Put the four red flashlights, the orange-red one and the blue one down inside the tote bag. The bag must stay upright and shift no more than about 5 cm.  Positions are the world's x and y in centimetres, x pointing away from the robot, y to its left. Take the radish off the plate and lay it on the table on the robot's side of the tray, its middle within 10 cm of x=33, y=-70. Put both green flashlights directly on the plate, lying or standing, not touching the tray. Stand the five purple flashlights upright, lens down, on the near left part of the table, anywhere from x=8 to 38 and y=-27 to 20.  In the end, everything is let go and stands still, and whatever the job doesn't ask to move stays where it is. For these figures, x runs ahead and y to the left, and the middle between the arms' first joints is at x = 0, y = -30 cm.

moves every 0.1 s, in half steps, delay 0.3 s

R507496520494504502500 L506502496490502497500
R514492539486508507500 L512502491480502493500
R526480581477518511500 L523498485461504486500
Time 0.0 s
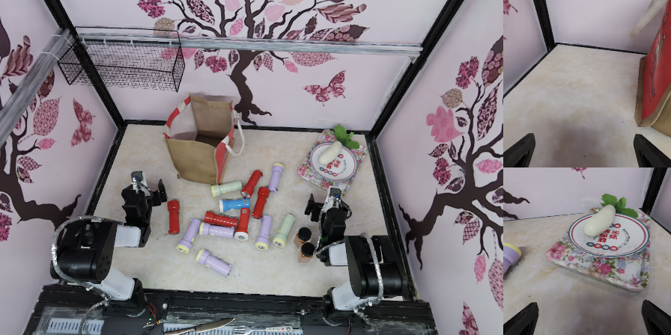C557 R565726364511533594599504487094 L402724375481532593598503519094

R533472608467528516500 L533490484447506481500
R544482630455542518493 L547500470427508476495
R549510632439552521493 L554526449405508473495
R552544624429560522486 L556548425388508469485
R554554611425564522490 L557554407380508468487
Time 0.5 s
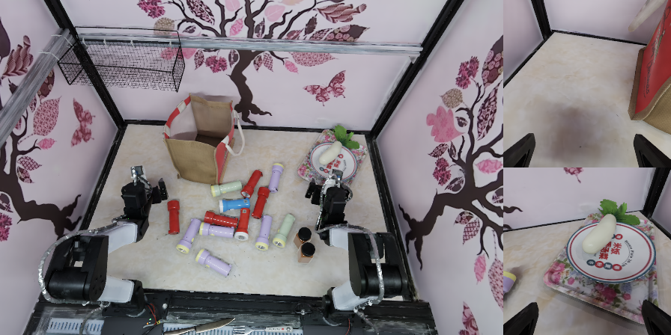C557 R567716384516539591597509479092 L405719376485549586599499517092

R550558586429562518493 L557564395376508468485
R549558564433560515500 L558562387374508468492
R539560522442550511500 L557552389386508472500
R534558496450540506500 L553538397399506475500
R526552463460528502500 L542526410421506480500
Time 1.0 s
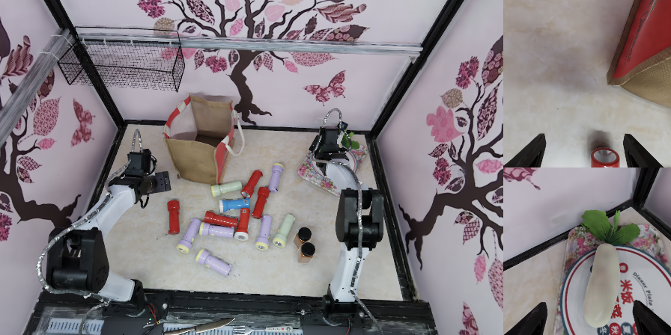C557 R575716419534567566583511446077 L415722371502590543598491515070

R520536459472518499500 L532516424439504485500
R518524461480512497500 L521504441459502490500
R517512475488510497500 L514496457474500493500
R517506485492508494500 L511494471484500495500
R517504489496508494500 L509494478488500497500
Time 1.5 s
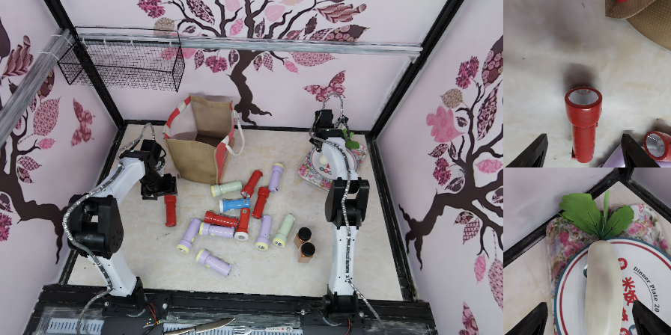C557 R576723421538579548575504434077 L421728362513599501598487517070

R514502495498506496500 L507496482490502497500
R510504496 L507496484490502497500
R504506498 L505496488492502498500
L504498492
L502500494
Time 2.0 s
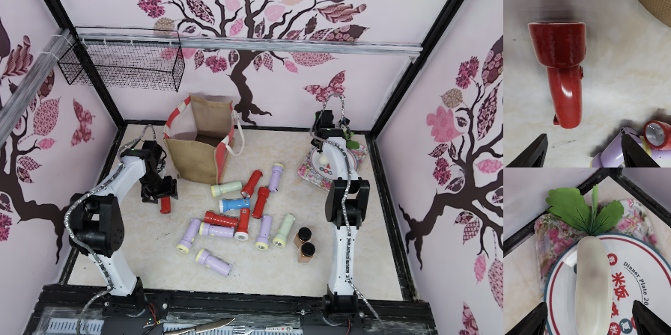C557 R578723419541580544573501431077 L422728360514599497598487518070

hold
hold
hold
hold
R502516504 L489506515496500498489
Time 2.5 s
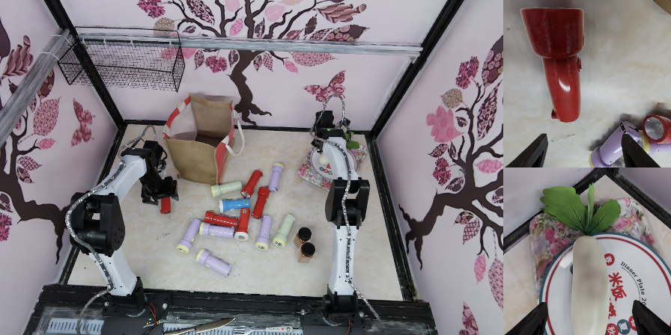C557 R579724418542580543572500431077 L422727358515599494598487518070

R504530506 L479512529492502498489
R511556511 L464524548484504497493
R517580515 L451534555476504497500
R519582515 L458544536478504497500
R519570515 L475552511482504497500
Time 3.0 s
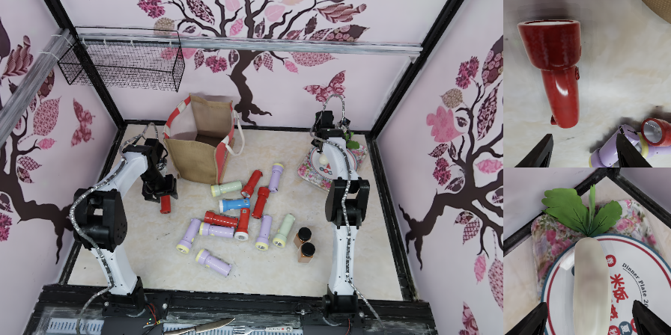C557 R579725419542579545572501431077 L421729363515598491598487517060

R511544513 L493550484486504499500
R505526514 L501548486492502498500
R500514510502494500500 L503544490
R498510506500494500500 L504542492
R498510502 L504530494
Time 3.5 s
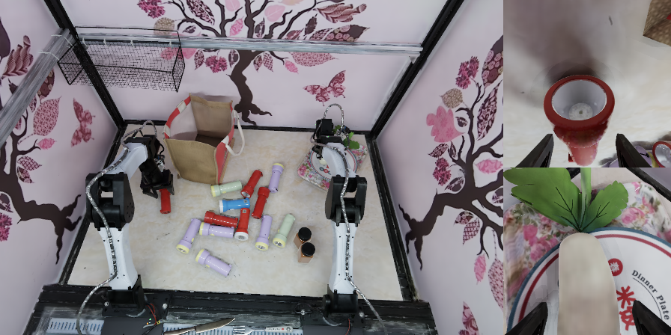C557 R583737421543580543571500429077 L416738369516597481598487517059

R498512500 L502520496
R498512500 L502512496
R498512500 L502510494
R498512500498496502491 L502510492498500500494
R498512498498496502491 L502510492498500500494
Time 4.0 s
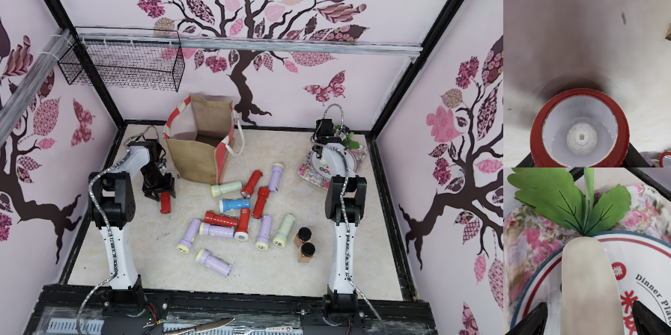C557 R583737422543579544571500430077 L416742369516597481598487517059

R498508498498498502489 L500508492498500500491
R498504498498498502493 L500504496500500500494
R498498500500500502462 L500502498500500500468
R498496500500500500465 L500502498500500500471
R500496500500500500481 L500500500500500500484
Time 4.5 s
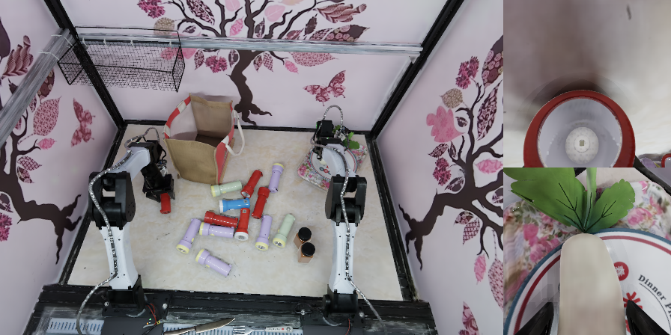C557 R583739422542580544572500431063 L416743368516597480598487517049

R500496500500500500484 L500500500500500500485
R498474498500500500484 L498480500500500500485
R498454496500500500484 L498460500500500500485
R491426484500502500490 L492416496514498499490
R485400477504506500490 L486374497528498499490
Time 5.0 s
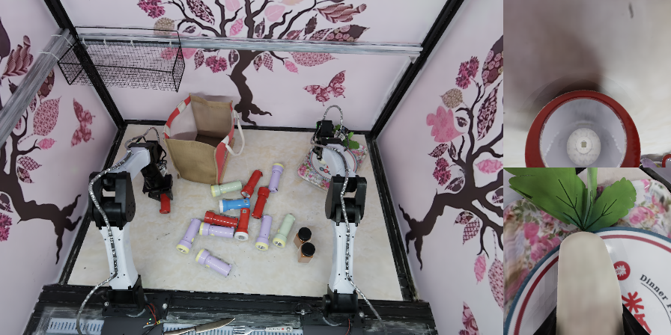C557 R582739422541580544573500431045 L416743368516597480598487517035

R475384435504516502490 L482324505548502500490
R471362399506528504490 L483294515562506501490
R467372355508536504490 L487292527566512505490
R470396335508544504490 L496302532563518509490
R479444319506548502490 L513310551561524515490
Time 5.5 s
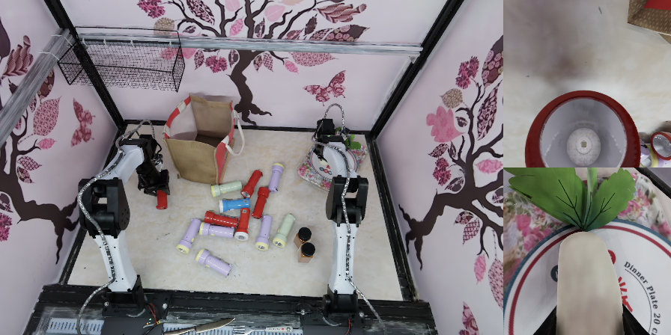C557 R581733413541584536570497428045 L415724369516599498598484513035

R489476320506550502490 L523312563563528519490
R495500320504552500490 L542320576563534525490
R499506326508552500490 L552328586561536527490
R517506349510548500490 L557348603562536529490
R532510370510546502490 L560378615556534531490
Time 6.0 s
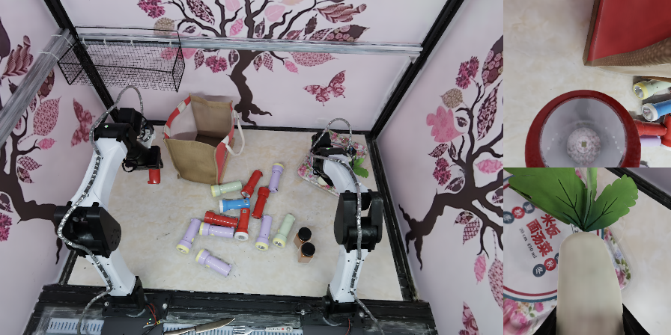C557 R575725381545586524553496415045 L418694377514595528599486496035

R536506414512538499490 L556424613548530532490
R535504444512530499490 L551448610546526530490
R523494473512520497490 L534472582535520524490
R513484489510512498490 L521474569531514518490
R506476500510508498490 L506466548527506511490
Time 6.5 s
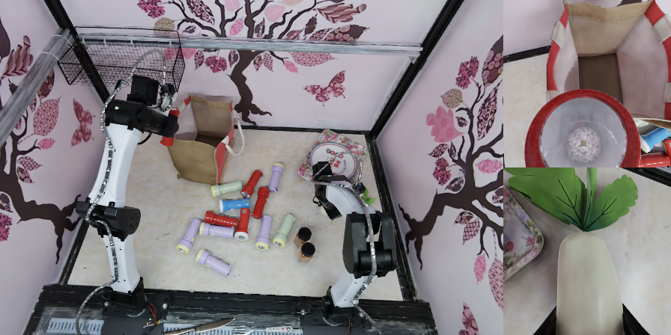C557 R578733353547588510529495405045 L435670400514580558594508467035

R506476500510506498490 L498456534524502507490
R506476498508506498490 L495454522522500503490
R506476498508504498490 L495456518520498503490
R506478496506504496490 L495464514516498501490
R504486494 L495464514516498501490
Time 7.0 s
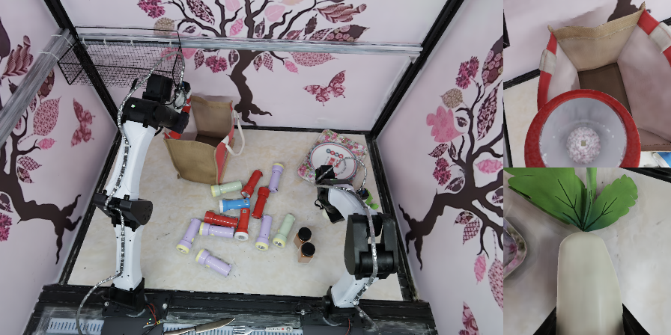C557 R579734352547588510526497403045 L439672407513577562591516461035

R504496494 L497464514516498501490
R504500494 L497470512514498499490
R504500494 L498484508508498500490
R502500496 L500494504
L500496498
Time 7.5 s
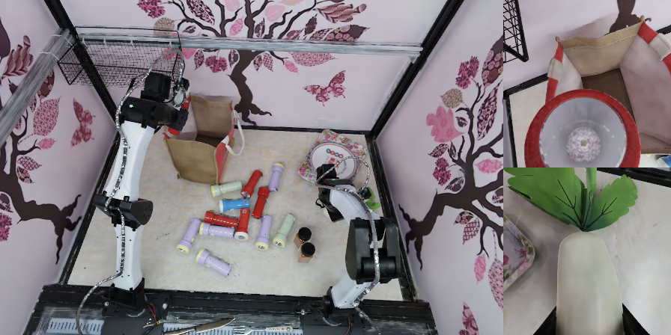C557 R580731352548587512524501403045 L438668408512574566591519463035

L500496496
L500496496
L500496496
L500498496
L500504496
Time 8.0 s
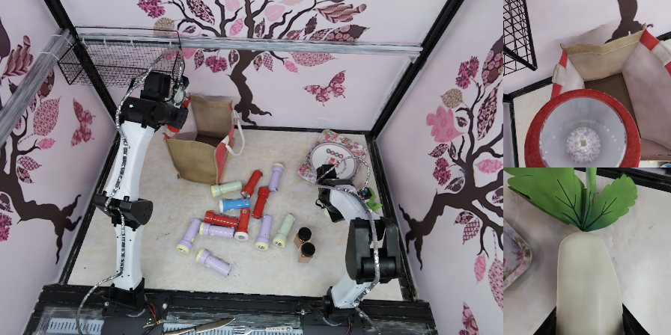C557 R580731351549586511523500403045 L438668409511573568591520463035

L500508496
L500510498
L500506500
L502506500
L502506502
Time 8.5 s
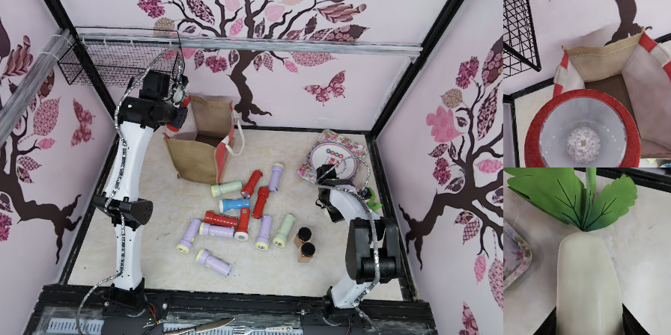C557 R580731351549586511523500403045 L438667409512572568591520463035

L502508502
L502508502
L500506502
hold
L500492502
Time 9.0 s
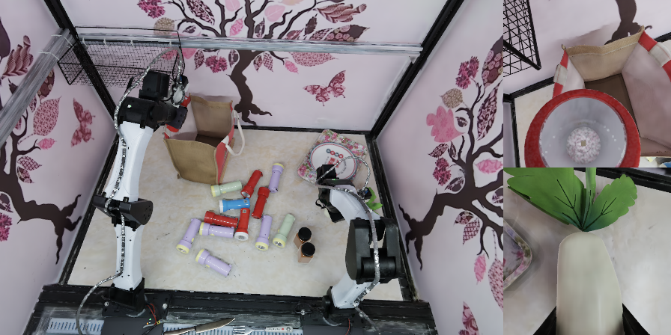C557 R580731351549586511523500403045 L438667408511573567591520463035

L500492502
R500522500 L507512512500504500490
R502544502 L513532521496506502490
R502558504 L524578541490512502490
R500564510 L537618556484516505490
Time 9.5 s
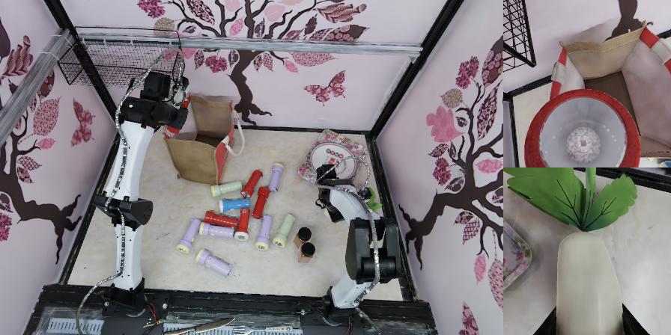C557 R580731351549586511523499403045 L438668409511573567591520463035

R499550514 L545654566480522505490
R499536518508498502490 L551670566480524505490
R499518518508498502490 L549676558480526505490
R499508516506498502490 L547670550482528505490
R499506514 L534658542484528499490
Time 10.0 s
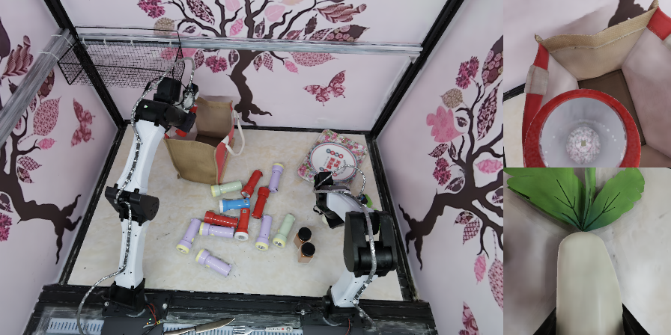C557 R580741349549587509523497403045 L442685417513578561588519457035

R498506510 L522650537486528493490
R498506508 L509616530489524489490
R498506508 L503588526493522486490
R498506506500500502524 L493562520495514486490
R498504506500500502524 L493544514497510488490
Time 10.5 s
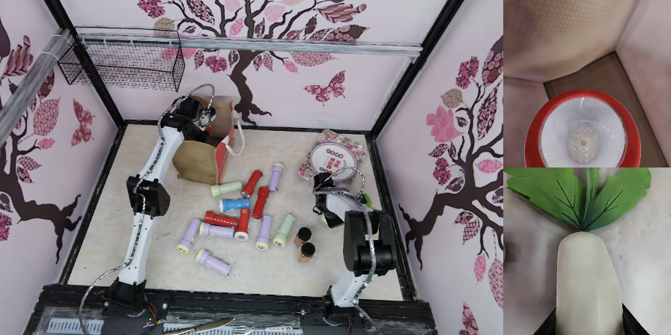C557 R580742351549586512524500403045 L450722425521587545580512441035

R498502504500500502518 L496522506500508492490
R498498504 L502508502500508494490
R494478502 L504504496498506494520
R490460502 L502486498502506494520
R472434499494492506500 L500490498500504496515
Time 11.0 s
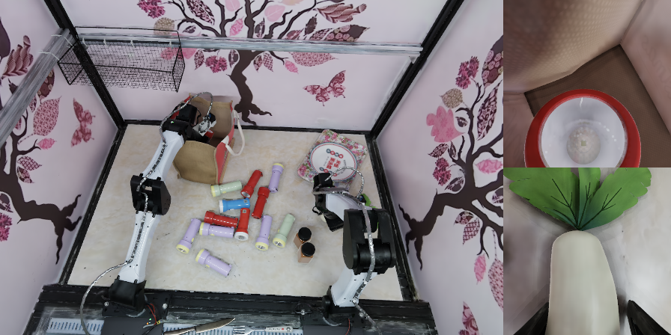C557 R580743351549586511524499403067 L449732428526586543578507438035

R456412494487484513500 L498492494
R422406492471466525500 L505468490502504500500
R391412485454448536500 L511460485502504506500
R369438478440436545500 L527428477508506510500
R356464467430430548500 L539382476519506513500
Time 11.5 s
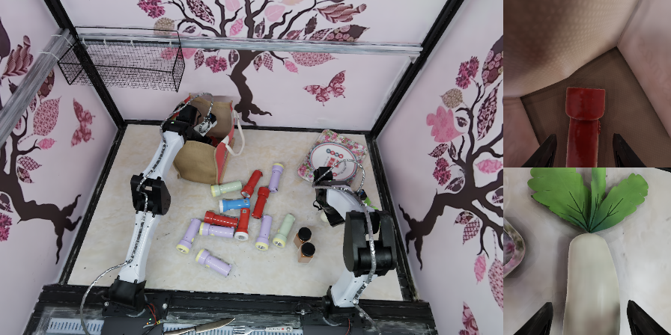C557 R576733354545589511529497404067 L450730429529585544577507436053

R350494455422426550492 L555334473531506514500
R347502448422426552492 L565304469539508512500
R361506441428432552494 L556298453539512510500
R377506434436440547500 L539306440535512510500
R410506430446454539500 L519338405519520513500
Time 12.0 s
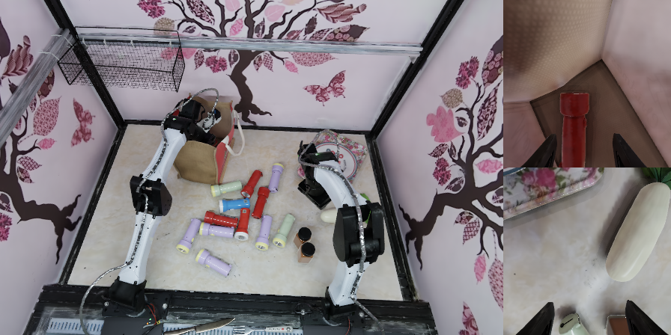C557 R550724358518598495568484429060 L458714426528582550573516433053

R435506433457466530500 L508370375505526520500
R461498448469480520500 L500422346489532529500
R476492461481490513500 L501460328482536533500
R485490471486494507500 L511514313474542539500
R487490475488496505500 L517542313474544543500
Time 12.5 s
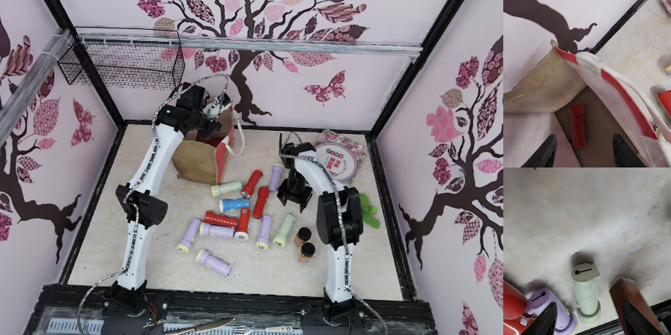C557 R534727352501596471588485456059 L464679409532574559561531427053

R489492477488498503500 L515568321476544545500
R489492477490498502500 L510582333478542547500
R491494482492498502500 L504590340482540547500
R495496488494500502500 L502588344484540547500
R500498494 L500586346488540545505
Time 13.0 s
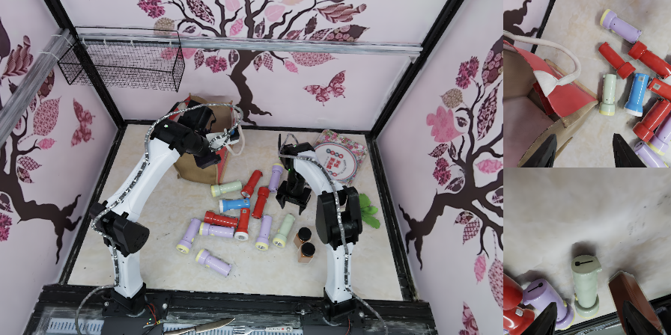C557 R534727351500595468590486458059 L469684375528588537532528409053

L501582350490540543505
L497584352490540541500
L497586354492538540500
L497590356492538540500
L495590356492538540500
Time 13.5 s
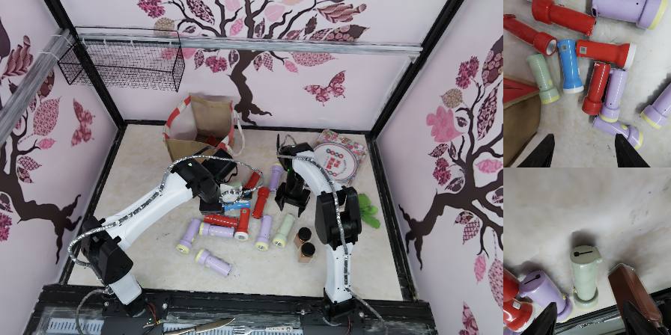C557 R533726348499594465590485459059 L473704338510598516493517402057

L492586374492532538500
L489582392494528534500
L484570427495518530500
L480564453497512528500
L479542479501504522500
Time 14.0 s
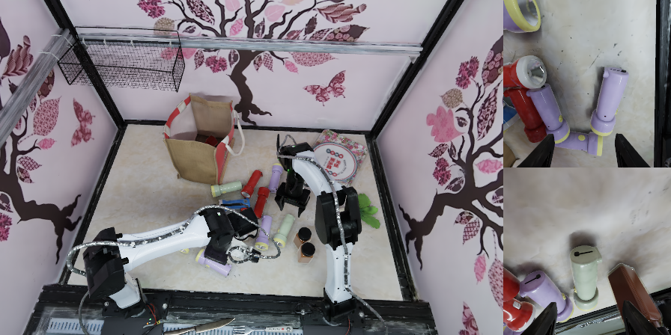C557 R533726348499594465590485459059 L476719311495599509462506408057

L478526493503500516500
L476516499503498514500
L474514497503498514500
L474512497503498516500
L472512497503498516500
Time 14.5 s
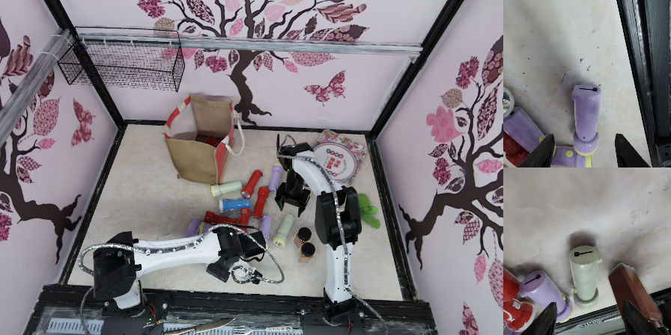C557 R533726348499594465590485459059 L477727303489599508454502411057

L476510497501498514500
L478508497501498512500
L486504497498498508500
L492502498
hold
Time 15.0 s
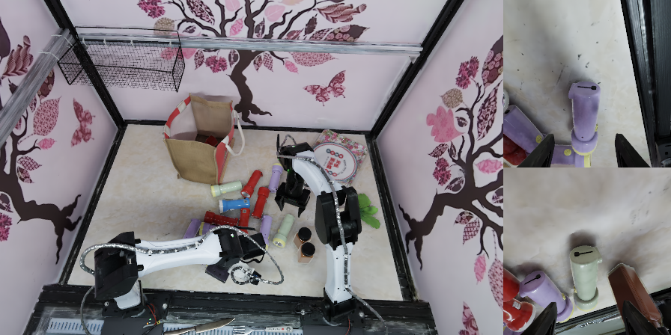C557 R533726348499594465590485459059 L475728303484598509455501411057

hold
hold
hold
R496516496500500500492 L496514506500502500500
R494532490500500500492 L493528512
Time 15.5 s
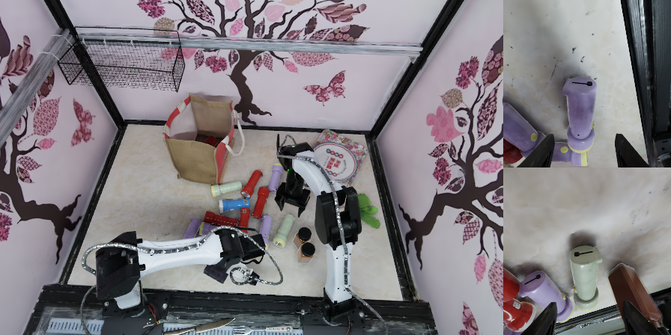C557 R533726348499594465590485459059 L474728303482598508456499410058

R495558482498502498495 L491554514
R497578474 L495572520502504496500
R495572480 L503570520504504494500
R493564488 L513560519503504490500
R494546494 L521540517505504488500
R496536492 L519528515503502488500
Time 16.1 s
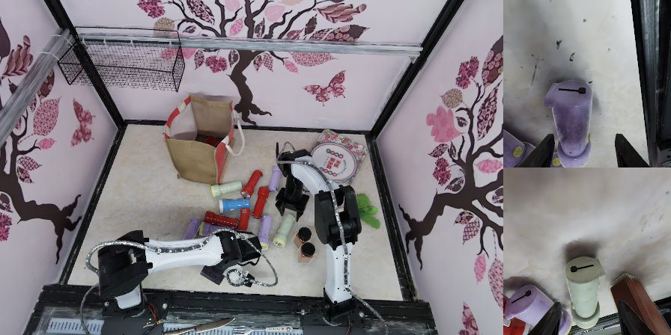C557 R533736345500593464590484459051 L469738303477597507455496411058

R496522492 L517516513503502490500
R496514490 L515508511502502492500
R496510490 L512504509502502494500
R497508486 L508502508
R497508486496502498495 L508502508502502496495
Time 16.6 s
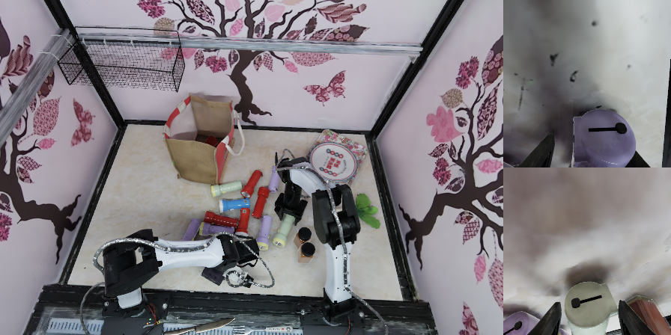C557 R533741346499594466590486459051 L470744304480598508455499411058

R499506486496500498495 L508502508500502496495
R500502492498500500494 L506502506500502498492
R500502496 L504502504500502498494
R500500498500500500473 L504500502500500498468
R500498500500500500475 L502498500500500498471
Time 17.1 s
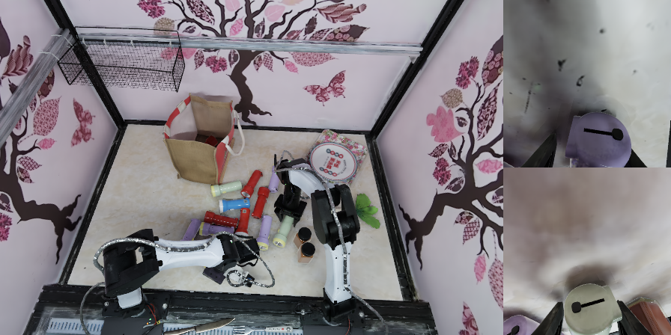C557 R532742345500594465590485459046 L470744305482598509454500411051

R500498500500500500481 L502498500500500500484
R500498500500500500481 L500498500500500500485
R500480502500500500481 L502480500500500500485
R500460502 L502462500
R503440514502512500490 L498424508505492490490
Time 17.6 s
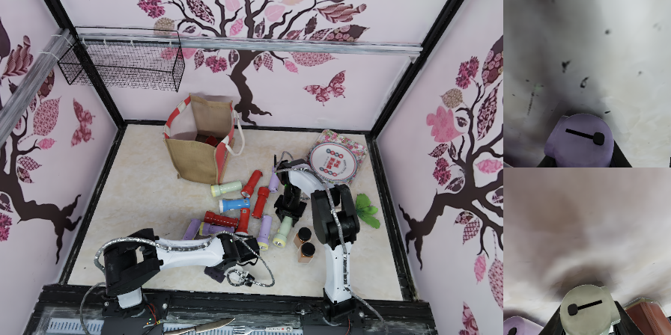C557 R532742345500594465590485458039 L471744305482598509454500411036

R507424526504524502490 L493392516511484481490
R525418553506548502490 L472364537520468463490
R544416572508568504490 L459352554526458451490
R571424591510582503490 L434372573529450442490
R587440594508588504490 L414402578527448441490
R597460589506588504490 L406438583525450435490
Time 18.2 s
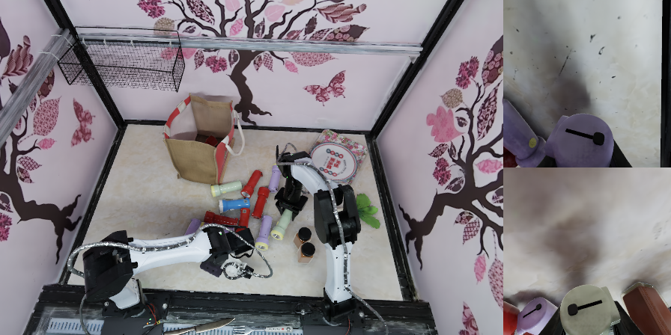C557 R533733353493595470581489443039 L469726311498599515466513407036

R601470589508586504490 L416454588526454429490
R603472591512584505490 L430464592530462420490
R603470597516584505490 L443466593536468416490
R605474601518584507490 L449468595540472412490
R607478605522584509490 L453462596546476412490
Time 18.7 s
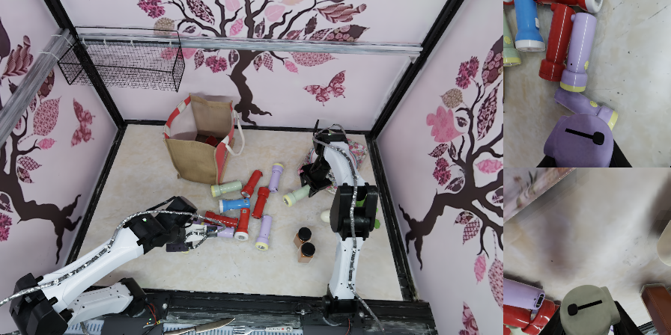C557 R553725373479597488538497408039 L444716327522591535516532407036

R608486609524586509490 L451456601552478409490
R608490611524588509490 L449448603558480411490
R593498606524582507490 L443444601560480413490
R583504596522574507490 L437440599562480415490
R560506573518558505490 L438436589560482423490
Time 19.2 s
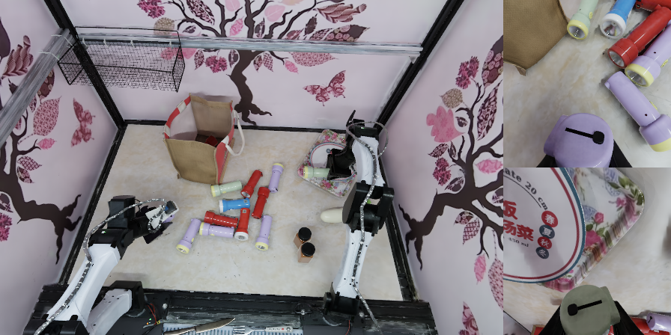C557 R575723391476596511485508401039 L424721342544567560563525427036

R547502562518546503490 L440430581559482433490
R530492545516528501490 L451430564553488447490
R524486533514518499490 L460434550548490458490
R517488523510508498490 L478432533543496474490
R517490519508506498490 L495434518535502488490
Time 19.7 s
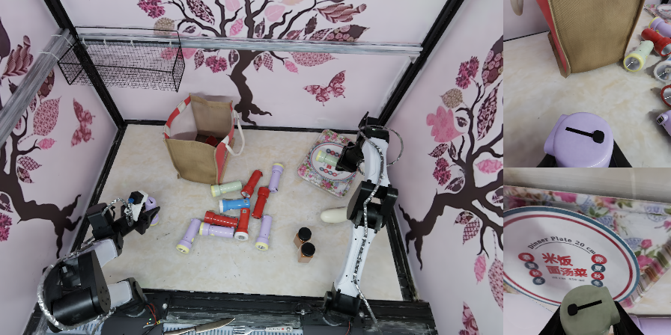C557 R585727402480595525452513413039 L410725355549535580585501447036

R517490517508504498490 L504436510528506499490
R517488517508502498490 L506448506524508501490
R515488515508502498490 L508460504518506501490
R513490511506502498490 L506466502516506503490
R506496506 L506474502512504503490
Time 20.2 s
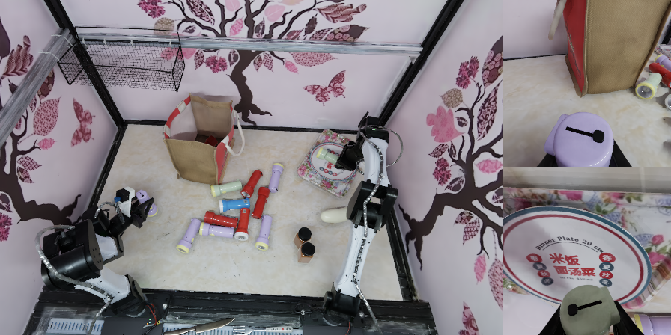C557 R585727403480594527449513415039 L407721359548520585587496451036

R502498502 L504482500508504504490
L502488500506502502490
L502492500
L500494500
hold
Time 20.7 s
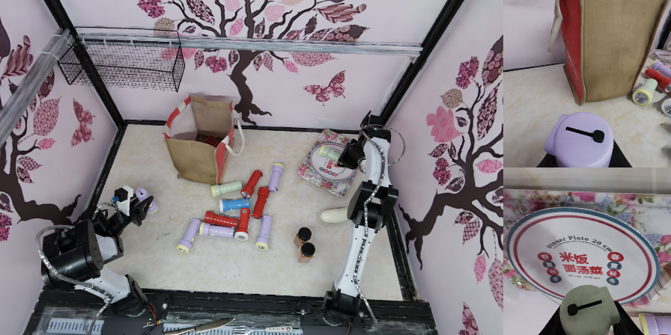C557 R587726405481594530448516416039 L407717360551514585586499449036

hold
hold
R500522496 L502520500
R500544492 L504538500
R500562492 L502550502
R502550498 L500548502
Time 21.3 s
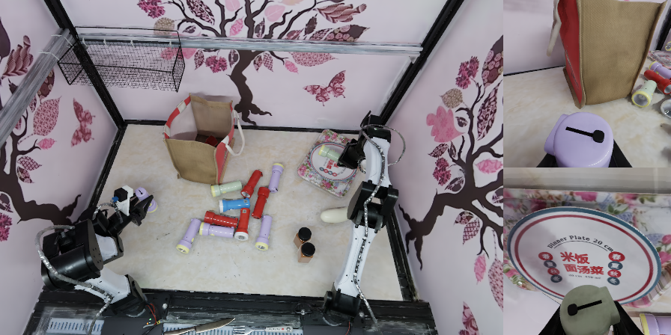C557 R587726405481594530448517416039 L407716360551513585586501449036

R507518512512500495490 L496528504
R507504514514500495490 L496518504
R504498506508500496490 L496510504
L498508502
R500498494 L498508502
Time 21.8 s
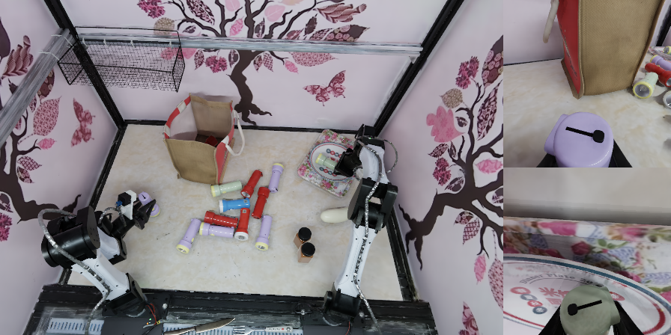C557 R587739404480594529448515416039 L408724359551514585586499448036

R500498492 L498512502
R500498490 L498514502494498498490
R500498490 L498514502494498498490
R502498490498500498514 L498514502494496498490
R502498492498500498511 L498512502494496498490
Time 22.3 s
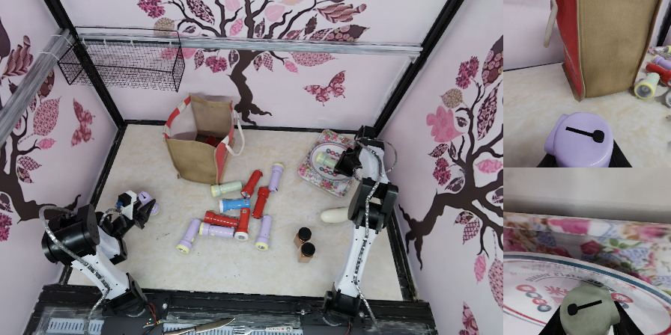C557 R587739405481593531448518416039 L408724359551512585586502448036

R502498492498500498509 L498510500496498498527
R500490498 L500506500498500500527
R502476494 L500504500498500500520
R503462490
R495436480500490500500 L493488488
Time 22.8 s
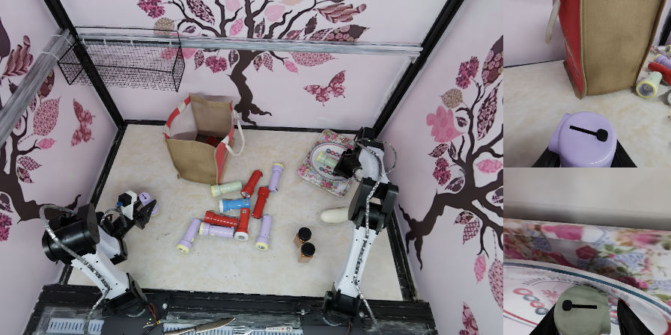C557 R587740404482593531448517417049 L407725360550513585586500449060

R487416475504482500500 L487474477
R458408456504458498500 L478448457
R431408441506436498500 L471434443502504506500
R400432423502418500500 L495424446501512516500
R373460410496408502500 L524424453497520522500
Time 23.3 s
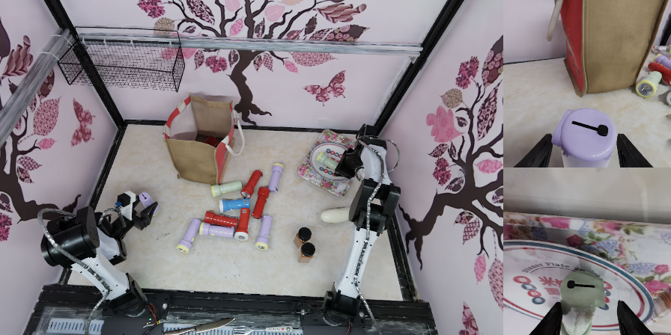C557 R586731399481594528453516413049 L405722358548514587587500451061

R355486405492404504500 L569444473485530527500
R355494405492402504500 L599468483475534527500
R361494405496404504500 L636514495459540530500
R365490407498406506500 L644544503452538534500
R367492404498408506506 L645564511450534541494
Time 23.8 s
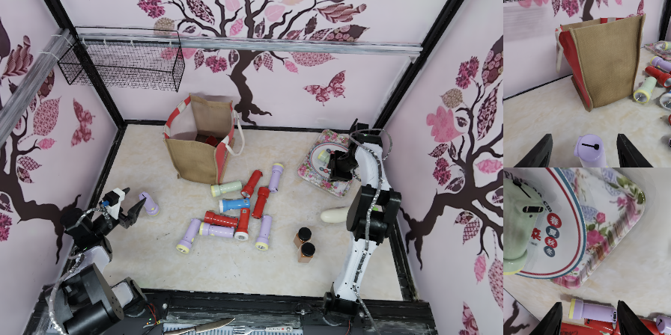C557 R569722384474595515495514401049 L406702353551515584582520446061

R369492406498408508506 L637570519452530544494
R371498404498408508507 L629574524456528546492
R373500402498408508500 L626568530460528546500
R377504400498410510500 L624566532464528546500
R383506400498410510500 L626564532466528544500
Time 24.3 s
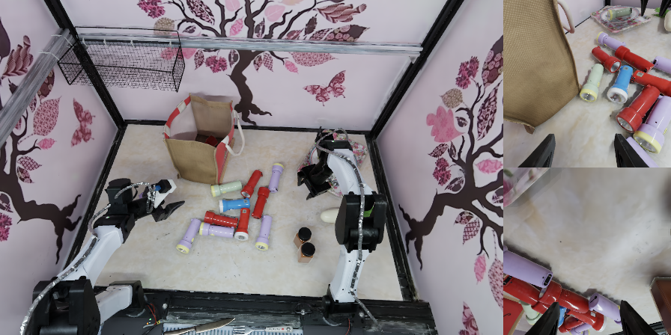C557 R543722365472596494551510415055 L440709355569548554553517417055

R401512409498418510500 L609560525468526542500
R416516418498426510500 L593556517470524538500
R441516439498442508500 L560544507475518529500
R458514458498456508500 L538534498479514523500
R475506481500474508500 L512520491487508515500
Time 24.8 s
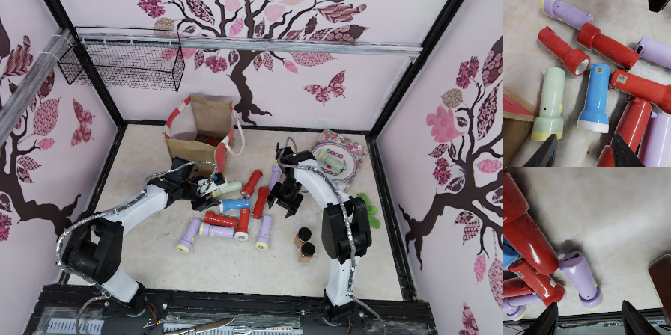C557 R518724344479595476591510459058 L472723362560577521526506404052

R486504491500486508500 L500506492492506508500
R490502497500492506500 L494498492496502504500
R490500498500494506500 L498496496
R488498501500494506500 L500494500
R488498501500496506500 L500492502
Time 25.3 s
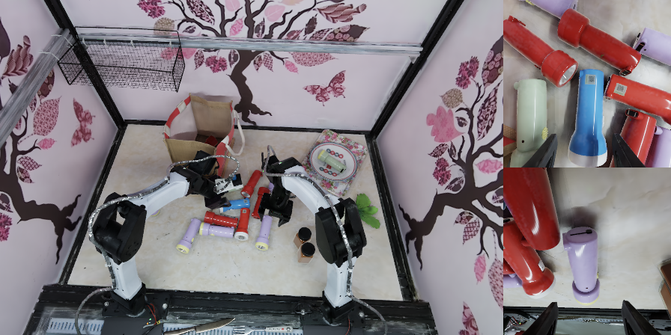C557 R515726339482594472596511475058 L476728362553584511520500402052

R488498501500496506500 L502492502
R490498500 L502492502
R490498500
R492498500
R494500502
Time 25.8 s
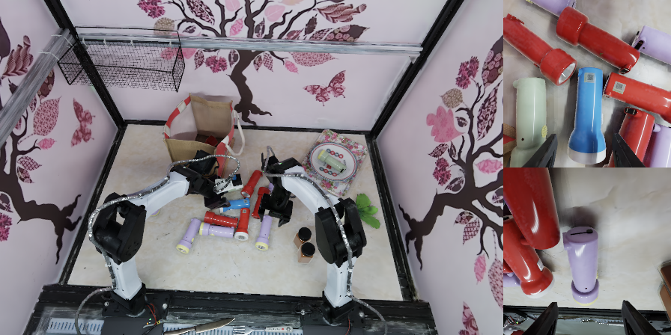C557 R514726339482594472597512477058 L476727362552584511520500402052

R496500502
hold
hold
hold
R496512498510502498500
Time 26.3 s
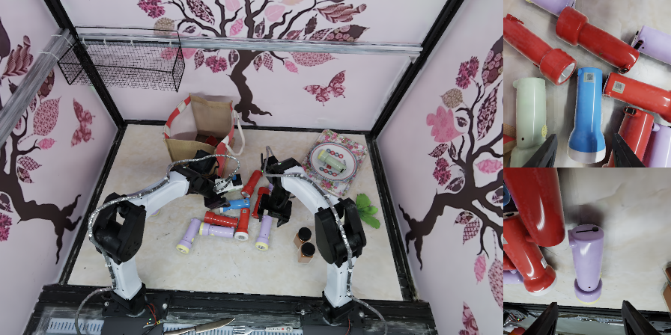C557 R513726338480594472597513477058 L476727362552585511520500402052

R494526492518502495500
R491556484520502493500
R491574486522504493500
R492576500518506493500
R495568510516508495500
R495548518512508497500
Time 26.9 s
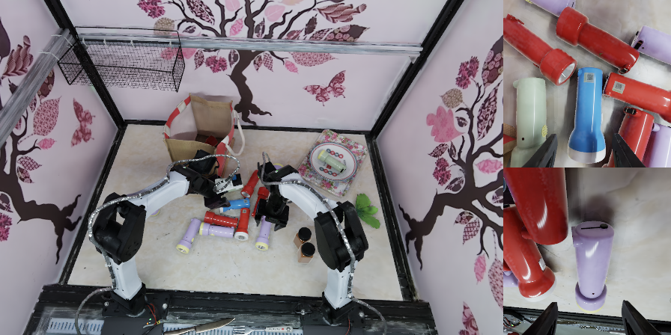C557 R511732334481595476597514481058 L476727362552585511520500402052

R501542512508508496500
R506534506504506494500
R510530498500504492500
R514528495498504490500
R516526493496504490500
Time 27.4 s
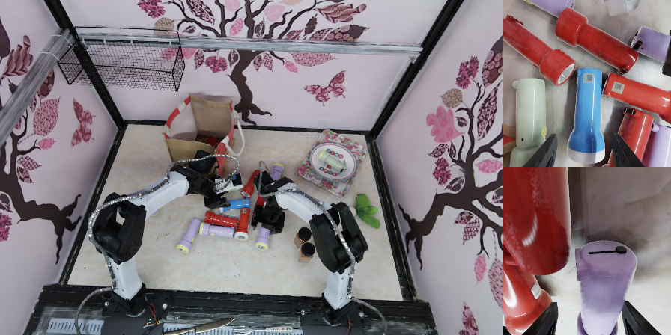C557 R508739336479596484596518480058 L476727362553584511520500402052

R516526491496504490495
R516526491496504490495
R514522491496504492491
R510514496498502494494
R504506500500502498468
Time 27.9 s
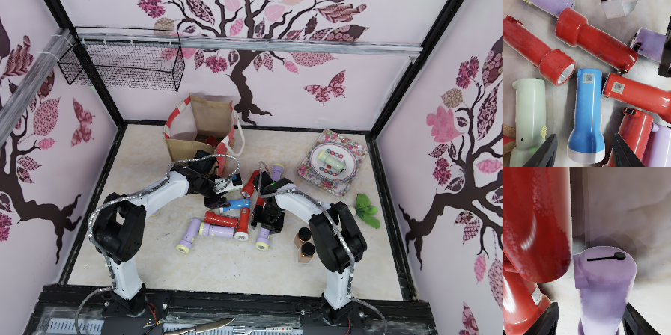C557 R509740336480597484597516480054 L476727362553584511520500402052

R502500500500500500471
R500500498500500500484
R500500500500500500485
R502480500500500500485
R502460500
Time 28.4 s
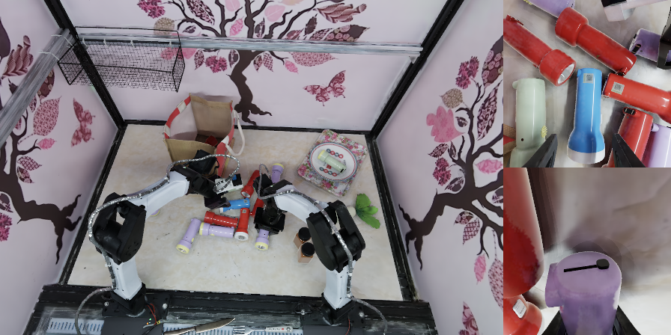C557 R510742336482597483597514479035 L476727362553584511520500402052

R494438492514496501490
R483416487526490503490
R454398468554480507490
R437396451573474510490
R421410442587474512490 L506502500499500512500
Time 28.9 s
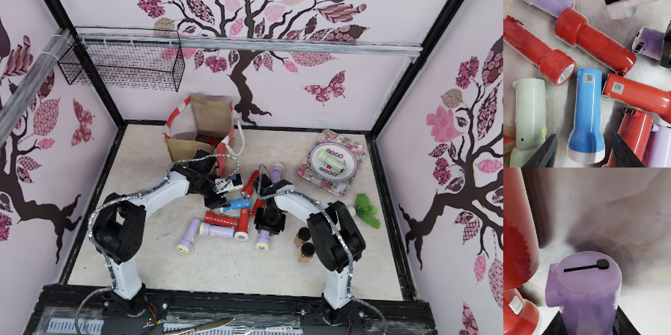C557 R509739334484598486597513481035 L476727362553584511520500402052

R408418455595476517490 L514504499499500524500
R397428477601482521490 L522512497498498548500
R389430491603486527490 L523530487498494572500
R382430504608490531490 L513548481494488590500
R376426510612492536490 L495558480495484600500
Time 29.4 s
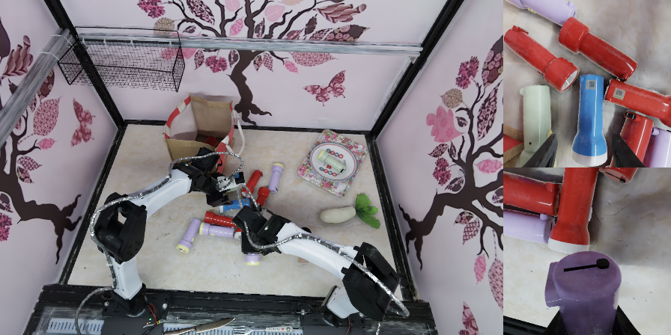C557 R495726316479594526597518516035 L481724363549587512518504402052

R370428510614494540490 L467570484496482590500
R370436508614496538490 L443576487496482576500
R382442508606498537490 L433578489495484554500
R394436505596500539490 L438574503498486536500
R420428508576502540490 L452558504501490524500
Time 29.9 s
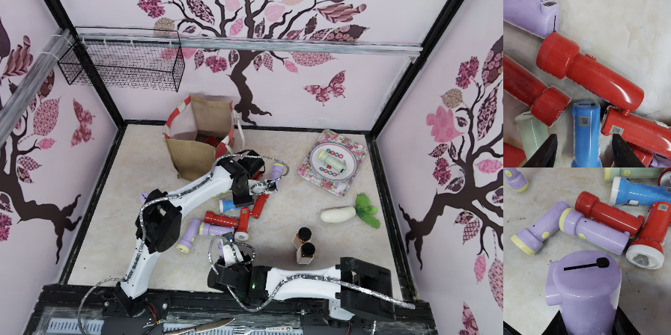C557 R476726309463566565590510541035 L493730362513598514514512402052

R438426505560504537490 L460556504501492518500
R462428506540506532490 L460556502499492518500
R478428507525508529490 L462556502499494518500
R488434509513508525490 L462556502497494518500
R492450506509506520490 L462556500497494520500
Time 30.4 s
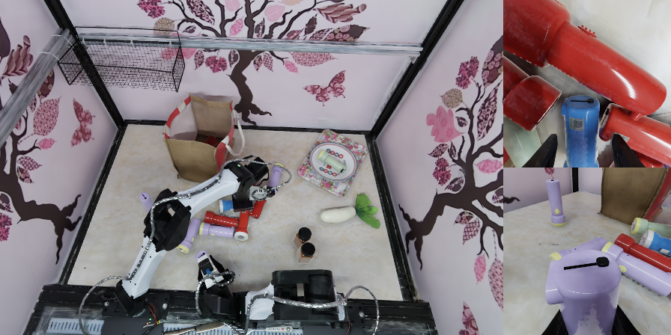C557 R460729307452525584586494551035 L489736362500599514515514402052

R492462504505504514490 L462556498497494520495
R492468502505504512490 L462556498495494520495
R494472502503502512490 L462554496495494518494
R492478500502500510490 L462554494495494518500
R492482500500500508490 L462554494493494520473
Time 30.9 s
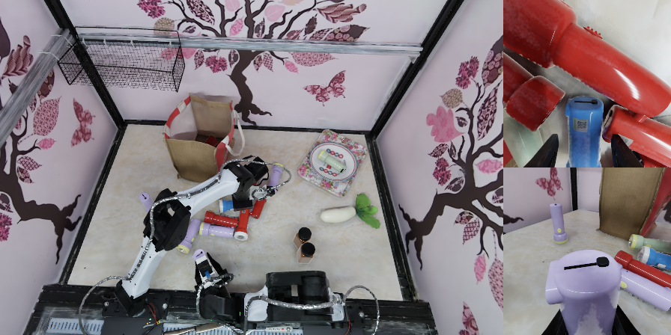C557 R459724308452517586587497549035 L489736362500599515516515402049

R494488500 L462554494493494520475
R496494500 L462550494493494518486
R498496498 L462540494495494518500
L464520492493494518500
L465502490493494516500
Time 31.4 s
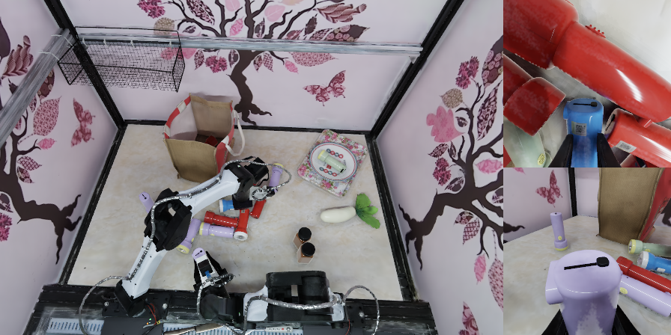C557 R459721308453514587588500548035 L489737363500599516516516402022

L464462494499492512500
L464424498506490508500
L461372514518484499500
L461324528532480490500
L458288540543478484500
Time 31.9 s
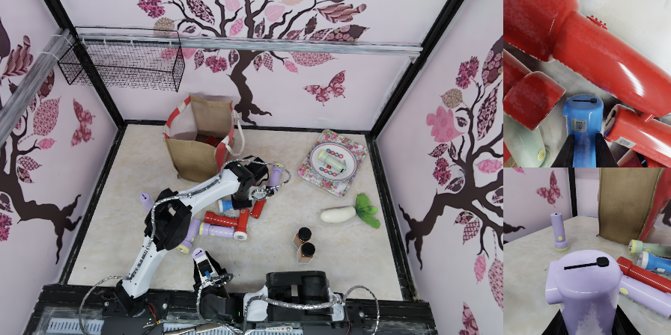C557 R458721308452514587588500548035 L487736362496599515517515403020

L454278544547476482500
L448292545545476482500
L442310545543476484500
L435324555541476484500
L431328565543476482500
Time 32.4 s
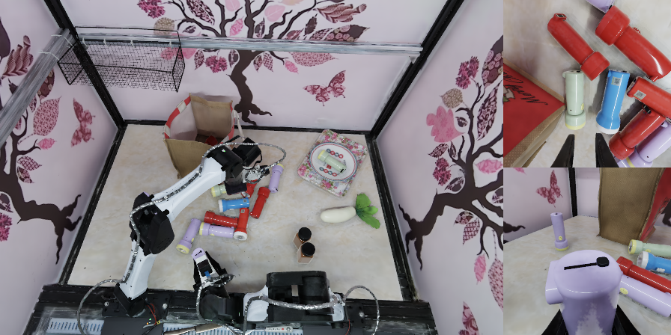C557 R458721308452514587588500548035 L483704370504594535530532410020

L430340588545478480500
L431364604545478478500
L443414611537482482500
L458458614527484483500
L479488593519490487500
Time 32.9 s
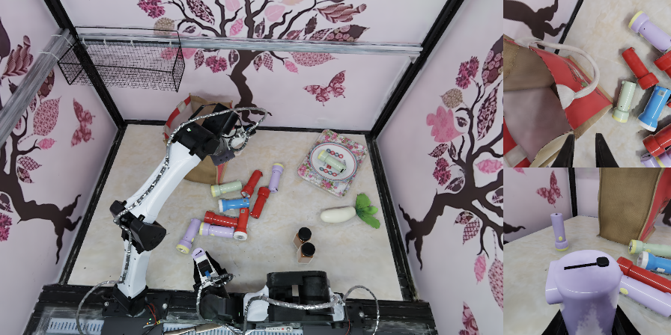C557 R458721308452514587588500548035 L474674384511580559547548426020

L489492571515494487500
L498488534510498492500
L505476518512502491500
L506474510510502494500
L502482506508502496500
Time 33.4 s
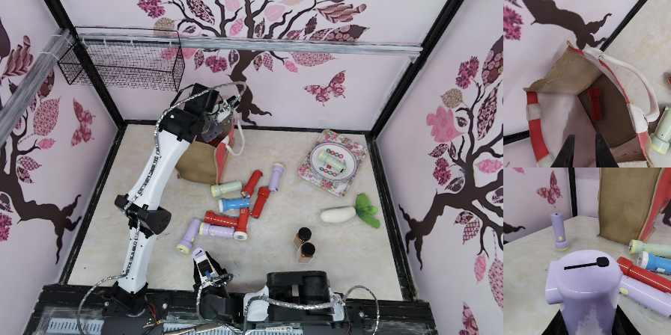C557 R458721308452514587588500548035 L465669403511571570559552438020

L500482504508500498500
L498480504508500498500
L496460498512500495500
L496450496512500495500
L494460494510500496500
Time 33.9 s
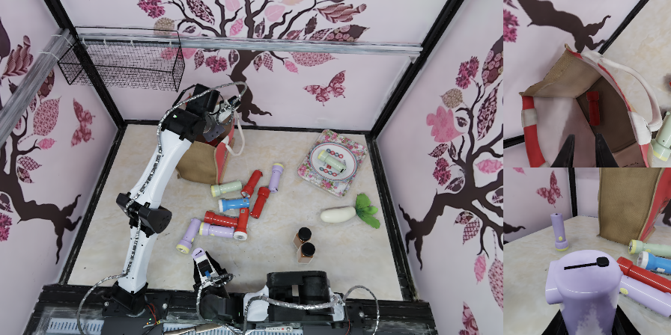C557 R458721308452514587588500548035 L467673405512571569559551437020

L496482496
L496518498494500502500
L500524502494500504500
L502514504
L504514504
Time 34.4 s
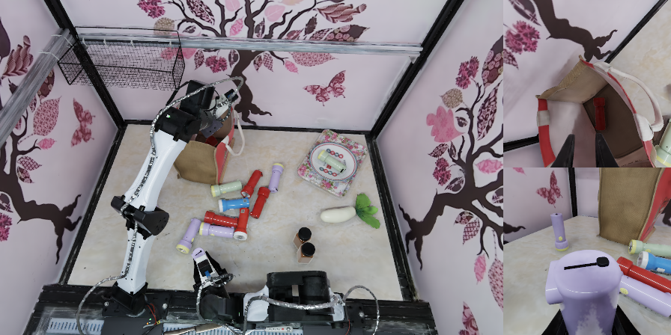C557 R458721308452514587588500548035 L466664404514565574561553441020

L504514504
L502516504
L502520504
L502518502
L502512500
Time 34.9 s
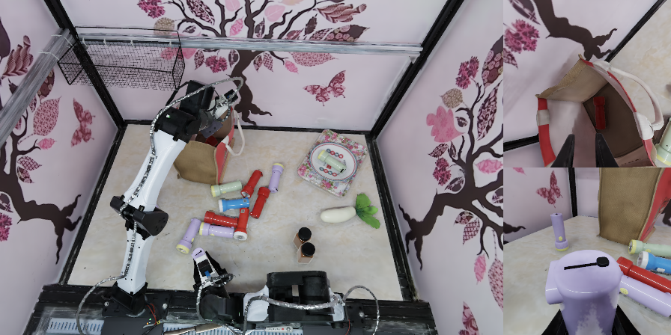C557 R458721308452514587588500548035 L466664404514565574561554441020

hold
hold
hold
R502518502 L501512480492504498500
R506534504 L500522462488508499500
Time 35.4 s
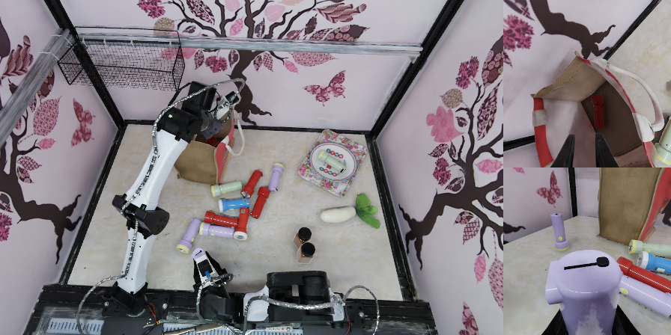C557 R458721308452514587588500548035 L466666405513567573560553440020

R506546504 L498536422480518495500
R508560504 L501520392481526487500
R510558503500500494490 L508518375485534477506
R510548503 L520528375485540471506
R510536503 L539568392481544471520
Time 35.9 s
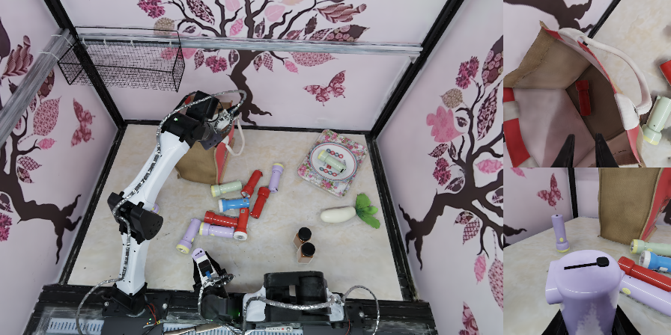C557 R458722308452513587588503548035 L464681397512579560556545430020

R510530503 L556598413477548471516
R512530503500500494490 L567622431474548469518
R512530503500500492490 L569628439474548469510
R512530503500500492490 L567610447480546469506
R512530503500500492490 L568598457482542469500
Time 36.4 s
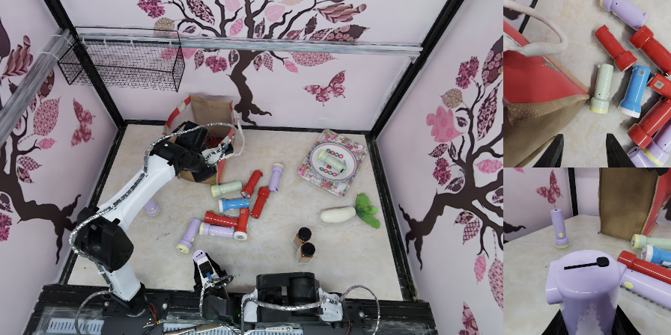C557 R458725308452512587588503548035 L465703371532589533540519410044

R510528503500500492490 L559578469487534475500
R508520504 L551556473491526478500
R502508502500500498527 L537522484497518482500
R500500500500500500527 L528500491499512486500
R500500500500500500520 L520494495500508490500
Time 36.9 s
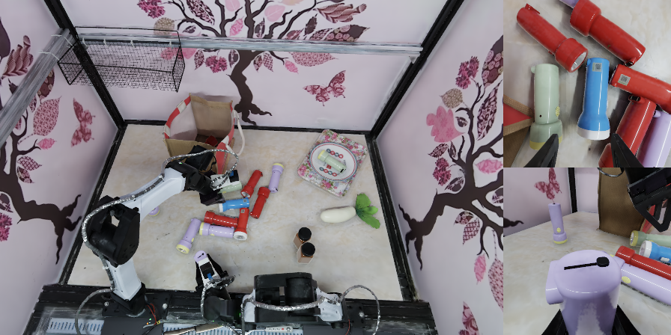C557 R459729308452514587588500548035 L473726362547587512522501403050

L514496491498506492500
R507490490 L512498491498506494500
R513476477 L510498492496506494500
R528456459 L508500492496504496500
R539434442498502500500 L506500494
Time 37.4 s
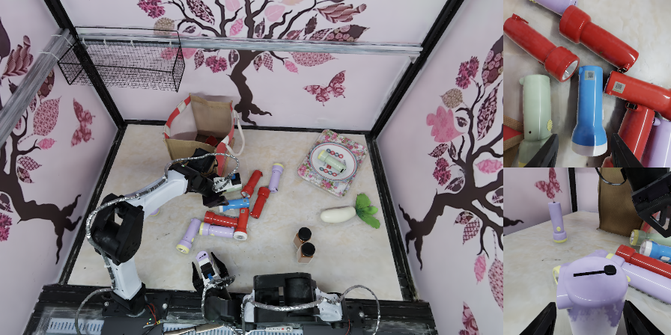C557 R459729308452514587588501548061 L475726362551585512519502402050

R573428446490504498500 L504500496
R606440463482504495500
R643458507473512485500
R660472538467516480500
R667486564463520474500
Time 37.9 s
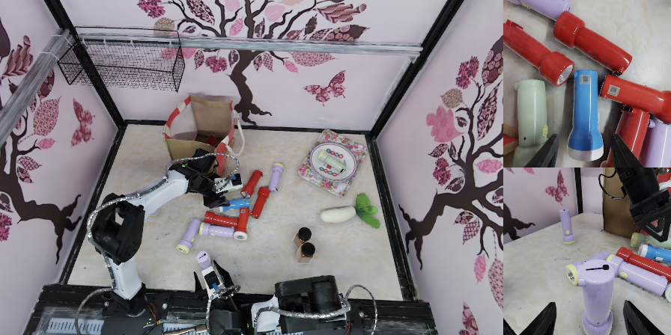C557 R467717298448517583585506552061 L476726361553584509517500401050

R672502578458522468500
R672512582456522462500
R670516576454520458500
R666510568450518460505
R657496562448516467505
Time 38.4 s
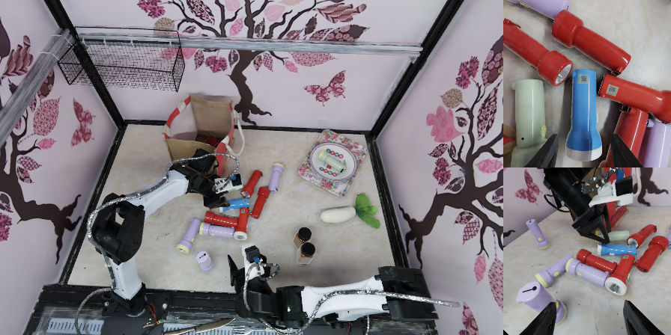C557 R492705309457533584590517539061 L476726361553584509517499401050

R651488555448512471506
R645490547447508473500
R636490541447502475500
R630488540447500481500
R624486540447498487500
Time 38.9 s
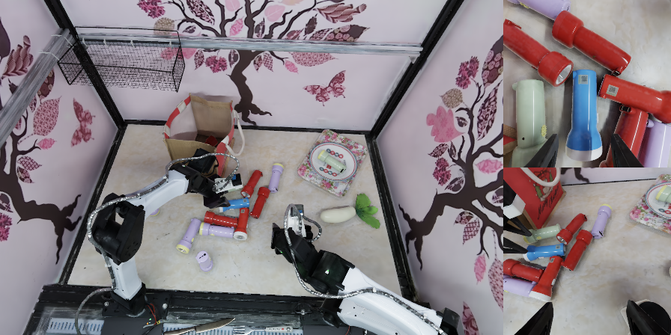C557 R530701331489563577599511506068 L476726361553584509517500401050

R620486540449496490500
R604482533456494494500
R589478526464492498500
R561480513472490499500
R540484504478490499500
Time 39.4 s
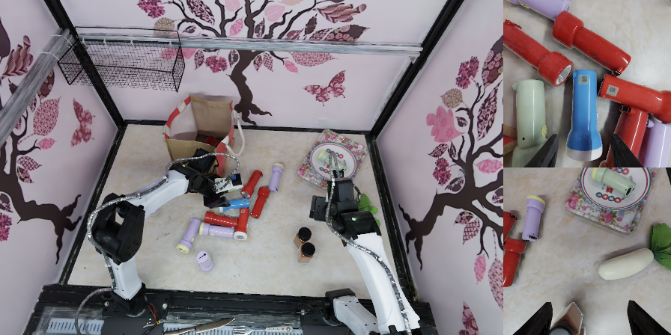C557 R562698345506584553599502485068 L476726361553584509517500401050

R515490489484488499500
R503490484490490500500
R495490482494492500500
R495488486498494500500
R497488488
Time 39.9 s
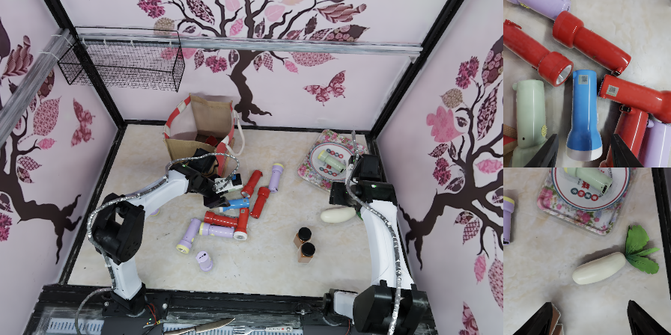C557 R572697350507590543599500486068 L476726361553584509517500401050

R498486490
R498486492
R498486494
R500490496
R500494496
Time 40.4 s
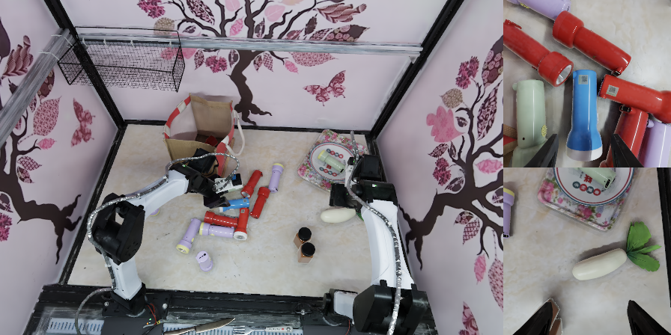C557 R571697348505591541599499488068 L476726361553584509517500401050

R500496498
hold
hold
hold
hold
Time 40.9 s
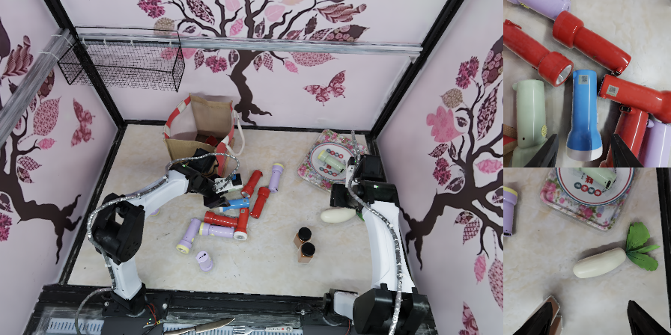C557 R571696348505591542599499489068 L476726361553584509517500401050

L504516500
L508532502
L516558503
L518582501498496500500
L514582499
L512570501
L510542505
L508528506
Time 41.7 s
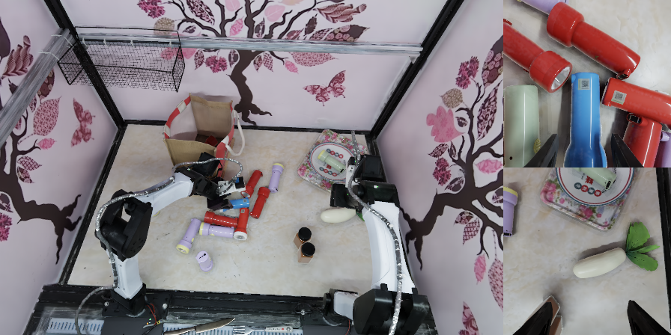C557 R571695348505591542599499489068 L479736361552585508517499401050

L504518502
L500516496
L496516494
L496516492
L496516490
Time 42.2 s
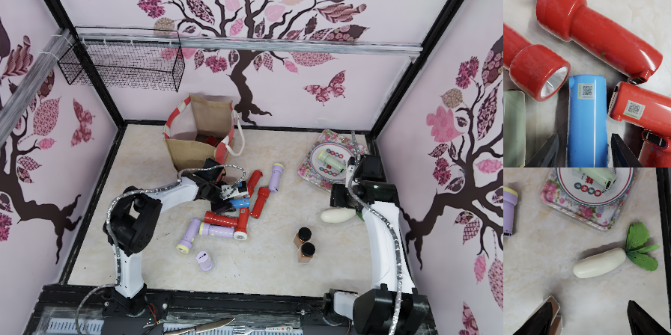C557 R571695348505591542599499489068 L481740363553584510518500402050

L494516490
L496514490498500502494
L498508494498500502494
L500502500500500500471
L500500500500500500475
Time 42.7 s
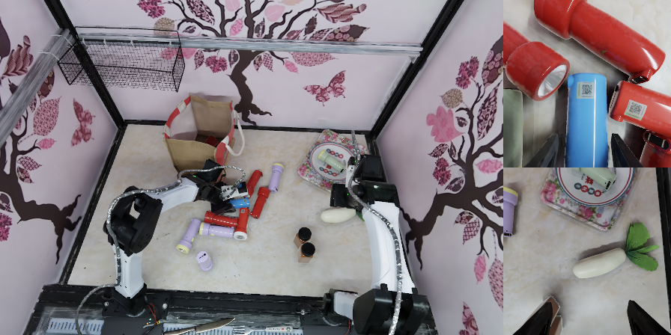C557 R571695348505591542599499489068 L480742362553584510518500402048

L500498500500500500476
L500500500500500500477
L498478500500500500477
L496456500
L486412505508510498490
L477368513514518495490
L467316524527528489490
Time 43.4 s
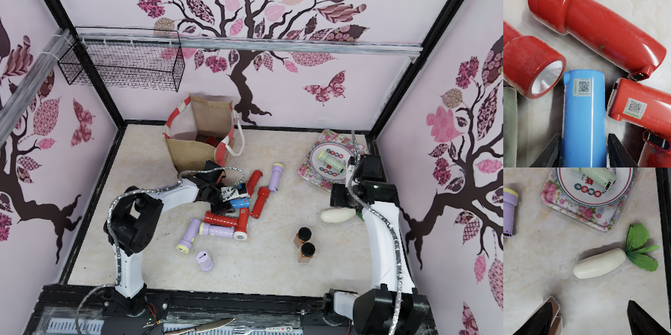C557 R571695348505590542599499489068 L480742362552585509518499402044

L456282532537532484490
L447276529541534484490
L445284519541534486490
L445300523542532490490
L443310531544530494490
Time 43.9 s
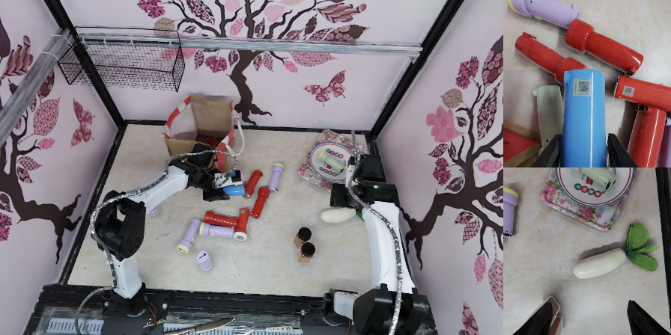C557 R571695348505590542599499489068 L474716369556582516509513401043

L447332559550524500490
L452358584552520503490
L463420602545516512490
L469466612537510516490
L474494585527506517490
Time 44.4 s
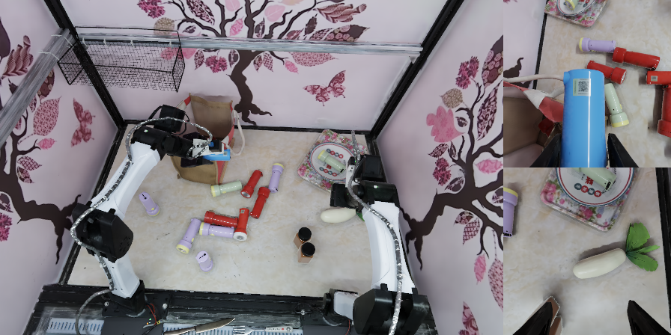C557 R571695348505591542599499489068 L464682382560573533499542409043

L477494563523504517490
L482484531517502511490
L487472515514502505490
L488474503510502503490
L490474500508502502490
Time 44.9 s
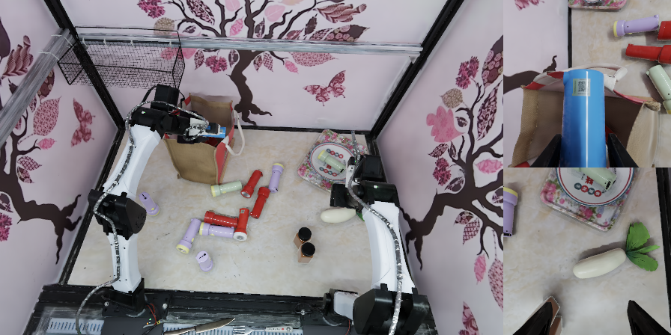C557 R571696348505591542599499489068 L460679402556571544490558419043

L490474500508500500490
L492476502508500500490
L492480500506500500490
L496480500506500500490
L498482500
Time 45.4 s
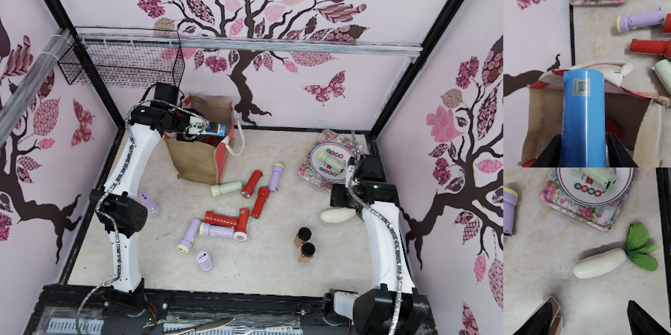C557 R571696348505591542599499489068 L459678402555571545489559420043

L500486498
L500492498
L500492498
L500492498
L500492498
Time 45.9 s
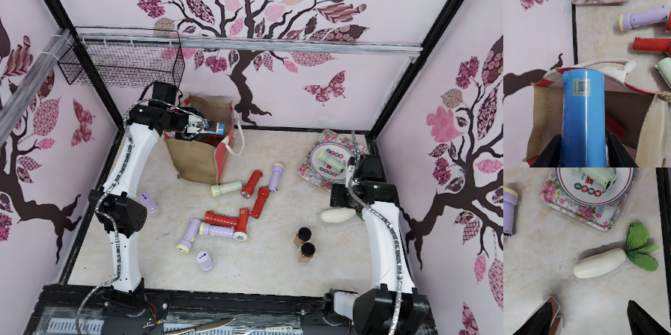C557 R571696348505591542599499489068 L458677403555570546489561421043

L500492498
L500492498
L500492498
L500492498
L500492498
L500492498
L500494498
L500496498
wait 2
L500506500
L502506500
L499518518500500504490
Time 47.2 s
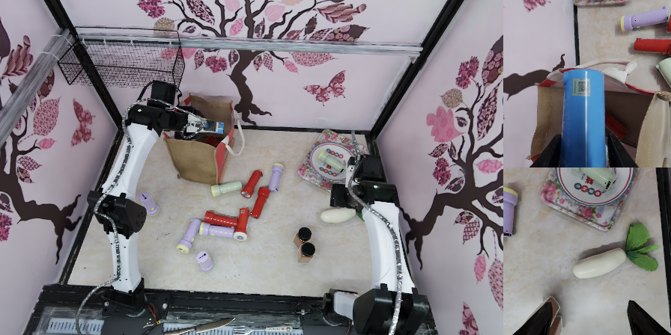C557 R571696348505591542599499489068 L458675402555569547489562422043

L496528534502498510490
L489554569507494520490
L485594597507492530490
L479646609500490540490
L475672609498490546490
L468680584492494550490
L463680558486498551490
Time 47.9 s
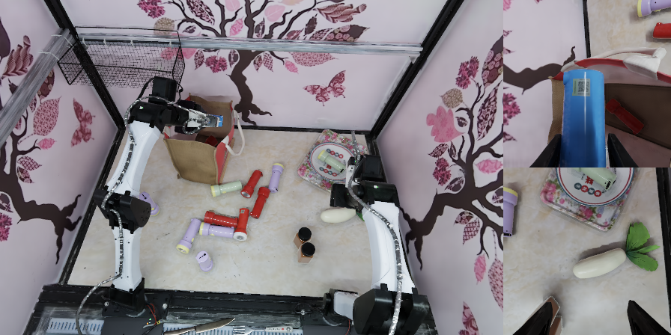C557 R571696348505591542599499489068 L457676411548568555486568428043

L466670532482504545490
L471664517478508539490
L474648503478510531490
L478632501479510525490
L484608495481508519490
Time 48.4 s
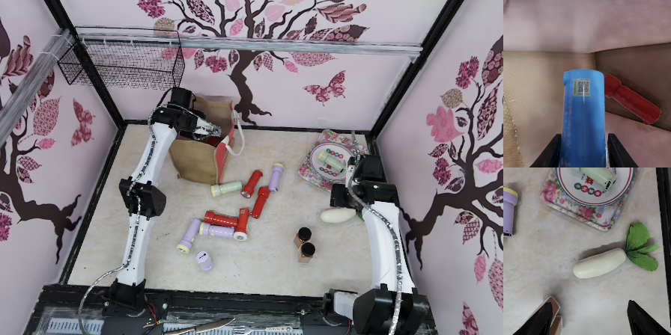C557 R571696348505591542599499489068 L450706425526581553470559425043

L490596493483508513490
L494588492483504511490
L496578494484504507490
L496562496488502505490
L498556496488502505490
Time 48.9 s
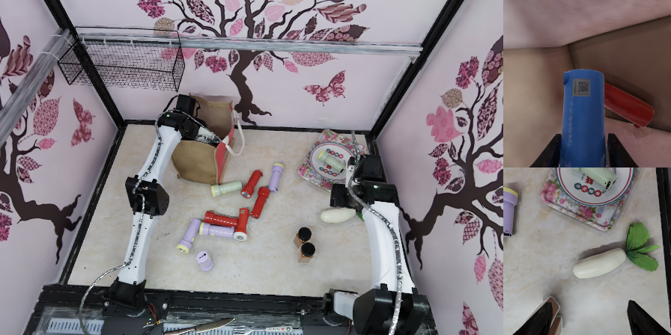C557 R571696348505591542599499489068 L448717425520586547461551423043

L496554496488500505490
L496554496488500505490
L496552492488500505515
L496538490490500504515
L498514494496500502513
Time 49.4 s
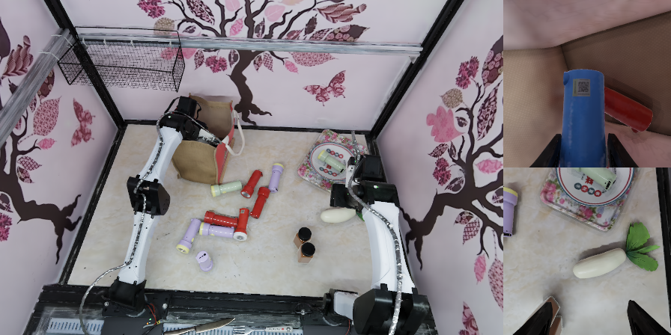C557 R571696348505591542599499489068 L448719426520586547461551423043

L498504496
L498484506504494500500
L499452516514488499500
L501404524526478495500
L505376526532470492500
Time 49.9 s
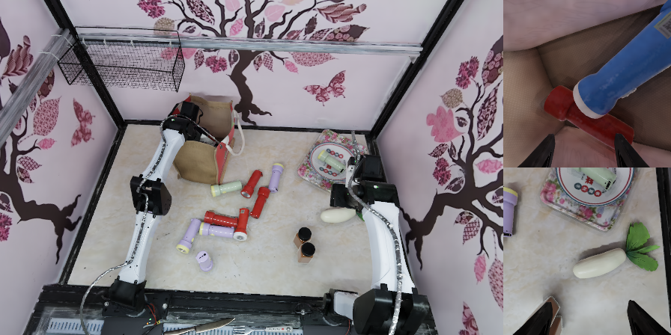C557 R571696348505591542599499489068 L447728424517590540460544420057

L511334513535464482500
L518288503541462474500
L535264474536464462500
L541260448530466454500
L545298404512466449500
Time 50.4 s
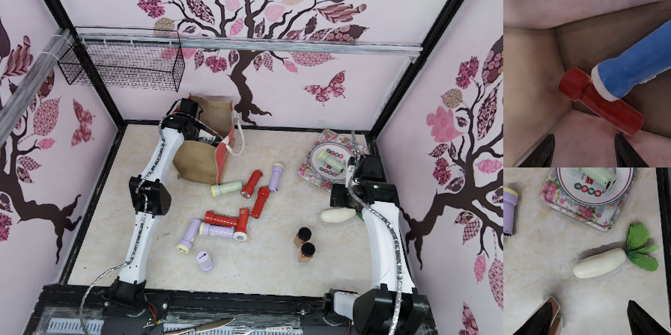C557 R571696348505591542599499489068 L445716427512585551473552419057

L548336371495466448500
L554390345479464449500
L560422335475462449500
L570462346476456453500
L575504352470450457500
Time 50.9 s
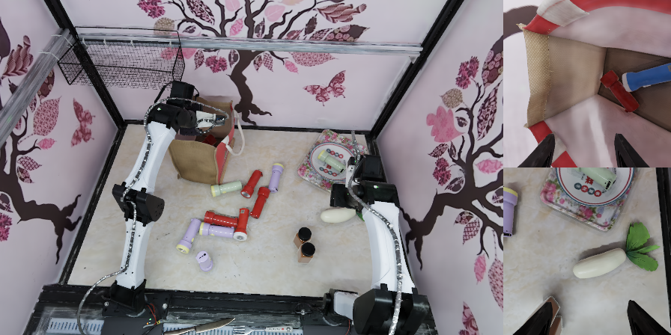C557 R571696348505591542599499489068 L452683410518579559504559419057

L582538370466442466496
L587552388467436472500
L596566417467430480500
L599578433465424486500
L606594455467420490500
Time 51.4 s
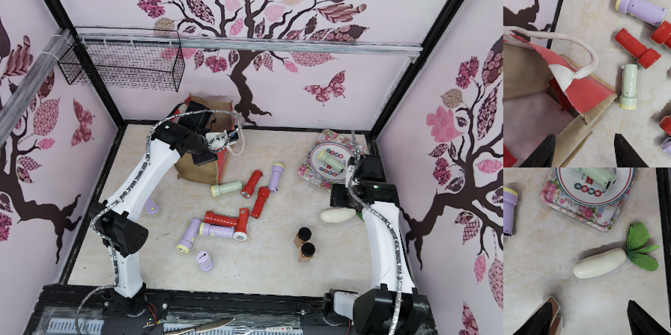C557 R571696348505591542599499489068 L469686380520587545534537414054

L608614467468418494500
L602622467474416495500
L600616465482416495500
L582602466490422497500
L571592472496426496500
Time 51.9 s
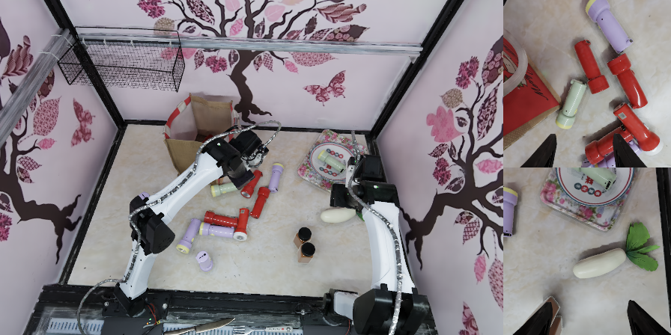C557 R571696348505591542599499489068 L494705369509594532568518428054

L543570480500440498500
L523550487502452498500
L502524492502466502500
L494506502504478502500
L494502504504486502500
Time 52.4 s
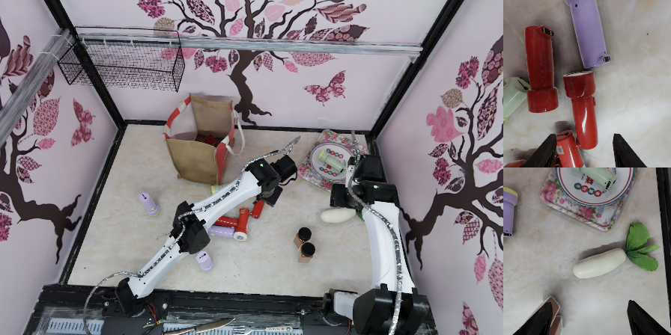C557 R571696348505591542599499489068 L510725362500596528589513456054

L490506500502492504500
L492506500502494506500
L492504500502496506500
L496498500
L496504500
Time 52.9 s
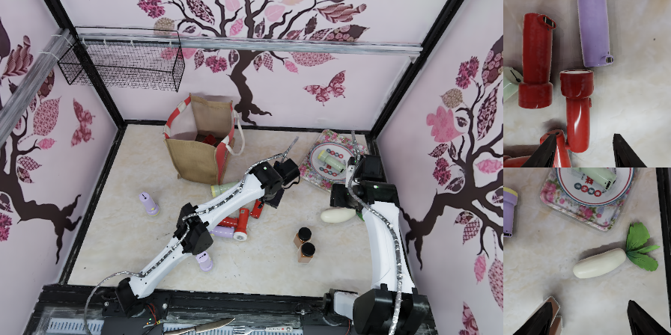C557 R571696348505591542599499489068 L510725362499596529592512463054

L496506500
L496506498
L498506498
L500504498
hold
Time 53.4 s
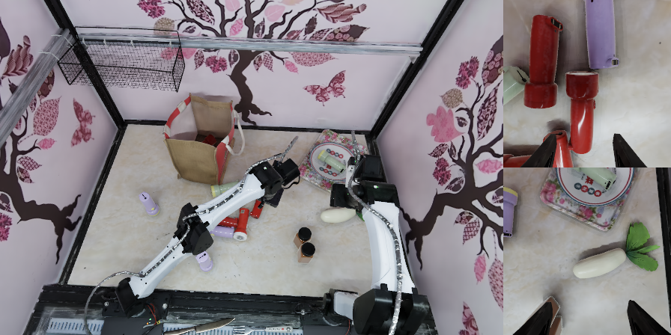C557 R571696348505591542599499489068 L509725363497595530593514466054

hold
hold
hold
hold
hold
hold
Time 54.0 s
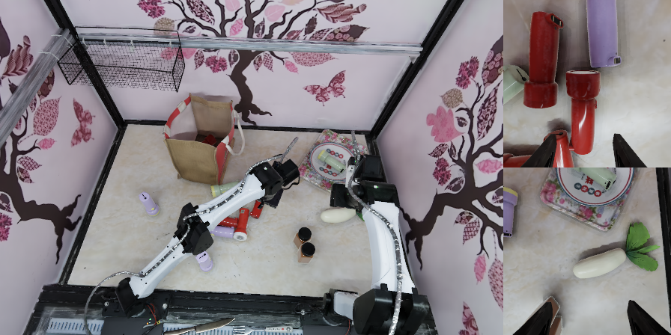C557 R571696348505591542599499489068 L509725363497595530593514466054

hold
L496516500
L490532502
L488552507498502500500
L501538518505504490500
L513510529511504481500
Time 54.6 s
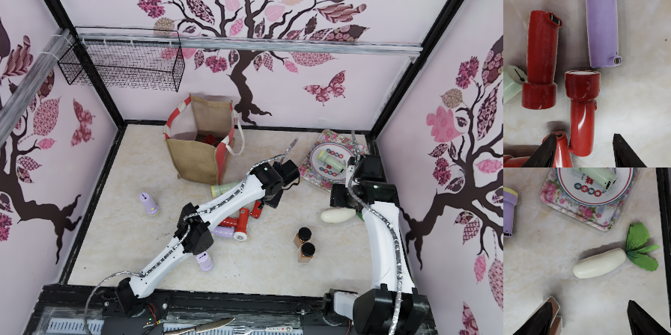C557 R571696348505591542599499489068 L509729362494596529592516465054

L516494531511502481500
L517482529511502481500
L513488521507502486500
L507488512503502490500
L504488508504500492500
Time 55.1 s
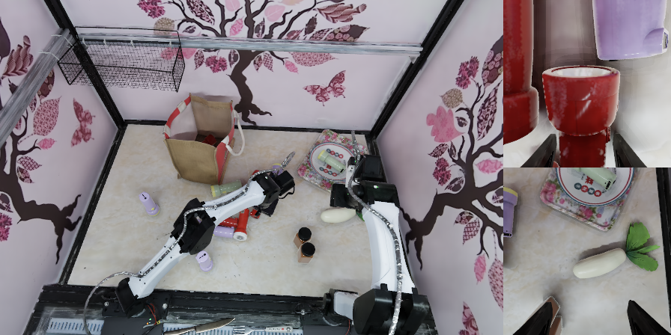C557 R571696348505591542599499489068 L506743364492596528592518464054

L500488506502500494500
L498488502
L498488502
L496488502
L498488502500500496493
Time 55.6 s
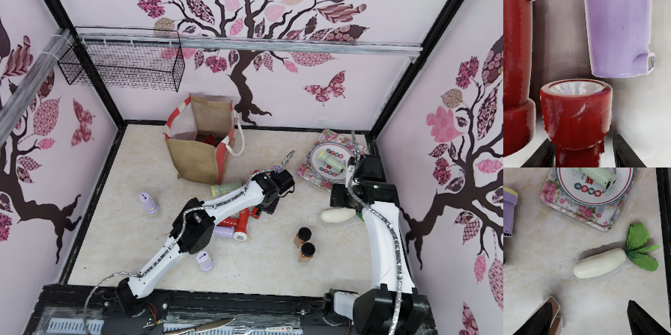C557 R571696348505591542599499489068 L507743365495595530592516464053

L498488502500500496493
L498488502500500498493
L500486500
L502486498500502498474
L504486498500502498475
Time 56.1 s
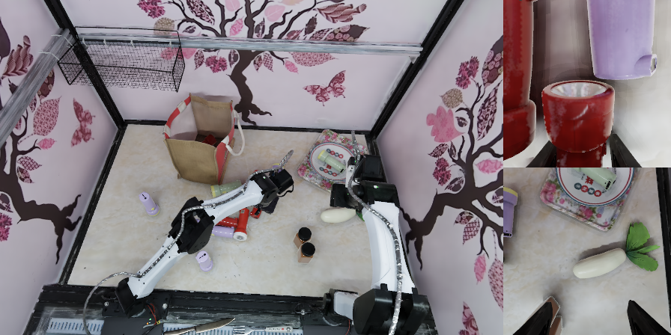C557 R571696348505591542599499489068 L507743365496596529592515465046

L504486498502502498485
L504488500502500498485
L504470500502500498485
L502458498
L500422502508504500490
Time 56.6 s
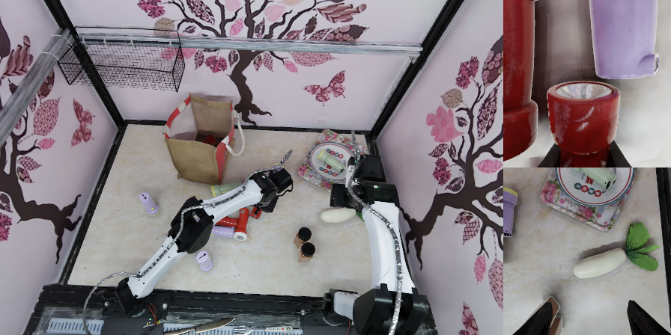C557 R571696348505591542599499489068 L507742365496596529592514464035

L496392506512508499490
L485358523524516501490
L472336539532522504490
L457330554538526508490
L447334567543526510490
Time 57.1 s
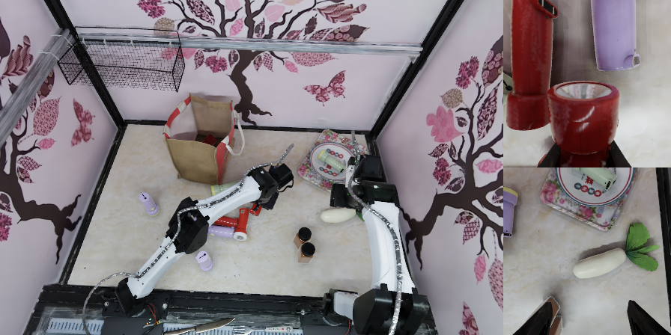C557 R571696348505591542599499489068 L507729365499595532591514461035

L440342573543526512490
L438348575543528512490
L436352581543528512490
L432356585543526512490
L425370598543526512490
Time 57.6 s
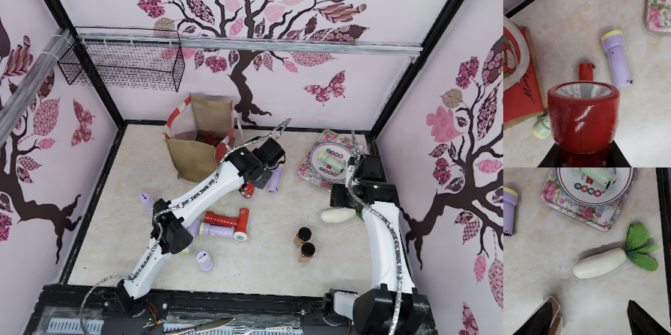C557 R571696348505591542599499489068 L498696376506585552584524451035

L417386604541524512490
L418436614531522512490
L430462622526522509490
L452504621520520505490
L472550620510520503490
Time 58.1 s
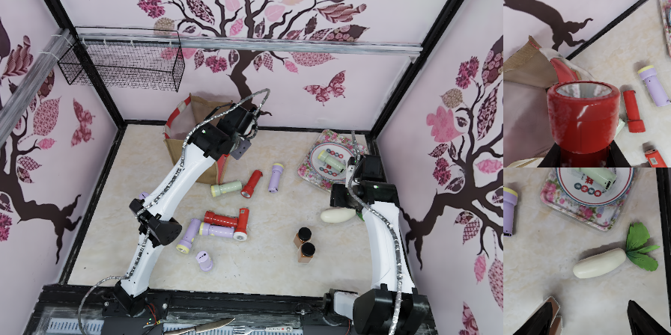C557 R571696348505591542599499489068 L482674391510573567576538448035

L495574600502518504490
L508576584500516502490
L521556559502512498490
L526532543506510496490
L526520535506506496490
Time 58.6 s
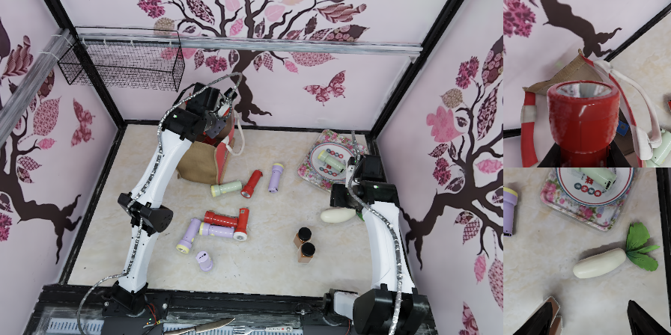C557 R571696348505591542599499489068 L466672409511568572571545446035

L521512529508504496490
L519502527510502494490
L519514527506502496490
L515510521504502496490
L513496517506502496490
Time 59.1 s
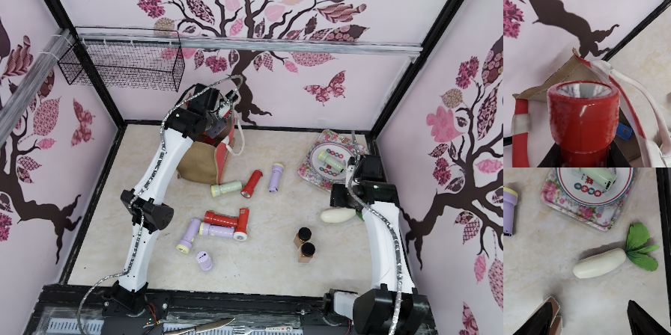C557 R571696348505591542599499489068 L467675412514568572569545444035

L511504513
L504512508
L502514502
L500508500
L498502496
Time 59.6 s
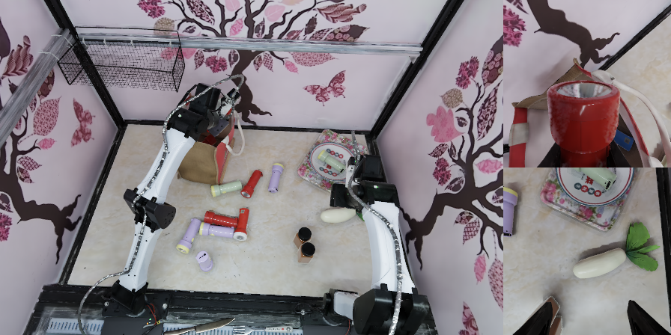C557 R571696348505591542599499489068 L469676414516566573569545444035

L498500494
L498502496
L498502496
L498502496
hold
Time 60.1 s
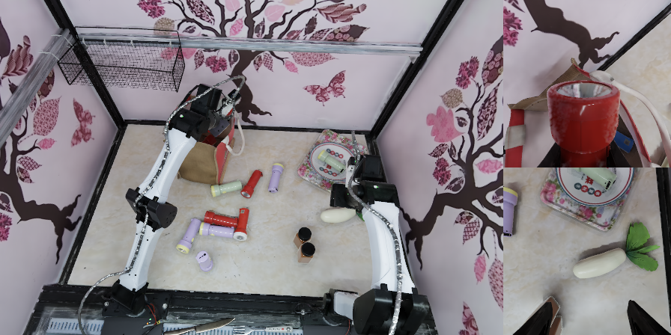C557 R571696348505591542599499489068 L470676415516566573569545444035

hold
hold
L496512504496496492490
L492524508491490484490
L487542517480482469490
L477550527476472453490
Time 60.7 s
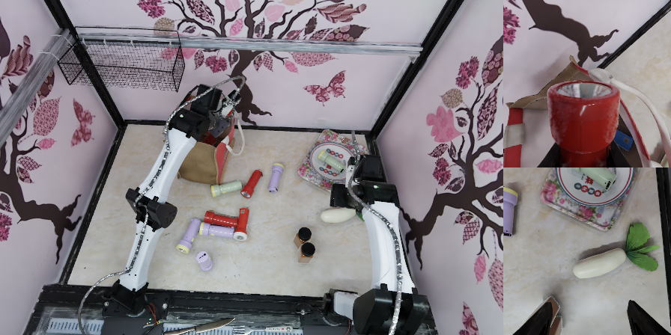C557 R571696348505591542599499489068 L469678414516568572569545443035

L474570535467462440490
L472608537455458432490
L478632535446456429490
L484636531442456427490
L493630522445460433490
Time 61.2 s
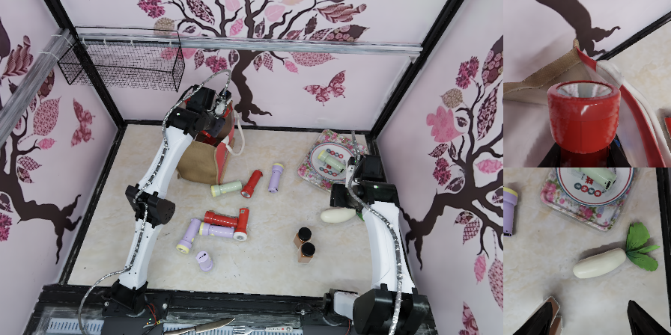C557 R571696348505591542599499489068 L465687418521573566583522449035

L499624516447462439490
L504598504456470452490
L510572496464478464490
L510544492475486475490
L509530490481490481490
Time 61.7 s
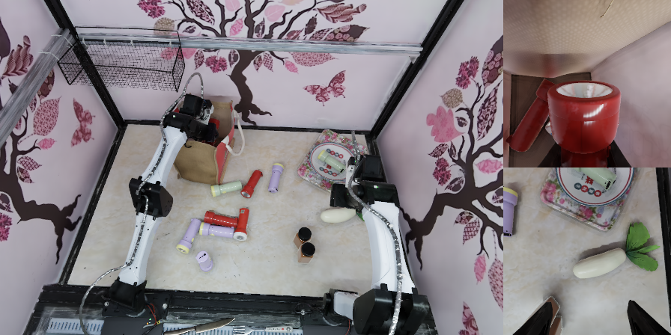C557 R571696348505591542599499489068 L459714423534582546594475475035

L506518492485492487490
L502514494490494493490
L498516494492496494490
L496516496492498496490
L496516496494498496490
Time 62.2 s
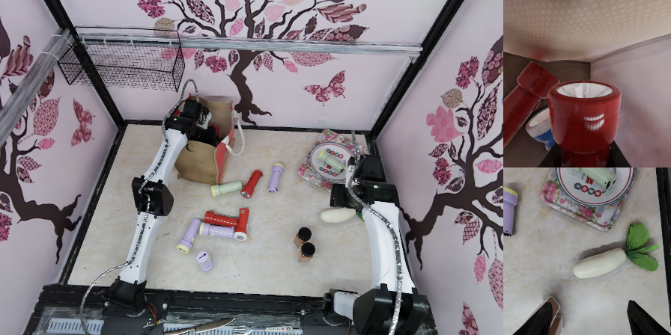C557 R571696348505591542599499489068 L461721423541582539591461487035

L496514496494498498490
L496514496494498498520
L498512496496498500520
L500508498496500500515
L500508498
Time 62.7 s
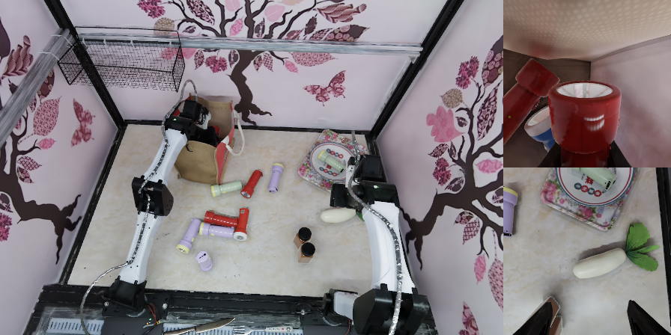C557 R571696348505591542599499489068 L461722422542583538591460488038

L502488496502500502500
L506464494506500502500
L511418489514500503500
L517378483522500505500
L518324469530500509500
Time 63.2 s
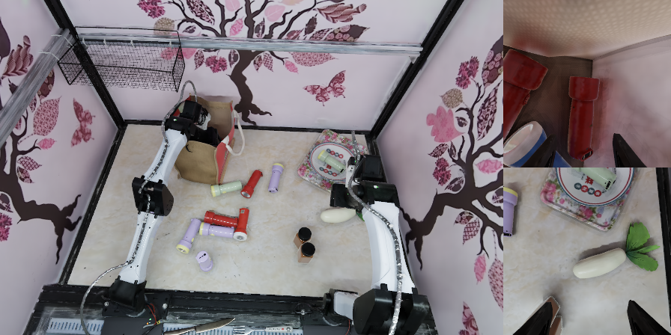C557 R571696348505591542599499489068 L461722422542583537591459489053

L526278455539500510500
L534266428539500514500
L533278406535498516500
L542330380521496523500
L547376361509494528500
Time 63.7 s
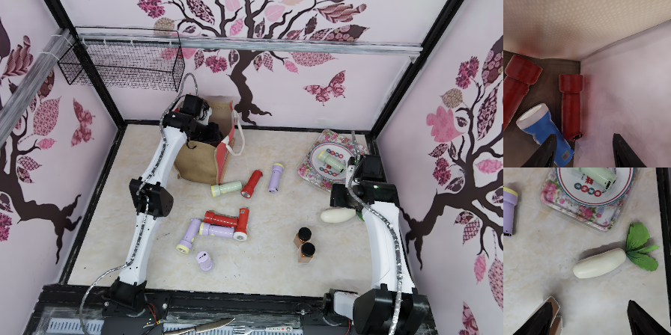C557 R571696348505591542599499489068 L465702417539580545592464484053

L555438349498492534500
L556478343490490537500
L543528350482486541500
L531556364482486539500
L520578387484484537505
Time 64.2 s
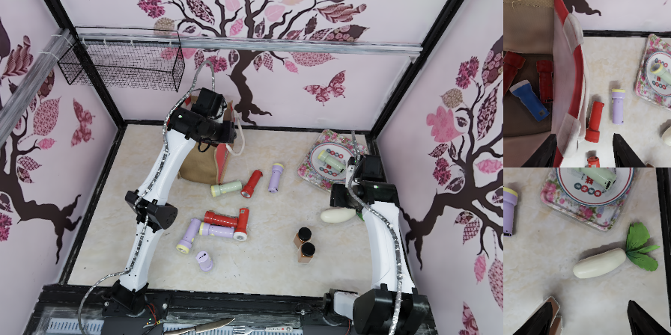C557 R571696348505591542599499489068 L479682395532582548595476479053

L517594401484484535505
L514598415488486531500
L516598419487488527500
L513594431489490525500
L515586439491490522500
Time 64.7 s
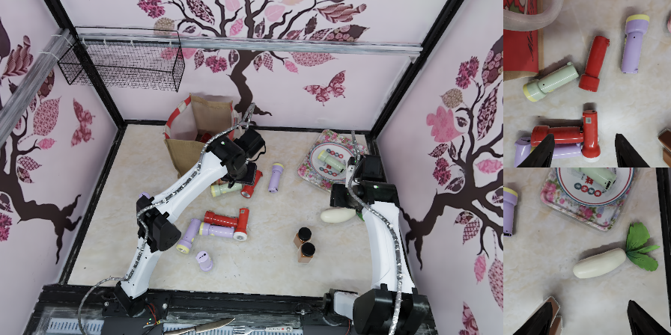C557 R571696348505591542599499489068 L490703366507596528598498482057

L508574460493492520500
L499566472495494518500
L489536487499496514500
L488512493502496510500
L488500499504498508500
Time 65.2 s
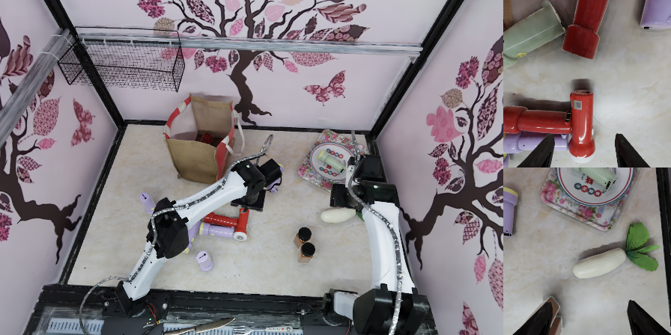C557 R571696348505591542599499489068 L495722352494598517598509484057

L488500499504498508500
L488500499504500508500
L486500499504500510500
L486500499504500508500
L488498501502500506500
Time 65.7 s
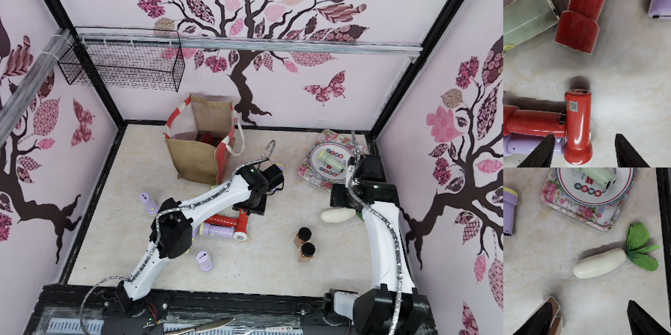C557 R571696348505591542599499489068 L495725351492598515599510486057

L492498498
L496492498
L498492498
L500492498
L500494498
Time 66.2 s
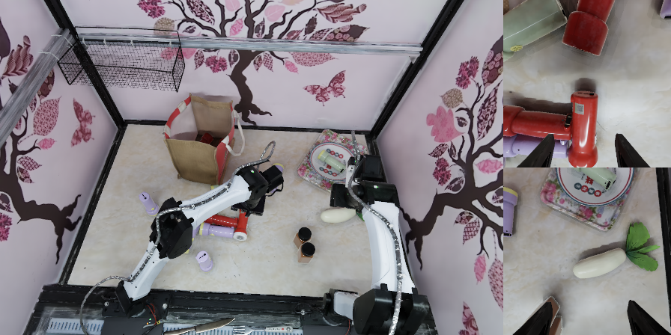C557 R571696348505591542599499489068 L493726352489598517598514487057

L502494498
L502492500
L502494500
L502494500
L502494500
L502494500
L502494500
L502494500
L502494500
L502494500
L502494500
L502496500
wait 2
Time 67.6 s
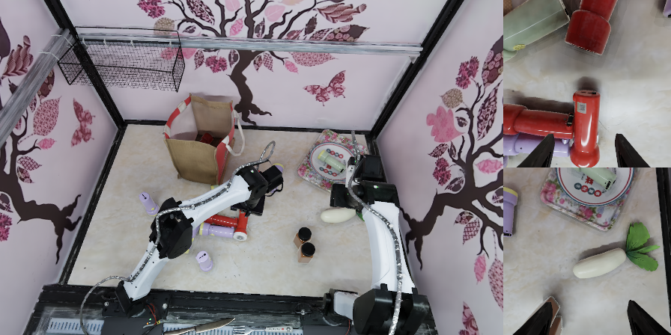C557 R571696348505591542599499489068 L493725351488598517598514487057

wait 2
L502518502
L500534506500504500500
L498560508
L497580510
L499574512
L503564514
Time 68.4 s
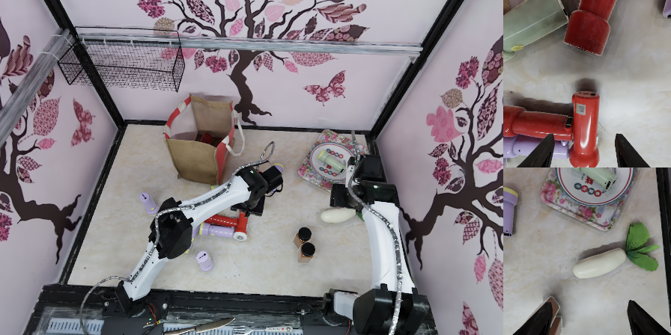C557 R571696348505591542599499489068 L493729351488598517598515486057

L507548516
L503540514
L500532510
L496528506
L494524506
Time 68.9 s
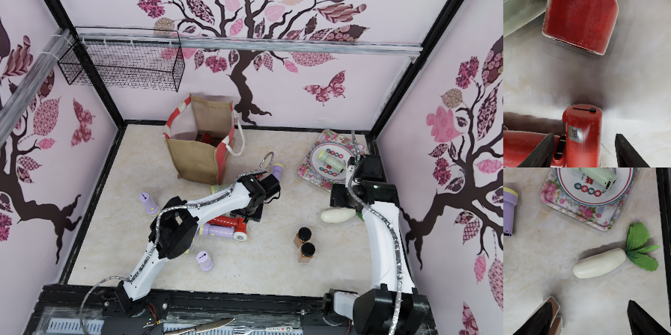C557 R571696348505591542599499489068 L493738352489598518598514484058

L494522504
L492522502496500504495
L492522502496500504495
L492520500496500504492
L494520498496500504494
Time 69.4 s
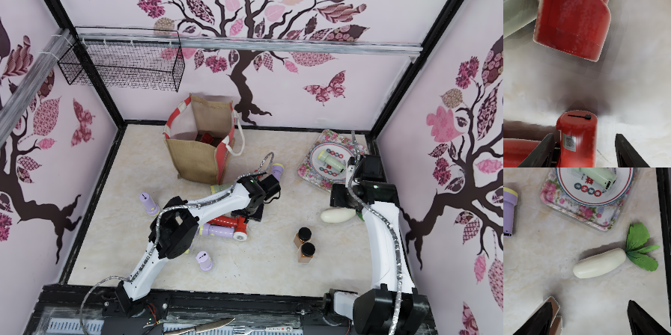C557 R571696348505591542599499489068 L493739352490598519598513484056

L496518496496500504468
L498514496498500502471
L498506498498500500484
L498508498498500502484
L500488498498500502484
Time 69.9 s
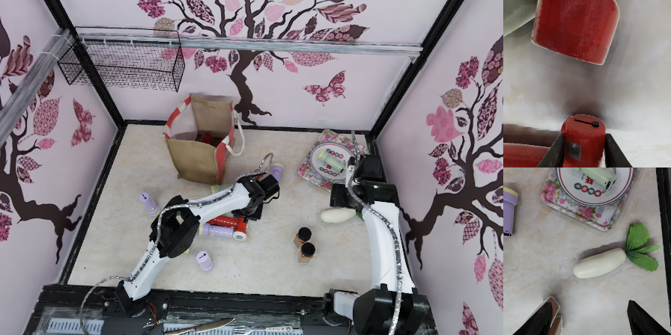C557 R571696348505591542599499489068 L492740353489598518598513484036

L500470496
L494432504502502496490
L491394510505504488490
L480350535513506475490
L471304556522508463490
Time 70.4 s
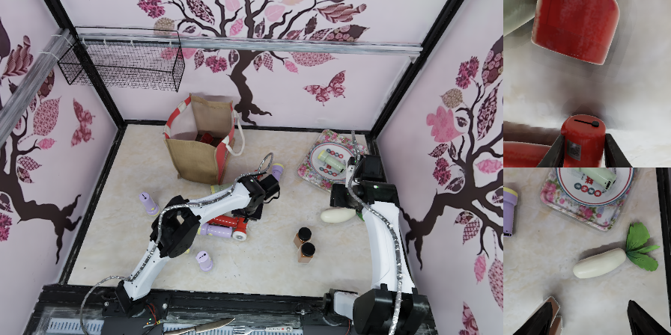C557 R571696348505591542599499489068 L492740352488598517598514484036

L466274572532510452490
L464270576536514450490
L466284574536516452490
L470298572536516454490
L470308576538514456490
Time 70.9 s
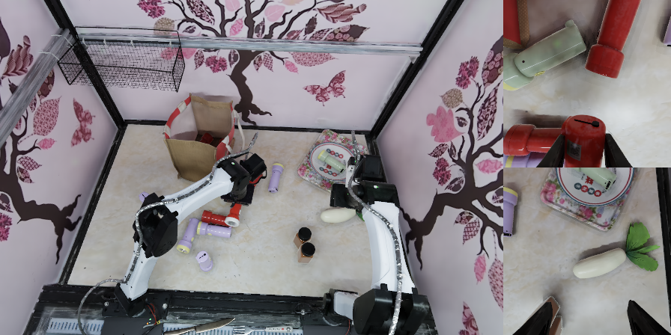C557 R571696348505591542599499489068 L484716363505597524599499483036

L470306578540512456490
L468306588544508456490
L469310598548504458490
L471338612548500462490
L474372621544496466490
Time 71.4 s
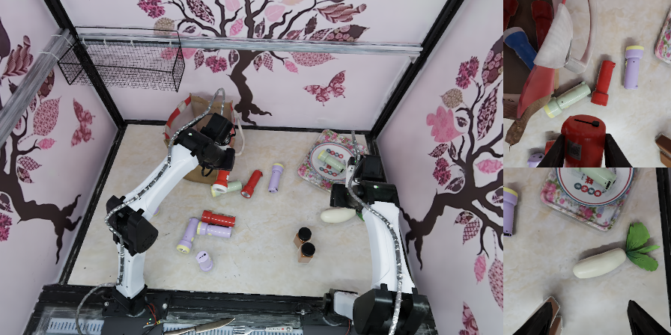C557 R571696348505591542599499489068 L475686381528587541596479479036

L482412619541496474490
L485430611541496478490
L494446578533498484490
L501444560533500488490
L508434536530502491490
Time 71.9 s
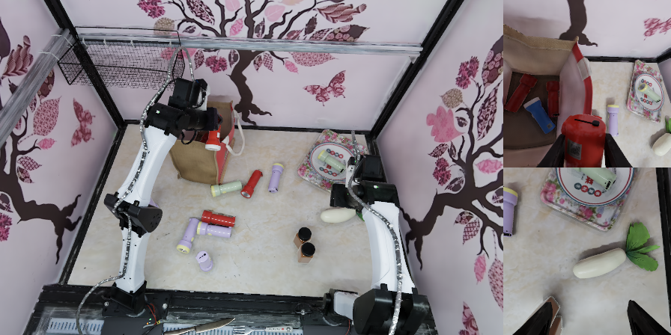C557 R571696348505591542599499489068 L467669407538568563592468479036

L511428519528502491490
L509426512526502491490
L508428508524502491490
L508436508522502491490
L508440508520502493490
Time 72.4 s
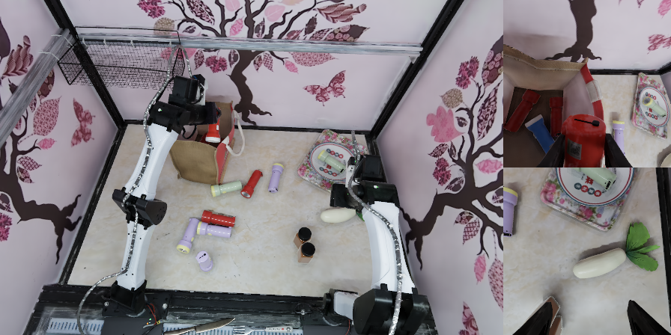C557 R571696348505591542599499489068 L466670413538565566592467479036

L506448508518502493490
L506462504512502495490
L504476502508502498490
L502486498
L502490496
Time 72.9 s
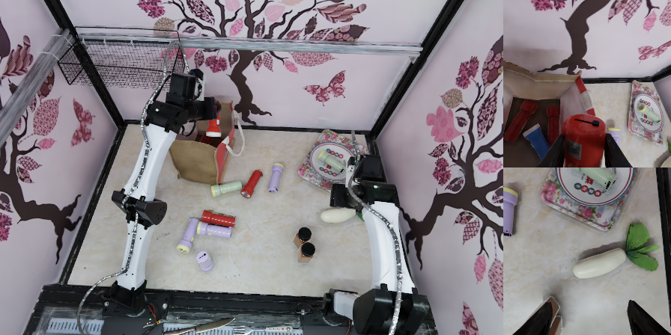C557 R571696348505591542599499489068 L467664415540558571591466476036

L500492496
L500494496
L500494496
L500494496
L500496496
L500496498
L500496498
L500496498
L498496498
L498496498
L500496498
L500496498
L500496498
L498496498
L500518508500504506490
L501538518498506510490
L504586534495514520490
L505634552491520530490
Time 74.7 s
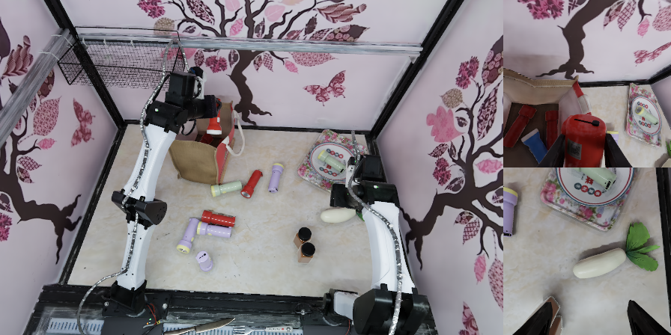C557 R571696348505591542599499489068 L467663415541556572591467474036

L501690566486526539490
L498736574482530547490
L491744567480532547490
L491728557486534545490
L492682542492530534490
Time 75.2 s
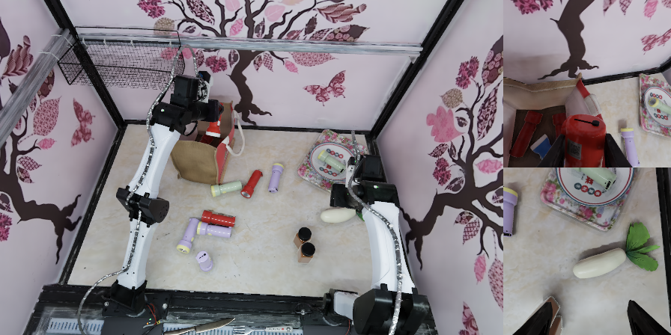C557 R571696348505591542599499489068 L468679421540563566591481463036

L494646532495526528490
L495610524497518520490
L495592520497514514490
L493576514495508510490
L493562510494504506490
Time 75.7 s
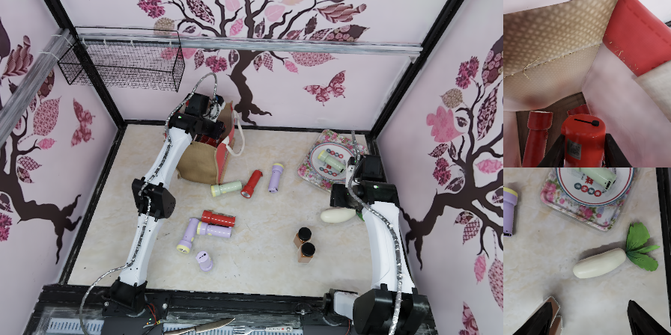C557 R571696348505591542599499489068 L467708428536574557586498449036

L492552506494500504519
L492544506494500502519
L492546504492498502515
L492536500492498502500
L490520495492498502500
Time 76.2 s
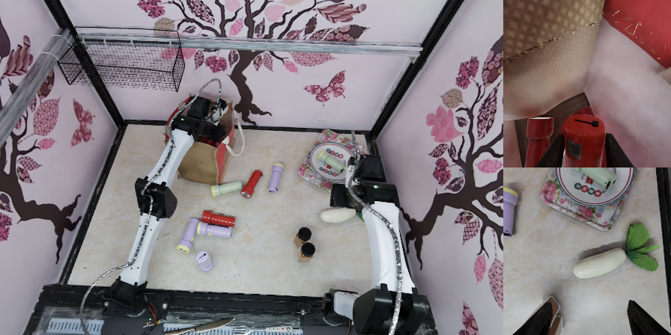C557 R571696348505591542599499489068 L467712429535575556584501445046

L488504491494498502500
L487470475494498502500
L486434463496496502500
L489384438500494504500
L492332418506490502500
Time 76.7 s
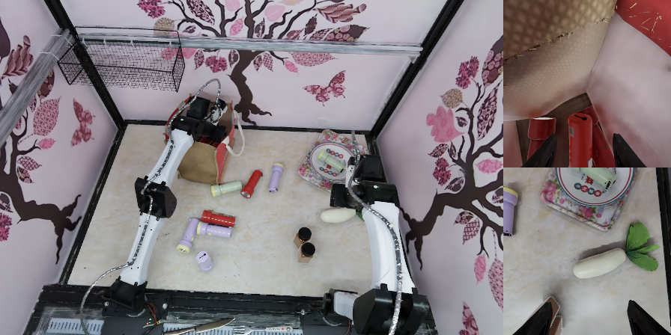C557 R571696348505591542599499489068 L466712429535575556584501446053

L503304398510488503500
L516308381510484503500
L542368368500484510500
L555432365491482514500
L569498364481480523500
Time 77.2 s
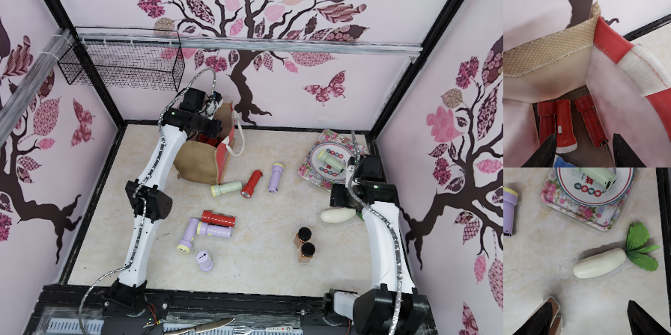C557 R571696348505591542599499489068 L464692420532574559586504449053

L575534366477476529500
L566562383479474529505
L555576399481474527505
L543614432479474527500
L540620462483474521500
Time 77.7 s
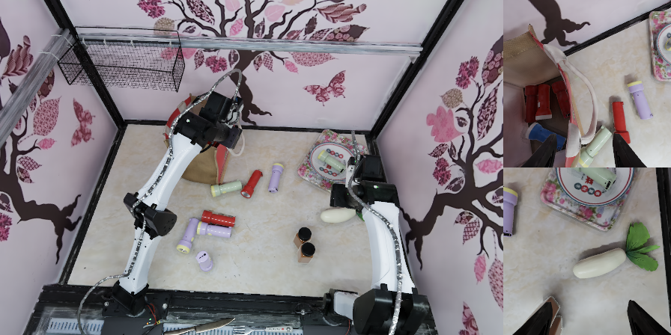C557 R571696348505591542599499489068 L483679395524577558586510451054

L541640488485478519500
L546676502479484519500
L539678512479488517500
L529656519481492511500
L519600517488494505500
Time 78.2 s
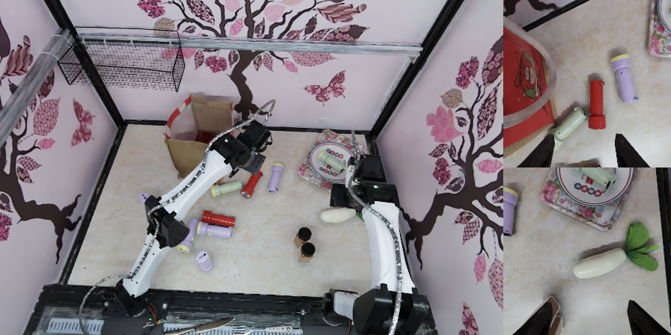C557 R571696348505591542599499489068 L498702383510587548588515456057

L511558513492496498500
L506526504
L498516500
L494516498
L490522495494496504500
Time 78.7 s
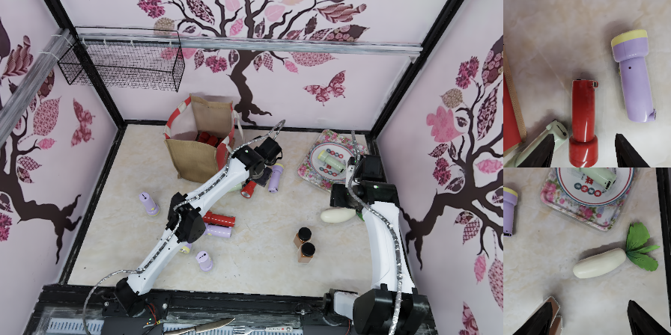C557 R571696348505591542599499489068 L503723386506591541588514455057

L490522495494496506500
L490522495494496506500
L490522495494496506500
L488518495496498506500
L490508497
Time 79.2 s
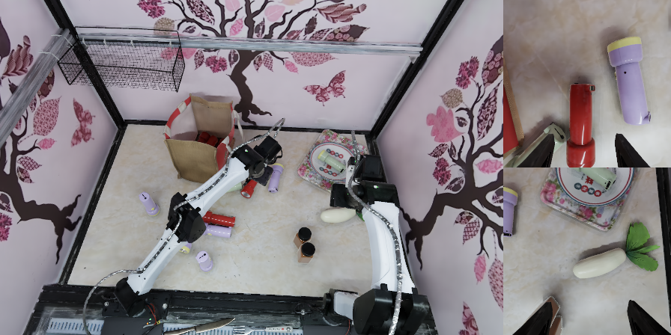C557 R571696348505591542599499489068 L503723386507591541589513455057

L494500498
L500480504
L502474506506500496500
L502474506506500496500
L502476504506500496500
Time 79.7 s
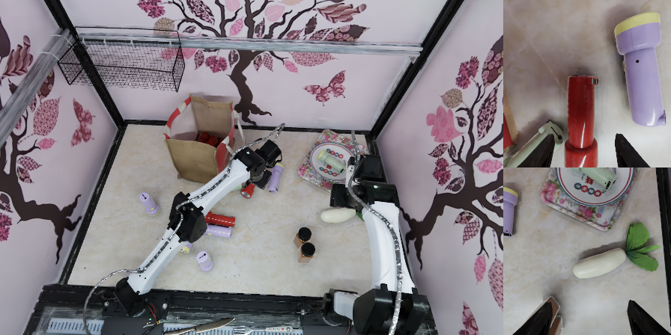C557 R571696348505591542599499489068 L502729385503593537588515455057

L502476504
L500480502
L500488502
hold
L498506498
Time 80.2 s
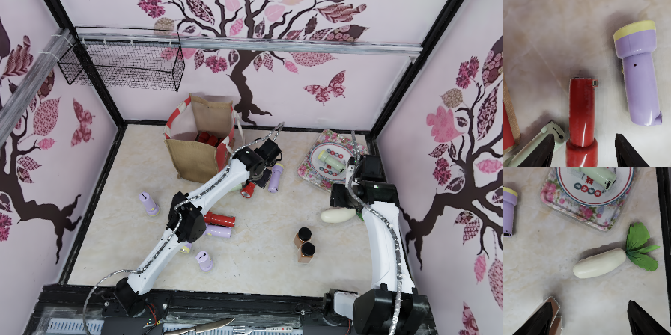C557 R571696348505591542599499489068 L502726385505592539589514456057

L498508498
L498508498
L500506498
hold
hold
hold
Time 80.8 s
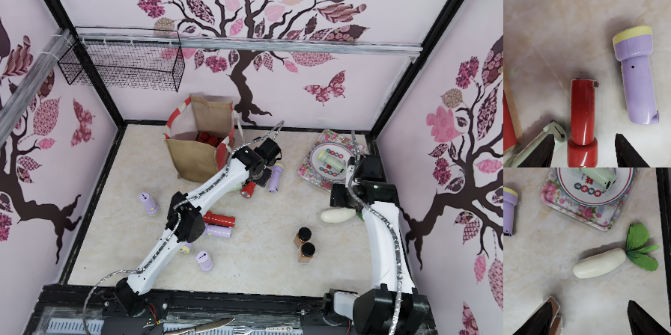C557 R571696348505591542599499489068 L502725385505592539589514456057

L496516504500498500500
L492532508498496500500
L491558514
L493572522
L499566522
L505552522504500496500
L513530519506500494500
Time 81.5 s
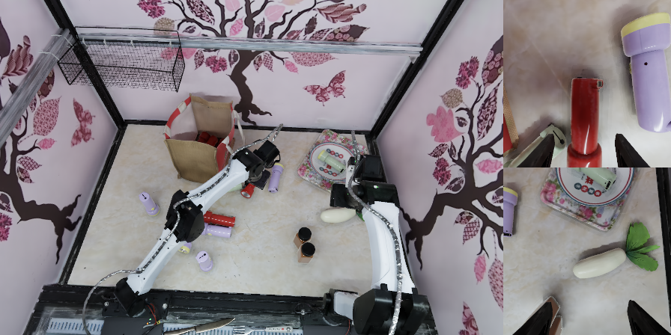C557 R571696348505591542599499489068 L500732386503593537589515457057

L511530513504502496500
L506528506
L502526502
L502522500
L500522498
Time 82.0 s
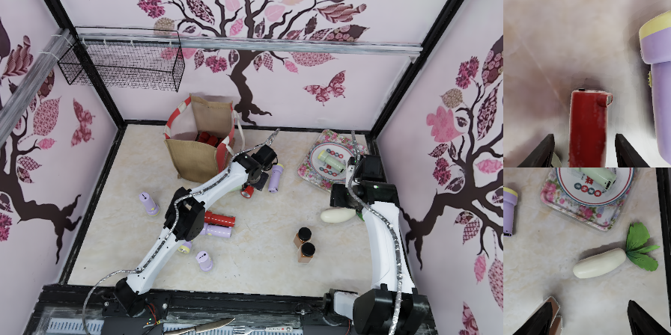C557 R571696348505591542599499489068 L500739389504592540590514458057

L500522498
L498524498
L498522496496500502495
L498522496496500502495
L498520496496500502492
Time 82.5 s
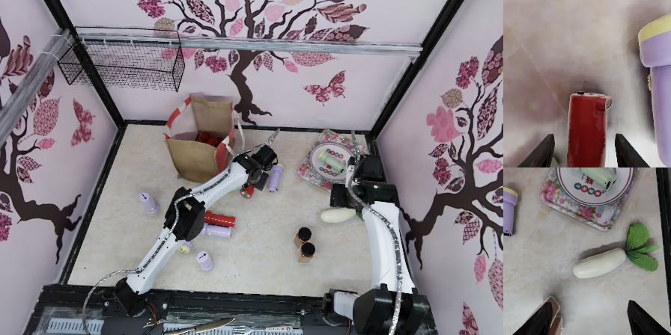C557 R571696348505591542599499489068 L500739390505591540590514458057

L500518496496500502494
L500518496496500502468
L500516498498500500471
L500508498498500500484
L500508498498500500484
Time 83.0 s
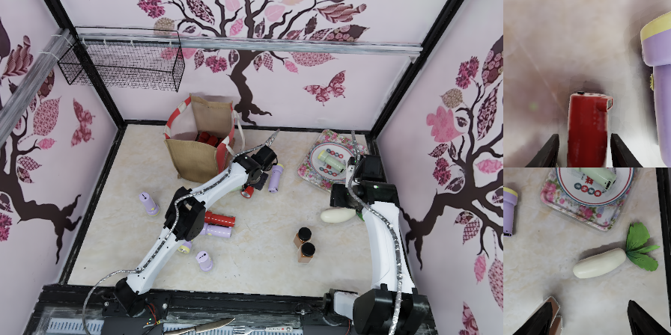C557 R571696348505591542599499489068 L500741390504592540590514458036

L500486496498500500484
L500466494
L501432478498506500490
L502400462500510500490
L485356443502518496490
L469304433503526488490
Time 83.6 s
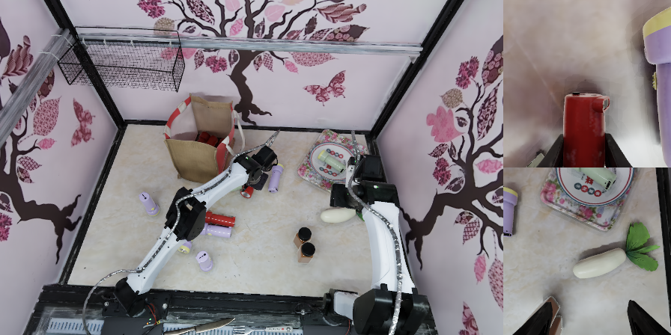C557 R571696348505591542599499489068 L500740389503592538589514458036

L447268433505528478490
L437254443509528470490
L412278460508522468490
L391308473507516470490
L397330485510508467490
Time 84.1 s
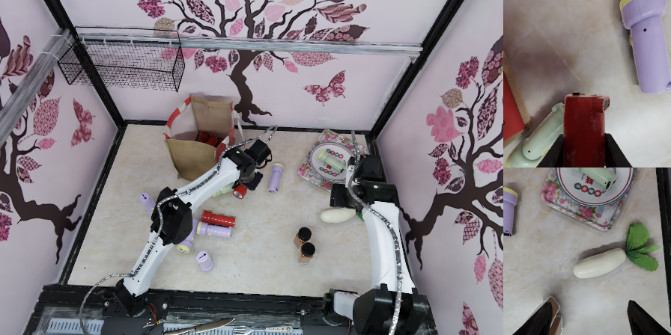C557 R571696348505591542599499489068 L493716378511593534584509447036

L411332490516502463490
L424358512518494465490
L428380534518488467490
L430402580519484471490
L428412616523480477490
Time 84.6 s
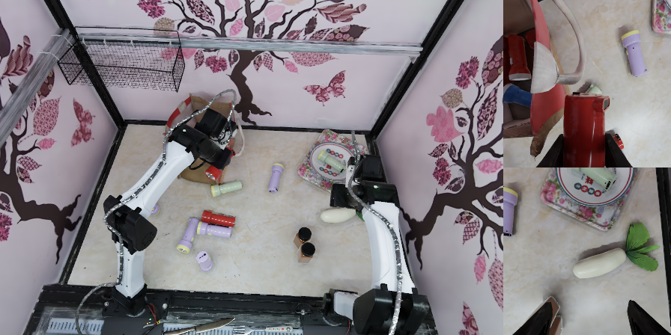C557 R571696348505591542599499489068 L471688381528588539586496449036

L449430633529482481490
L474456621529488485490
L500476580521496489490
L513472555521500489490
L513466523516502491490
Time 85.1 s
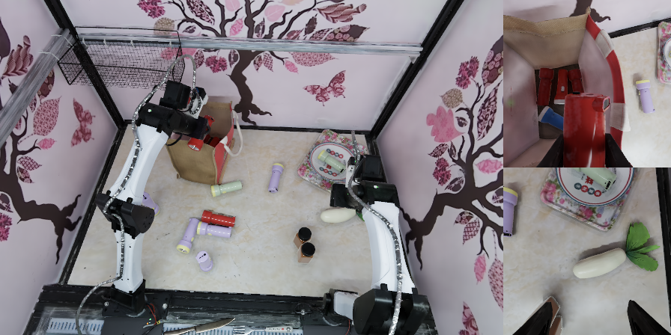C557 R571696348505591542599499489068 L455677405531577555592490462036

L512458507514502493490
L512452501516504493490
L512454499514504493490
L512458497512502493490
L512458497512502493490
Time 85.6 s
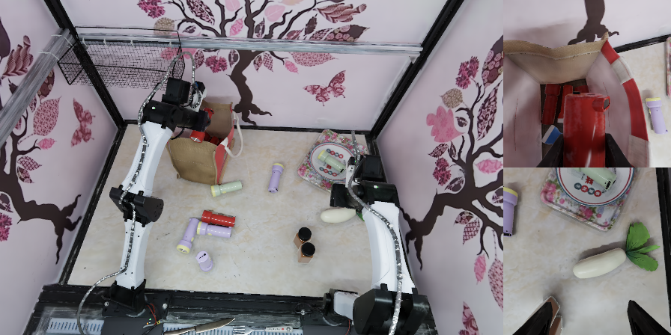C557 R571696348505591542599499489068 L456679412532574559592490462036

L510460498512502493490
L506460500512502495490
L504464498510502496490
L502468494508500498490
L500472492
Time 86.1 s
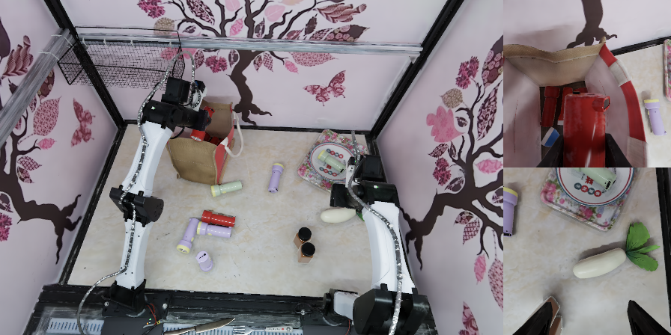C557 R571696348505591542599499489068 L457678413533573560592490461036

L498476492
L498488496
L498506500
L500518504
L500520504
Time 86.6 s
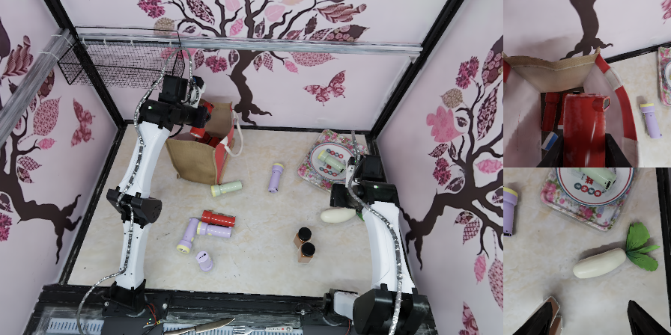C557 R571696348505591542599499489068 L457671412535569564591490461036

L500516504
L500516504
L500516502
L500516502
L500516502
L500516502
L500516502
L500516502
L500514502
L500508502
hold
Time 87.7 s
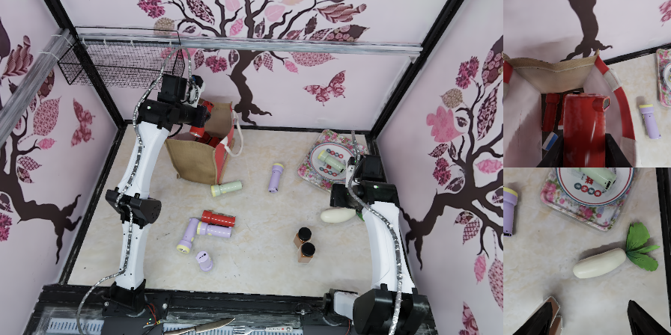C557 R571696348505591542599499489068 L457672412534570563592490461036

hold
L500494502
L500492502
L500492502
L503506512504506504490
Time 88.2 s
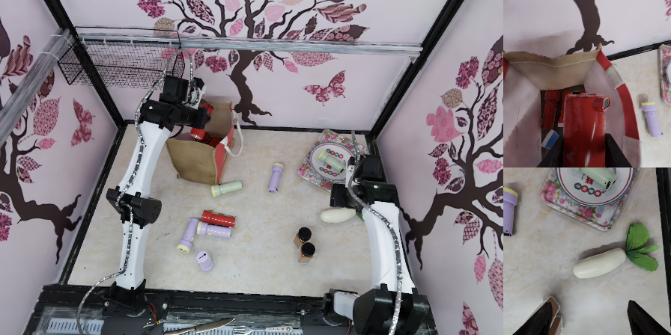C557 R571696348505591542599499489068 L457675412534571562592490461036

L503520520504512508490
L508552536507522518490
L508580548507532526490
L511610556510542534490
L511624560512550539490
L509630558514558539490
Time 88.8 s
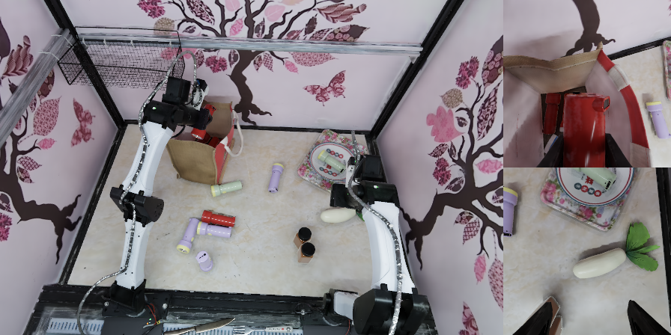C557 R571696348505591542599499489068 L458682416533572560589496455036

L503636556516560539490
L490626551516560531490
L480612547515556525490
L478582541515550515490
L482560533514542509490
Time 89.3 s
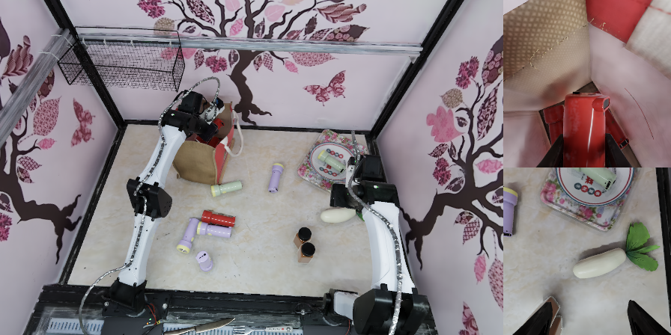C557 R571696348505591542599499489068 L460710426533579552570517430036

L491532520512534503490
L499512512512528499490
L504494506510522498490
L506490504508516496490
L502490502504510496519
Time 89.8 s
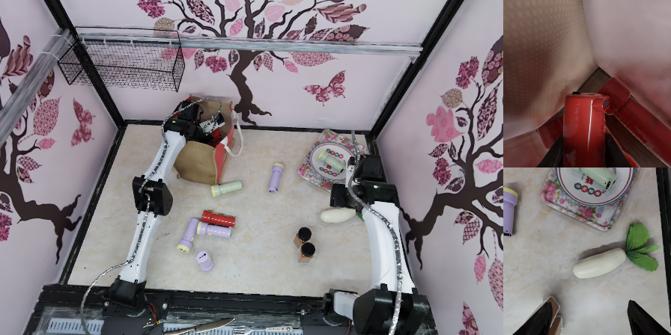C557 R571696348505591542599499489068 L455726432537579548552526418036

L500492500502508496519
L498494500502506496515
L498498498500506496500
L506488496498498492500
L514474495495490488500
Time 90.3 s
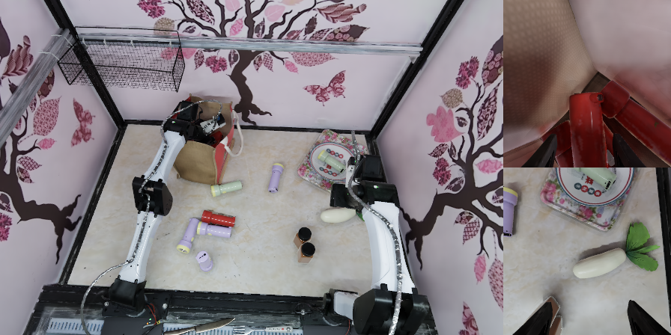C557 R571696348505591542599499489068 L456724433540577550548529417053

L529440487495480482500
L541406480497472476500
L546364464497466472500
L551324447499462472500
L547296430501462472500
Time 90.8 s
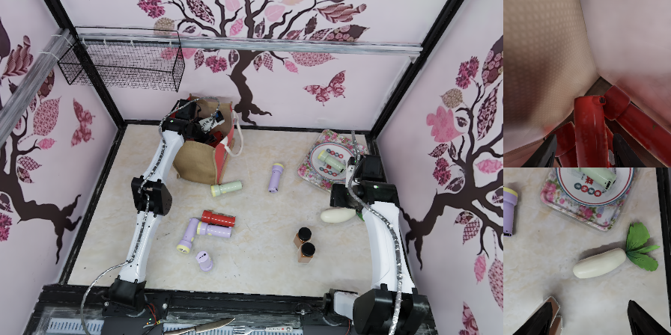C557 R571696348505591542599499489068 L457721433542575551554524420053

L538286416501462472500
L543308406499462476500
L553336399497462478500
L581388392493462484500
L600432385491462488500
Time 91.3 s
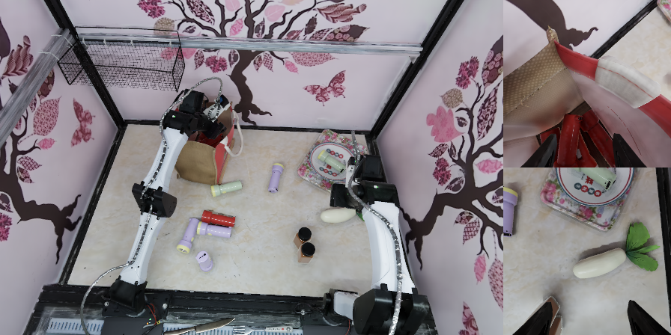C557 R571696348505591542599499489068 L468696425545568558569515429053

L608472384492460492500
L607492387496458494500
L591516399502456494500
L576540414506454494500
L559582435508454492505
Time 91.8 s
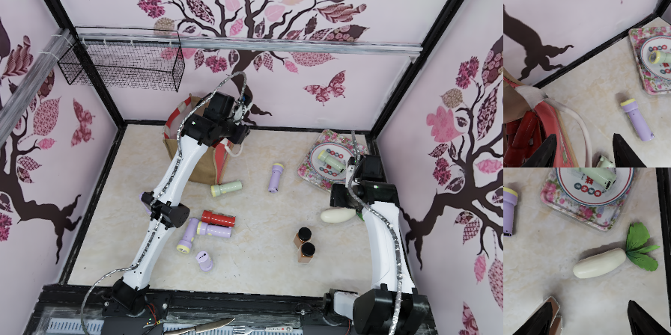C557 R571696348505591542599499489068 L492683405541569560579506439053

L550626449508454492505
L548676458508452492500
L567718447510454492500
L575722436513460487500
L571722436517464483500
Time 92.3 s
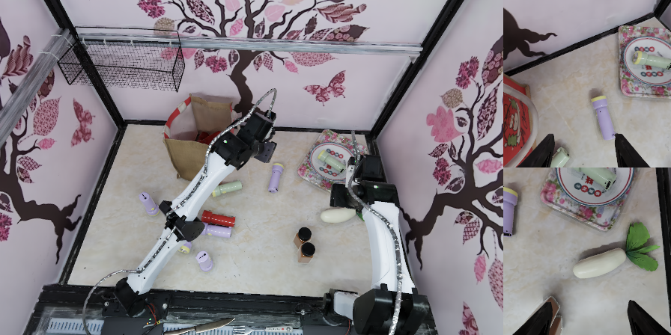C557 R571696348505591542599499489068 L508690393529572563589504455057

L548686452523468479500
L530662464529468477500
L519642473531472476500
L517634471531478478500
L514622469529484479500
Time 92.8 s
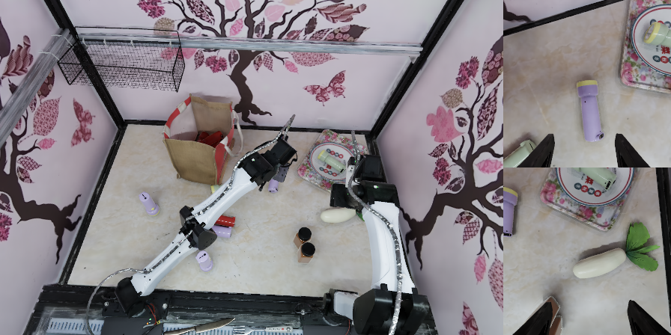C557 R571696348505591542599499489068 L519709386519577561593505464057

L514610465531488478500
L516608465529490479500
L516610463527494479500
L516612465525496479500
L516614465525498479500
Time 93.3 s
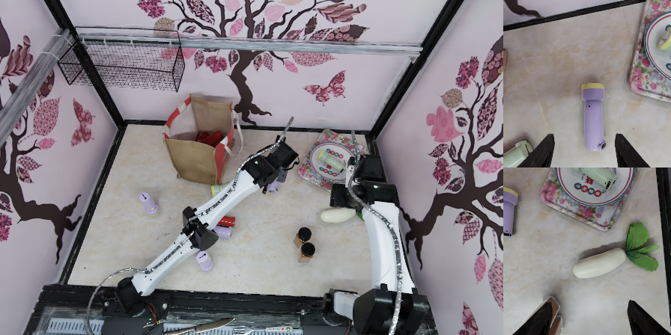C557 R571696348505591542599499489068 L518712388514575564596506472057

L518614463523498477500
L520616463523500477500
L520616463523500477500
L520616463523500477500
L520616463523500477500
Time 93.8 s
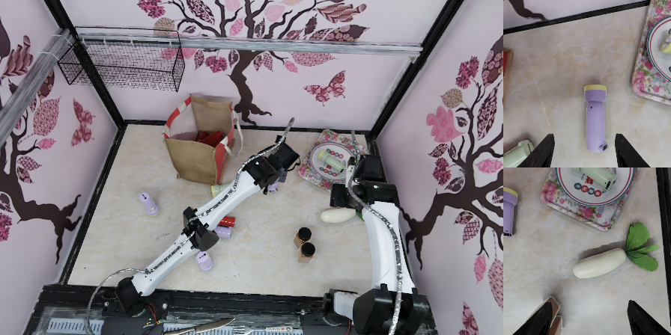C557 R571696348505591542599499489068 L518712388512575565596507474058

L520616461523500477500
L520616461523500477500
L520616461523500477500
L522616461523500477500
L522616461523500477500
L520616461523500477500
L522616461523500477500
L522616461523500477500
L522616461523500477500
L522616461523500477500
L522616463523500477500
L522616463523500477500
L500498500500500500500
hold
L500500500
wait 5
L500500502
L504502504
L510506505502500498500
L516504507
L524492509508498492500
L526500509508498492500
L530492507511498487500
L528492503513498487500
L522506499511496487500
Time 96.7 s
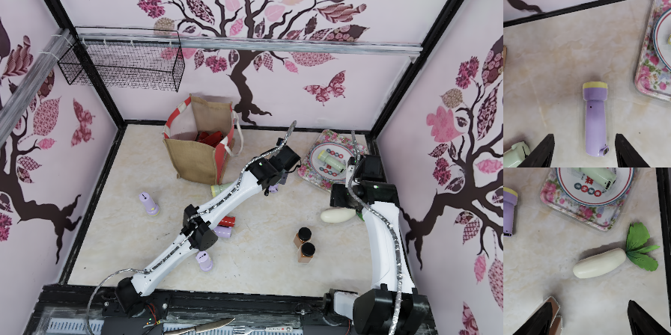C557 R571696348505591542599499489068 L519718389511576564596509473058

L512540493508496494500
L495576484502496502500
L489582481504496500500
L481572477508496496500
L475566473510498492500
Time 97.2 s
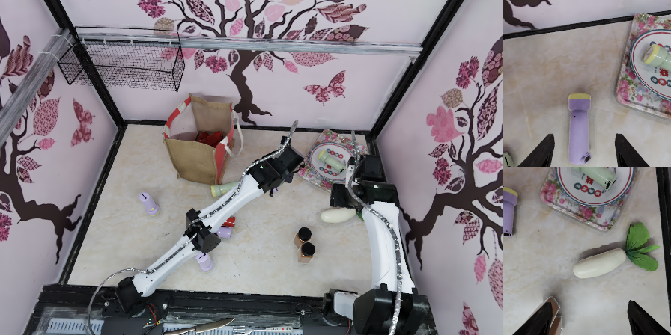C557 R571696348505591542599499489068 L525714388517571569596502474058

L468570470511498489500
L466576462513500489500
L466574458513502487500
L466564456513502485500
L468552456515504483500
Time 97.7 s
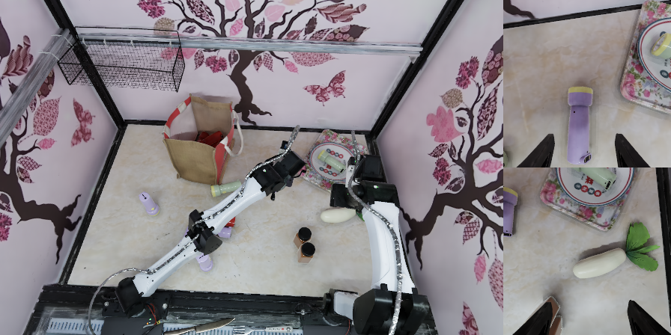C557 R571696348505591542599499489068 L524719388513572568597504476058

L470548455515504483500
L470550455515504483500
L468548456515504483500
L468550456515504483500
L468550456515504483500
L468550456515504483500
L468550456515504483500
L468550456515504483500
L468550456515504483500
L468550456515504483500
L468550456515504483500
L468550456515504483500
L468550456515504483500
L468550456515504483500
L468550456515504483500
L468550456515504483500
L468550456515504483500
L468550456515504483500
L468550456515504483500
L468550456515504483500
L468550456515504483500
L468550456515504483500
L468550456515504483500
L468550456515504483500
L468550456515504483500
L500498500500500500500
hold
L500500500
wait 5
L508496506
L515494511504502496500
L512488509504502496500
L517470511507502490500
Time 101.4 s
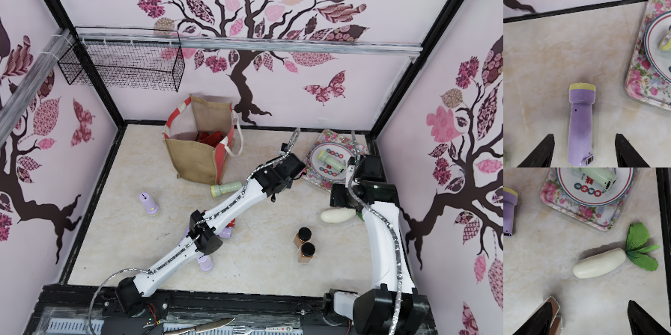C557 R571696348505591542599499489068 L524721388512573568597506477058

L510472505506502494500
L504478502
L502484500
L500488498
L500488498
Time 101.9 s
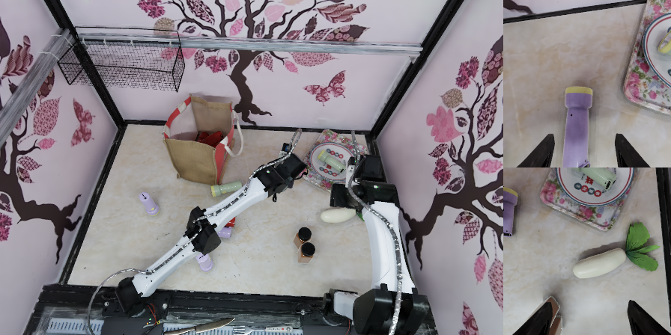C557 R571696348505591542599499489068 L526722389513571569597504477058

L500490500
L500496500
hold
L500506498
L500504498
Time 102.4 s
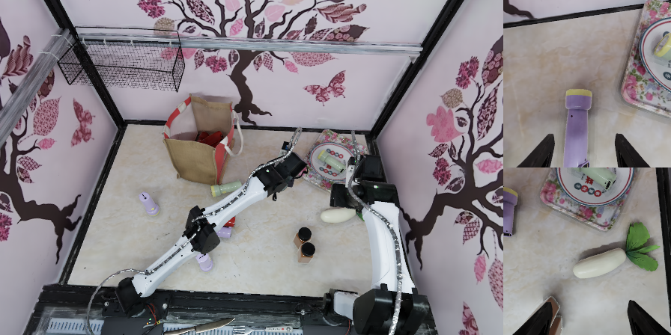C557 R571696348505591542599499489068 L526719389514571569597504476058

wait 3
L487518485
L487518487502500498500
L483520477507502490500
L499498484519502473500
L501500482522502469500
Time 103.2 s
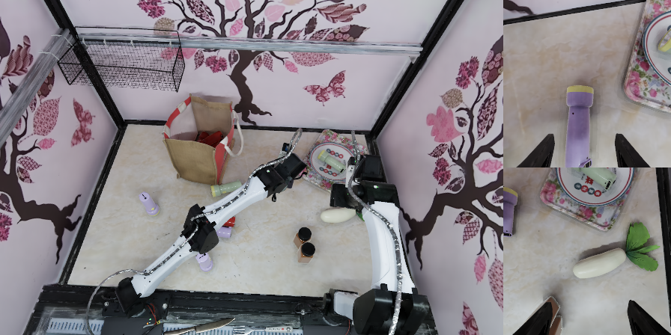C557 R571696348505591542599499489068 L521726386508576565596511476058

L514492495521502473500
L524484507517500477500
L527476517513500481500
L517482513507498488500
L508490508504498494500
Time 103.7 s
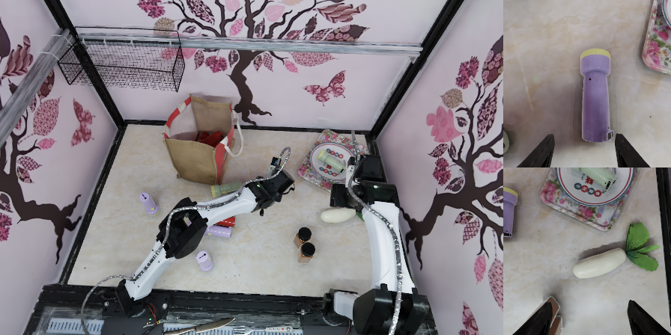C557 R571696348505591542599499489068 L517729380515570569597504474058

L504494506
L504494504
L504496504
L502496504
L502496504
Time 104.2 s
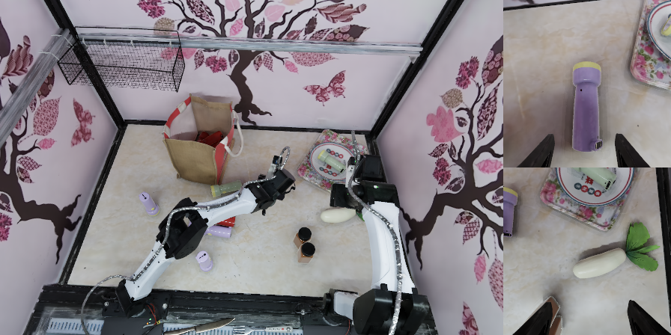C557 R571696348505591542599499489068 L519728381518568571597501474058

L502498504
hold
L498504500
L498508500
L498508500
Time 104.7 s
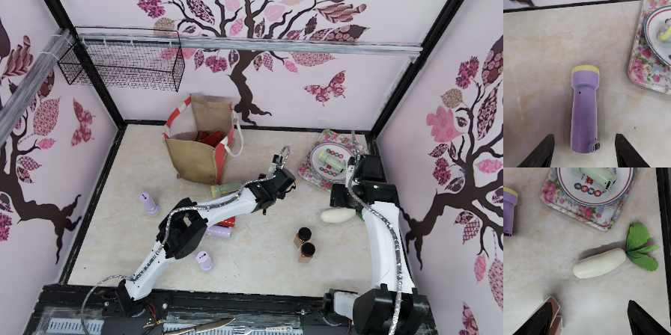C557 R571696348505591542599499489068 L520726382519567572597500475058

L498508500
L496508500
L496508500
L498508498
L498508498
L498508500
L498508500
L498508500
L498508500
L498508500
L500522508
L503538516
L507562528
L514580535
L512572537
L510558538
L507530530504504496500
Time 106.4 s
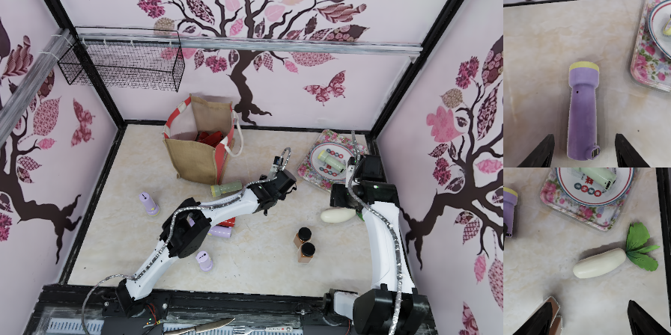C557 R571696348505591542599499489068 L521732383518568571597501475058

L513512525504504494500
L513502517504506494500
L511502511502504494500
L506506508500504496500
L504508506
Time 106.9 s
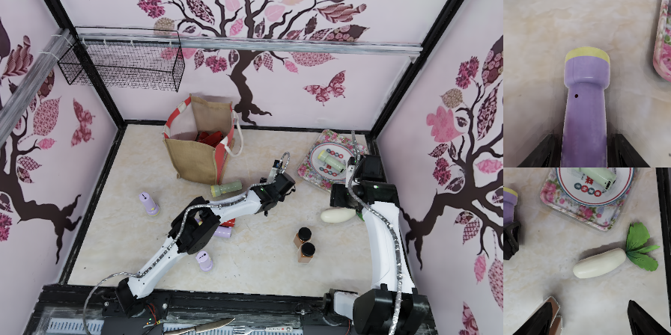C557 R571696348505591542599499489068 L522742388517567572597502476058

L504508506
L504508506
L504508504500504498495
L502504504500504498495
L502502502500502500492
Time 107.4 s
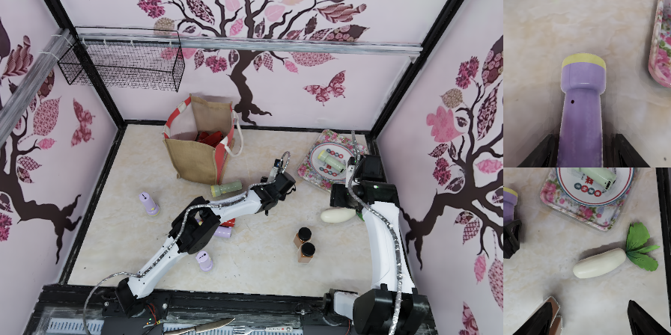C557 R571696348505591542599499489068 L522742388518567572597500475058

L500502498500502500494
L500504498498500502468
L498504498498500502471
L500504496498500502483
L496504496498500502484
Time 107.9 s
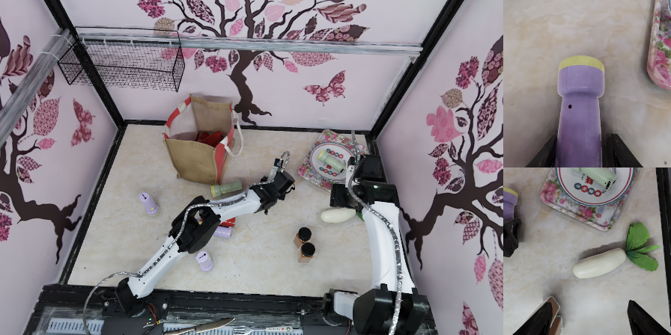C557 R571696348505591542599499489068 L523742389520567572597499474037

L496484494498500502484
L494462492
L477440481495504510490
L460420470491510516490
R484504507500490500500 L419400448483522529490
R469510516500478500500 L389384435480530537490
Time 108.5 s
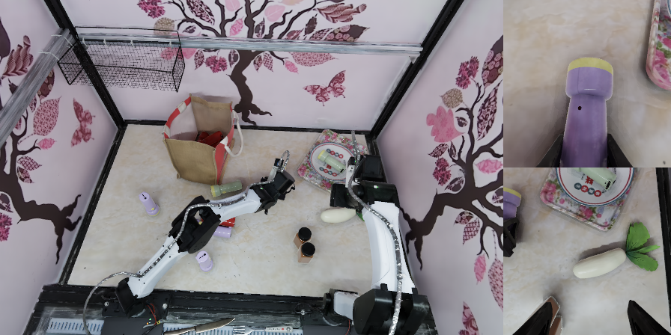C557 R571696348505591542599499489068 L522742389519567571596500473036

R439518529500458502500 L362376429478534541490
R410528543500440502500 L354376427476536541490
R383538554500422504500 L348398417474540543490
R367538561504412504500 L341420408470542548490
R361536563508406504500 L337438402466542550490
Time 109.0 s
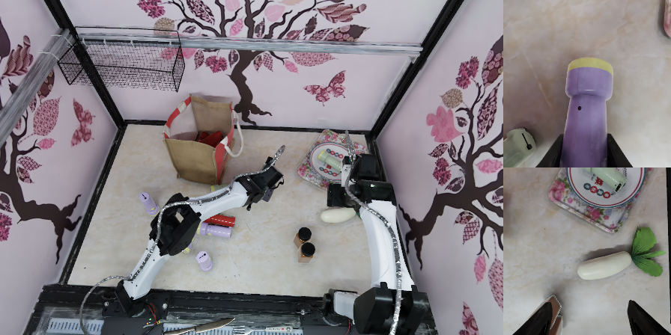C557 R565697350499591542600499503068 L502728378511581558589517458036

R357530567512404505500 L333444400466542550490
R355522569516402507500 L331446400464542550490
R353522569516402509500 L327448398464542550490
R351526563516400509494 L327454398463542552490
R351530557517400511494 L325462397461542552490
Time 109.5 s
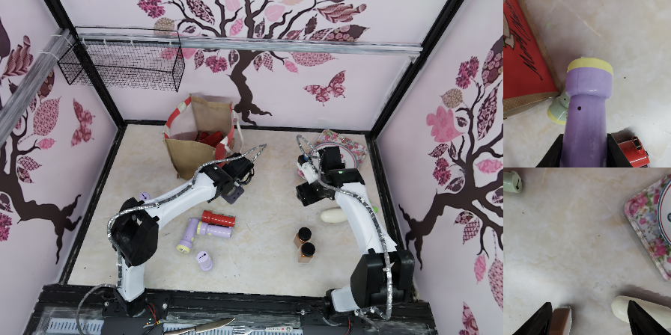C557 R542707359478592534586502551068 L475718365498591541572529437036

R350534551517400511492 L324474393459544554490
R352536547517400511495 L322480391457544556490
R354538541517400513500 L324488393457544558490
R357544531517400513500 L327494394455546558490
R375546516513406511500 L327500402453546560490
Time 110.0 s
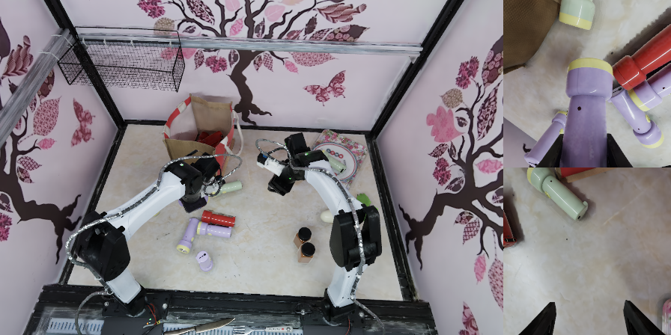C557 R515714373458588521542499591060 L443713350478595521546529416036

R390548505510414509500 L325504411453546562490
R422540492506432508500 L338506430459542560490
R447534481500448506500 L355510447463540558490
R473522473494466504500 L392506471474534545490
R485514475492480504500 L423502484484528537490
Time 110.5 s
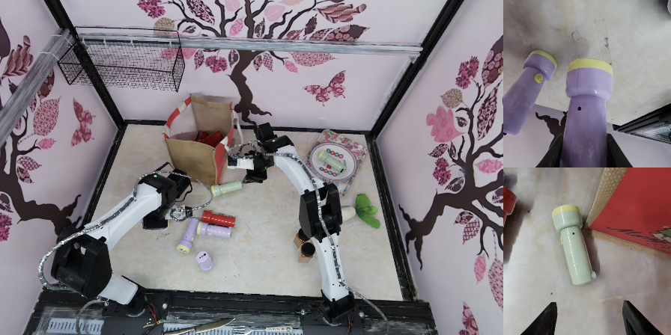C557 R488723385446584506485484598059 L408717331446584500514509401036

R491512472490488502500 L454490494493520524490
R491512474490492502500 L472484495499512516490
R491512476490492502500 L482480495501506512490
R491512476490494502500 L485480489500504510490
R493512480490494502500 L485482487500502508490
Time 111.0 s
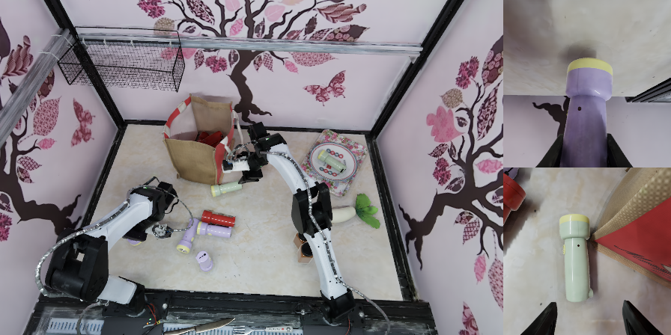C557 R485724385445583501474482595059 L395721328432573499499498400036

R495512486492496502500 L487482485498502508490
R498514492494498500500 L489484485498502506490
R500508498 L491490486496500504490
L493496488
L498498492
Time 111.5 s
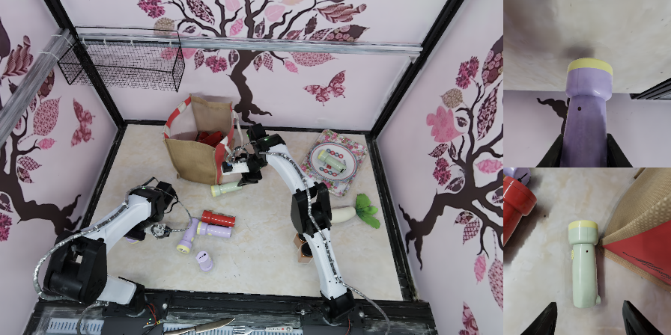C557 R484725382444583496471485595059 L394720328430572502498500400036

L498500496
hold
hold
hold
hold
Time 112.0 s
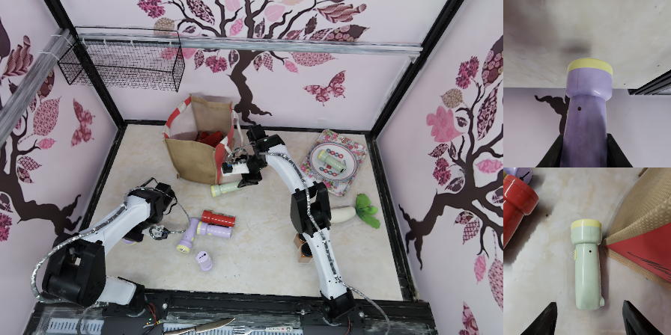C557 R484726381444583495471486595059 L393719327429571500497498400036

hold
hold
hold
hold
hold
R496516498 L500518502506506498490
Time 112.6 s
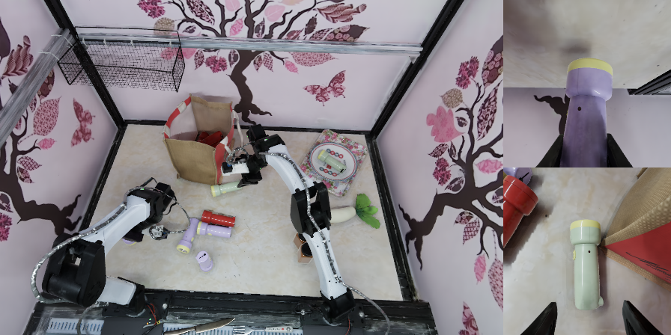C557 R484726382444583495471486595059 L393719327429571500498498400036

R492532498 L498536504512512497490
R482560497 L498546506512510497490
R476578499 L503544516514508497490
R474576501 L505534524514506497490
R478570505 L505528522510504500490
R486552507 L505518518508502500490
R492536508 L505510516
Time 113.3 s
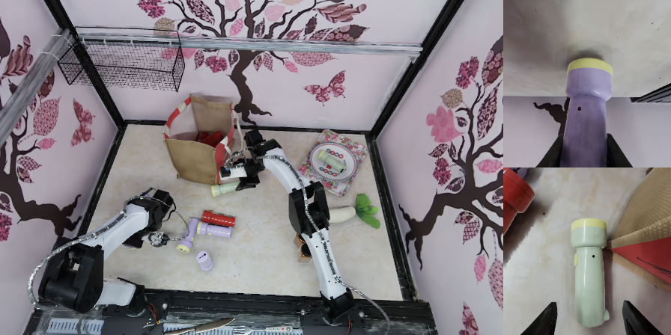C557 R481734381444583494469486594059 L392726325430572505494500400036

R498524506 L503508512
R500520502 L502508508
R502520498 L502508506
R504520496 L502508506
R504520496 L502508504
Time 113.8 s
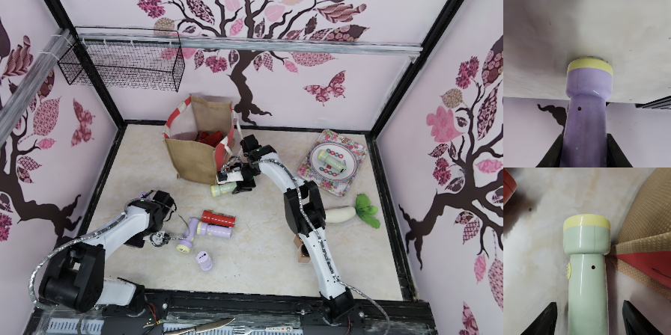C557 R479739382443582495470484594059 L392727327431572507493503400036

R506520496 L504508504
R504518496496500496493 L504508500500500498526
R504512498498500496493 L504508500498500498526
R502506500500500498492 L504506498498500496520
R500496504502500500495 L504502500
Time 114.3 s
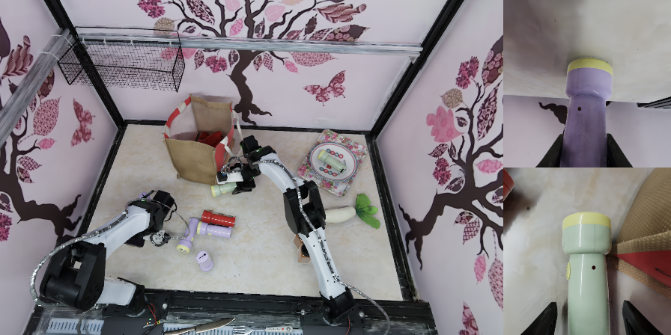C557 R479741381443582495470485594056 L392727328429570508493504400042

R500492504502500500468 L510482498
R500494502502500500470 L518462497
R500492504502500500482 L528434497
R500492504502500500482 L538414496
R502476502502500500482 L560426497497496486500
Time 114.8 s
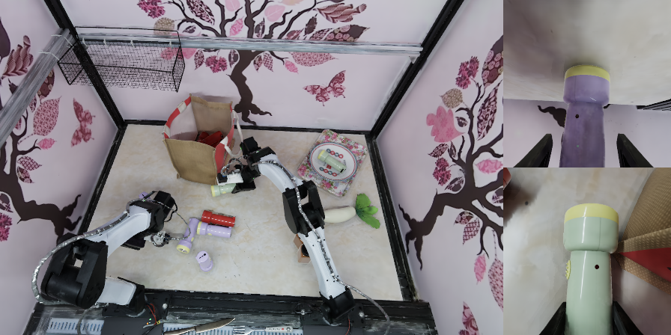C557 R479742381444583494470487595038 L392728327430571507493502400061

R504458502 L580448494489496473500
R518440499502502500490 L610474505482496459500
R530424497504504502490 L637494513476496451500
R572418498506512502490 L655508524473496445500
R608406501510518503490 L664512528475496441500
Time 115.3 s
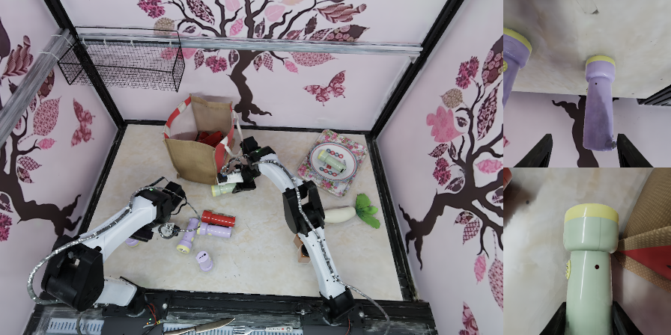C557 R480741381445584494470487595038 L407716331439579510490504401061

R648406527514528505490 L666516530475498439492
R663412554518536505490 L668516530475498439492
R664428568520540505490 L670518532475500439492
R657440566518540503490 L672520534473502439500
R651446565516540501490 L656522528475502441500
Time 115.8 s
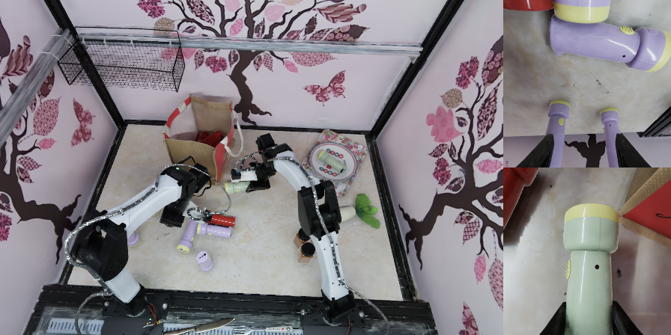C557 R497733380447585498481490598038 L434719340466594500488496401056

R651442567518542501490 L641522525477502445500
R654440568518544503490 L607518515482502455500
R656432572520546503490 L585512510486504463500
R658426576524546503490 L556504503493504472500
R656424580526546501490 L538498502495504482500
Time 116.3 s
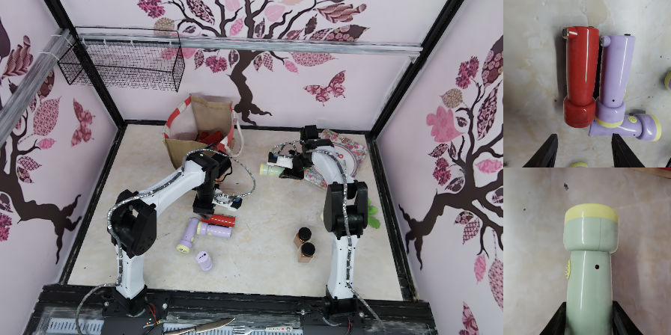C557 R530728392450585518510485598038 L462725348498599487486487402051

R656436578524548501490 L526494501497502488500
R658450576520548501490 L520494501500502490500
R660476574518550499490 L518496501500502492500
R664496572514552499490 L516496501500502494500
R649514561510548498490 L512496499
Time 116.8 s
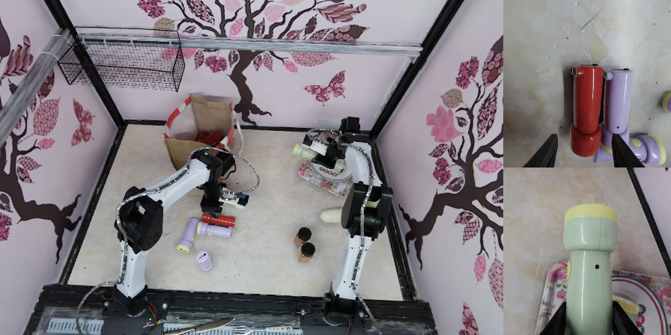C557 R565717407462581544542473586038 L469727349509598483484485403051

R633516557512544495490 L508496502
R598514543510534496490
R572510534510526496490
R543496528510516496490
R525486525512508497490
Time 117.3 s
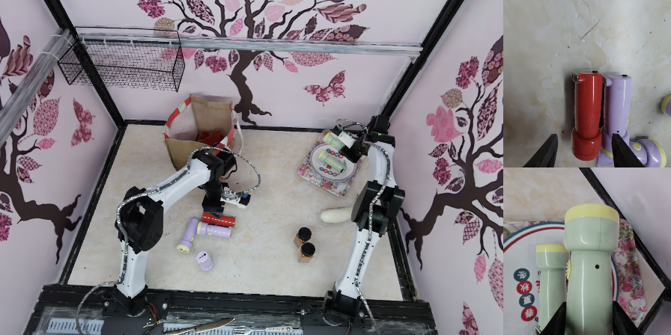C557 R593722416478581555565470569038 L471726349512598483483485403051

R519478521512504497490
R517478519512504497490
R515480517512502497490
R515482517510502498490
R511484513508502498490
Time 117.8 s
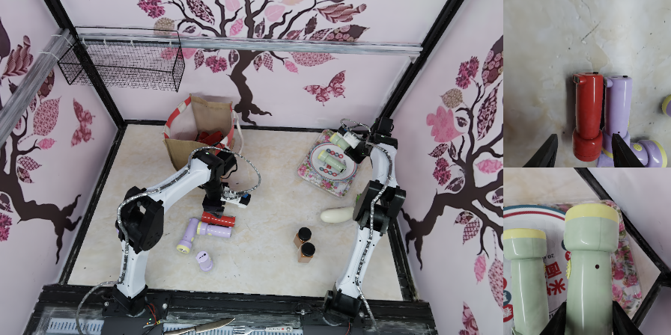C557 R596724418482581556569469566038 L471726349512598483483485403051

R506488510506500500490
R504496506
hold
hold
hold
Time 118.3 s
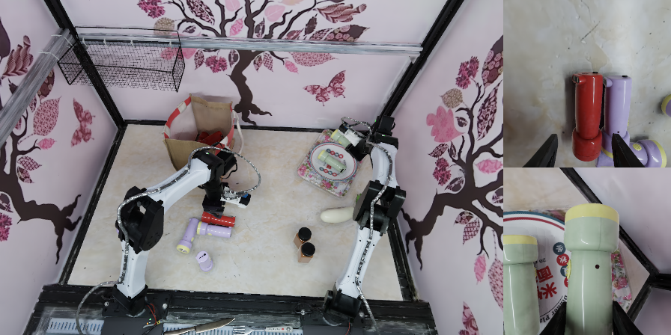C557 R597722420484579560568465564038 L471726349512598483483485403051

hold
hold
hold
R496500498
R496498498
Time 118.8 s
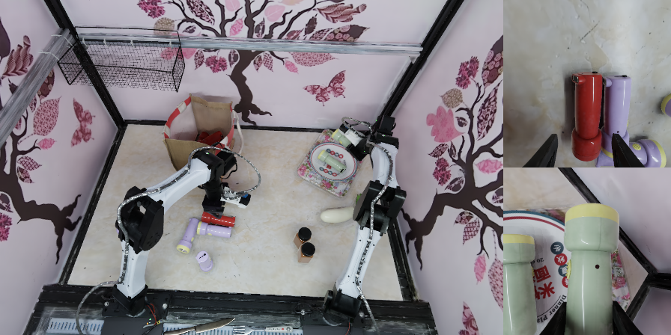C557 R598722420484578560569465564038 L471726349512598483483485403051

R494520500500490500490 L498518498
R492542502500478500490 L496534496
R492568504500478500490 L496562492
R496584502500482498490 L498580490500502500500
R496568500500488498490 L502576496
R494550498502492498490 L508564502504502496500
R494528502502494498490 L510546503506502496500
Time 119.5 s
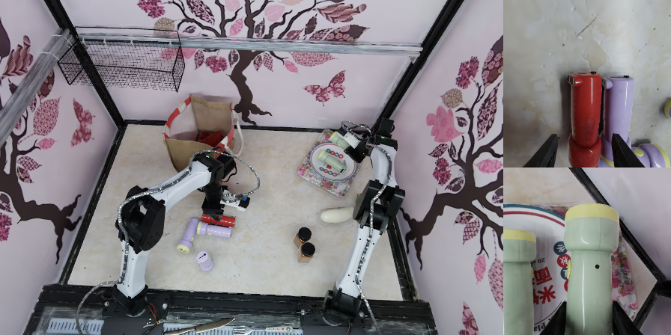C557 R598730421479578558565466569038 L469733347510598481483482403051

R496516500 L510534503506500496500
R496510498 L508522502
R496510498 L506516500
R494510496 L502512498
R494510496 L500512494
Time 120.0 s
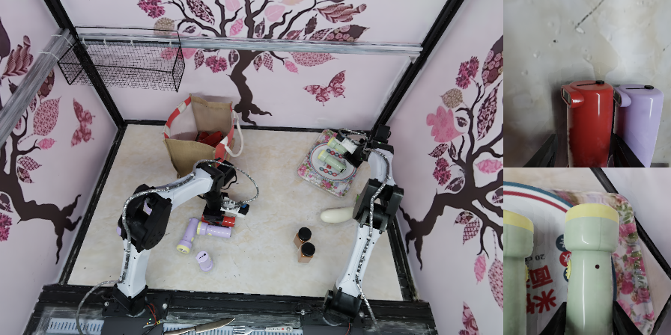C557 R597735421478578558563466570038 L470741347511598482482484403051

R496510496498498500514 L500508494
R496512494498498500512 L502504496
R496510494498498500510 L502500500500500498493
R498510494 L500500500500500500493
R499486488 L500498498498500500471
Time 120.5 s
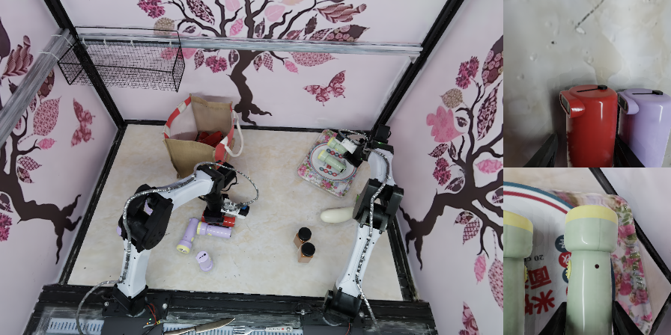C557 R597735422478578559562465570044 L470743347511598483482485403051

R501470482 L500498498498500500474
R499434474498502498500 L500498498498500500484
R497386474500504496500 L500498498500500500484
R501336480504504494520 L500480500500500500484
R505308486508504494520 L500462500
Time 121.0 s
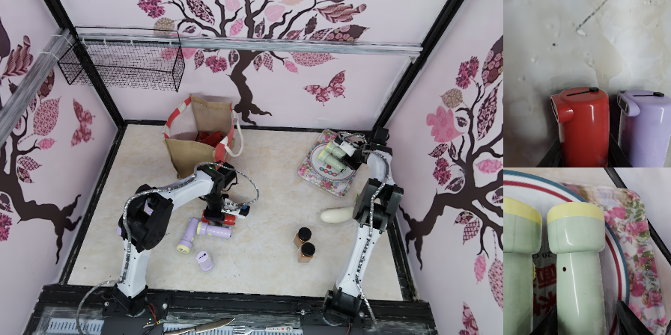C557 R596739419476580555562469572049 L470743347511598483482485403036

R509326490510502496512 L496430508504498498490
R507370478 L497400520512494495490
R503426470 L492362542526490491490
R501462470492502502500 L485330563537484488490
R499486476492502502500 L474310583547480486490
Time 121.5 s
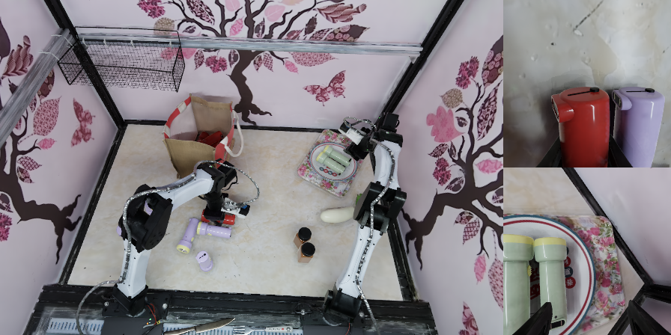C557 R597713420478577560561463570069 L471739347511598482482484403036

R499490482494500502500 L465308594551476487490
R501486488 L459318592552476489490
R502484490 L457324592550476490490
R502486494 L457328596552476489490
R502490496 L457326602554474489490
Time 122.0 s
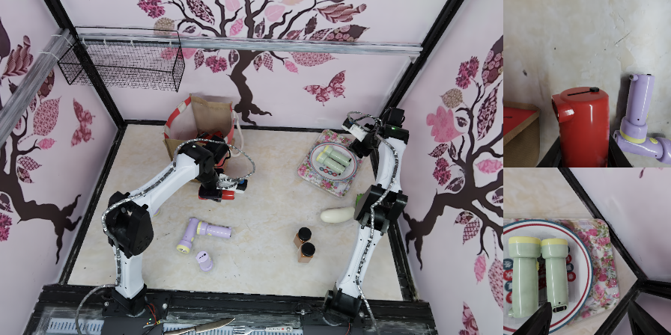C557 R597711417477578558561466571069 L469709362522597507492509401036

R500492498 L462348620556472489490
R500492500 L465378636554470491490
R500492500 L465428642544470492490
R500494500 L467456640538470494490
R500494500 L471472612532476494490
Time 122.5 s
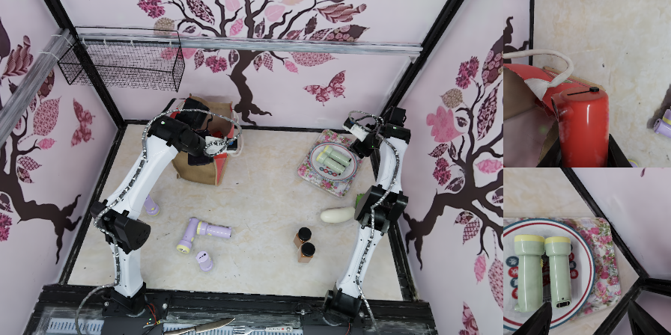C557 R597710416477579557562467571069 L465680380528588538507538408036

R500494500 L478472587528480493490
R500494500 L485468553522486495490
R500494500 L490460541522490495490
R500494500 L492462532520492497490
R500492500 L489468523516492499490
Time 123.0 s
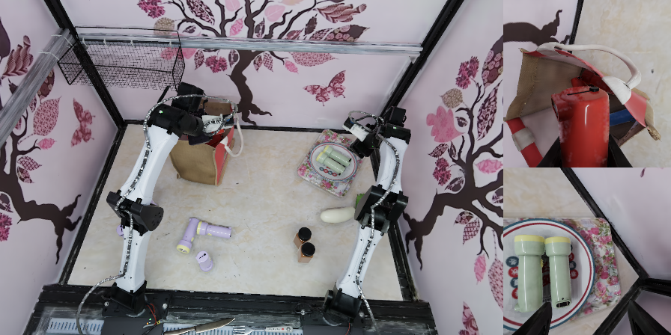C557 R597710416477579557562467571069 L461678400525581553519549415036

R500490502 L489468523516492499490
R502490502 L489468523516492499490
R502494502 L491472520514494497490
R500494502 L493480518512496497490
R500494502 L495486512508498498490
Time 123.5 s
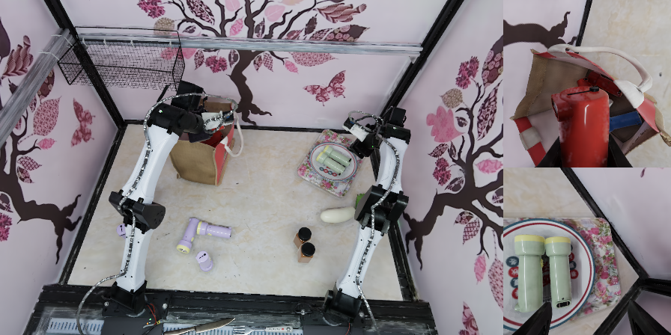C557 R597710416477579557562466571069 L461675402524579557522553418036

R500496500 L496492504
L500480496
L500480492
L500478490
L500478490
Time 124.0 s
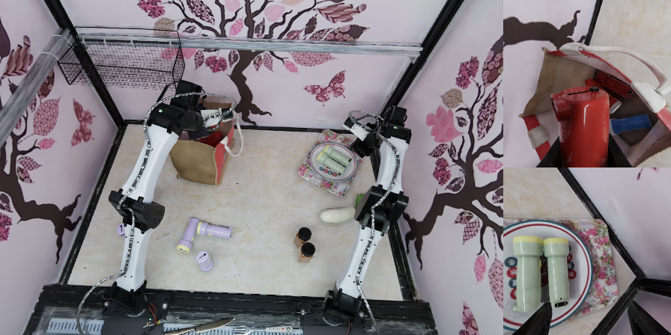C557 R597708416477578558562465571069 L460676406523576560524555420036

L500484492
L502496496
L502504498
L502508500
L502508500
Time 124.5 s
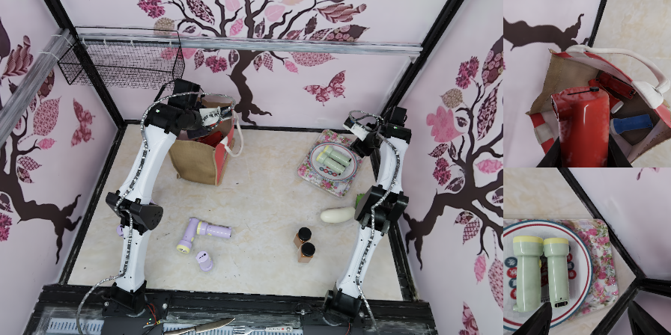C557 R597708416477578558562465571069 L460672405524575562524557422036

L502508500
L502506500
hold
hold
hold
L501512514498496496490
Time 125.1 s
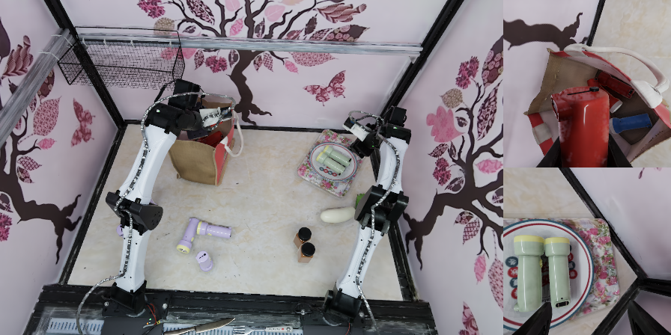C557 R597709416477578558562466571069 L460673405524575561524557421036

L501526526496494492490
L497562552489486485490
L494608578481478479490
L491648597475472475490
L491662599473470471490
L490660581470470469490
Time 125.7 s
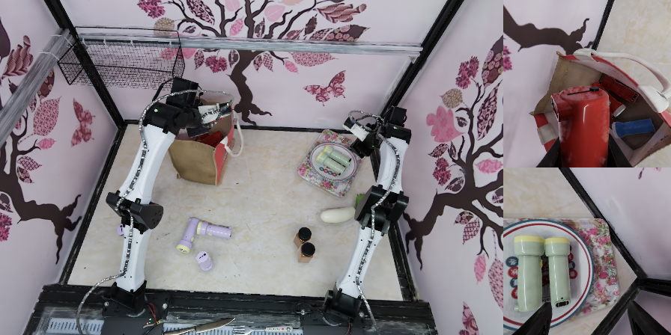C557 R597709416477578558562466571069 L459674409526573563531555423036

L489650569472470467490
L485642553470474469490
L480642541468476470490
L479630527471482473490
L479612517473486475490
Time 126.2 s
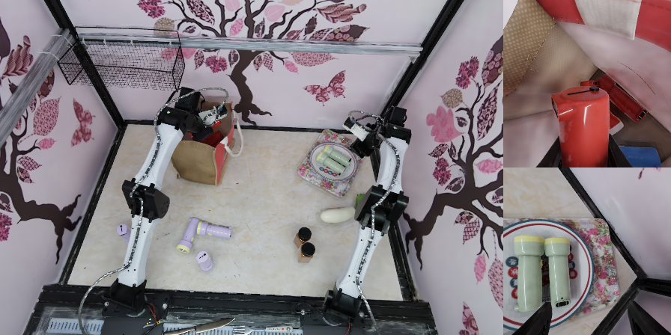C557 R597709416477578558562466571069 L456703423527580554553534423036

L486584509479492481490
L494568508483496483490
L500560504485500489490
L504556500488500493490
L502548494488500497519
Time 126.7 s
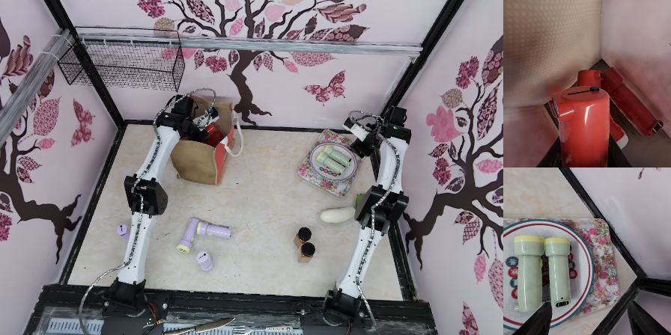C557 R597709416477578558562466571069 L450716427533582547564518425036

L502546490488500499519
L500546490488500499515
L500540490488500499500
L510494496500498502500
L520462501508494506500
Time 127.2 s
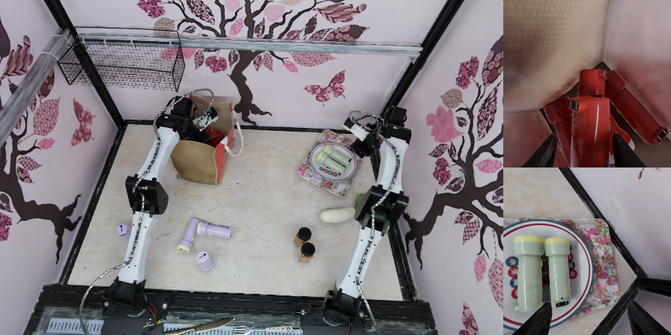C557 R597709416477578558562466571069 L451722427535583544564513424053

L538430494517490511500
L550392492525486515500
L559350475531490514500
L556312465539490512500
L533308434531496514500
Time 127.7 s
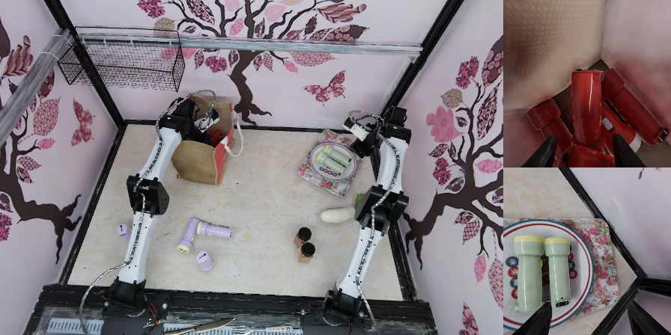C557 R597709416477578558562466571069 L454718427531582547566517427053

L513316405521500517500
L501364368503506526500
L496412344488512535500
L492476330474518545500
L497518324469522554500
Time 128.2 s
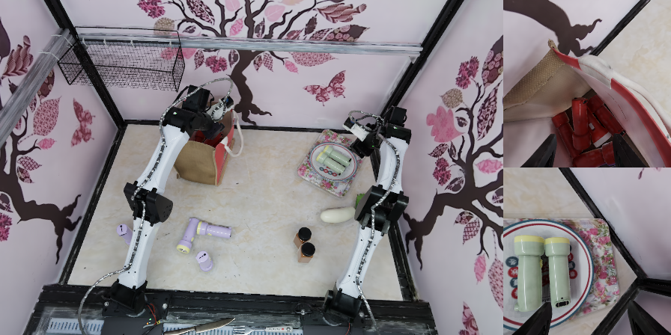C557 R597709416477578558562466571069 L466686417530573562564533430053

L495568322463524562500
L494584332465526566500
L494600346469526568500
L493608358473526567500
L491612364475528567505
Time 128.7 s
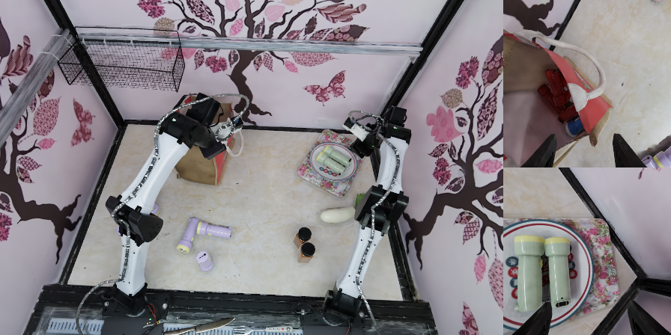C557 R597709416477578558562466571069 L470683381516589543542533415053

L491610368477530565505
L490606374479530563500
L488606376481530563500
L485598393483528559500
L481596407485524557500
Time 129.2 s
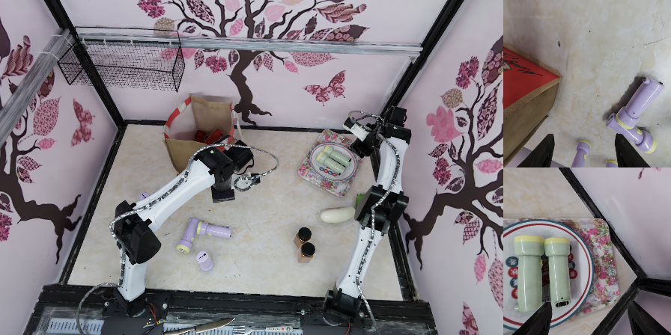C557 R597709416477578558562466571069 L475707352488597523510524404058

L475584435486518549500
L468572454490512545500
L465542476494506532500
L465522488499504526500
L468512494499502522500
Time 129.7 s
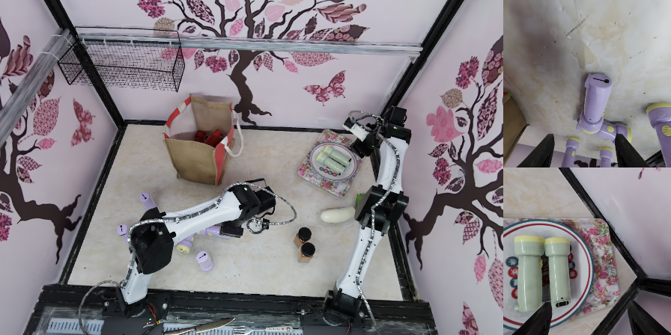C557 R597709416477578558562466571069 L478723334469593518488515402058

L468512494499502522500
L468512494499502520500
L468512494497502520500
L470512491497502518500
L478508493497502514500
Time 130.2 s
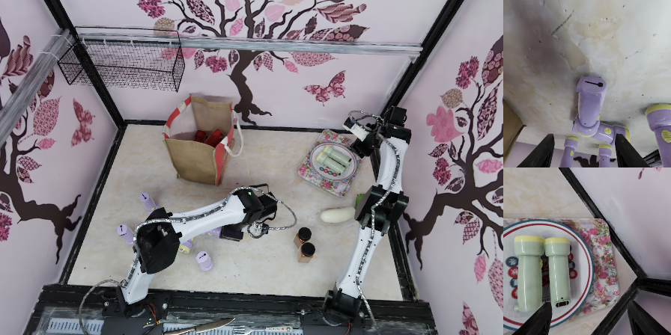C557 R597709416477578558562466571069 L477725334466592518487515402058

L486502495498502508500
L494498496
hold
hold
hold
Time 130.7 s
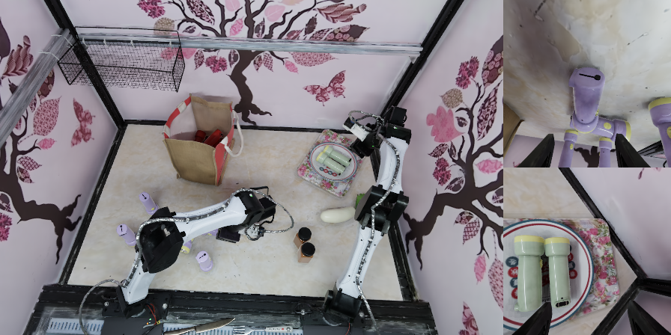C557 R597709416477578558562466571069 L473726333459589518486513402058

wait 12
L498512504492500494500
L496524508483502489500
L493552510475504481500
L489572517471502477500
L493574516479502481500
L505566514489504483500
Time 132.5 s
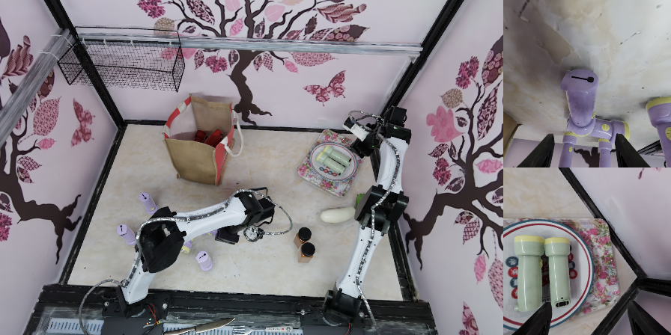C557 R597709416477578558562466571069 L472729332459590514484508402058

L514552509497504486500
L512544507500502490500
L514530507500502492500
L510520507
L508516504
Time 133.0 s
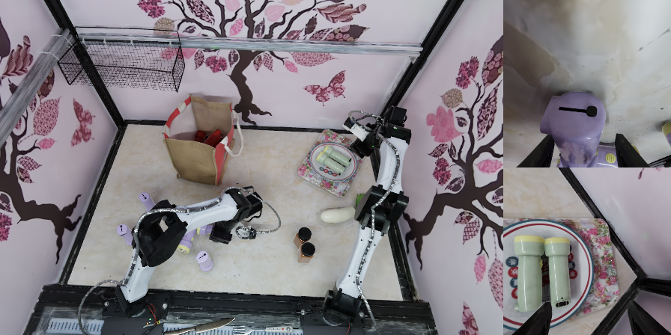C557 R597709416477578558562466571069 L468741334466594504484499401058

L504514502
L504514500496498500495
L502514500496498500495
L502512500498498500491
L502510500498500500494
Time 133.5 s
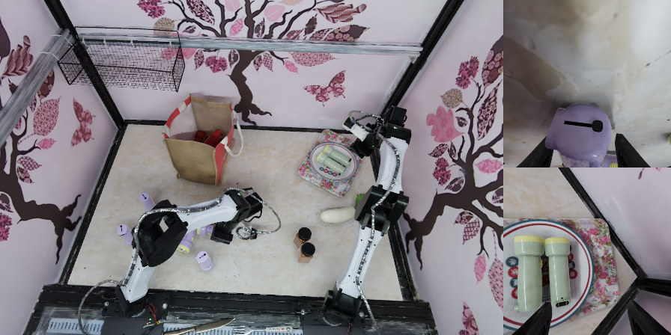C557 R597709416477578558562466571069 L469742335468595505483500401057

L502506502500500500468
L502504502500500500471
L500502502500500500484
L500502502500500500484
L502482500500500500484
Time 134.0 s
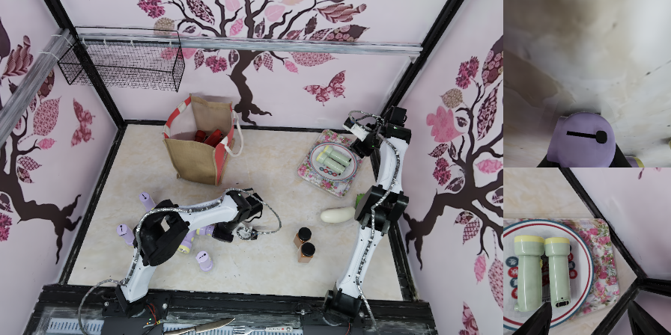C557 R597709416477578558562466571069 L470743335468595504483499401036

L502460500
L506436508501494480490
L507416512502490460490
L505404524505484430490
L510396536509480405490
L522406543513480389490
L536416548514484383490
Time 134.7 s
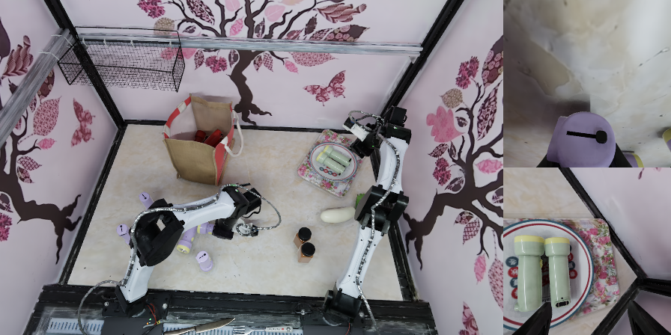C557 R597709416477578558562466571069 L470738336477597502487499401036

L549424552516486379490
L553418555520488377490
L555412561524490373490
L553402565528490368490
L549406564528492376490
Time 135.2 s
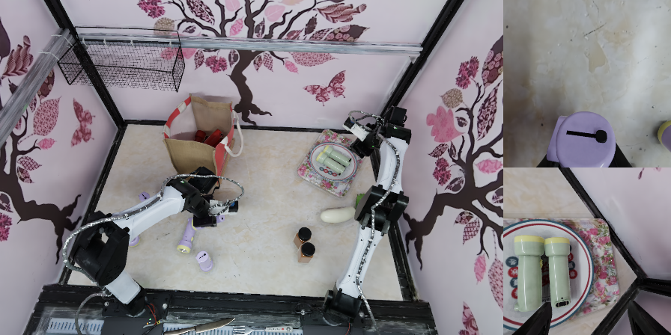C557 R597709416477578558562466571069 L466728342535594505509502400036

L545408562528494384490
L538418548528500409490
L532428540526504425490
L523432527525506449490
L517434517524506467490
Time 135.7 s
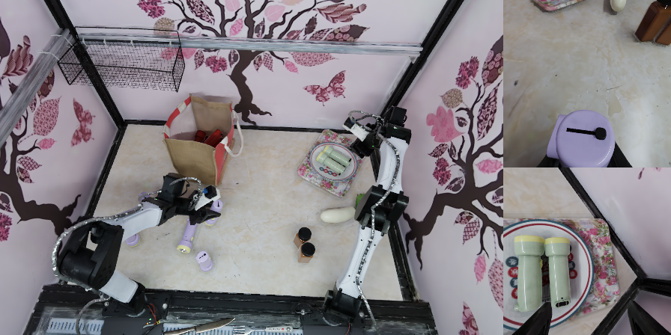C557 R597709416477578558562466571069 L470725351585549520526494404036

L513436511523506479490
L508446506519504485490
L506458504515504489490
L504462502513504489490
L502468502512504491490
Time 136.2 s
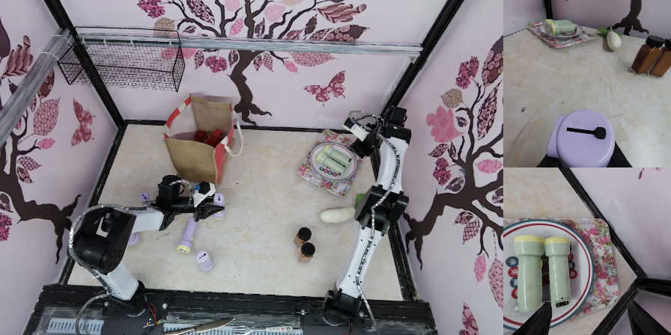C557 R597709416477578558562466571069 L472722355592532522525494403036

L500474502510502494490
L500482502508500498490
L500486500
L500492500
hold
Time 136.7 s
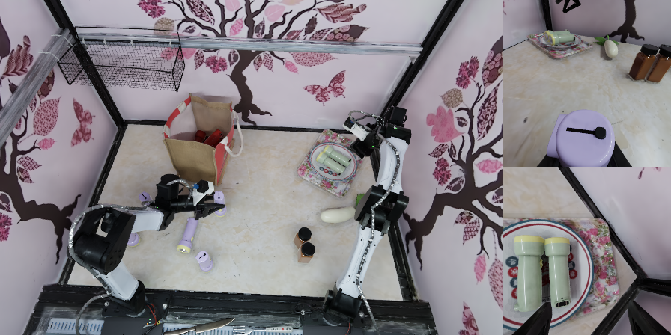C557 R597709416477578558562466571069 L473718355594527521523497403036

hold
L500504500
L500504500
L500504500
L500504500
L500504500
L500504500
L500504500
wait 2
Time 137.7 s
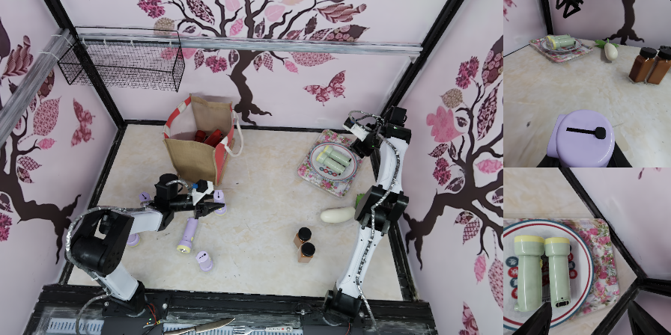C557 R597709416477578558562466571069 L473717355594526522523499403036

hold
hold
hold
L500518502
L502534502
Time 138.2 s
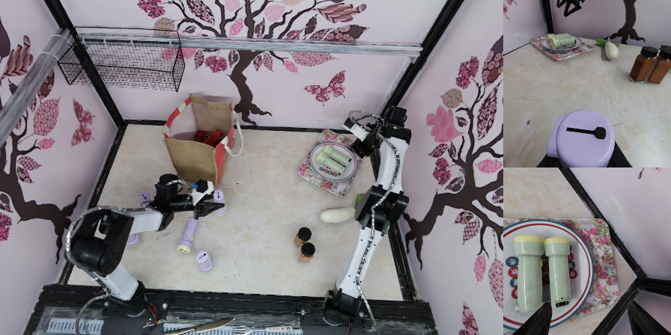C557 R597709416477578558562466571069 L473717355594527522524499403036

L502544502
L502552504
L502540504
L502528506
L502514506
L502510506
L502510504
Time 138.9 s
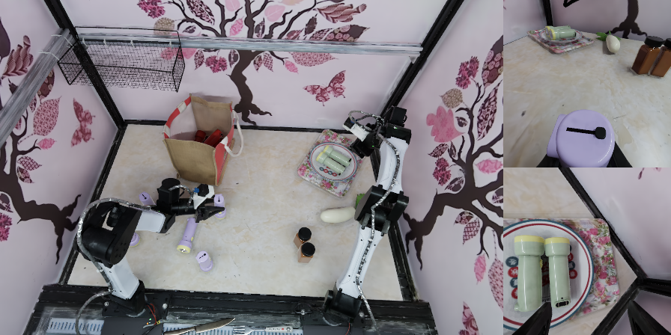C557 R597709416477578558562466571069 L472724355594528522524498403036

L502512502
L502512502
L502514502
L500512500
L500506500
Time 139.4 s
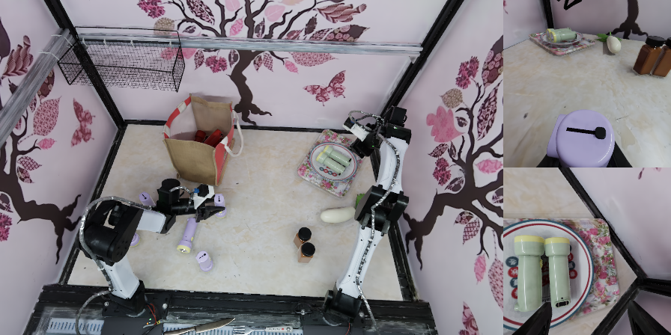C557 R597709416477578558562466571069 L473724355594526523524500403036

L500502500498500500527
L500502500498500500527
L500502498498500500520
hold
L486488495
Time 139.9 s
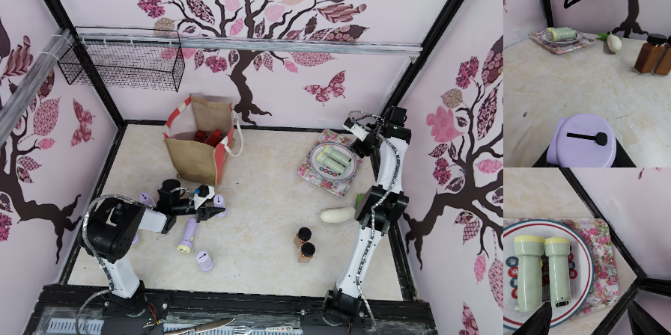C557 R597709416477578558562466571069 L473725356594526523524500403060

L474472491
L453452484492496504500
L437430481488494509500
L441448477469480528500
L451482474444470545500
L459516472425458562500
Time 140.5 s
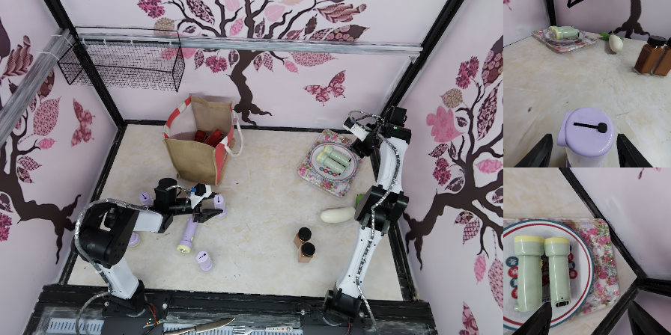C557 R597709416477578558562466571069 L469722356593528525527498404061

L454540464413452572500
L443556451408446579500
L433556445406444583500
L425554440406442585500
L421554436406442587500
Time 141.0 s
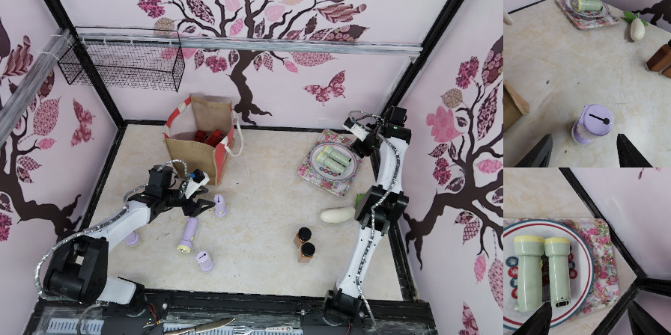C557 R597709416477578558562466571069 L462714355576558530547483413061

L416552424406442589500
L414542418408442589500
L418532418416448584500
L422526420424452578500
L432514427439464563500
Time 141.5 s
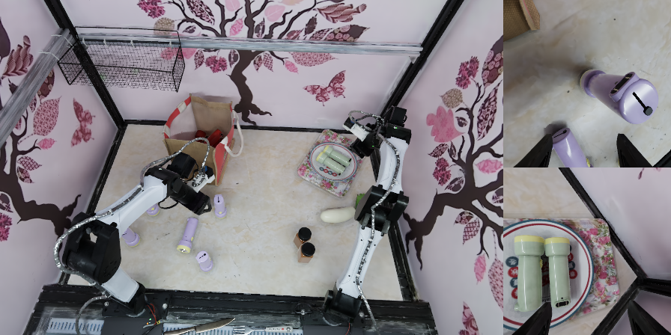C557 R597709416477578558562466571069 L454723350527596503583478449061

L445504435452472550500
L459490448468482534500
L470482461479490523500
L478480469485496515500
L483482475489498513500
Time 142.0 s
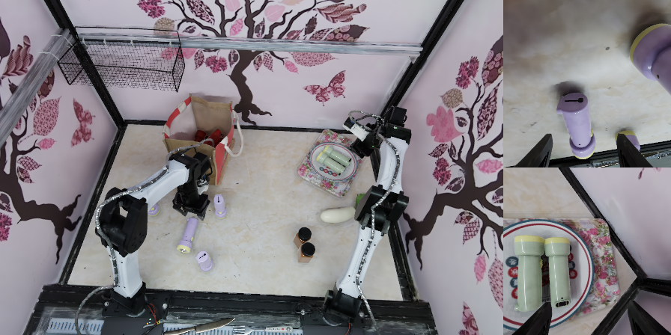C557 R597709416477578558562466571069 L448729344499597475596494472061

L483484477489500511500
L485486477489500511500
L485488479490500508500
L489492481492500506500
L491494486494500504500
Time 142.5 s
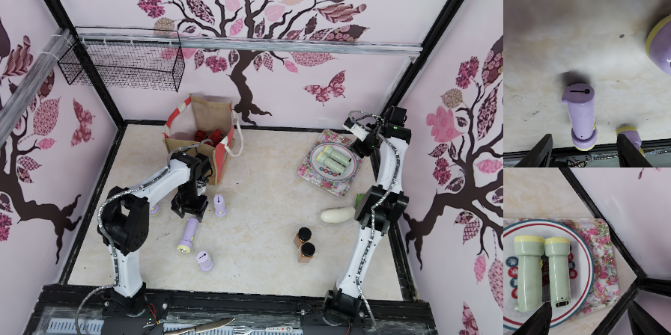C557 R597709416477578558562466571069 L446728342495596472597497475061

L496496492
L498498496
hold
hold
hold
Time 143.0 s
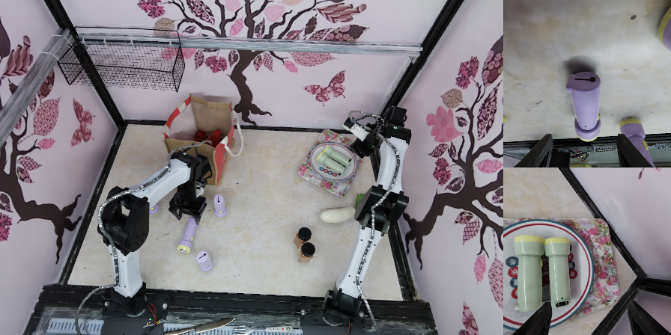C557 R597709416477578558562466571069 L444727340492594468597500475061

L500516496500494500500
L500532492500488500500
L499560486500488500500
L499578486502488498500
L504576494504492496500
L508566502508496494500
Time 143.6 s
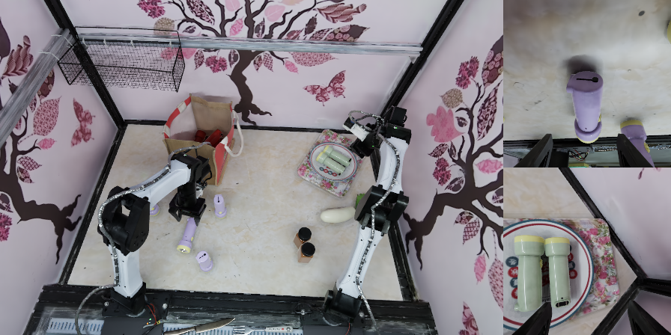C557 R597709416477578558562466571069 L443729338491594467597501477061

L512550507508498494500
L512540505506498494500
L512528505504498494500
L508520502
L508514500500498496495
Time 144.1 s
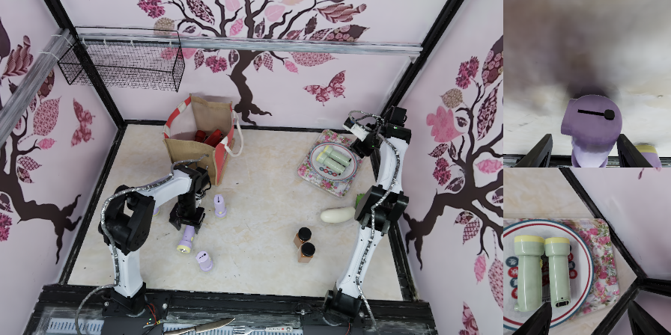C557 R597709416477578558562466571069 L442740336491594467598503481061

L506512498498498496495
L506512496498498496493
L506510496
L504508496498498496493
L504506498498500498494
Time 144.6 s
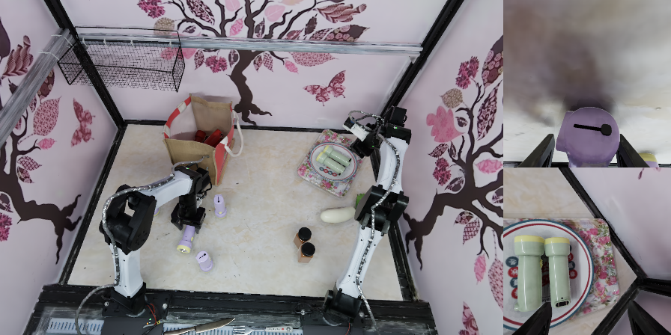C557 R597709416477578558562466571069 L443742337492595469598502481056

L502504498500500498468
L500502500500500500471
L500500500500500500484
L500500500500500500485
L500478500500500500485
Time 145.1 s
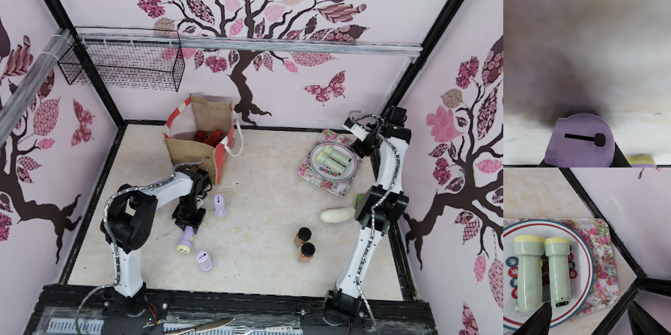C557 R597709416477578558562466571069 L443743336494594468598500481035

L500458502
L493432510518496495490
L485410521538490492490
L480394537570488489490
L477390553591486487490
L482404573608486489490
L490412591616486490490
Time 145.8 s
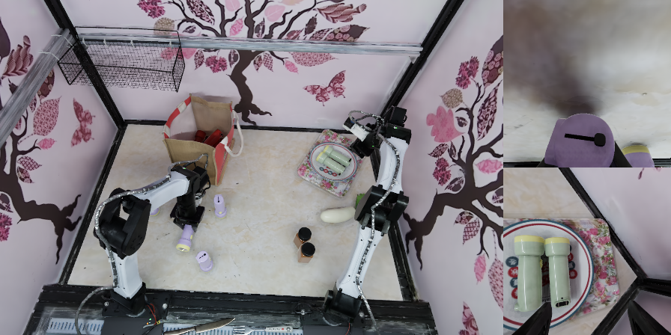C557 R597709416477578558562466571069 L443734337498598479599498483036

L497422600622486490490
L505420608626488490490
L508420616632486489490
L508416622638484487490
L510418616633484485490
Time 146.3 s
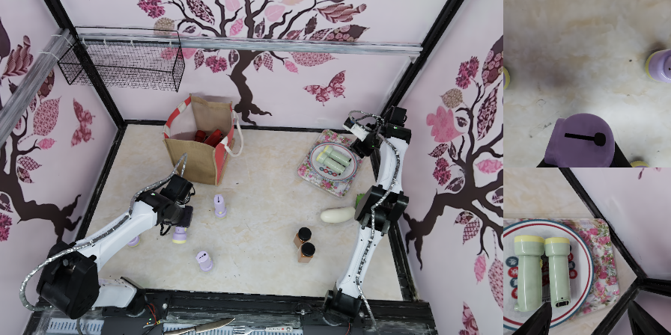C557 R597709416477578558562466571069 L439725341504594533599500487036

L509414610629484482490
L509412594611484482490
L506422574593486483490
L502428550569490487490
L502430532548492490490
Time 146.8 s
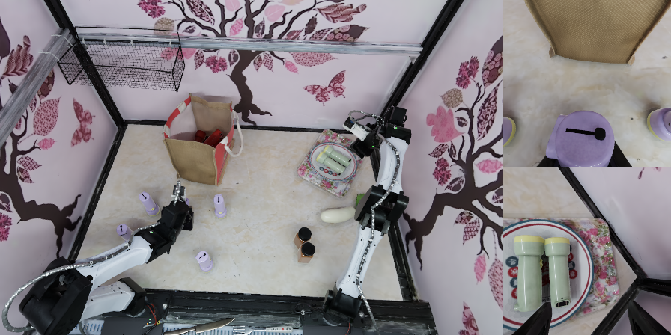C557 R597709416477578558562466571069 L440726355504555584600504493036

L501434520534494492490
L501436520528494493490
L501444516524496493490
L499452514522496493490
L501458512518496493490
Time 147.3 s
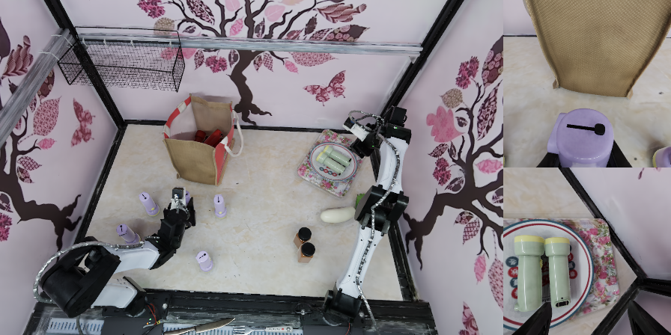C557 R597709416477578558562466571069 L440723360503535593600503495036

L500466510514496495490
L500478506508498496490
L502484504506500498490
L502488502
L502492502
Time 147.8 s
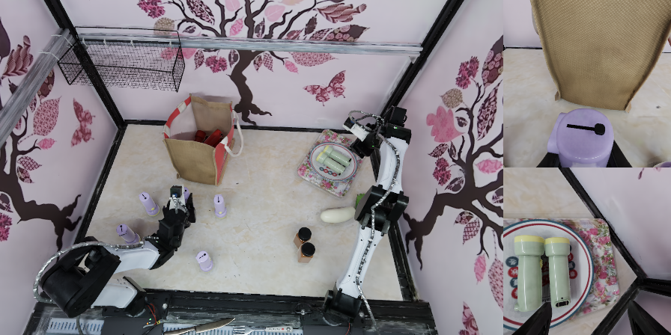C557 R597709416477578558562466571069 L440719361502528596600501498036

L502496502
hold
hold
hold
L504516502
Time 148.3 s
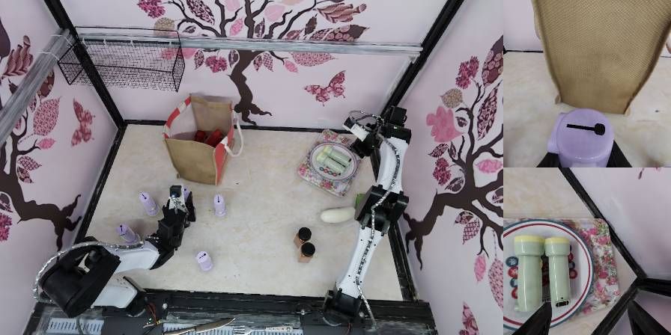C557 R597709416477578558562466571069 L440718362502527596600501498036

L504534504
L504546502
L500554498
L498540496
L498528496
L498518496
L498516496
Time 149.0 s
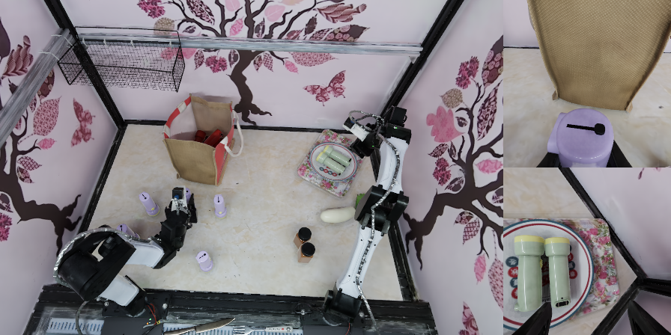C557 R597709416477578558562466571069 L441723362502527596600501497036

L496516494
L496522494
L496522492494500502490
L494524492492500502490
L496522492494500502490
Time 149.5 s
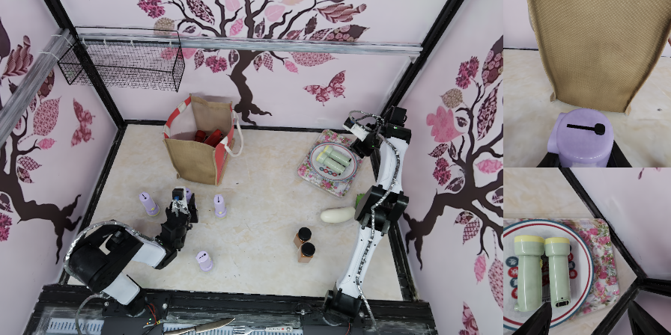C557 R597709416477578558562466571069 L441723363503524597600499497036

L498516496
L500512496496500500527
L498506498496500500527
L498506498496500500520
L498506498
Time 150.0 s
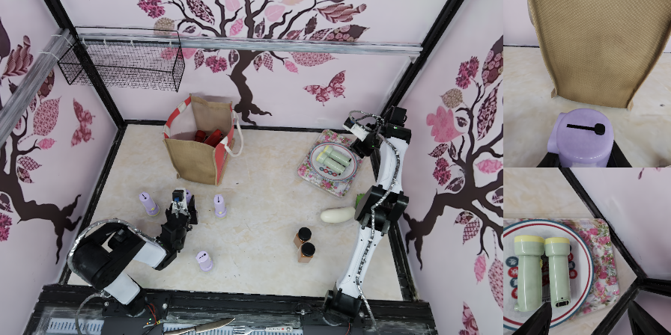C557 R597709416477578558562466571069 L441725362503525597600500497041

L501488484
L501468470
L500438454
L495424446
L490416462496494506509
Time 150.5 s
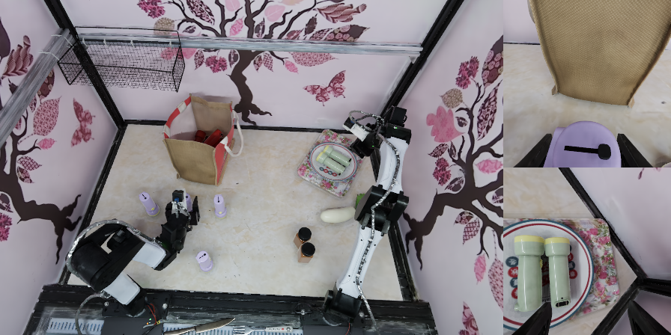C557 R597709416477578558562466571069 L440725361503527596600500497061

L483414481491492510509
L484432501487492513505
L488446505487496513500
L490484500487496513500
L490504498489498513500
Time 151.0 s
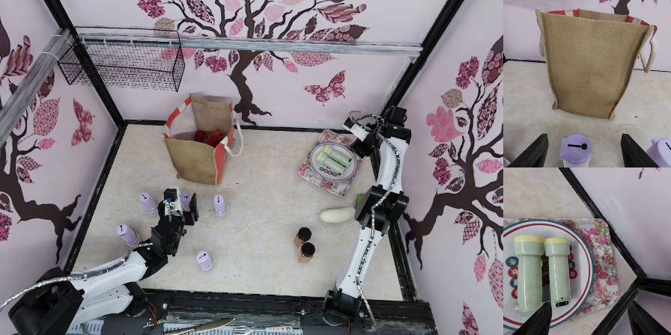C557 R597709416477578558562466571069 L442701355506520598600495495069

L492502500492498506500
L494492502
L496484504
L498480504
L500478504
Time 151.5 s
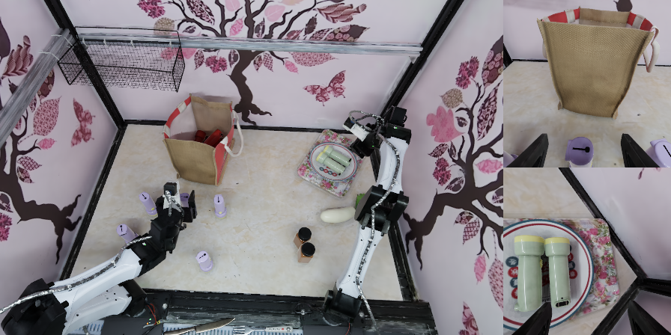C557 R597709416477578558562466571069 L441702354503528596600501496069

L500484504
L500492502
hold
hold
hold
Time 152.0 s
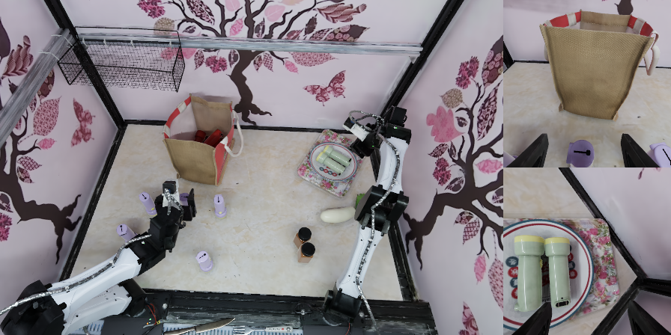C557 R597709416477578558562466571069 L441699355503527596600500497069

hold
hold
hold
hold
hold
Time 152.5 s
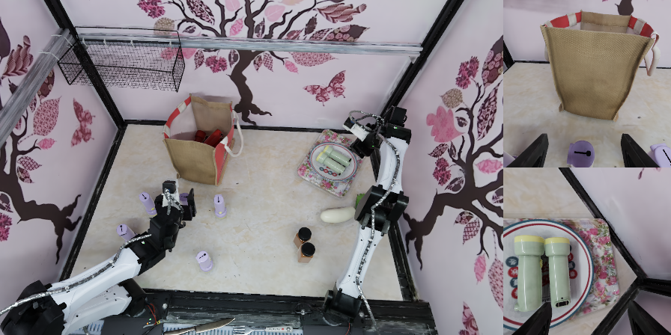C557 R597709416477578558562466571069 L441699355503527596600500497069

hold
hold
hold
hold
hold
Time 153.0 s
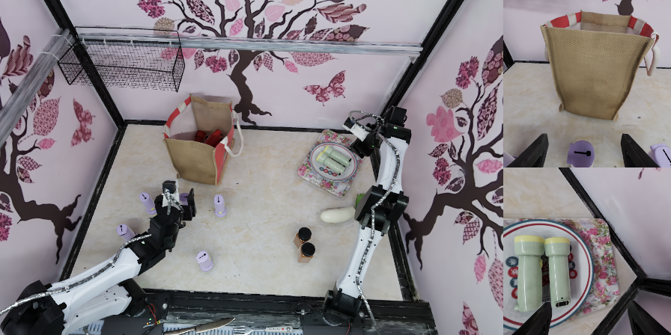C557 R597709416477578558562466571069 L441699355503527596600500497069

done
